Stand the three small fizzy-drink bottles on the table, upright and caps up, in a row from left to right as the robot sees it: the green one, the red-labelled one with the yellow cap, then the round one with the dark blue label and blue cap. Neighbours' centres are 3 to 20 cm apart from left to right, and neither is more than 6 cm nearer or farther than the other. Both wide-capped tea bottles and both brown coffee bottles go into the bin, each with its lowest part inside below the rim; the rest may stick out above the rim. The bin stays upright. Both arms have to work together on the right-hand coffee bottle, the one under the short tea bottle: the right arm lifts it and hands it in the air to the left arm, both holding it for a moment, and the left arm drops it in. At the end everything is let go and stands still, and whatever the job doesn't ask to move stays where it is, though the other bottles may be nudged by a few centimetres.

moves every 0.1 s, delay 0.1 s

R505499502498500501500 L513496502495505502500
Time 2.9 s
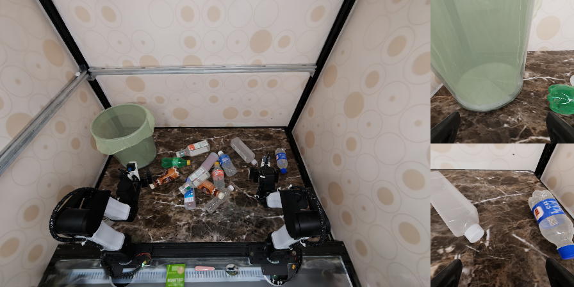C550 R568703381522540589598490480095 L406695374486519597599508513095

R510498505496499501500 L527492504489509504500
R514495508494499502500 L538487505485513506500
R514491511495498502500 L542487504481514508500
R512489510494497502500 L540502498475514509500
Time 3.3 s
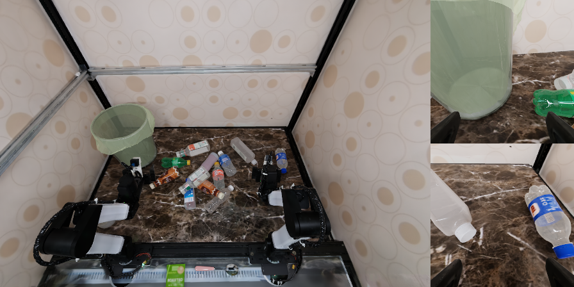C550 R573704382523545586597491479095 L416686377496522598599511502095

R511492508493496502500 L539512492471514510500
R511493507493496502500 L538513488470514511500
R512494506493496502500 L538508486471514511500
R511494506493496503500 L537502484473514510500
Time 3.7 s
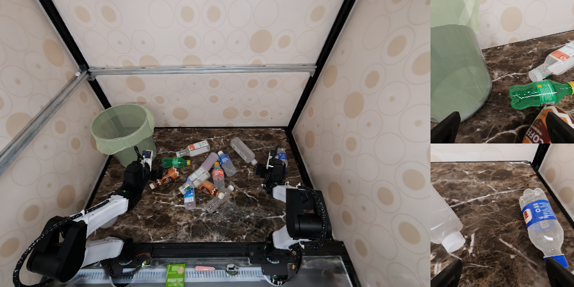C550 R578702385520551583598492481095 L429684377507543590597518484095

R512493506493496503500 L536499482474514510500
R511493506493495503500 L536499480474514510500
R512495506492495502500 L536501479474514511500
R511498505491495502500 L535504477473513511500
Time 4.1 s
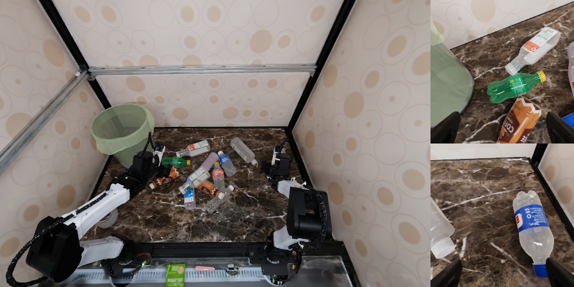C550 R583700387518556581598494482095 L442679375516560578592520467095

R511500505491495503500 L534504476473513511500
R511503504490495503500 L533502476474513511500
R512504503490496503500 L533500475474513510500
R512504503491496503500 L533501474475513511500
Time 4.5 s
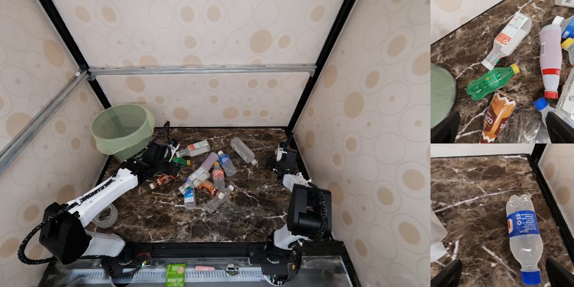C550 R588698389515562577599495485095 L455676372520576561585518450095

R512503503491495503500 L533502474475513511500
R512503504491495504500 L533505473474513511500
R512503504492495504500 L532507473474514512500
R506504502494496503500 L518508476480510509500
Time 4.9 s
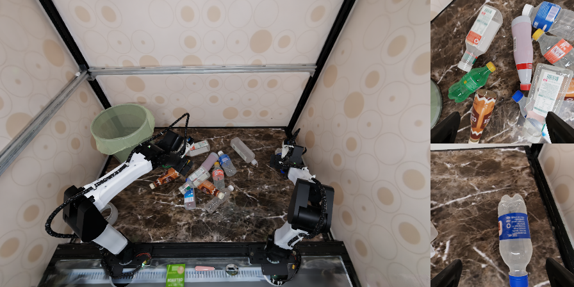C550 R594698391512568572599497487095 L469674370520588542576513436095

R505505501494496503500 L515510476481509509500
R504505502494496503500 L513510477483509509500
R507502504495496503500 L519507483484509509500
R505501503496497502500 L512508484487507507500
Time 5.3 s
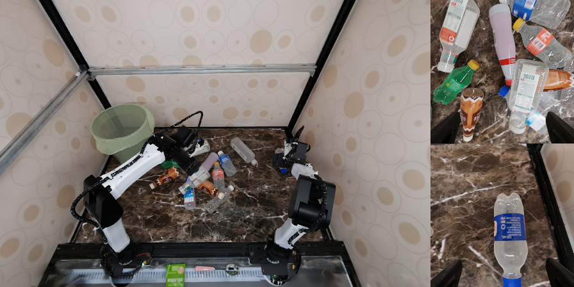C550 R596698391509572569599499488095 L477675367518594529570508429095

R503502501496497502500 L506510484488506507500
R502503502497497502500 L503509485489505506500
R503503502497497502500 L506507487490506506500
R504502502497497502500 L507508488491506505500
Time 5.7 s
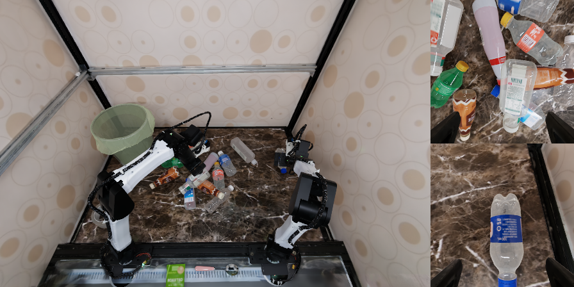C550 R598699392507573567599500489095 L480677367516596521567506426095

R503501502498497501500 L506508487491505505500
R503500503498497501500 L504508488492505505500
R502501503498498501500 L505507489492505505500
R502501503498498502500 L504507489492505505500
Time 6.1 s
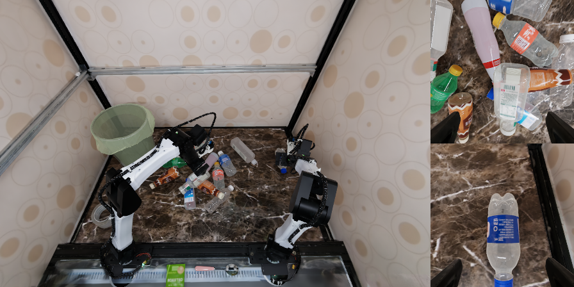C550 R599699392506575566600500490095 L483679366514598517564504423095

R501501502 L502505489493504504500
R501502501 L498504488494503504500
R500502501 L497502489495502504500
R500501502 L497502490496502503500
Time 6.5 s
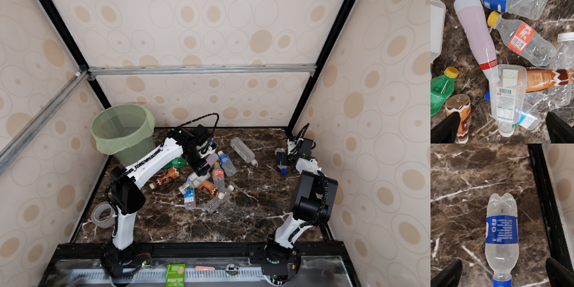C550 R599699392506575566600501491095 L484680366513598514563503422095

R499501502 L498502491496502503500
L498503492496502503500
L498502494497501502500
L499502497
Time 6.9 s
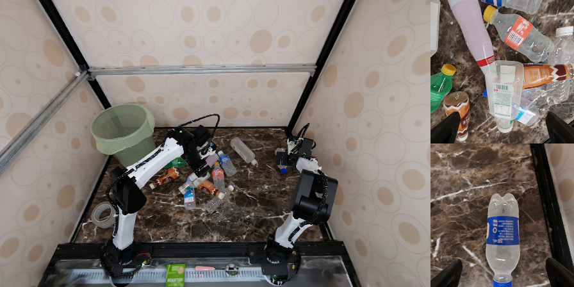C550 R599699392504576565600501492095 L484680364511599511561502421095

L499501498
hold
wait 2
R502512506 L503514502498500502500
R503523511500502499500 L505526503495499505500
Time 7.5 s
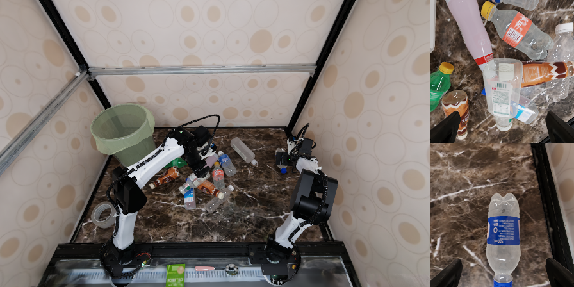C550 R599700392504576565600502492095 L483681363511599510561501421095

R503522511 L505526503495499505500
R503520512502502499500 L504528503496499504500
R503515512503502498500 L501521502498498502500
R503515512503502498500 L501518502499498501500
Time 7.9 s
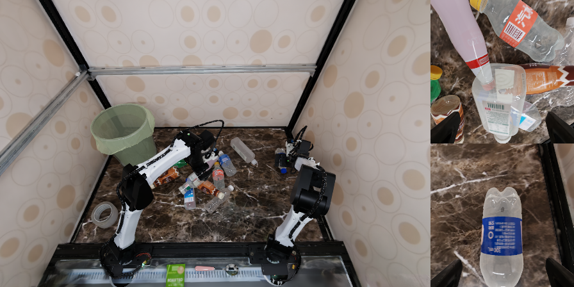C550 R600707395504577564600502492095 L485690364506600504561500421095

R501516510502502498500 L501519502
R500514508502502498500 L501519503499498501500
R500511507502502498500 L501518503
R499510506 L501516503
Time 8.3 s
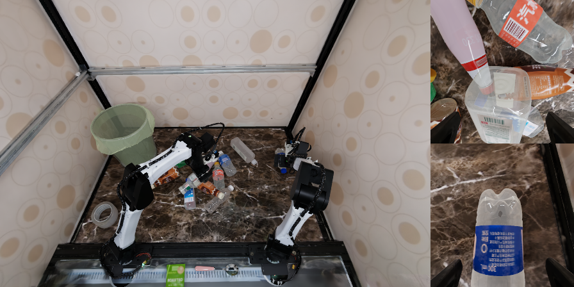C550 R601711398504576565600501492095 L485694364505600503561500421095

R499511505 L501516502
R499511504 L501515502
R499511504 L501514502
R499509504 L501513502
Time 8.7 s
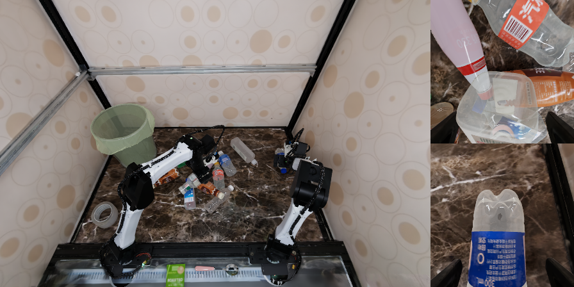C550 R601714399504576565600501492095 L485697364504600503561500421095

R499506503 L500510502
R498504502 L500507502
R498502502 L500505502
R498502501 L500505501
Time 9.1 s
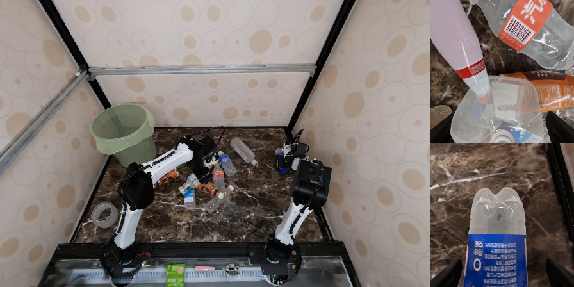C550 R601715399504576565600501492095 L485698364505600503561500421095

R498502501 L500505501
R498503500 L499505501
R498503500 L499504501
R499504498 L499503500
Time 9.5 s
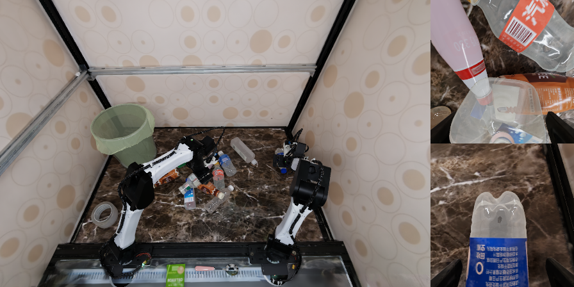C550 R601715400506575566600500491095 L485699364505600503562500421095

R500503498
R501502499
R500501499
hold
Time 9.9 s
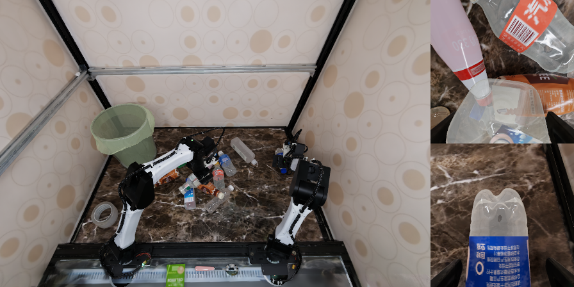C550 R601716400506575565600500490095 L485700364505600503562500422095

R500501499500500501460 L499499500500500501460
R500500500500500501460 L499499500500500501460
R500500500500500501460 L500499500500500501460
R500500500500500500460 L500499500500500501460
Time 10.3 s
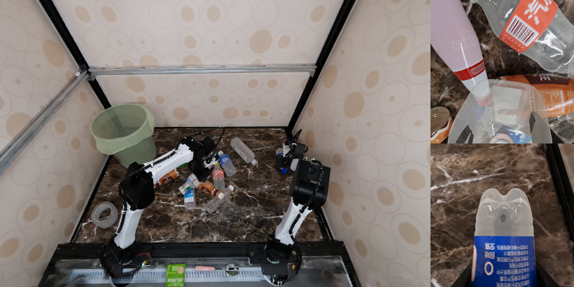C550 R601716400506575565599500490055 L485700364504600503562500422058

R500500500500500500460 L500499500500500501460
R500500500500500500460 L500499500500500500460
R500500500500500500460 L500498500500500500460
hold
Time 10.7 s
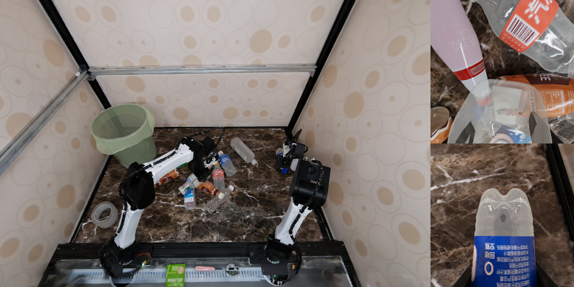C550 R601716400506575565599500490054 L485700364504600503562499422058

hold
hold
hold
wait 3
R500491500 L501485500
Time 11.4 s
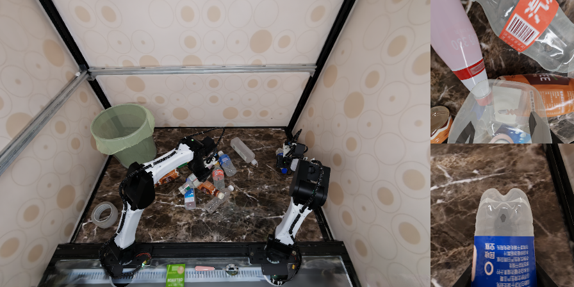C550 R601716400506575565599500490054 L485700364504600502562499422058

R500482500 L501471500
R500474500 L499460501504500500490
R500466500 L494457499506499501490
R500465499498496497490 L485460498508499502490
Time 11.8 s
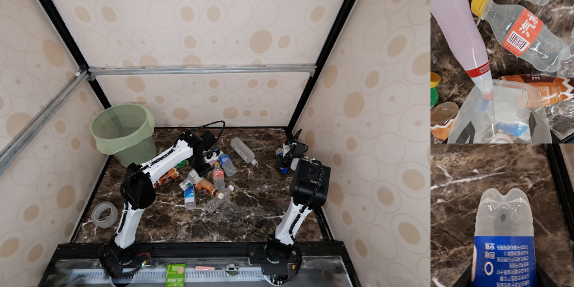C550 R601715399506577563599501490054 L487690366506600506562501422058

R500465499496493494490 L480456501511498502490
R501468498494490491490 L476449506515498501490
R500473494492489489490 L474442510517498499490
R499477490490488488490 L471441514518498498490
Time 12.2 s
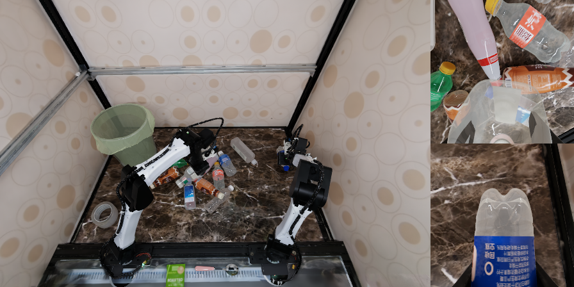C550 R601710399505580560600497496054 L482682366503599514563509423058

R498478488490487488490 L469444516518498499490
R499477487490487488490 L466448517517498500490
R500477486490487488490 L465450517517499500490
R500477486490487488490 L466450516517499500490
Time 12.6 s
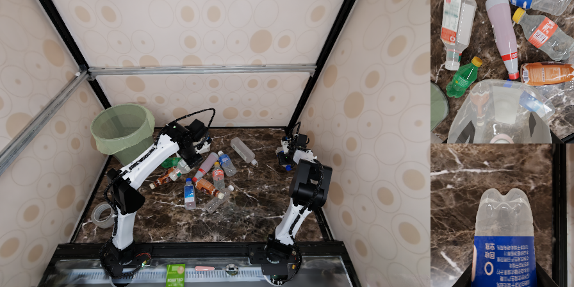C550 R601708396506586551599488508054 L475670370503596527565519426058

R499476485490487488490 L465449515517499500490
R499476485489487488490 L465448516517499500490
R499476485489487488490 L465449516517500500490
R500476485489487488490 L464449515517500500490
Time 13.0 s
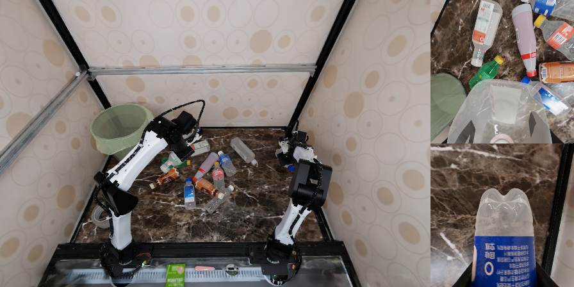C550 R601706393509590543596481520054 L466659375502593538567527430058

R500478484489488489490 L464450514517500500490
R500480482488488489490 L464449514517499500490
R500480483488488489490 L465449514518499500490
R500480483487487489490 L465449514518499501490
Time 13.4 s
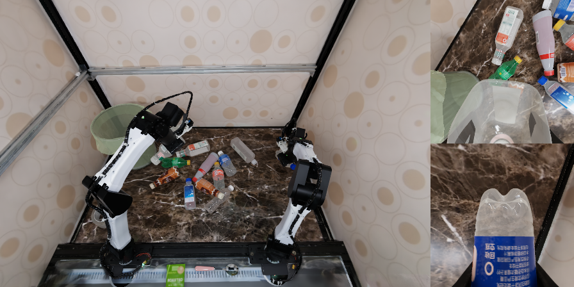C550 R601703390513593534591475533054 L456649380501588547568534435058

R500481484487487489490 L465450514518499501490
R501483483486488489490 L465448515518499500490
R501487482485488489490 L464449515518499500490
R501490482484488490490 L463449515518499500490
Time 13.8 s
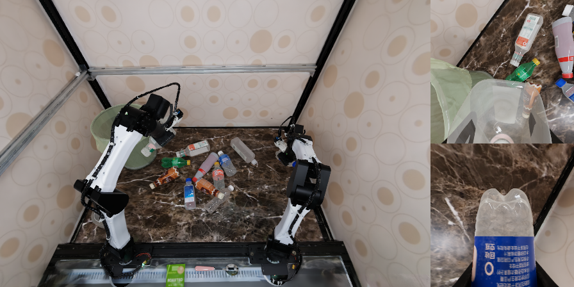C550 R601699388519594527584470545054 L447639384499582557569542441058

R501492482484488490490 L464451514518499501490
R501493482483488490490 L465451514518499501490
R501492481483488490490 L466452515518500500490
R501491482483488490490 L466454518519499500490
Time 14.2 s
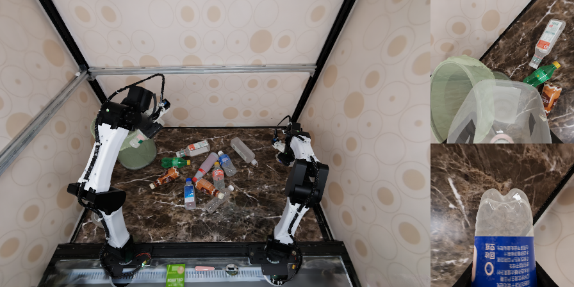C550 R601697385524595518577470556054 L435629388497575566570549448058

R501491482484488489490 L466459520518499500490
R501491481483488489490 L467464523517499499490
R502492481483488489490 L467462524517500498490
R503491482483489489490 L467467528517499497490
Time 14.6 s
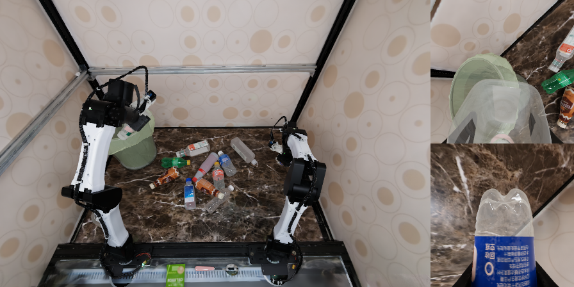C550 R600696383531594510568470567054 L423621393493568573573554457058

R503491481483489489490 L468476532514499497490
R503490481483488489490 L470491535511499496490
R503490481483488489490 L471497537509498495490
R503490481483488489490 L472504535507498494490
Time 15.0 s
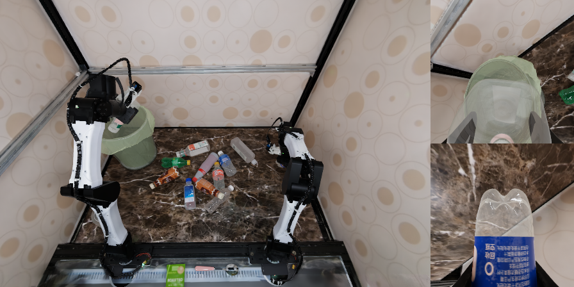C550 R601695380539592504558472577054 L411620401492563577577553465058

R503490481483488489490 L474505534507497493490
R504491480483487488490 L475509532506497492490
R504492479483487488490 L476513531504496490490
R504493477482487488490 L477518530502495490490
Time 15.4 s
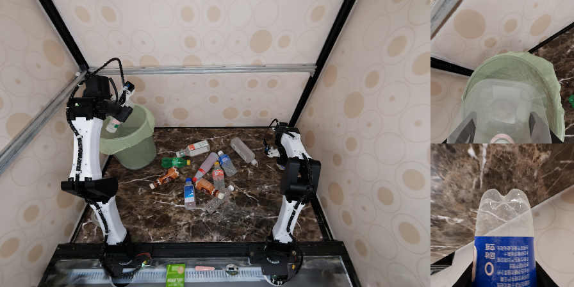C550 R601694378547588499547476585054 L403626408492565576582547468058

R504491477483487488490 L477522530501494489490
R504489478484487488490 L479523525501494489490
R505487478484487488490 L479521522501494489490
R505484479486487488490 L480521521501494490490
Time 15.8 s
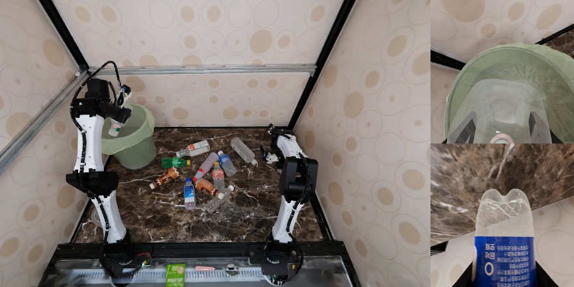C550 R601697373555583492536485592054 L395638414493571570589537472058

R505481481487487487490 L480525523501494490490
R505480482488486487490 L482529522499494490490
R506480485488486487490 L483530520499493490490
R506481487488486487490 L485532519498493490490
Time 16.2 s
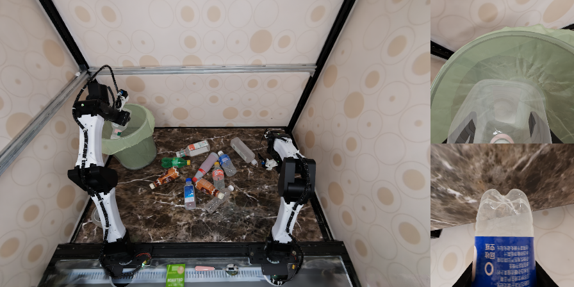C550 R601697370563577490524493597054 L390650419495576564593526476058

R506481489489486487490 L486533517497493491490
R505487490490488489490 L489535514496494491490
R505492492492490490490 L491537511495494492490
R505497494495493492490 L494537506495494492490
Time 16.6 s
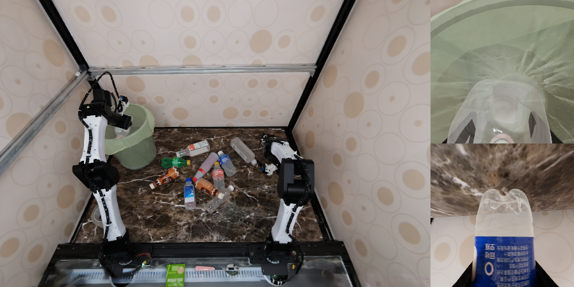C550 R602699368569571491513500599054 L387663421497582557597517481058

R504501495496495494490 L496539504494494493490
R504496496497496495490 L496526505497496495490
R503495496497497496490 L495517507500497496490
R503496495497497496490 L495518507501497497490
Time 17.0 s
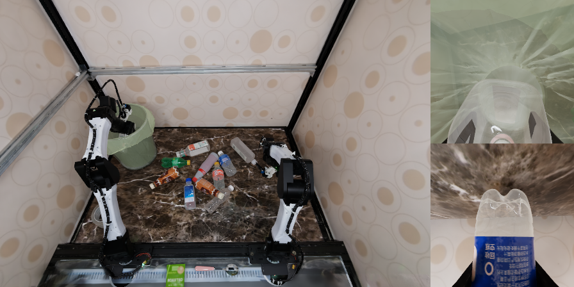C550 R602702368571570493511499599054 L387673420499587548598510484058

R503498494496498496490 L495523506499497497490
R503496493495498496490 L495518505500498498490
R502496493495498496490 L495509507503498498490
R502497493495498497490 L496509507503498498490
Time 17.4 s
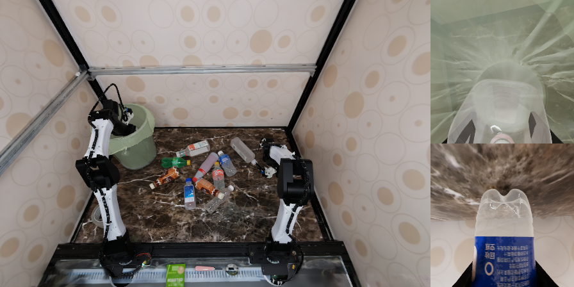C550 R602703369571570494511498599054 L387681420500590544599507485058

R502498492494498497490 L496509505502498498490
R502498492494498497490 L496504506504498499490
R501499492494498498490 L496504506504498499490
R501500492494498498490 L496504505503499499490
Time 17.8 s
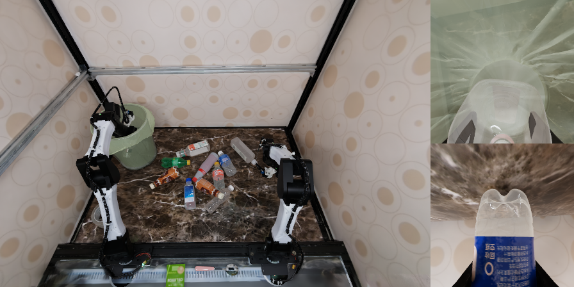C550 R603703369572569495510497599054 L387686419501591541599505487058

R501501492494498498490 L496499506504499499490
R501501492494498499490 L496498507505499499490
R500501492494498499490 L496498506504499499490
R500501491494498499490 L496498505504499499490
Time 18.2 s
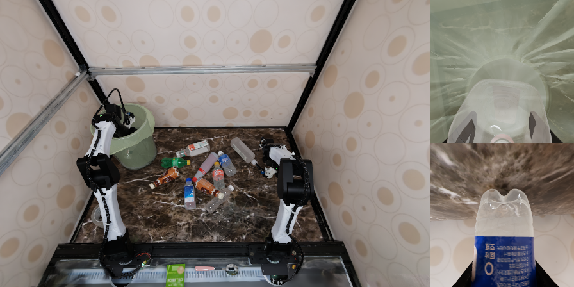C550 R603703369573568495510497599054 L387688420501591541599505487058

R500501491494499500490 L496496505504499499490
R500501491494499500490 L496496505504499500490
R499501491494499500490 L496496505504500500490
R499501492494499500490 L496496505504500500490
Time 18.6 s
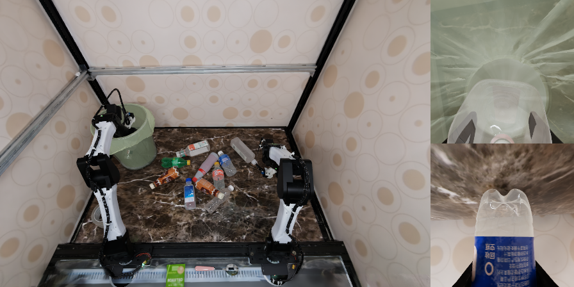C550 R603703369574567495509497600054 L387688420501591541599505488058

R499501492494499501490 L497496504504500500490
R499501493495499501490 L497494503503500500490
R499501494496500501490 L499493502
R499501496 L500490501
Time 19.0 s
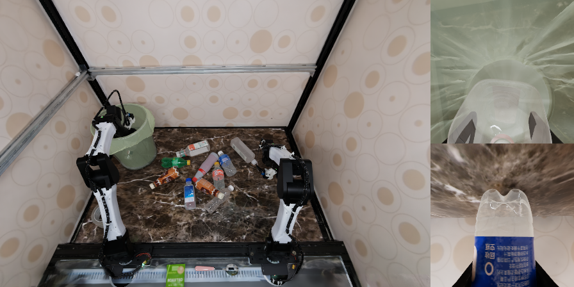C550 R603703367574567493509501600054 L386689420501591542599504488058

R499501498 L501490501
L500491500
L500491500
R500501502 L500492500
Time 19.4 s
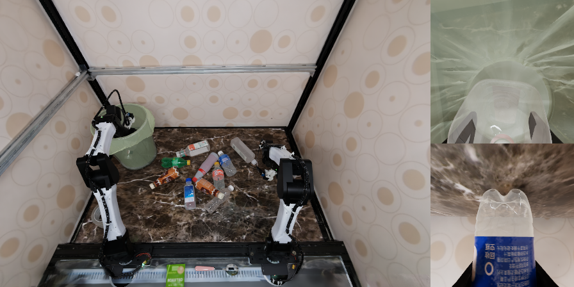C550 R603703366574567492509503600054 L386689421501590543599504488058

R500500502 L500493500
R500500502 L500494500
R500500502 L500496500
R500500502
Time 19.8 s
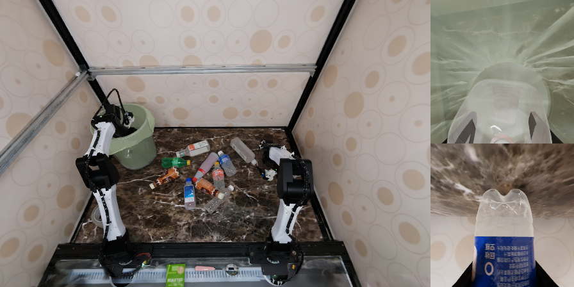C550 R603703366574567492509503600054 L386687421501590544599505488058

R500500502
R500500502 L501501498
R500500502
R500500502
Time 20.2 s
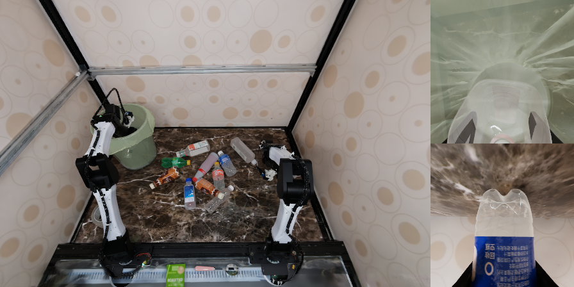C550 R603703366574567492509503600054 L386687421501590544599505488058

R500500502
R500500502
R500500502
R496506499499499503540 L500502500500500500535
R492511496498499506540 L500502500500500500535
R489507496498499505533 L500495501501500500530
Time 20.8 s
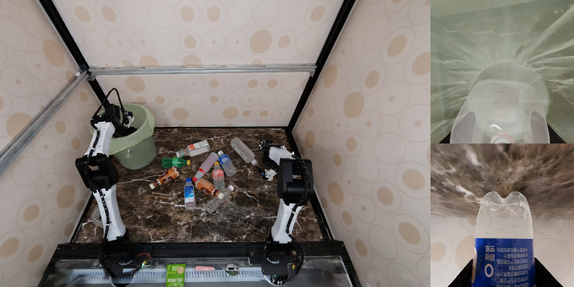C550 R602705366571570491509504600091 L386686421501590545599505488091

R490498497 L500490502502500499500
R490491498 L501481503504500499500
R491486499 L502472505506500498500
R492483500 L502464504507501498500
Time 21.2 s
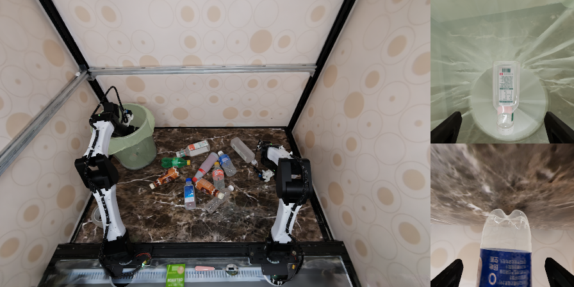C550 R598706365568572490508506600093 L386682422501588548599505488092

R493481500500500497500 L501459503509501497500
R491480499499500497500 L501459501509501497500
R490479498499500497500 L500463498508501496500
R486475499 L501462495508502496500
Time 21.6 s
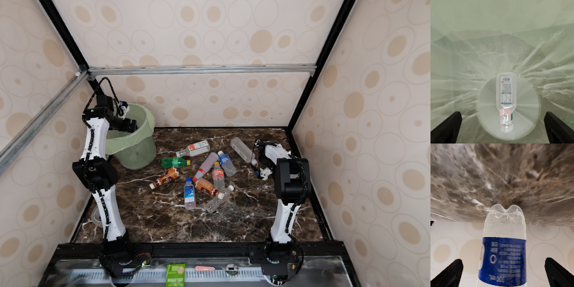C550 R594702367568573491508506600093 L387667423503582557599505487092

R484473498499501498500 L503460492509503496500
R478475496501504502500 L506459488508504497500
R473479493503506506500 L508458486508504497500
R470486489504508508500 L512462484507505498500
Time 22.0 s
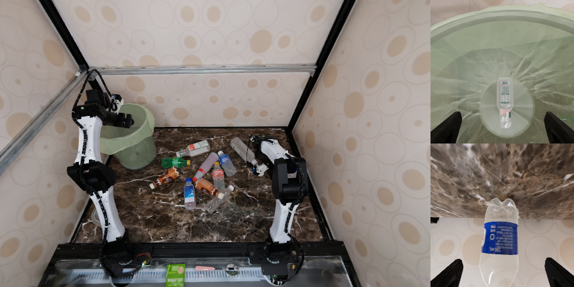C550 R587696368565575491510503599093 L388653420506576565599504486092

R467490488504508509500 L514467482505506498500
R467492488505508509500 L516472479504507498500
R466493490506508509500 L519477477502508499500
R467493490506508509500 L522484475500509499500
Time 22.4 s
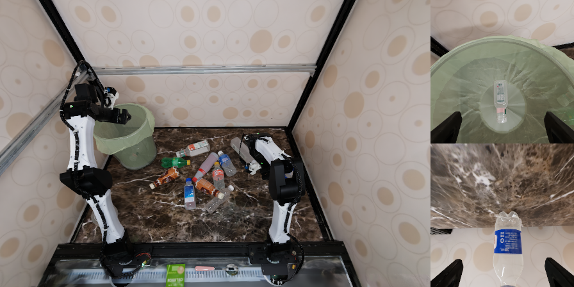C550 R576696366556582489517502599093 L392640413510571570598504482092

R467492491507508508500 L525487474499509500500
R467491492507508508500 L529495474498510500500
R467491492507508508500 L533499474497511500500
R467490493507508508500 L535503474496512501500
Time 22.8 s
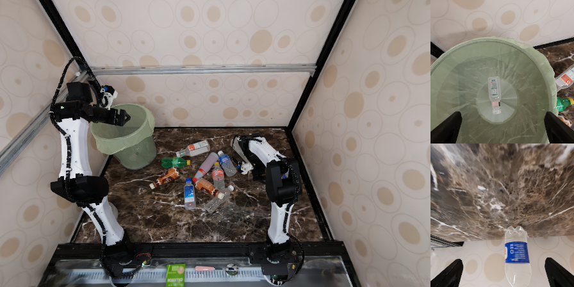C550 R565698364547587489523500597093 L399633402515570570597504475092

R467491493507508508500 L534504475497511501500
R467490493507508508500 L534510475496511502500
R467490493507508508500 L534512475496511502500
R467490494507508508500 L533513477497511502500
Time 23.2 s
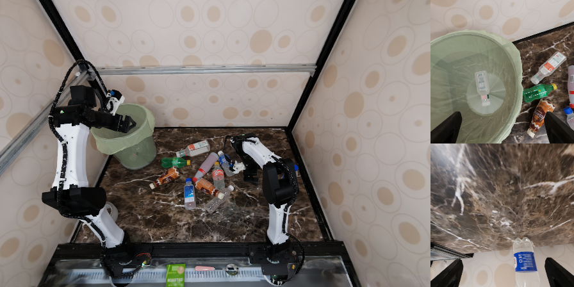C550 R553698362539592489530498595093 L409633391521572566593505465092

R467490495507508508500 L532515479497511502500
R466489495507508508500 L531519480497511502500
R466489495507508508500 L531521482497511503500
R466489495506508508500 L528527485497511503500
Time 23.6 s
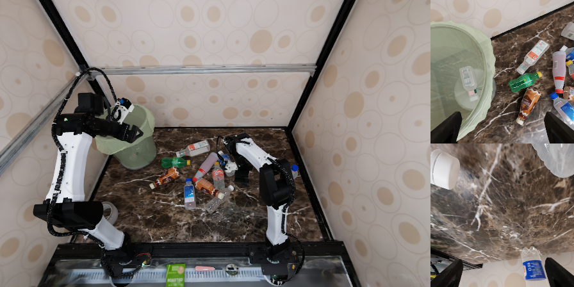C550 R542698361530595491536497593093 L419636381527575560589504454092

R467490495506508508500 L526531488498511503500
R467490496505508508500 L521538493498510503500
R467491496505508508500 L519541497498510502500
R466491497504508508500 L516542502498511502500
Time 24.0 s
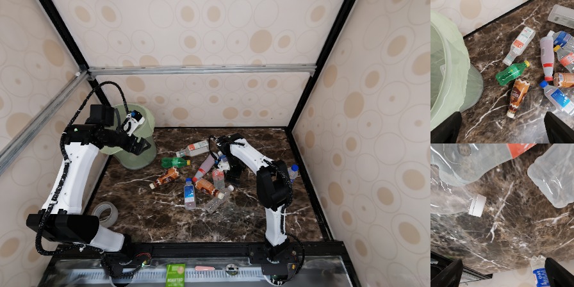C550 R531696359521597493543497590093 L427646374531578554584504445092

R466492497504508507500 L514543504499511501500
R465494497503508507500 L514544505499512501500
R466494496503508507500 L514544504499512500500
R466494496503508507500 L514543505500512500500
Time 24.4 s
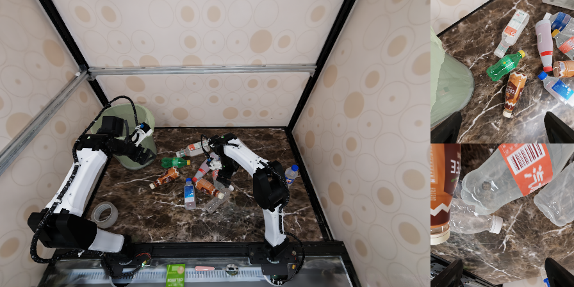C550 R520696358513599494549499587093 L429660372535581547579502438092

R466494497503509507500 L514543505500512500500
R465496498503508507500 L513544505500512500500
R464497499504508507500 L513543505500512499500
R465499500504508507500 L512546505499512499500
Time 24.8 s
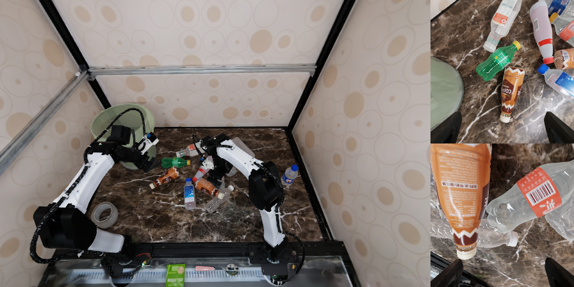C550 R509696356507600494555502584093 L431673371538582542573501431092

R464499503506509507500 L512548504499512499500
R466500505507508507500 L512549504498511500500
R469500507507507507500 L511548504497510500500
R473500507507506506500 L511542504497509499500
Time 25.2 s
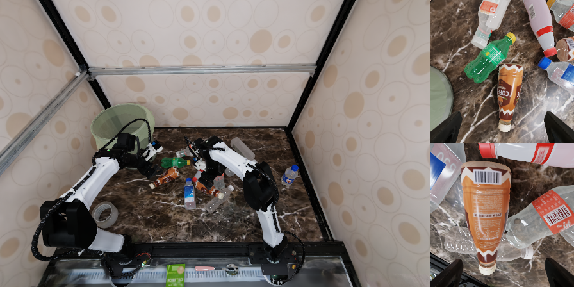C550 R500697355502600495560503580093 L433684370541583538567501425092

R480498508506505505500 L509531504498507499500
R483497508506504505500 L508528503497507499500
R484496508506503505500 L508526502497506499500
R484497508506503504500 L508529500496506499500
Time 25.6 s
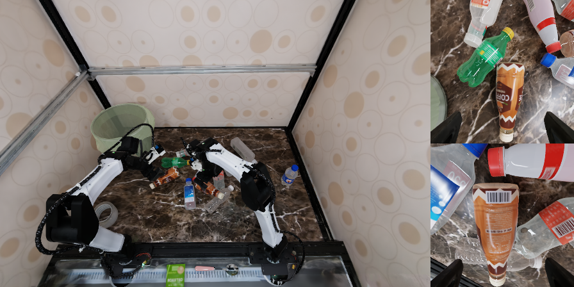C550 R496698355499600496563503577093 L434688372543582537563502423092

R485497508506502504500 L507530497495505499500
R485497508506502504500 L507528497495505499500
R487497507506502504500 L507527497495505499500
R487496507506502504500 L508527498495505499500
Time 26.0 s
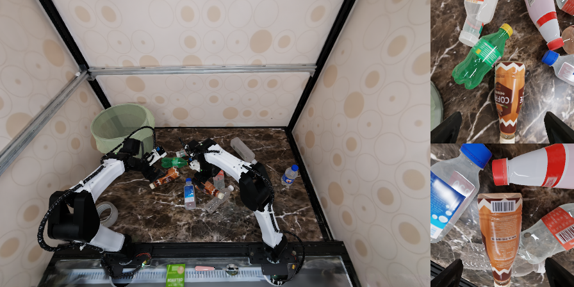C550 R493699355497600498565503576093 L434692371543583536561502421092

R487497507505501504500 L507527497495505499500
R489497507505501503500 L507524497495504499500
R491496507505501503500 L506521496495504499500
R493495507505500502500 L506519497495503498500
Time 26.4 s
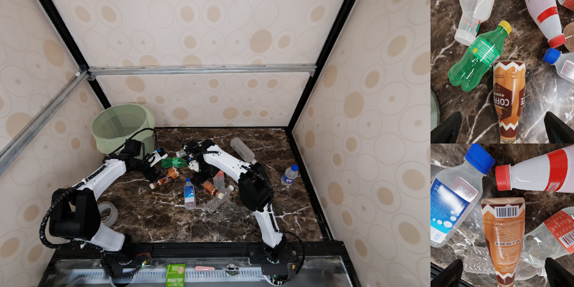C550 R492699355497600498566504575093 L434694372544583535560502420092

R493494507505500502500 L506519496495503498500
R494494507505500502500 L506519496494503499500
R494494507505500502500 L506519496494502499500
R495496506504500502500 L505516496495502499500
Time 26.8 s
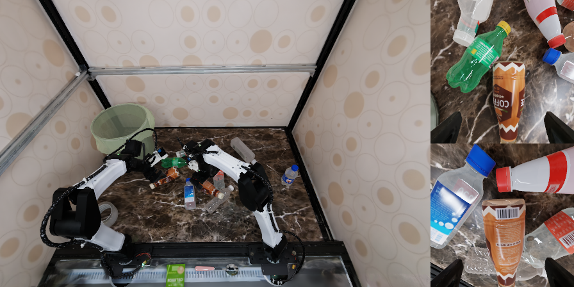C550 R491699355496600499566504575093 L435696371545583533559500419092

R497496505504500501500 L503509497497501499500
R499496504503500501500 L502502499
R500497503
R501497502
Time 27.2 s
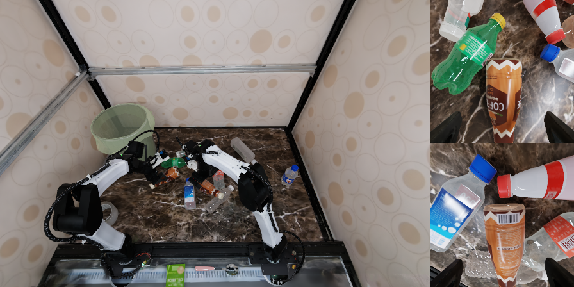C550 R490699356494600501566503575093 L436699371546584530558498419092

R501497501
R501497500
R501497500
R501497500
R501497500
R501497500
R501497500
R501497500
R501497500
R501497500
R501498500
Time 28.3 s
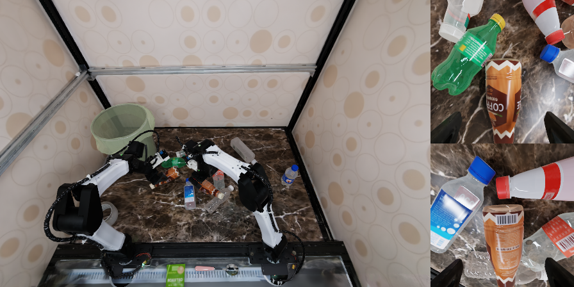C550 R490698357494600502566503575093 L436699371546584530558497419092

hold
hold
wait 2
R499516497496497496495 L504511503501500499500
R498528496493496492495 L509520506502499498500
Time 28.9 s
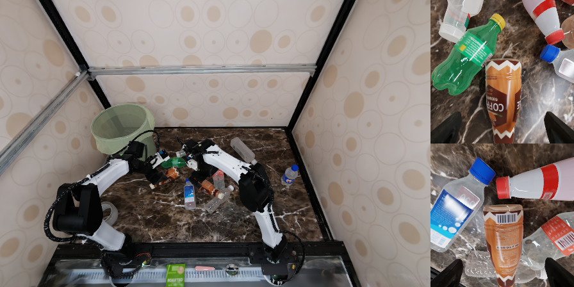C550 R490698357494600502566502575091 L436699371546584530558498419092

R498532496492495491500 L510522506502499498500
R499539498493496492500 L509522507502498498500
R501539496495496493500 L508517511504498498500
R501534497497497495500 L507516512504498499500
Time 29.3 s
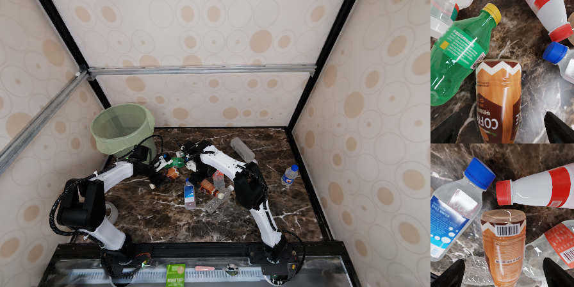C550 R489703357498600499565503576089 L439707371547583530558497419092

R500532498498497496500 L506514510503498499500
R500531499498498497500 L504511509503498499500
R500530499498498497500 L502509508503498500500
R500529500498498497500 L501508507
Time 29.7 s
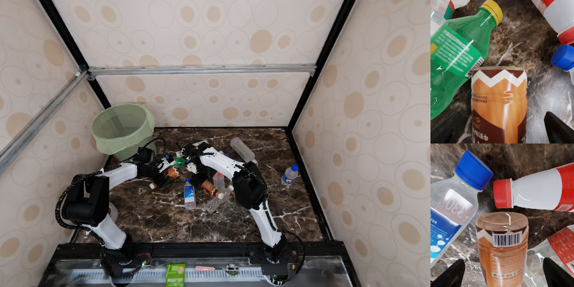C550 R489707358498600499564502577089 L442711373548582531558497419092

R500528500498498497500 L502509505
R501528500498498496500 L501509505
R502530499498498496500 L501510504
R502528498498499496500 L499508504
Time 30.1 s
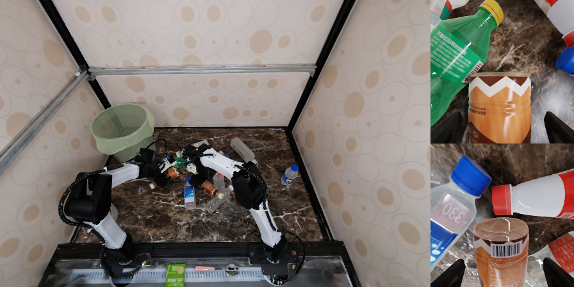C550 R489709359497600501564501577089 L443714374548582532558497419092

R502526497497499496500 L498505503
R502523497497499496500 L497503503
R502521497497499496500 L497502502
R503521496497499496500 L497503501
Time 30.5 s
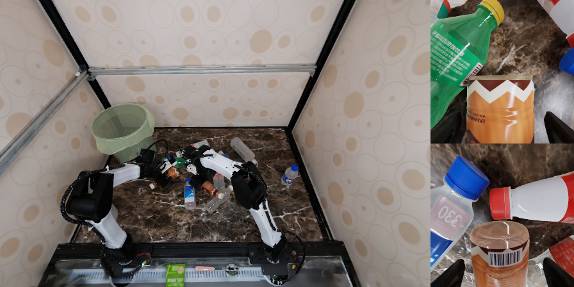C550 R488710359497600502564501577089 L443714374548581532558497419092

R503521496496499496500 L497503501
R503519496496499496500 L497502501
R502512497498499497500 L498501501
R500504498
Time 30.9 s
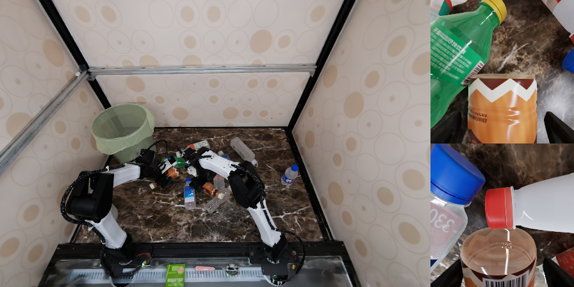C550 R489716358500600499564501577089 L443715375547582533559498419092

hold
R499497500
R499497500
R500497500
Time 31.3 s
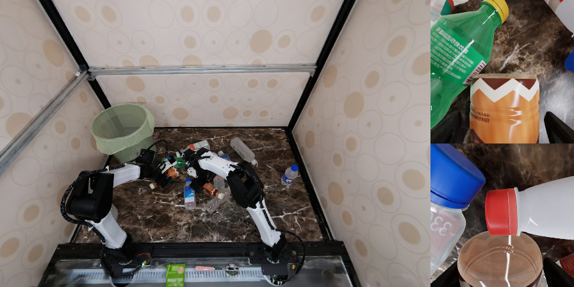C550 R489716358501600499563500577089 L442715375547582533559499419092

R500497500
R500497500
R500498500
R500498500
R500498500
R499497500
R499497501
R499497501
R499497501
R499497501
R499497501
R499497501
R499497501
R499498501500500501460 L500500500500500500460
R499498501500500501460 L500500500500500500460
R499498501500500501460 L500500500500500500460
R499498501500500501460 L500500500500500500460
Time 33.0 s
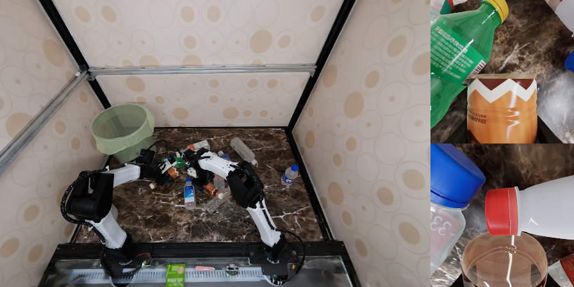C550 R489716358501600499563500577056 L442715375547582533559499419057

R500498501500500501460 L500500500500500500460
R500498501500500500460 L500500500500500500460
R500498501 L500500500500500500460
hold
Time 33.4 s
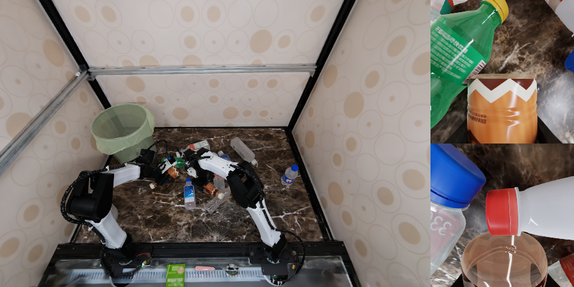C550 R489716358501600499563500578056 L442715375547582533559499419057

hold
R502501498
R502501499
R502501499
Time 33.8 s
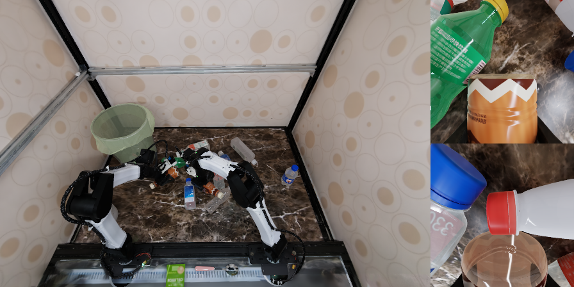C550 R489715358501600499563500578056 L442715375547582533559499419057

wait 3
R500502495498499500490 L500495499
R499503490496499500490 L500490500
R499499491496499500490 L500484500
R499494492496499500490 L500477500
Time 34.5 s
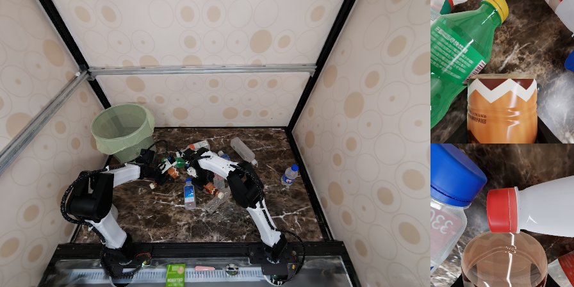C550 R489715358501600498563501578056 L442715375547582533559498419057

R498487493497499500490 L500466502501498499490
R496481495 L499456504503497498490
R496481496498502503490 L494445508505492496490
R496482496497506504490 L488441510506489495490
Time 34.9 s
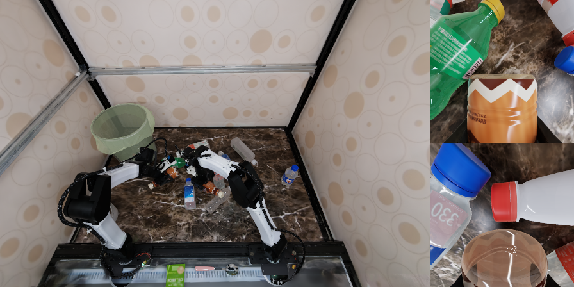C550 R489711358501600497563501578056 L442709373547583531561496421056

R496483496497510506490 L482442509505487495490
R494482500498514508490 L478444509505486494490
R493482502498516509490 L478446509505486495490
R492482505498517510490 L479445508505487495490
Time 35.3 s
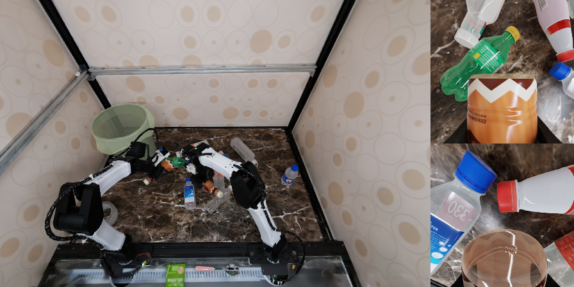C550 R488706357496600496569506572056 L436696376545580540571495430056

R491483507498518511490 L483442508506489496490
R490483507498518511490 L484440508506490497490
R488483509499518511490 L488439507507491498490
R485482511499518512490 L490439507507491499490
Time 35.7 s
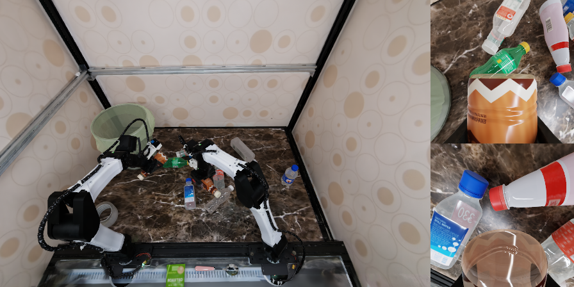C550 R487702359488599496579512560056 L431683378543577547578495437056

R484481512499518512490 L492440506507492500490
R484481513499518512490 L492440506507492500490
R485481514500518513490 L493440505508492501490
R484481514500517513490 L493440504508492501490
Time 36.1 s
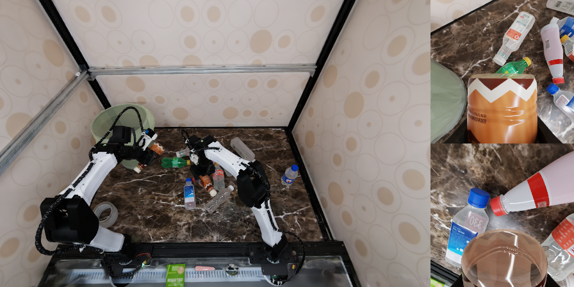C550 R485698361480598497586519547056 L430669382540575553581497442056

R484481515500517513490 L493439504508492502490
R483480515500517513490 L493439505508492502490
R483480516501518513490 L494440507508493502490
R483479516501518513490 L494446508507493502490
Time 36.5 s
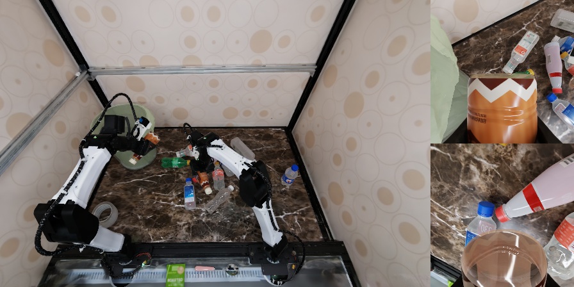C550 R482694364473596500591526533056 L428652384535571561585503448056

R483478518501518514490 L491453511506493502490
R482477519501518514490 L489458514505493502490
R483477520501518514490 L485461517506493503490
R482477519501517514490 L481461520507492503490
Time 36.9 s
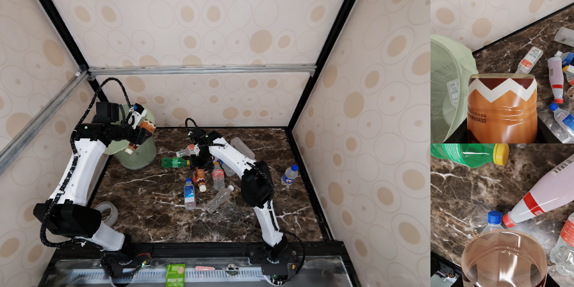C550 R480689368465594505593533518056 L427640390531568566588507452056

R482477519501517514490 L477464522507492503490
R482476519502517514490 L472465525507492502490
R483475520502517514490 L469469526507492502490
R483474521502517515490 L469472526507492502490
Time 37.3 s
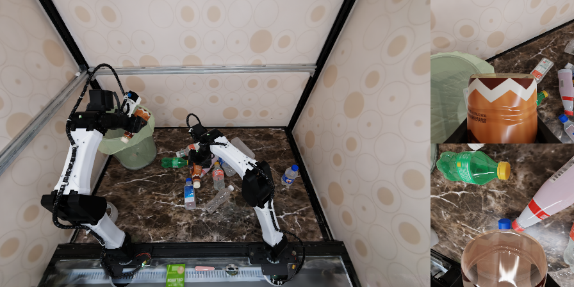C550 R477686371460591510592540504056 L420631399525564572591510459056

R483473522502518515490 L469477526507492503490
R483473522503518515490 L469478527507493503490
R483473522503517515490 L468484528507493503490
R483472522503517515490 L466488529507492503490
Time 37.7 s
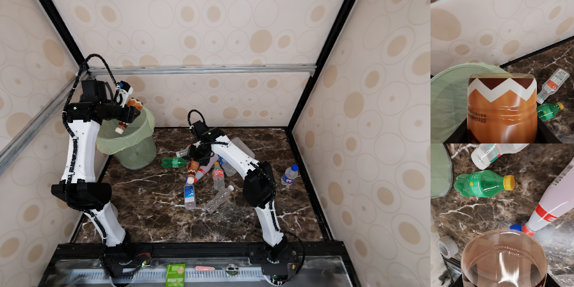C550 R474681375454587517587548488056 L411626409520560577593513466056

R483473522503517515490 L466498527505492502490
R483473522503517515490 L467503526504492502490
R483471523504517515490 L469510523502492501490
R484470523504518515490 L470513522501492501490
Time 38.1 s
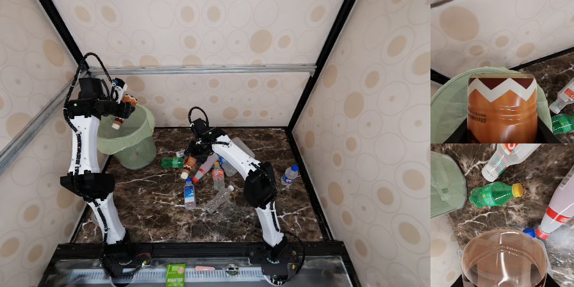C550 R472678379450584523580555475056 L402632417514562578595513472056

R485470524504518514490 L472515519500491501490
R485469524505518514490 L473516517500491501490
R485469524505518514490 L474520512498491500490
R485470523505518514490 L475524511497491500490
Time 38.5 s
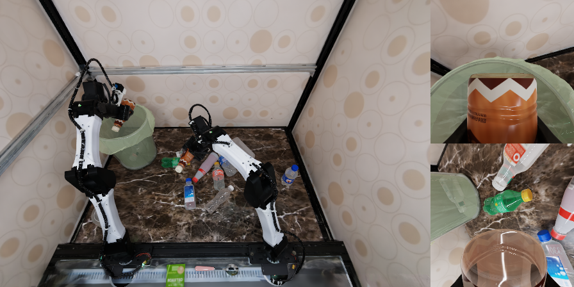C550 R470673383448580530570561462056 L395642421510567574597511478056

R484470522505518514490 L477530510495491500490
R483469522506517515490 L479535510494491500490
R484467522506517515490 L481536508494491501490
R485466522507518515490 L482535507494492501490
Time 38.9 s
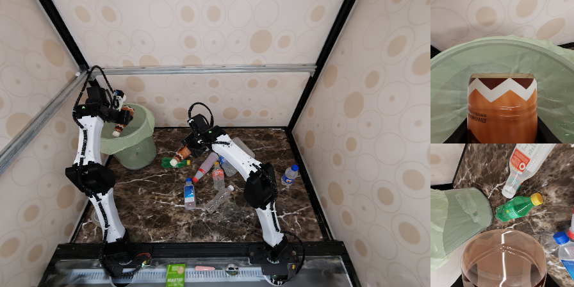C550 R468669387447576538558565452056 L391655422506574567598507483056

R487470519507514512490 L485520506498493502490
R488470518507513512490 L487516506499494502490
R489470517507512512490 L488516505499494503490
R489471517507512512490 L489515505499494503490
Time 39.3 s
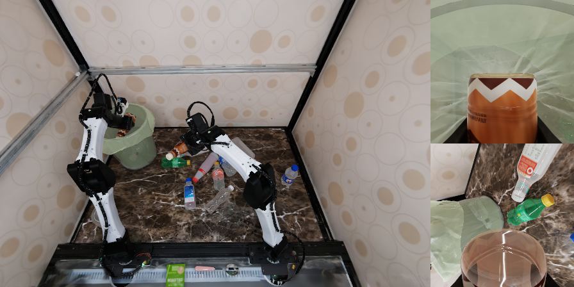C550 R466665390448572546548569446056 L389665422503579561599506487056

R490475515507509510490 L490508505501495503490
R490475513507508509490 L492506506502496503490
R490475513507507509490 L493506506502496502490
R490476512507507509490 L493504505502497502490
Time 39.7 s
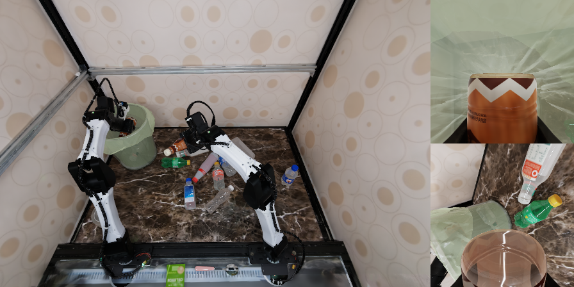C550 R466663392449570550541571443056 L388671422501582558599506490056

R490477512506506509490 L493500505502497503490
R490479511506506508490 L494499506502497503490
R490479511506505508490 L494501505502497503490
R490482511506505507490 L495504505501497502490
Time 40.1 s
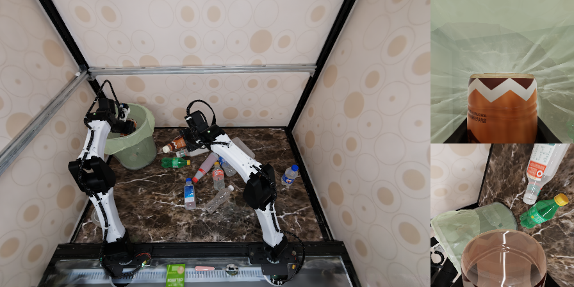C550 R466660393449568553536573442056 L387672422500582557599507491056

R490484510506505507490 L496506505501497502490
R490485510506504506490 L496501505502498502490
R490487509506503506490 L497499505502498502490
R490487509506502506490 L497496506502498502490
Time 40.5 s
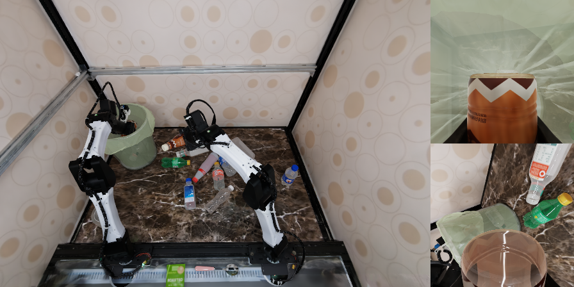C550 R466659394449567555533574441056 L387675422499583556599506492056

R491488509506502505490 L497495506503498502490
R491489508505502505490 L498495506503499502490
R492490507505501504490 L498493506503499502490
R494493506504501503490 L499493505503499502490
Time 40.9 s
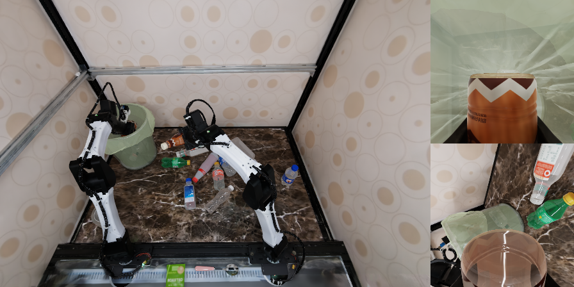C550 R464657395448564557531576443056 L387675422498583556599507493056

R496495505503500502490 L499494504
R498498503 L499495504
R499501502 L499495502
R500503501 L499496501
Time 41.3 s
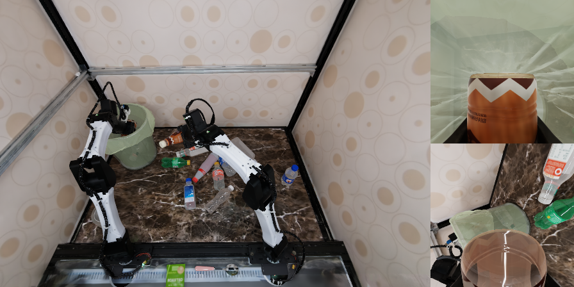C550 R463655396447561559529579445056 L386675423497582557599509493056

R500504500 L500497500
R500504500 L500498500
R500504500
R500504500
R500504500
R500504500
R500504500
R500504500
R500504500
R500504500
R500503500
R500503500
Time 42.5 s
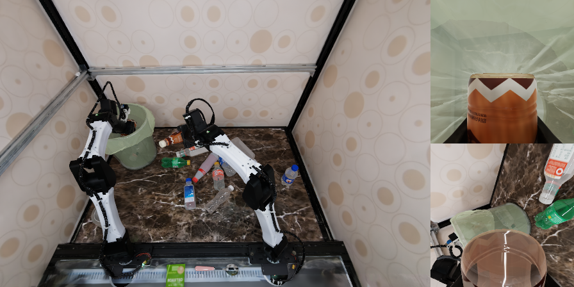C550 R463655396447561559529579445056 L386674423497582558599509494056

R500503500
hold
hold
hold
L500495500500500499539
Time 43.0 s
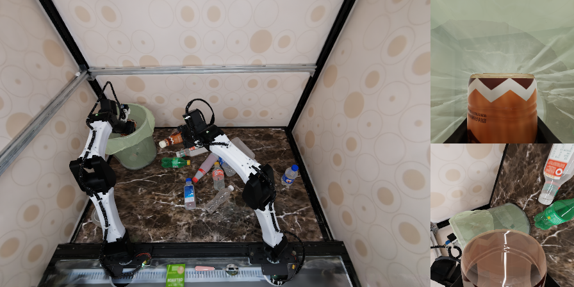C550 R463656396447561559529579445056 L386674423497582558599509494056

L501491500500500498539
L502486501501500496532
L502491500499500494500
L503493496497501490500
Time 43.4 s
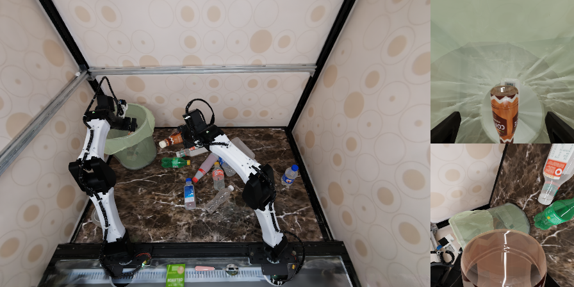C550 R463656396447561559529578445056 L386665425496577564599509495094

L504493494497502488500
L507483484498503483500
L508474475499503480500
L515469466499504477500
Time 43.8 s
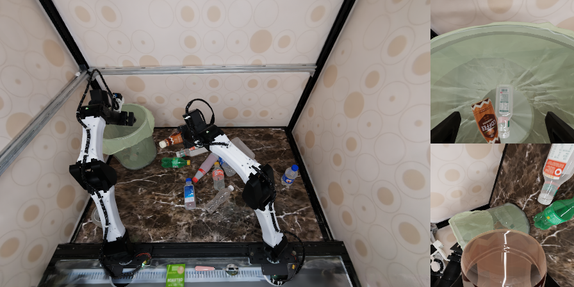C550 R463656396447561559529578445056 L388655424506574567600498493094

L522465460499505477500
L529463457499506478500
L531459456501506480500
L531465458501506482500
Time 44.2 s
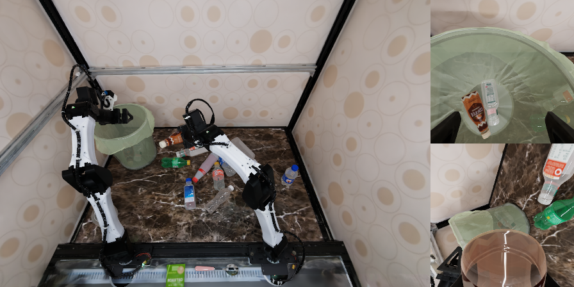C550 R463656396447561559529578445056 L393644414522570568597480490094

L530473461499506483500
L529479464499506484500
L529482466498506484500
L530484464498506484500
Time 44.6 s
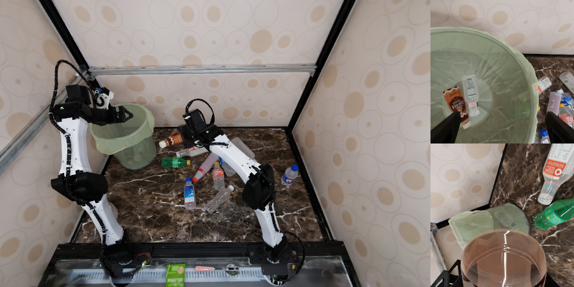C550 R463656396447561559529578445056 L401636404534566567593467485094

L531480464500506484500
L532482462500506484500
L532481464501506485500
L534486465501507484500
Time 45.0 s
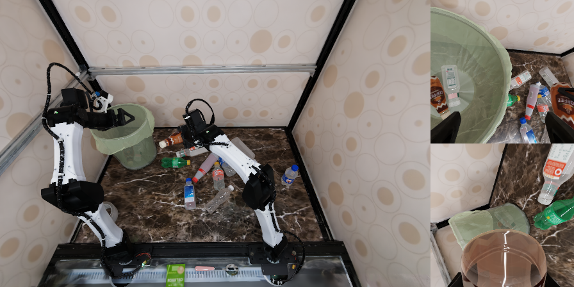C550 R463656396447561559529578445056 L408631393544562565588455483094

L536491466501507484500
L536498466500508483500
L535501467500508483500
L534503468501509483500
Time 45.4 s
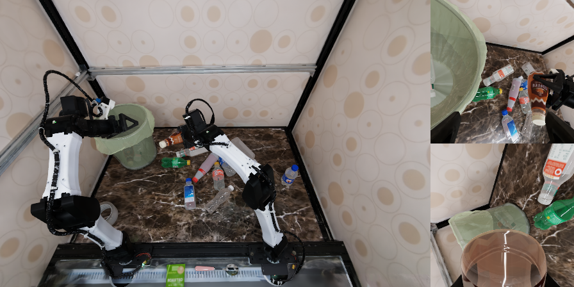C550 R463656396447561559529578445056 L417631383556556562579442480094

L534506469501509483500
L525502478501507487500
L523501480502507488500
L520502482502507488500
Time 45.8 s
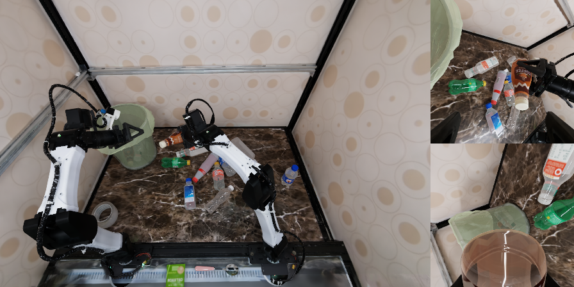C550 R463656396447561559529578445056 L424633375565548559571433477094

L521508479500507488500
L517503484500506491500
L515500486501505492500
L514501487501505493500
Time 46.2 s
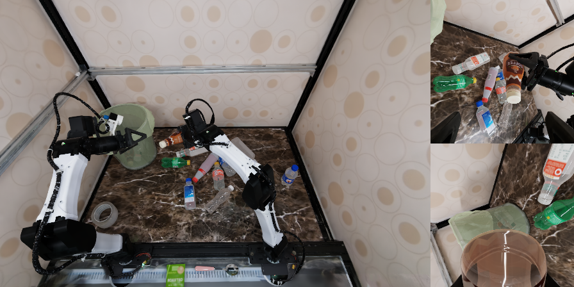C550 R463656396447561559529578445056 L429636371571543556564428475094

L513504486500505493500
L512503487500505493500
L511503488500505494500
L511504487500504494500
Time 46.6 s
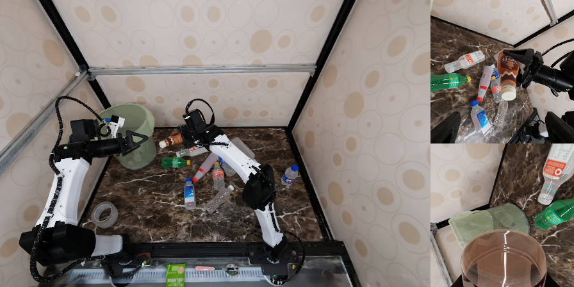C550 R463656396447561559529578445056 L431637369573540555561425474094

L511504487500504494500
L511503487500504494500
L509501491501504495500
L507501493501504496500
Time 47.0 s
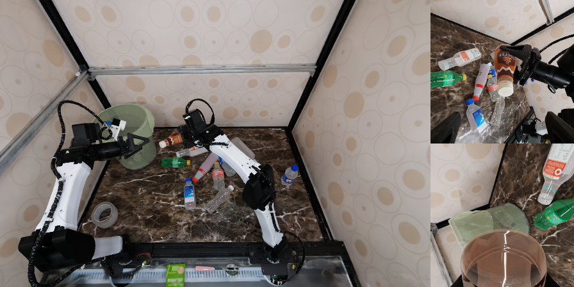C550 R463656396447561559529578445056 L433638367575538554558423473094

L505501494500503497500
L505502494500503498500
L504502494499503498500
L505502494500503498500
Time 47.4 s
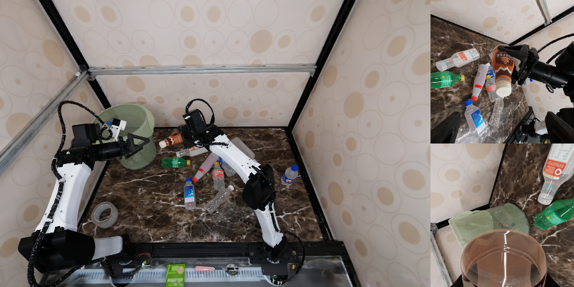C550 R463656396447561559529578445056 L433637367576537553557423473094

L504502494500503498500
L503502495
L502500498
L501500499
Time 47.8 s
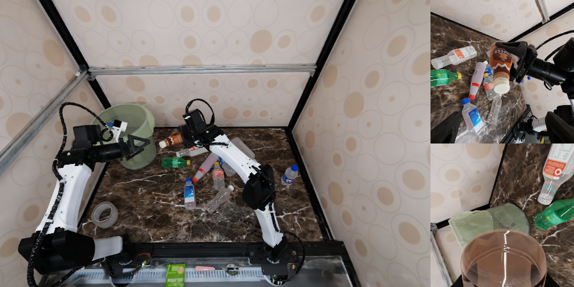C550 R463656396447561559529578445056 L434638365578536552555421472094

hold
hold
hold
hold
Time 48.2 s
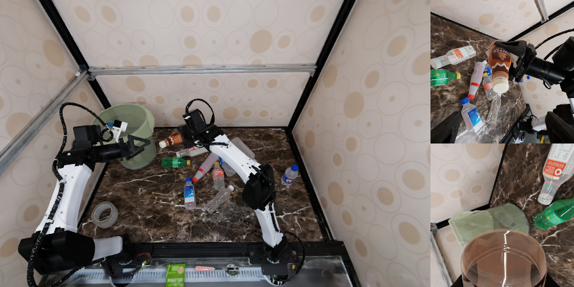C550 R463656396447561559529578445056 L434638365578535551555421471094

L508506505500500501474
L517512510500500500474
L523516515499499500486
L521515521499496501500
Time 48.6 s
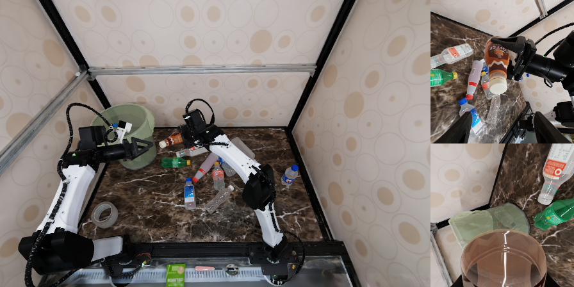C550 R463656396447561559529578445056 L440642365581535547553421469069

L511507520500494501500
L507506522500493501500
L506508522499493500500
L508511521498494500500
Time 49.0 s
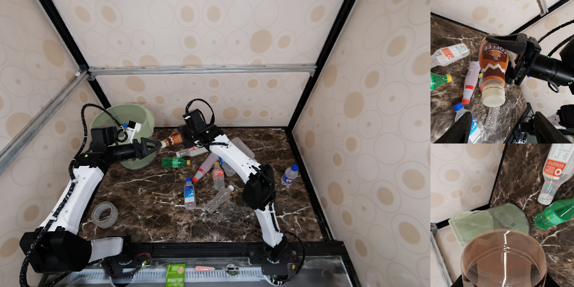C550 R463656396447561559529578445056 L446643368580535549554422467069

L506512520497495500500
L504511520497495501500
L502510518498495501500
L503510516498495501500
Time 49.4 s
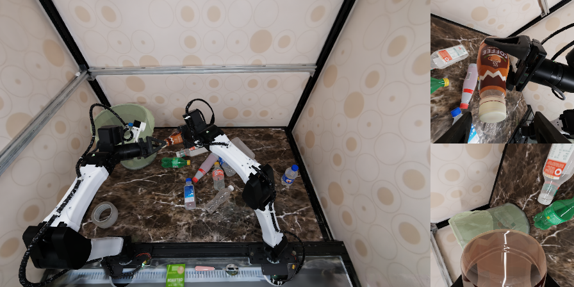C550 R463656396447561559529578445056 L449645371580535549554422468069

L503509516498495501500
L503510516497495500500
L501510515497495500500
L499509513497495500500
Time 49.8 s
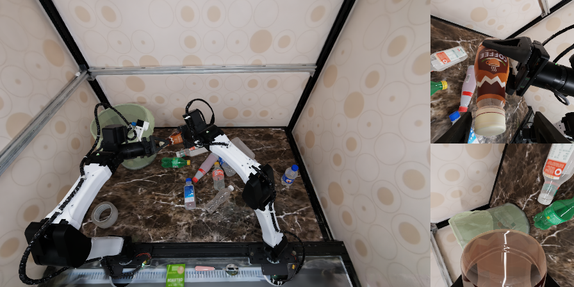C550 R463656396447561559529578445056 L451645372580534549554422467069

L497508511497495501500
L497508511497496501500
L497508510497496501500
L497508510497496501500
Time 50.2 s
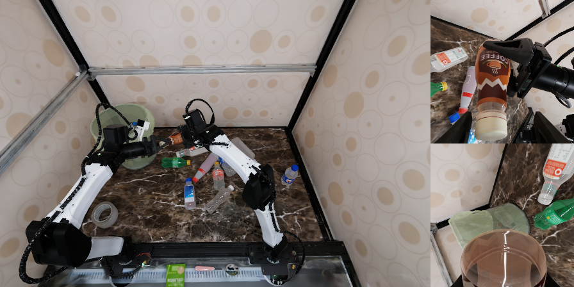C550 R463656396447561559529578445056 L451646373579535550554422468069

L497506508498497500500
L498502505
L499500503
hold
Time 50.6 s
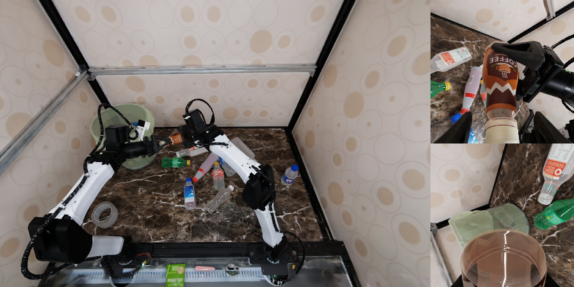C550 R463656396447561559529578445056 L451647375578536551555422471069

hold
hold
L500500500499500500460
L499500500499500500460
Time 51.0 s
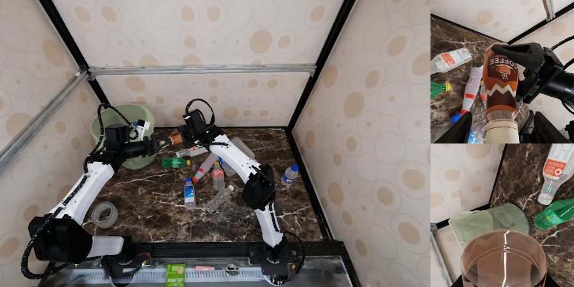C550 R463656396447561559529578445056 L451647375578536552555422471050

L500500499500500500460
L500499499500500500469
L500499499500500500471
L500499499500500500471
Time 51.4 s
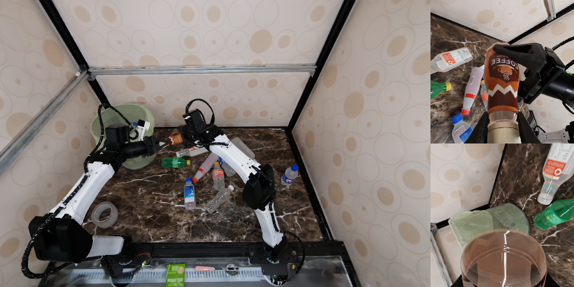C550 R463656396447561559529578445056 L450648376578536552555422472030

L500499499500500500471
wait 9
R500499500500500500537
R500499500500500500537
R500499500500500500531
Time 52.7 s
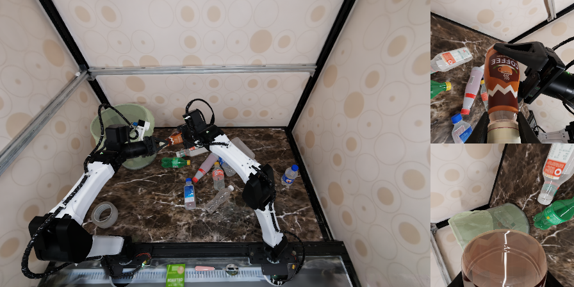C550 R463656396447561559529578445090 L450648375578537551555421472029

L500498500
L500497500
L500497500
L500497500
R506492494 L500498500
R512484488 L500498500
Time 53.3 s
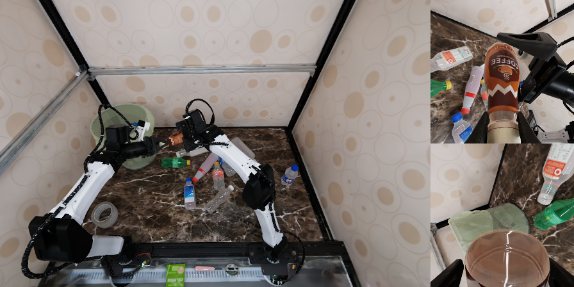C550 R463656396447561559530578445092 L450648375578537551555421473029

R517476482 L500498500
R522467477 L500498500
R523462475501498500500 L488491504502497504490
R523464476501495498500 L476484508503494508490
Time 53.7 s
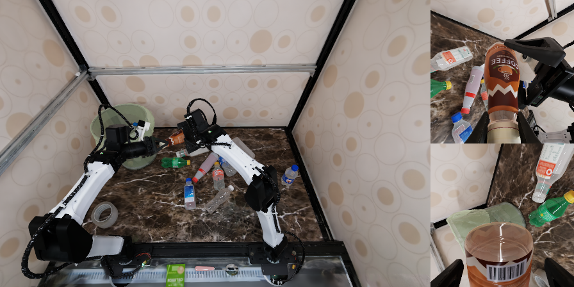C550 R467652392448563558530577444092 L450648375578537551556421473029

R525478476499490493500 L467476511504491511490
R527489477498486489500 L462476513503489513490
R531497475498484487500 L464483512500489513490
R532500472498482486500 L465489512498490513490
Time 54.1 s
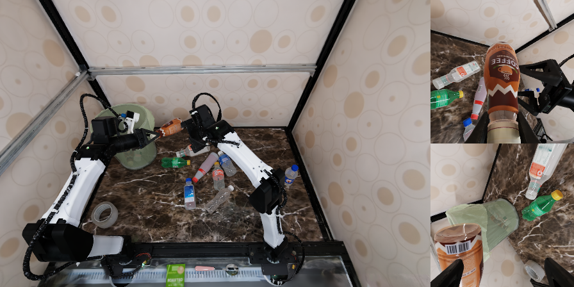C550 R474650387448569551542572445092 L440634378568538563566430471029

R531504471498481486500 L465492513496490512490
R530508471497481486500 L464493513496490512490
R528514474497481486500 L464491513496489512490
R527520475496481485500 L465490512497489512490
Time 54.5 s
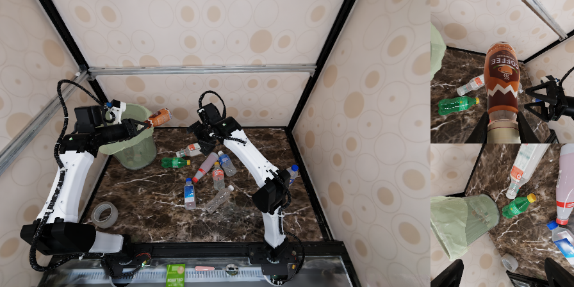C550 R482654382451577540559563450092 L430625382557542571576439476029

R525524477496481485500 L464490512497489512490
R524525479496482485500 L462492513496489512490
R522528481495482485500 L458497515495488513490
R522531483495482485500 L456502516494488514490
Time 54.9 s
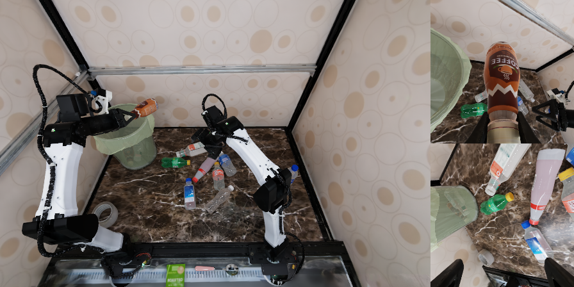C550 R488661377457585529575552459092 L419614385543545578584450482029

R521535484494482485500 L454515516491488515490
R520541486493483484500 L453523517489488516490
R520543487492483484500 L455535519486488516490
R520544487493483484500 L458542520484488516490
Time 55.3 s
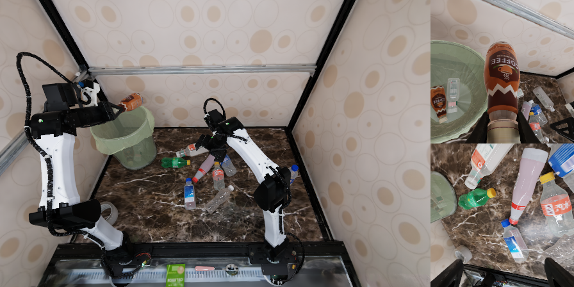C550 R493669374464591519586541470092 L407613390526552581592462494029

R522543487493484483500 L464550521483490515490
R523541488493484483500 L468553522483491515490
R523540489494484483500 L473555522483492515490
R524541489494484483500 L477554523484492514490
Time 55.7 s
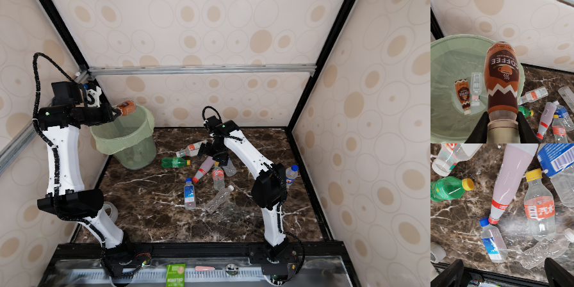C550 R497680371473596510594528482092 L398625396511565575597476507029

R525539488494485483500 L481550522485493513490
R523534490494486485500 L486545520487495512490
R521529491495488486500 L488541518488496510490
R517521493495492490500 L490530512491497507490
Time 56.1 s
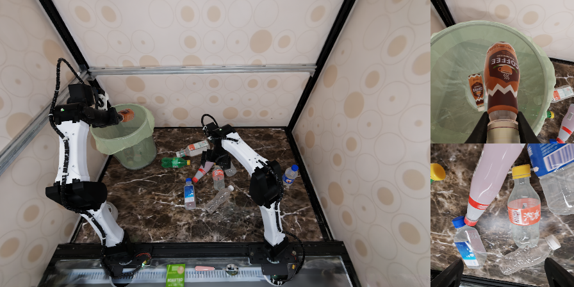C550 R502689369484599504599516494092 L394636401501574568598487513029

R515518492495493490500 L492526511492497506490
R514517492496494491500 L494524509493498506490
R514517492496494491500 L495524510493498505490
R514516491495495492500 L496526510493498504490
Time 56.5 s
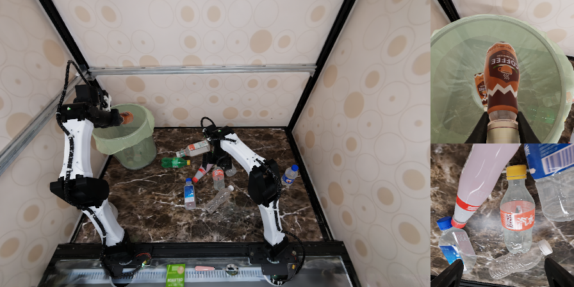C550 R504692369489599502599511499092 L393639403496576565599493515029

R512515493496496493500 L495527510493498504490
R512515492495496493500 L496526510493498504490
R512516492495496492500 L497525510493499504490
R511515492495496492500 L497527511493499503490
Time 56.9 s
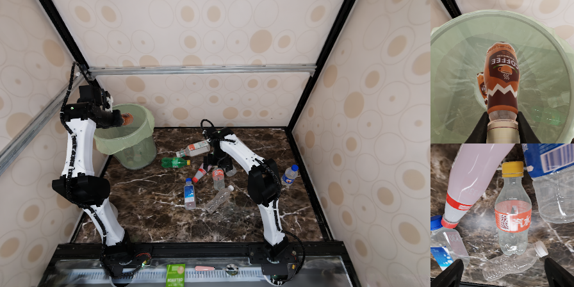C550 R505695369491600501600509503092 L392642404493577563599496516029

R511513492496497493500 L497524510494499503490
R510510492496498494500 L497519507495499502490
R510508492496498495500 L498515506496499502490
R508507493497499496500 L498515506496499501490
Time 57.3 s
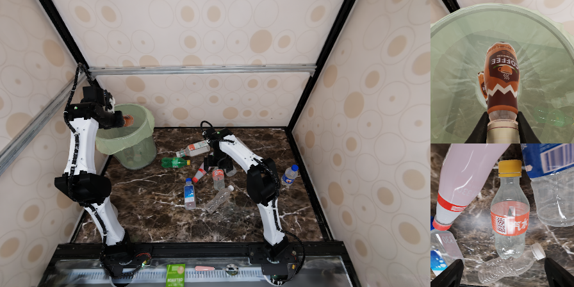C550 R506696369494600500600506504092 L392644405491578561599498517029

R508507493497499496500 L499515506496499501490
R508506493497499496500 L499515506496499501490
R506504495497499496500 L499514504496500501490
R504502496498499497500 L499509502
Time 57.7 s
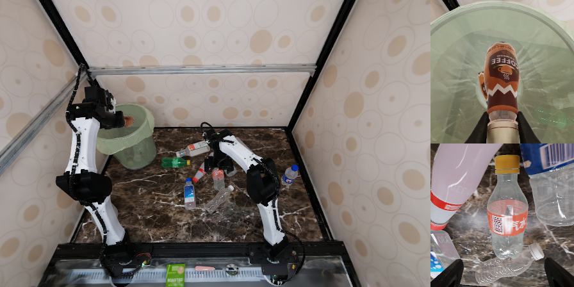C550 R507697368496600499600504505092 L391647406491580559599499517029

R503502496 L499503500
R502501498
hold
hold
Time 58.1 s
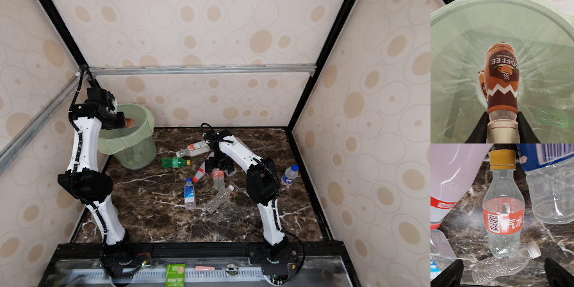C550 R508698367498600497600503505092 L391648407490580559599499517029

hold
hold
hold
hold
L500496500501501500540
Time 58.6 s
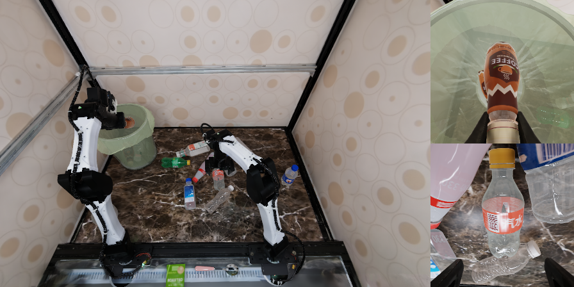C550 R508698367498600497600502505092 L391648406490580559599500517029

L501492500502503501540
L502485499503506503540
L504482499503508503526
L511476498504512505521
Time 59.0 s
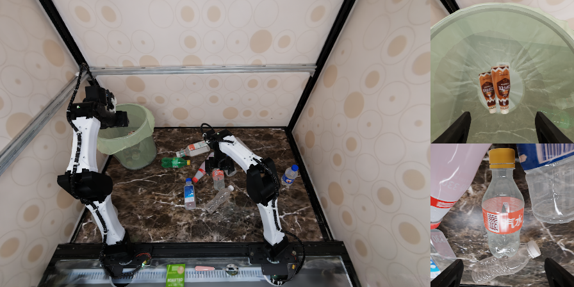C550 R508698367498600497600502505092 L391643406490578562599502514083

L517475497504516506509
L530482497502519506500
L540488498501521506500
L547497500499521505500
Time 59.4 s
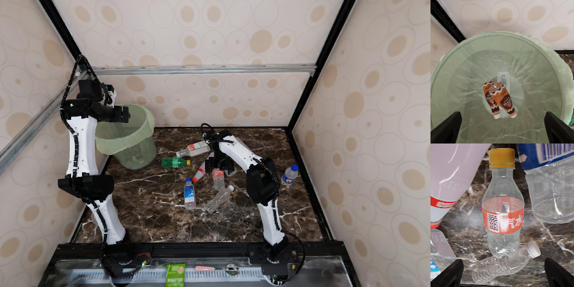C550 R508698367498600497600502505092 L397633406494572569600510499092

L549503502498520504500
L548506503499519504500
L547509503499518503500
L546512504498517503500
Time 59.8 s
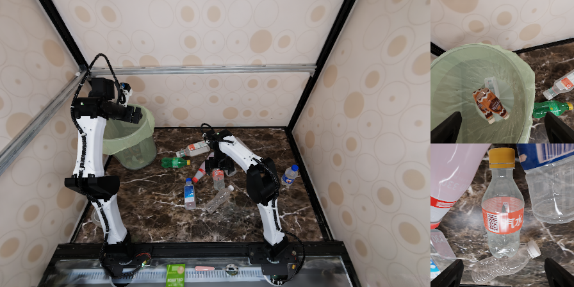C550 R508698367498600497600502505092 L413635407504574568597515479092

L545505503501516503500
L545504504502516503500
L545509506501516502500
L543516507500516502500
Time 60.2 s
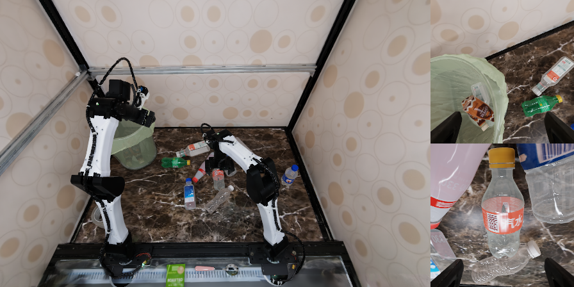C550 R508698367498600497600502505092 L427636407511574567591519463092

L542522509499516502500
L539532511497516502500
L537533512498516501500
L534537513497516501500
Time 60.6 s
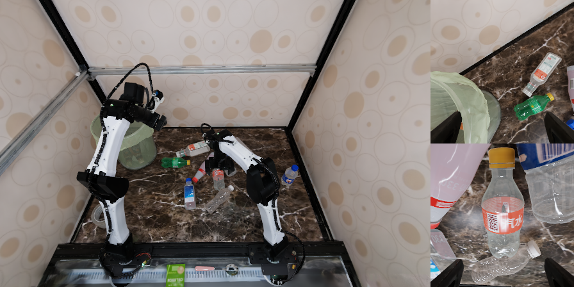C550 R508698367498600497600502505092 L439643408519576562584521449092

L533539514497516501500
L532539513498516500500
L531542512497516500500
L530543511497515500500
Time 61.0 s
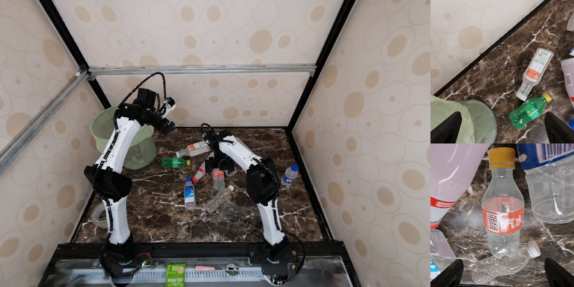C550 R508698367498600497600502505092 L447655411525579556575521437092

L530542511498515500500
L529544509497515500500
L529544508497516499500
L528545508497516499500
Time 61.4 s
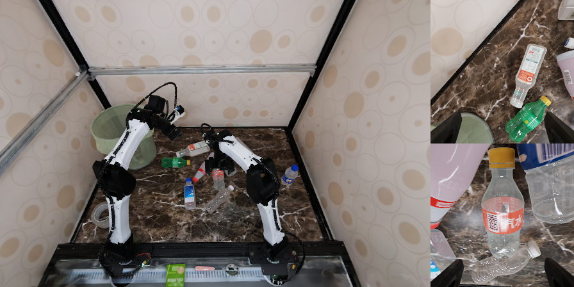C550 R508698367498600497600502505092 L454666414530581550565520427092

L528547506497515499500
L528547505497515499500
L528547504497515499500
L521534503497512499500
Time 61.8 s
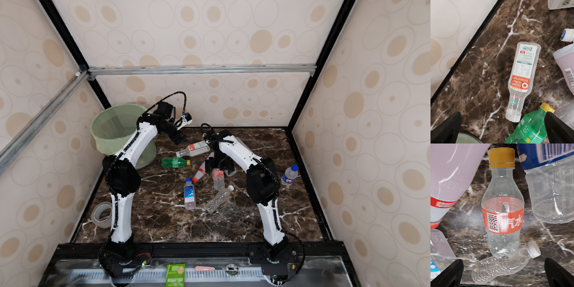C550 R508698367498600497600502505092 L461679416535583544555519419092

L519532501497511499500
L517529500497510498500
L518525501498510498500
L516519500499508497500
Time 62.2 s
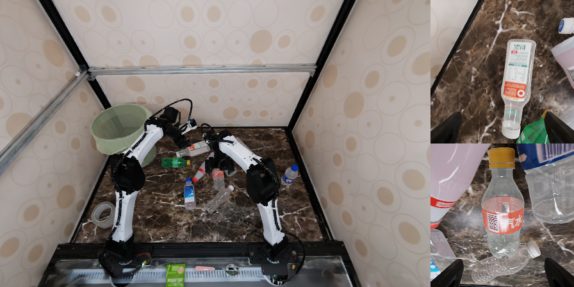C550 R508698367498600497600502505092 L465688417537585538547518414092

L515517500499507497500
L513514500499506497500
L513516499498506497500
L512519498497506498500
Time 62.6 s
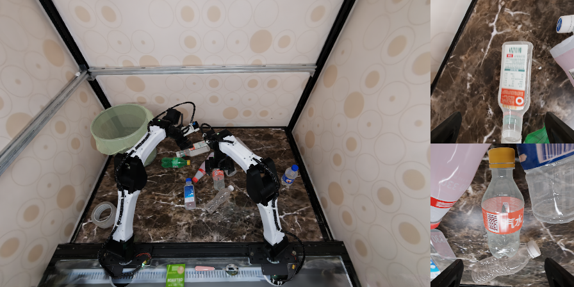C550 R508698367498600497600502505092 L467692417539584537543518412092

L512517498498505498500
L511513499498505497500
L511510499499505497500
L511512499498505497500
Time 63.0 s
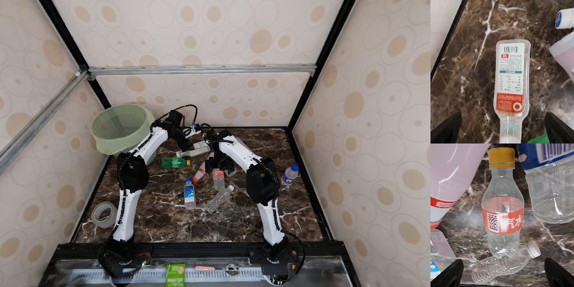C550 R508698367498600497600502505092 L468695417540585535540518410092

L509511498498504497500
L509508498498503497500
L508505497498502497500
L507504497498502497500
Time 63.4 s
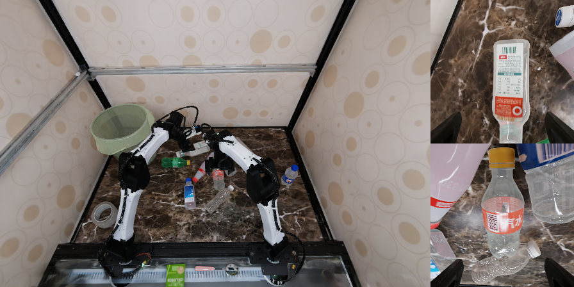C550 R508698367498600497600502505092 L469697417540585534539518410092

L507504498498502497500
L506504498498502497500
L505504498498502497500
L504504497
L502502498
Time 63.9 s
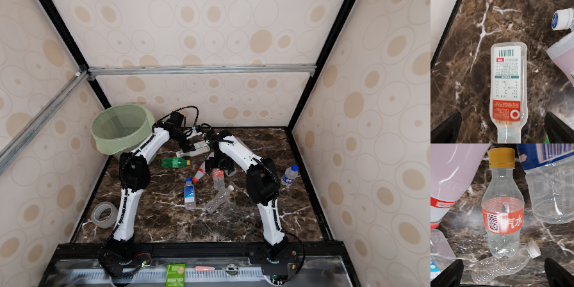C550 R508698367498600497600502505092 L470697417543584532538515409092

hold
hold
hold
L499502500
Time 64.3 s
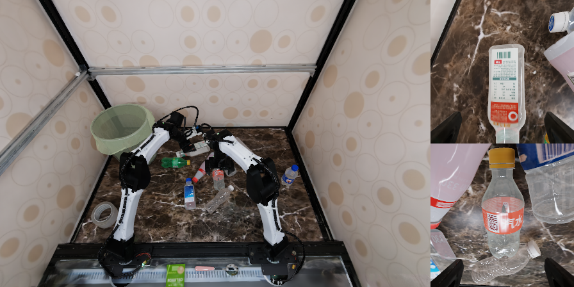C550 R508698367498600497600502505092 L471698417544584531537515408092

L499502500
L499502500
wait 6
R500513502497499499500 L506512502498499502500
R500525503495499497500 L511522504496498504500
R500525503495498497500 L511521503496498504500
R500524502497498499500 L509522501496498503500
R499517502 L504516500497497502500
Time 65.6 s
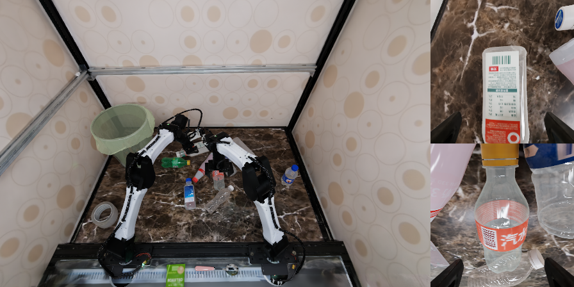C550 R508706367502600491600499506092 L475706417542587527535512407092

R500515501 L502511505499497501500
R499513502 L502508507501497501500
R498510503 L503506508501497501500
R498508504 L503504507502497500500
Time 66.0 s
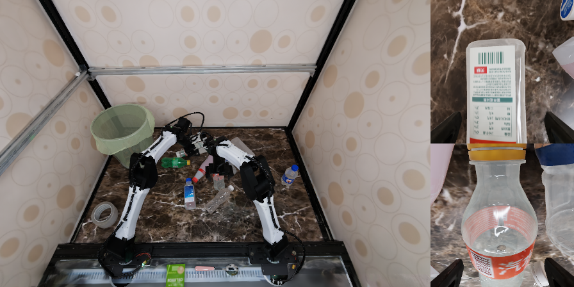C550 R509712366502600491600499506092 L475711418541588526536510407092

R498507503 L504503506502497500500
R499507502 L503503505502497500500
R499507502 L502506504
R499508501 L502510502
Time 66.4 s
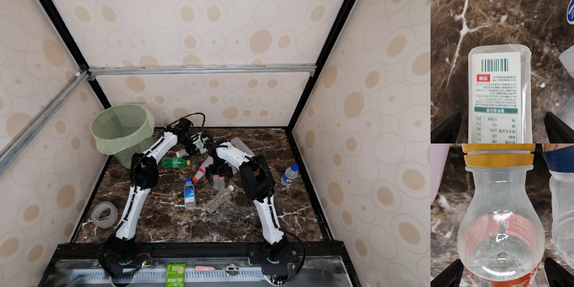C550 R508715366501600492600499506092 L477712420542586528536512408092

R499506501 L501510501
R500504501 L500509500499498502500
R500502501 L499506500
L498504500
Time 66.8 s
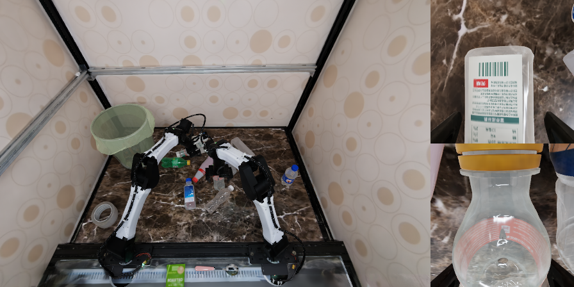C550 R508716367501600493600500506092 L477714420542587528536512408092

hold
hold
hold
hold
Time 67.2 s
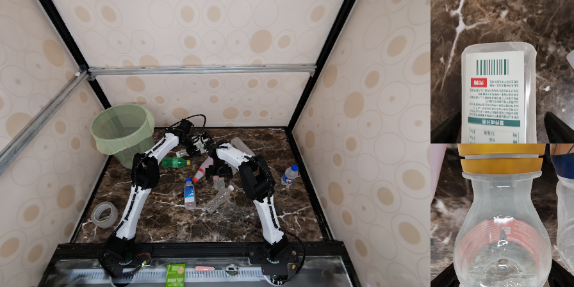C550 R508716367501600493600500507092 L477715420540587528537513408092

hold
hold
hold
hold
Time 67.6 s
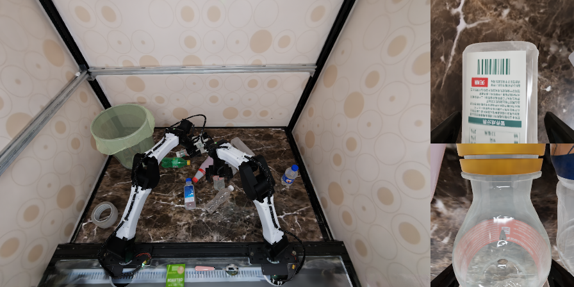C550 R508716367500600492600500507092 L477715420540587529538513408092

R500500500500500499460 L501498500500500499460
R500500500500500499460 L501498500500500499460
R500500500500500499460 L501498500500500500460
R500499500500500500460 L500498500500500500460
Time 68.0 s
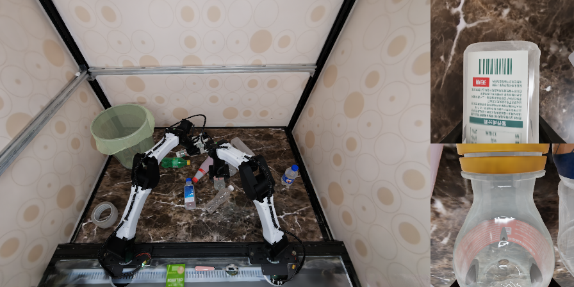C550 R508716367500600492600500507056 L477715420540587528538512408062

R500499500500500500460 L500498500500500499460
R500499500500500500460 L501499501500500499460
R500499500500500500460
hold
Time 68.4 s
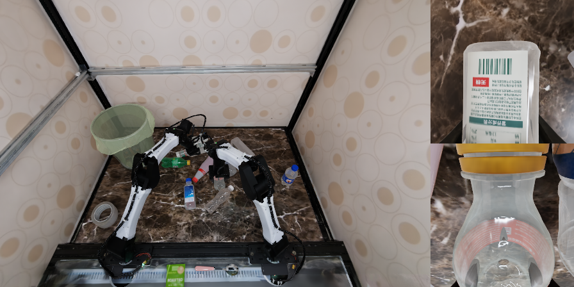C550 R508716367500600492600500507056 L477715420540587528538512408062

hold
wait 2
R500490500 L500487500502500499490
R500481500 L500474500505500498490
R500473500 L500460500507499497490
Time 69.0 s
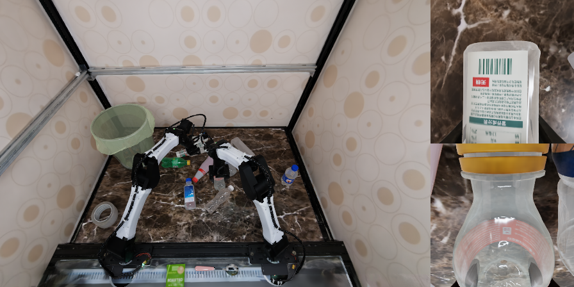C550 R508715367501600491600500507056 L477715420540587528538512408062

R499468501502500500490 L499446500508498497490
R503468500506502497490 L497432500510496496490
R506468499511504495490 L494424500510495496490
R510466500515505494490 L490424498510494496490
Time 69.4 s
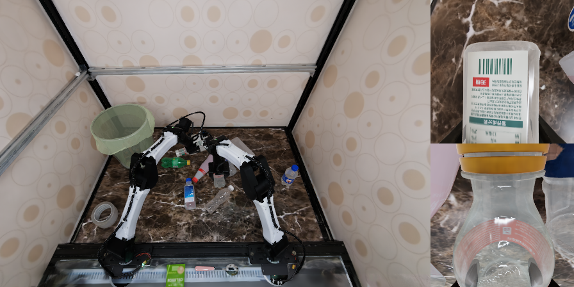C550 R509710367503600493600498506056 L477705420541585533541515410062

R512461501519506494490 L486428497509493497490
R515461506522506495490 L481433496508492498490
R518465510523507495490 L478438494507492499490
R521470513523507494490 L476440493507492499490
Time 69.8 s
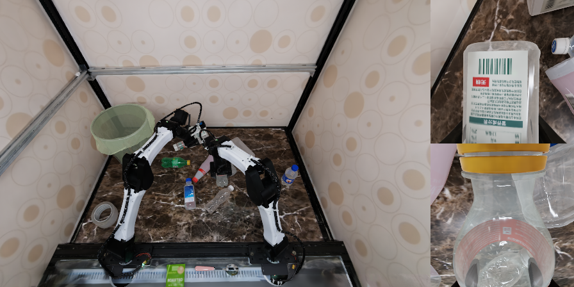C550 R513702366510599506599490502056 L476689419543581540545519413062

R522473515524507494490 L472440494507491499490
R524475516524507495490 L471439493507491499490
R525475517525507495490 L470439492508491498490
R526475518526507496490 L471438492508491498490
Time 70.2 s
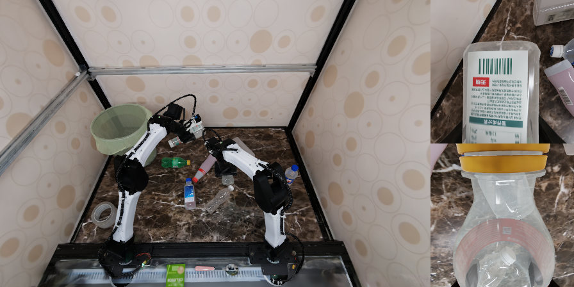C550 R521699366518596519598482496056 L470677418542579545551521416062

R526476520526507496490 L471436491509491498490
R528478520527508496490 L470436490509491498490
R528478521527508496490 L470435490510491498490
R529480520527508496490 L469433490511491498490
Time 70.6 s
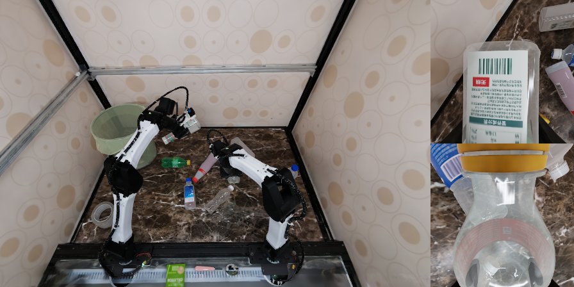C550 R529697368525591534597477489056 L464665416540576551557523421062

R528480521528508497490 L469432489511491498490
R527481521528508497490 L468433488511491497490
R527481521529508497490 L468435487511491497490
R526481521529508497490 L466437486511491497490
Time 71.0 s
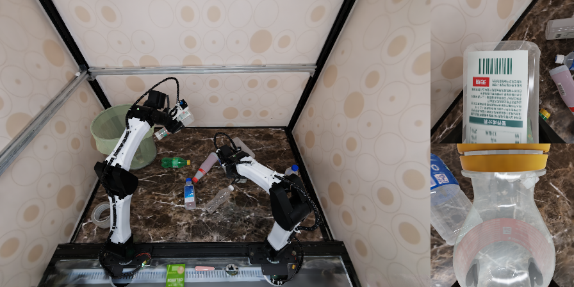C550 R538698369532583546595475480056 L458651414539572558563525426062

R526481520529508497490 L466437486511491497490
R526480519529508497490 L465438486512491497490
R525480519530508496490 L464439486512491497490
R525479517530508496490 L462442485512492497490
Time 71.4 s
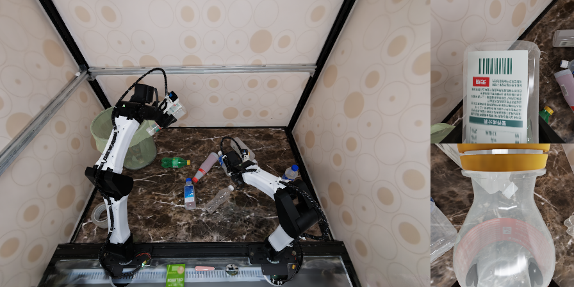C550 R547700371539572557592474470056 L449639413537567565568528433062

R525478516530509496490 L461442487512492497490
R525476515530509497490 L459446488512493496490
R525475514530510497490 L459448489512493495490
R525474512531510497490 L458458492510494495490
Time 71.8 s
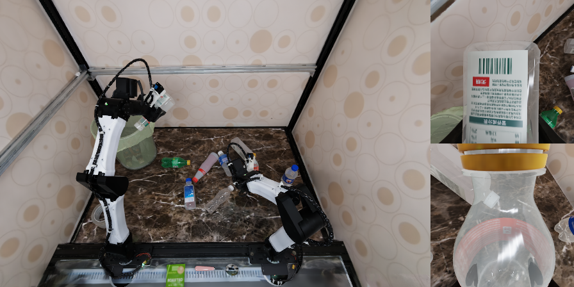C550 R554702371547559566588474461056 L437628413533560573575531441062

R524474511531510497490 L458461495511495495490
R524473509531511498490 L458465498511496494490
R524471509531511498490 L458472502510497494490
R523471507531512499490 L460477505510497493490
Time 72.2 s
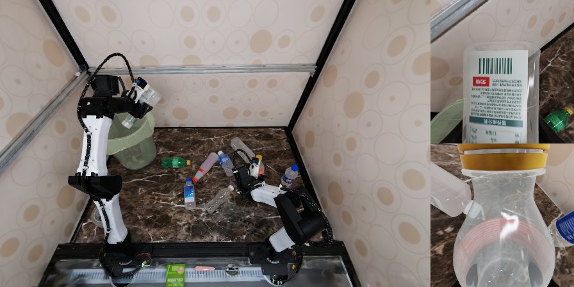C550 R562703371554545571584476451056 L423623414531555577580528447062

R523473505530512498490 L461482508509498493490
R521475503529513498490 L464491510508498493490
R521477501528513498490 L465495510508498493490
R519476500528514499490 L467506512506498493490
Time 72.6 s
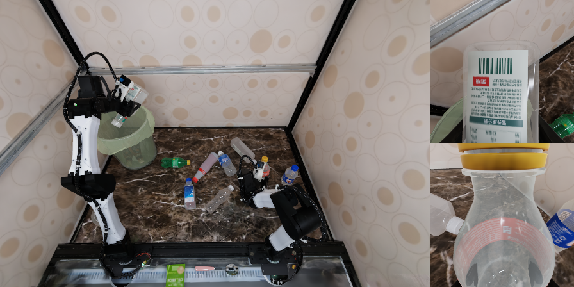C550 R568702371562530573579482441055 L410626418532551580584523451062

R518475499529514500490 L468503509507498493490
R513478499527513500490 L470496506509498493490
R510484498525512501490 L471494504510498494490
R507490499521509502490 L474496501509498494490
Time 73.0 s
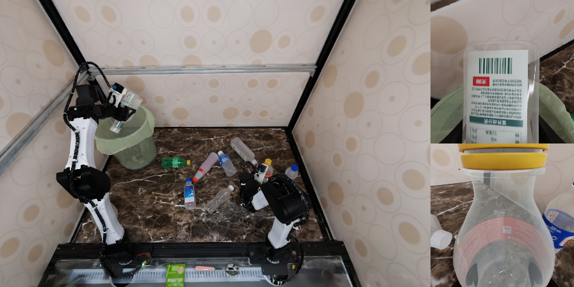C550 R571703370569516570572487432055 L399639422534552578588512454061

R506494498518507503490 L476498499509497495490
R505495498515505504490 L481497497508497495490
R504493498514504504490 L485494496508498497490
R503492498512503504490 L488489496509498498490
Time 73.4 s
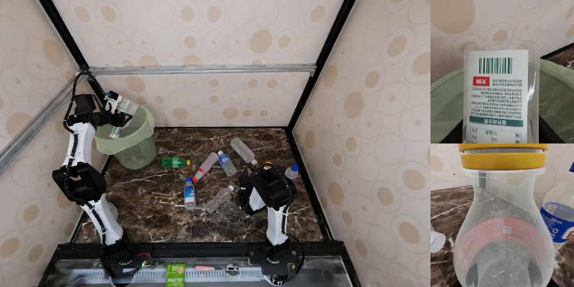C550 R572707371571512569570491429055 L392649423535552578590504457061

R503490498511503503490 L493481495509499500490
R502491498509503503490 L495480494509499500490
R503492497508503503490 L497479494509499501490
R503493497507503502490 L497484493507499501490
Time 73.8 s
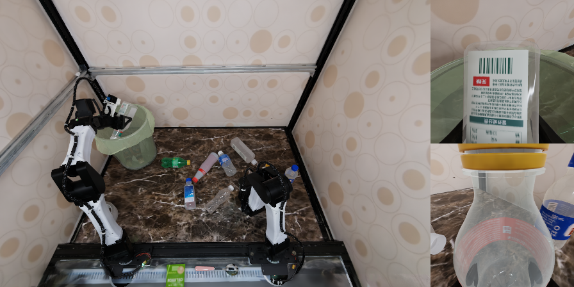C550 R572707371571510569570494429055 L390653423535551579591501458061

R503493497507503502490 L496484493507499501490
R502494498507502502490 L495483493507499501490
R502494498506502502490 L495483493507499501490
R502495498506502502490 L496482493507498502490
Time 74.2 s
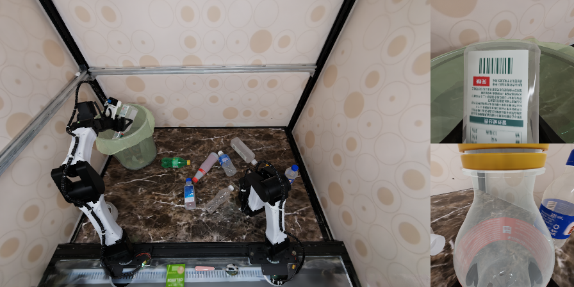C550 R572707371572509569569496428055 L390656423536551578591499459061

R502495498505502502490 L497481493507499502490
R502495498505502502490 L497478493507499502490
R502495498505502502490 L497475494507499502490
R502495498504501501490 L497475494507499502490
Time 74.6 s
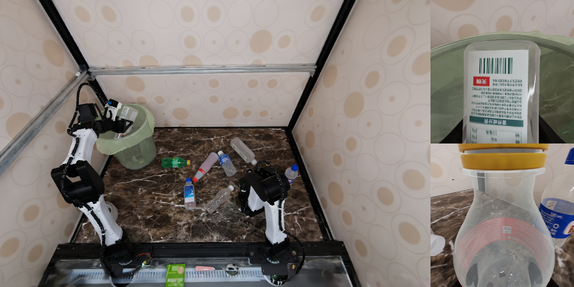C550 R572708371572509569569497428055 L390658423536551578591499459061

R502495498504501501490 L497475493507499503490
R501495498504501501490 L497475493507499503490
R501495498503501501490 L497475493507499503490
R501496499 L497477494507499503490
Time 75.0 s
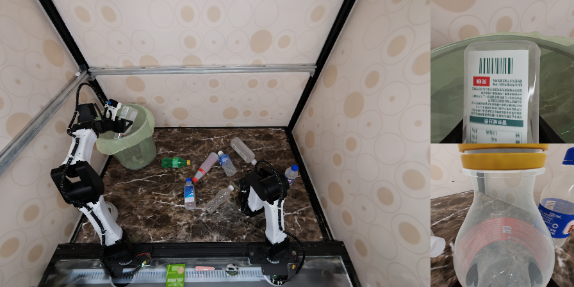C550 R572707370572508569569499428055 L390656422535550579591500460061

R501497499 L498483497505500502490
R501497500 L499494499
R500497500 L499504501
R500498500 L500507502
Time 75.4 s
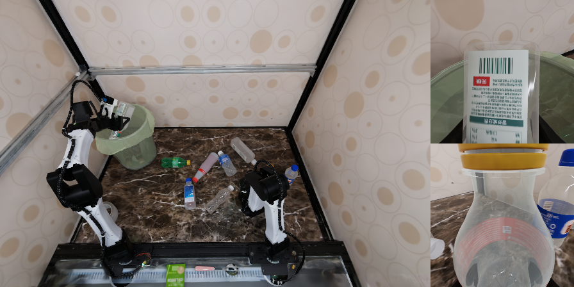C550 R573707370573508568568500427055 L389650421534546582592504460061

L500506501
L500506501
L500506501
L500506501
L500506501
L500506501
L499506501
L499506501
L500505501
L500502501
hold
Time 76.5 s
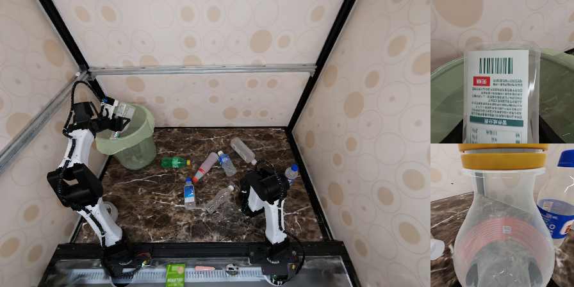C550 R573706370573507568568500427055 L389652421534547581592503460061

hold
L500498501
L500498501
R499495503503500502540 L500498501501499500532
R499489505507501503540 L500498501501500500532
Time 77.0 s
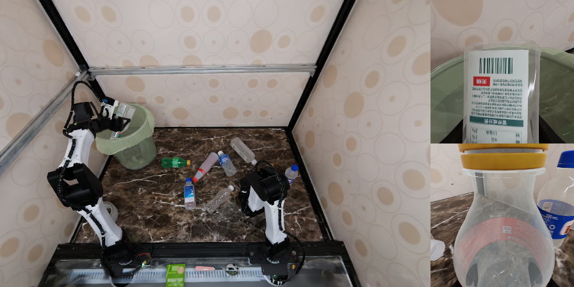C550 R573706370573507568568500427061 L389652421534547581592502460065

R497490503506501503533 L499493499501500501527
R495493501505500502500 L498488498
R494495498503500502500 L498481494500501503500
R492497497 L498479491499501504500
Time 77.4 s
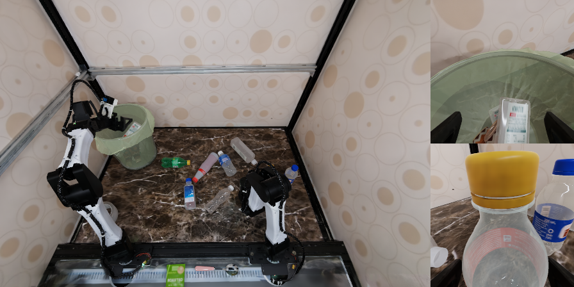C550 R573704370573506568568505426094 L389648421534546582591505460092

R491497495 L502477486497503506500
R491500493 L507478482495504508500
R491502491 L516481479493505510500
R490502490 L524487477492506511500
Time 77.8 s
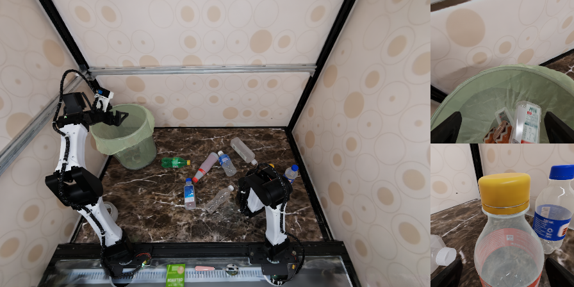C550 R570701369573505568568508427094 L389635418533546583589514457092

R490502489 L533497477490507512500
R490502488 L540504478489508513500
R489502487 L542509479489509513500
R489503487497501500500 L540511480489508514500
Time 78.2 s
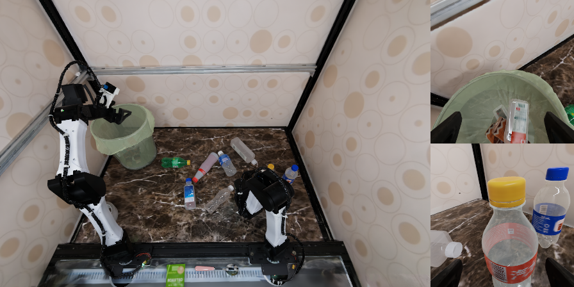C550 R566700366572505569568509428094 L402629412535552578582523447092

R490502485496500501500 L538516482489508514500
R491501484496498501500 L537520483489507515500
R495499483495496502500 L537525483489508515500
R499500481493495502500 L536526484489508516500
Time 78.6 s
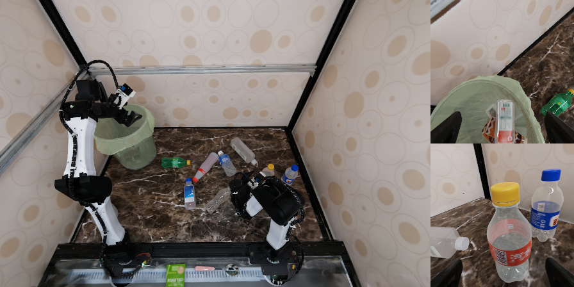C550 R562697363570507571570513430094 L416630408536562570572529437092

R504500479492494502500 L535526485490508517500
R505502479491493502500 L533526486491508517500
R506504480490492501500 L531531486490508517500
R507505482490492501500 L528535487490508517500
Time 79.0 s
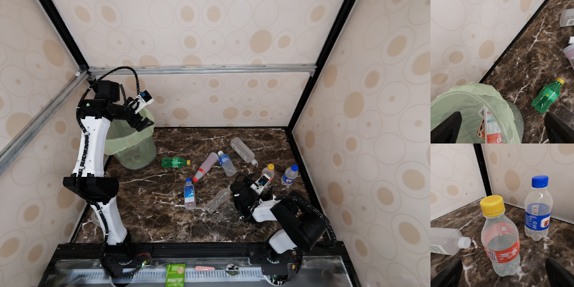C550 R564693356566511574572517433094 L430635404534571562559534427092

R508505483490493502500 L524541489489508517500
R509506485490493502500 L521546491489508518500
R512507486489494502500 L517552492487508518500
R514509485488494501500 L514555493487508518500
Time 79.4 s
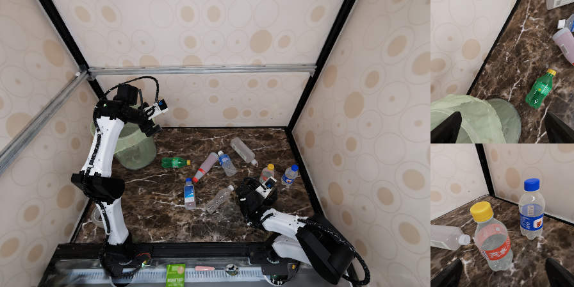C550 R567690352561516577575521437094 L439645402530579553546537419092

R516510487488495501500 L511555493487508517500
R516511488487494500500 L509555492487508517500
R517513490486494500500 L509553492488508517500
R516514491486494500500 L509553491488508517500
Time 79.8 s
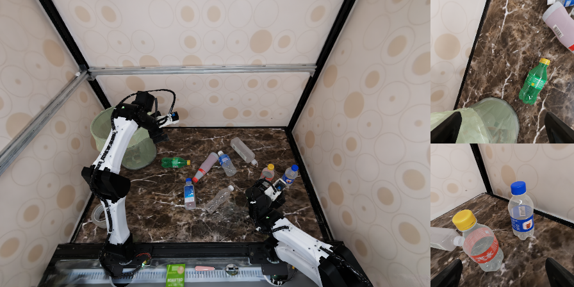C550 R574688348559522578574524437094 L444659401522588542533534412092

R516515494486494500500 L508554491488508516500
R515516496485493500500 L507554492489509516500
R514519498484492501500 L506553492489509516500
R512519500485491502500 L507552492489509516500
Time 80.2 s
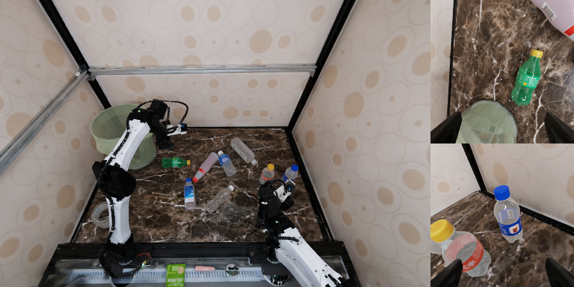C550 R582689346560528575572523435094 L448673399514594531520528406092

R509519503486491503500 L507549492490508515500
R505518505487490503500 L505545491491507514500
R501516506489490503500 L502539491492506512500
R497512506491491502500 L498527492494504510500
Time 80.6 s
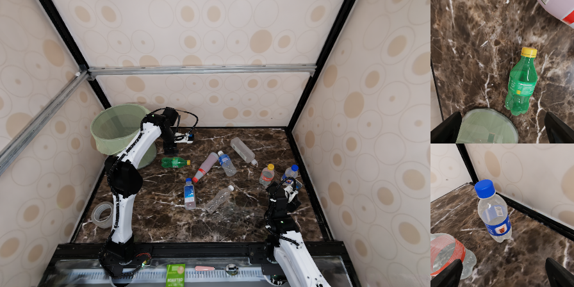C550 R588693345557536573573519434094 L452685399506597523509523403092

R496509507493492503500 L498523492494503509500
R497507507494493503500 L498522491494503508500
R500505507495495503500 L499523490494503508500
R499502508496495502500 L499521490494503507500
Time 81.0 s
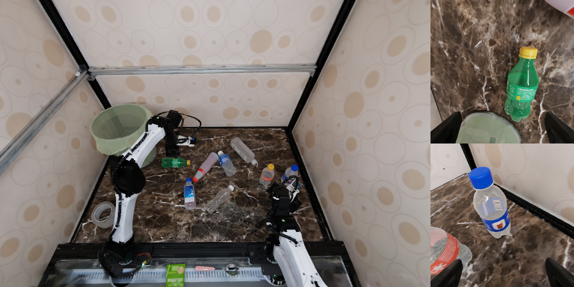C550 R589696345554542573574516435094 L453689399503598522505522403092

R498500509497495502500 L499520490494503507500
R498497509499496502500 L499521490494502507500
R499494510500496502500 L498521490494502507500
R500493510500496501500 L499520490494502507500
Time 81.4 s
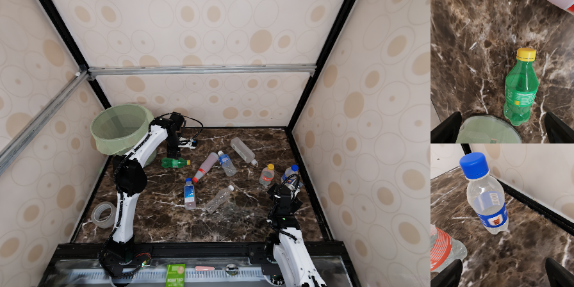C550 R589699345552546572575515436094 L453692399501598520503520402092

R499492510501497501500 L498517490494502507500
R498491510502496501500 L497515490495501506500
R497491509502497501500 L496511490495501505500
R497491509502497500500 L496507490496501505500
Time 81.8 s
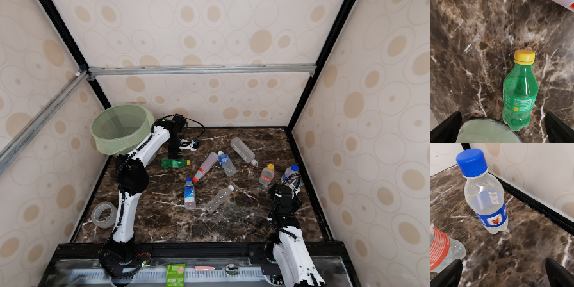C550 R590699345552547571575514436094 L454695399499598519501519402092

R497490509502497500500 L496507490496501504500
R498490508502498500500 L496507490496500504500
R498492507 L496507490496500504500
R498495505 L497505492496500503500
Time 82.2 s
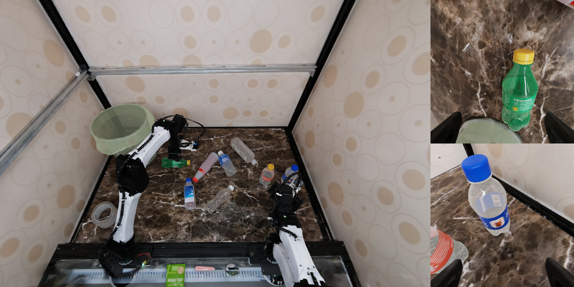C550 R590697347551546573576515437094 L453696398497598518500518402092

R499499502 L497503494498500502500
L498502497
L499502499
L500498501
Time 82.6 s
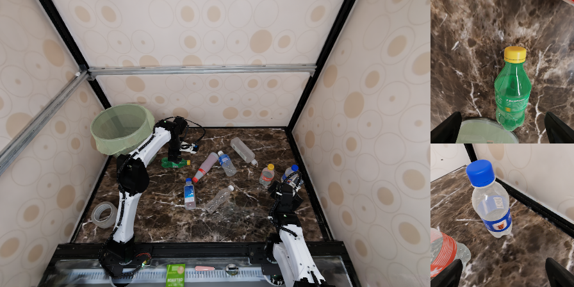C550 R589697347551546573576516437094 L453697396495599515500515401092

L501497501
L501497501
L501497501
L501497501
L501497501
L501497501
L501497501
L501498501
L500498501
L500498500
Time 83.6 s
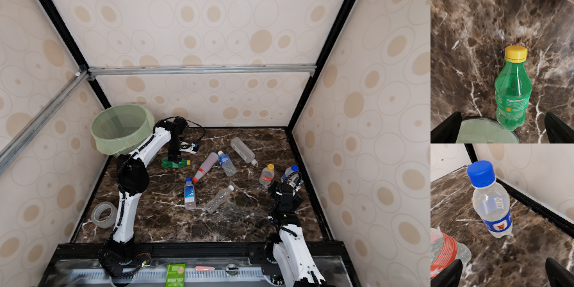C550 R589697348550546573576516437094 L453697396495599515500515401092

L500497500
L500497500
L500496500
L501496500
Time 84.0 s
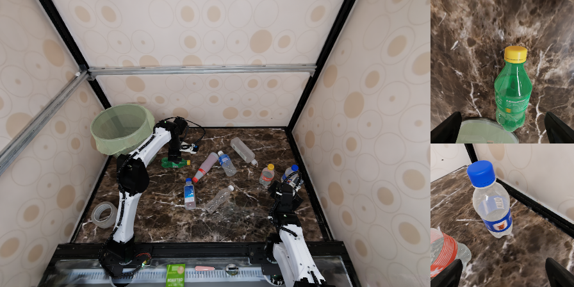C550 R589697348550546573576516437094 L453698396495599515500515401092

L499509498497500501500
L498521496493500502500
L498522496493500502500
L497531495491500503500
L497537496489500504500
L496541496488500504500
L496537496489500504500
L496531495490500503500
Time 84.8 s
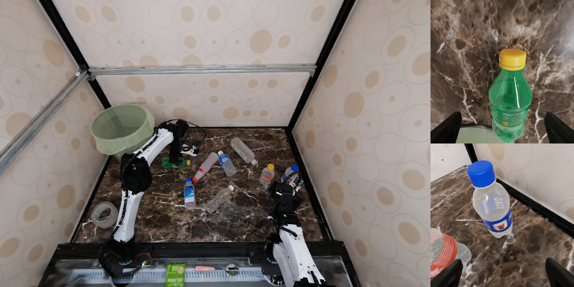C550 R589697348550546573576516437094 L452705396492599508499508400092

L496524497492500502500
L496523498493500502500
L496524497492500502500
L496526496492500503500
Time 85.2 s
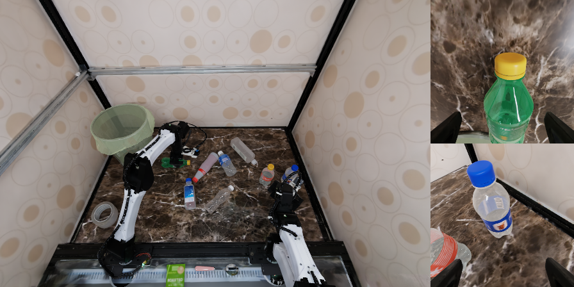C550 R589697348550546573576516437094 L453708396492599506499506400092

L496526496491500503500
L495524495492500502500
L494520495493500502500
L495517494493500502500
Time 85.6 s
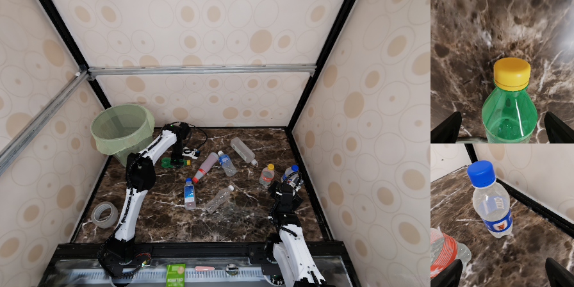C550 R589697348550546573576516437094 L453710396491599504499504400092

L496517494494500502500
L495517494494500502500
L495517495494500502500
L496516495494500501500
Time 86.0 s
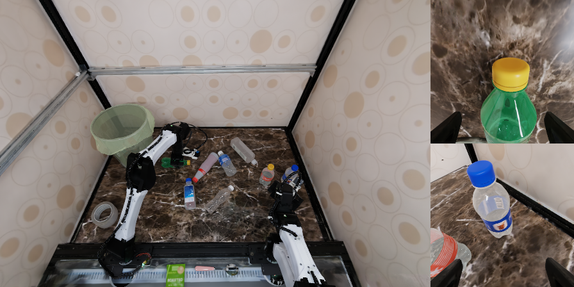C550 R589697348550546573576516437094 L452712396490599503499503400092

L497512496495500501500
L498504498
L499496501
L500495502
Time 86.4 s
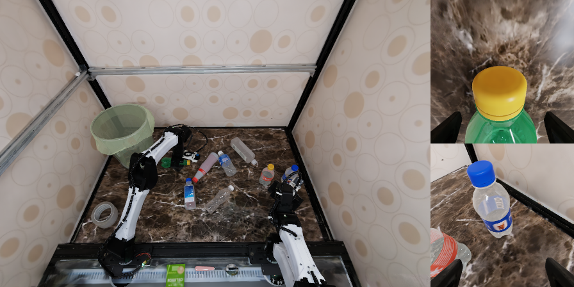C550 R589697348550546573576516437094 L452716394489599498499497400092

L501496501
L500498500
hold
hold
L500499500501500500460
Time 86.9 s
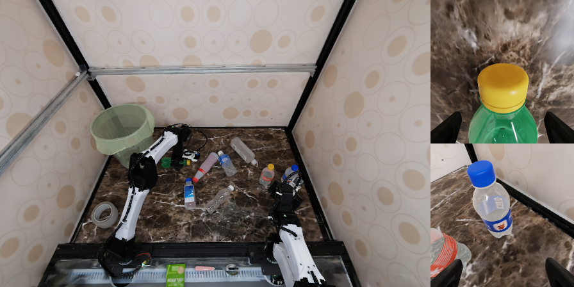C550 R589697348550546573576516437094 L452715395489599498499498400092

L500499500501500500460
L500499500501500500460
L500498500501500500460
L500498500501500500460
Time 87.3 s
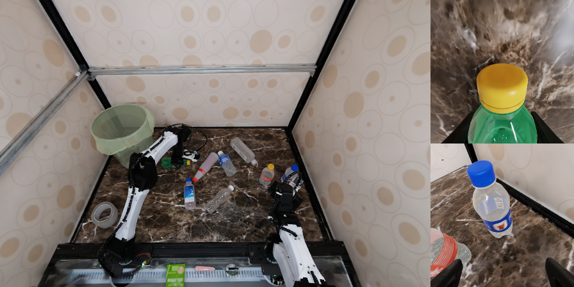C550 R589697348550546573576516437094 L452715395489599498499498400059

L500499500500500500460
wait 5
L500482500503500499490
L500464501507500498490
L507455499510496492490
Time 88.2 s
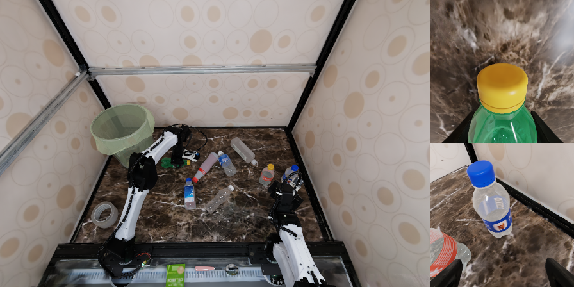C550 R589697348551546573576516437094 L452714395489599499499499400058

L514450497512492486490
L526455495513489482490
L536464496513488480490
L543472496511488480490
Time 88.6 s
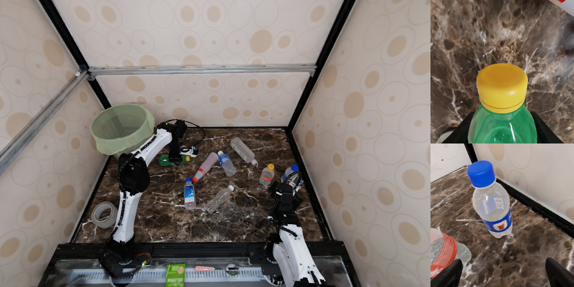C550 R589697348551546573576516437094 L454700391501600508507508401058

L549475495511489481490
L552475495511489481490
L550473495511489481490
L549470496512488480490
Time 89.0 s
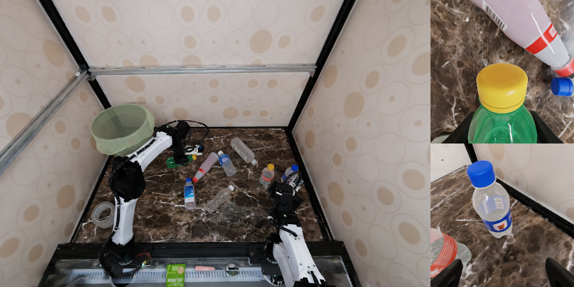C550 R589697348551546573576516437094 L467696386514598515517512402058

L548470497512488480490
L549470496512489480490
L550470497512489480490
L551470497512489479490
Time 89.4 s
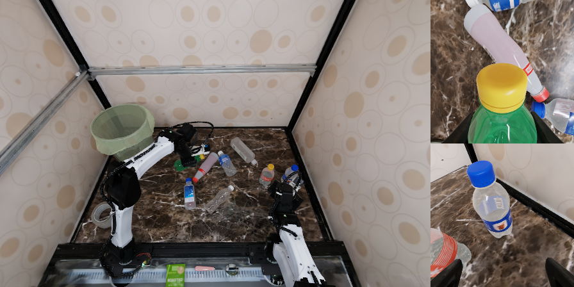C550 R589697348551546573576516437094 L478690382525594523527516405058

L550470497512489479490
L551470497512489479490
L551470498513488478490
L551471498513488478490
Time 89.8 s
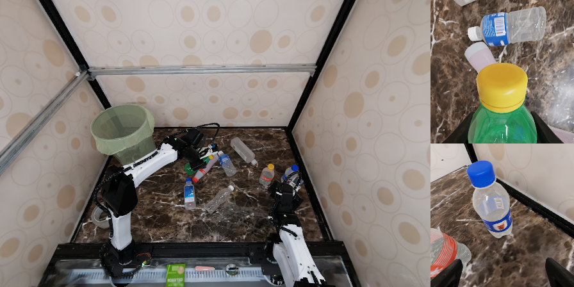C550 R589697348551546573576516437094 L491686377536588532537518409058

L550472499514487477490
L550471501514487477490
L551470502515487476490
L551468502516486475490
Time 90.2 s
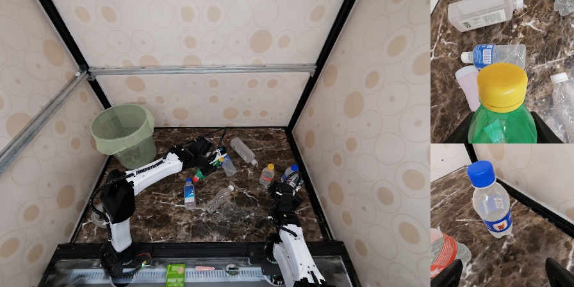C550 R589697348551546573576516437094 L505685371545580540547517413058

L551468502516486474490
L550466501516486473490
L551465502516486472490
L550468503517485471490
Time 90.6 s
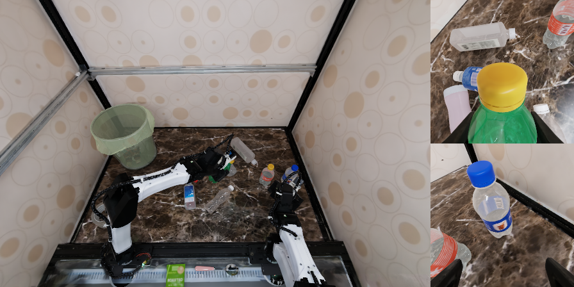C550 R589697348551546573576516437094 L518683367553567552557517419058

L551473502516485471490
L549485504516484471490
L547495506515484471490
L538504511516484471490
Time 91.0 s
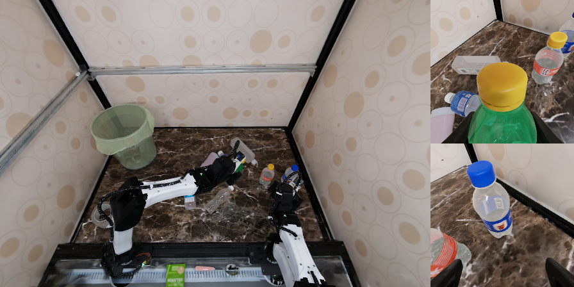C550 R589697348551546573576516437094 L533680364560547564567514427058

L530506515517484470490
L519507516517485471490
L512505514516487473490
L506498509513490477490
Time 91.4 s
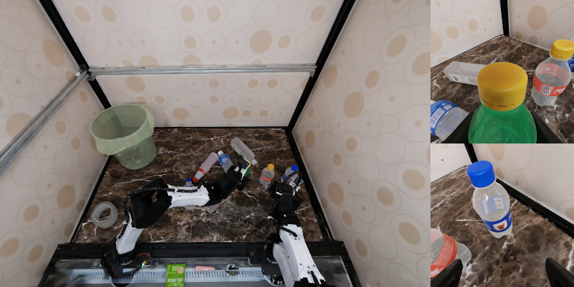C550 R589697348551546573576516437094 L540691367559529575577510436058

L504494506510493481490
L503493503508495485490
L503497501506496488490
L502504500504497491490
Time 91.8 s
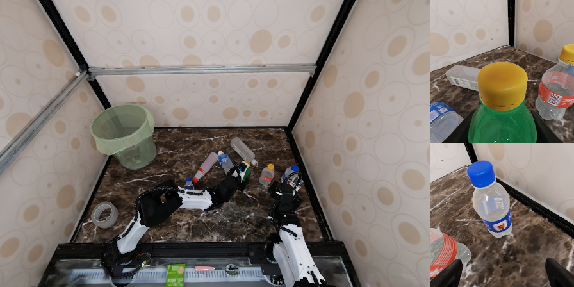C550 R589697348551546573576516437094 L540691369558518580580506440058

L502506498503498493490
L501507498502498494490
L501507498502498494490
L501509498502498494490
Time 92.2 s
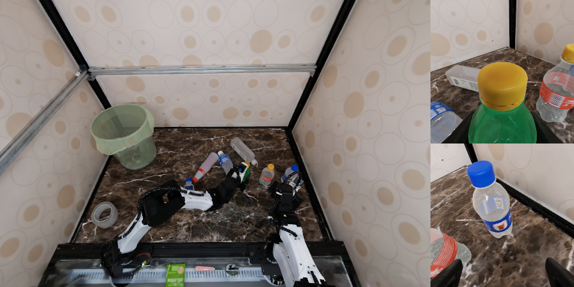C550 R589697348551546573576516437094 L541693369558517580580506441058

L501511497502498495490
L501510497502498495490
L501507497502498495490
L502502497502498494490
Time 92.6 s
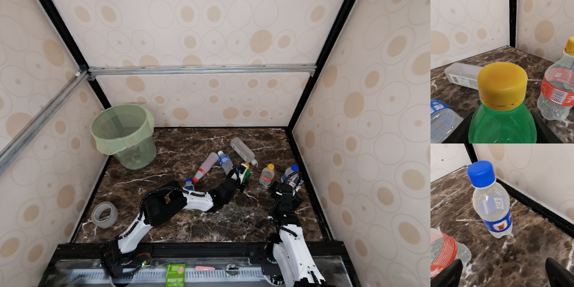C550 R589697348551546573576516437094 L540696369558517580580506441058

L501501498502498494490
L501501498502498495490
L501502498502499495490
L501502498501499496490
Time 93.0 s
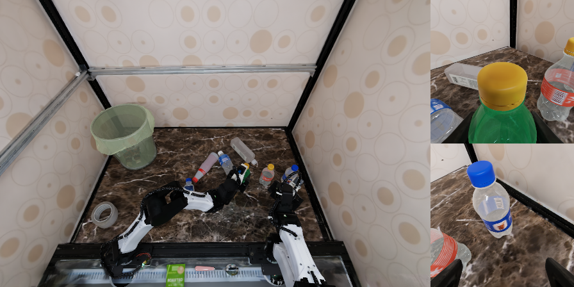C550 R589697348551546573576516437094 L541696369557515581581505442058

L501499499501499496490
hold
hold
hold
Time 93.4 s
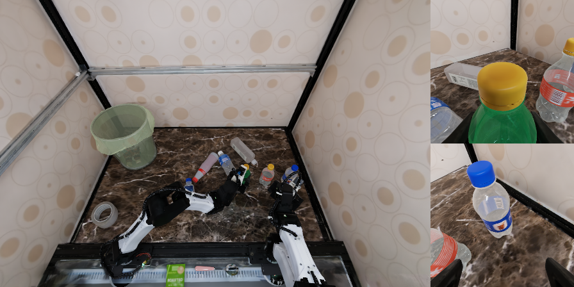C550 R589697348551546573576516437094 L541696369557513581582503442058

hold
hold
hold
L500500500500500500537
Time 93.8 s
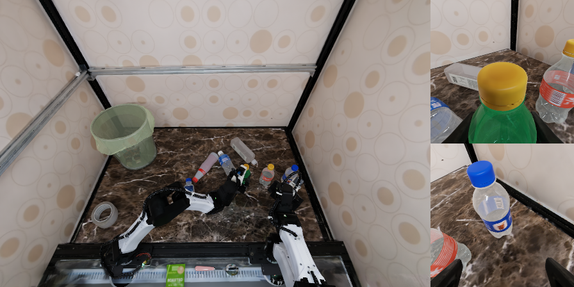C550 R589697348551546573576516437094 L541696369557513581582503442058

L500500500500500500537
L500500500500500500531
hold
hold
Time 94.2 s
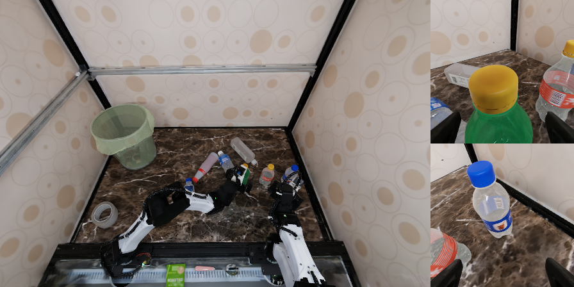C550 R589697348551546573576516437094 L541696369557512581582502442094

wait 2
L494498491
L488495483
L482490474
L481473471501500497500
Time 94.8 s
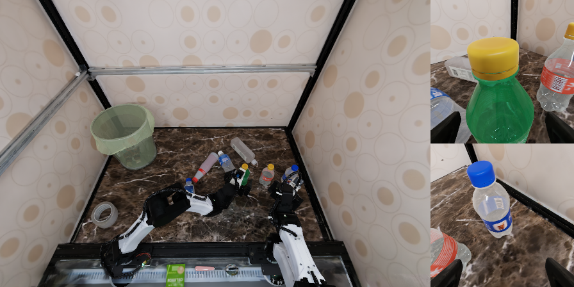C550 R589697348551546573576516437094 L537704364556519580581506442094

L482452472503500493500
L483446474504499492500
L482448476503499494500
L481452477502498496500
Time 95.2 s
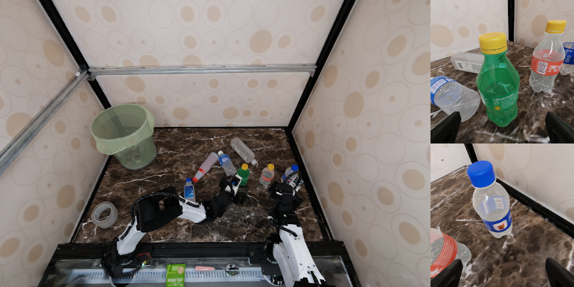C550 R589697348551546573576516437094 L532696354558517580580506441094

L480456477502498497500
L480459477
L485471485
L490481494
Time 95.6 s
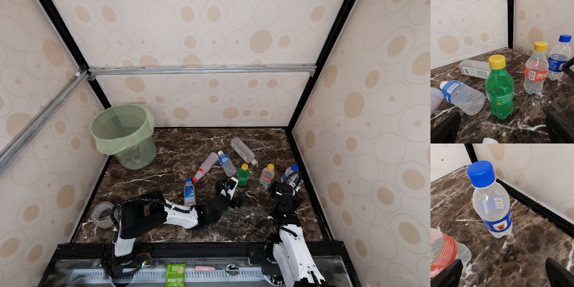C550 R589697348551546573576516437094 L527686346558514580581505441094

L494488500
L494491501
L495490501
L495489501
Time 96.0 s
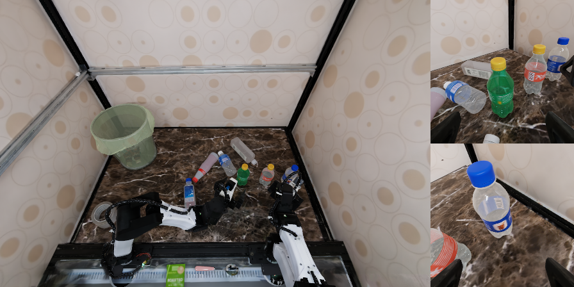C550 R589697348551546573576516437094 L526686346557515581581506442094

L497488501
L498489501
L499494501
hold
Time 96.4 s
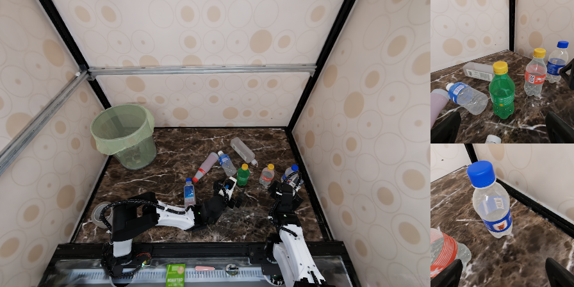C550 R589697348551546573576516437094 L526682346557513581582505442094

hold
hold
hold
hold
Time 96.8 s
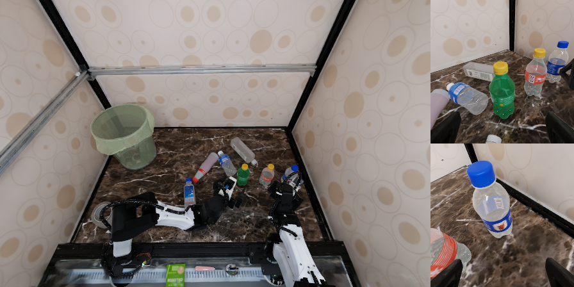C550 R589697348551546573576516437094 L525683346557514581581505442094

hold
hold
hold
hold
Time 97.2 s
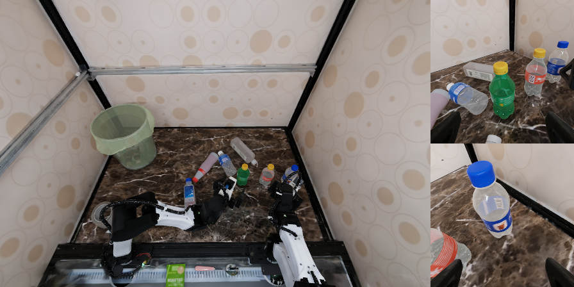C550 R589697348551546573576516437094 L525683346557514581581505442094

hold
hold
hold
hold
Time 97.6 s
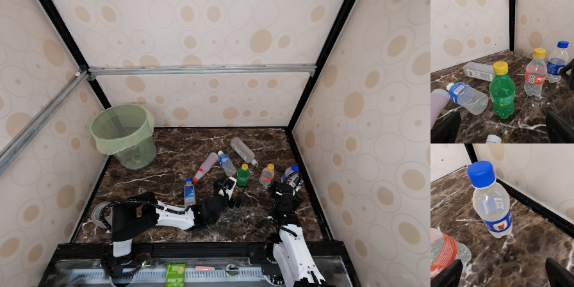C550 R589697348551546573576516437094 L525683346557514581581505442094

hold
hold
hold
hold
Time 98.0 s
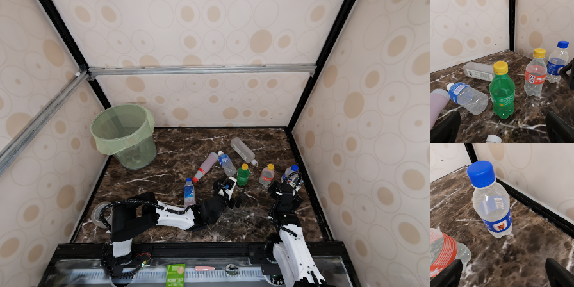C550 R589697348551546573576516437094 L525683346557514581581505442094

done
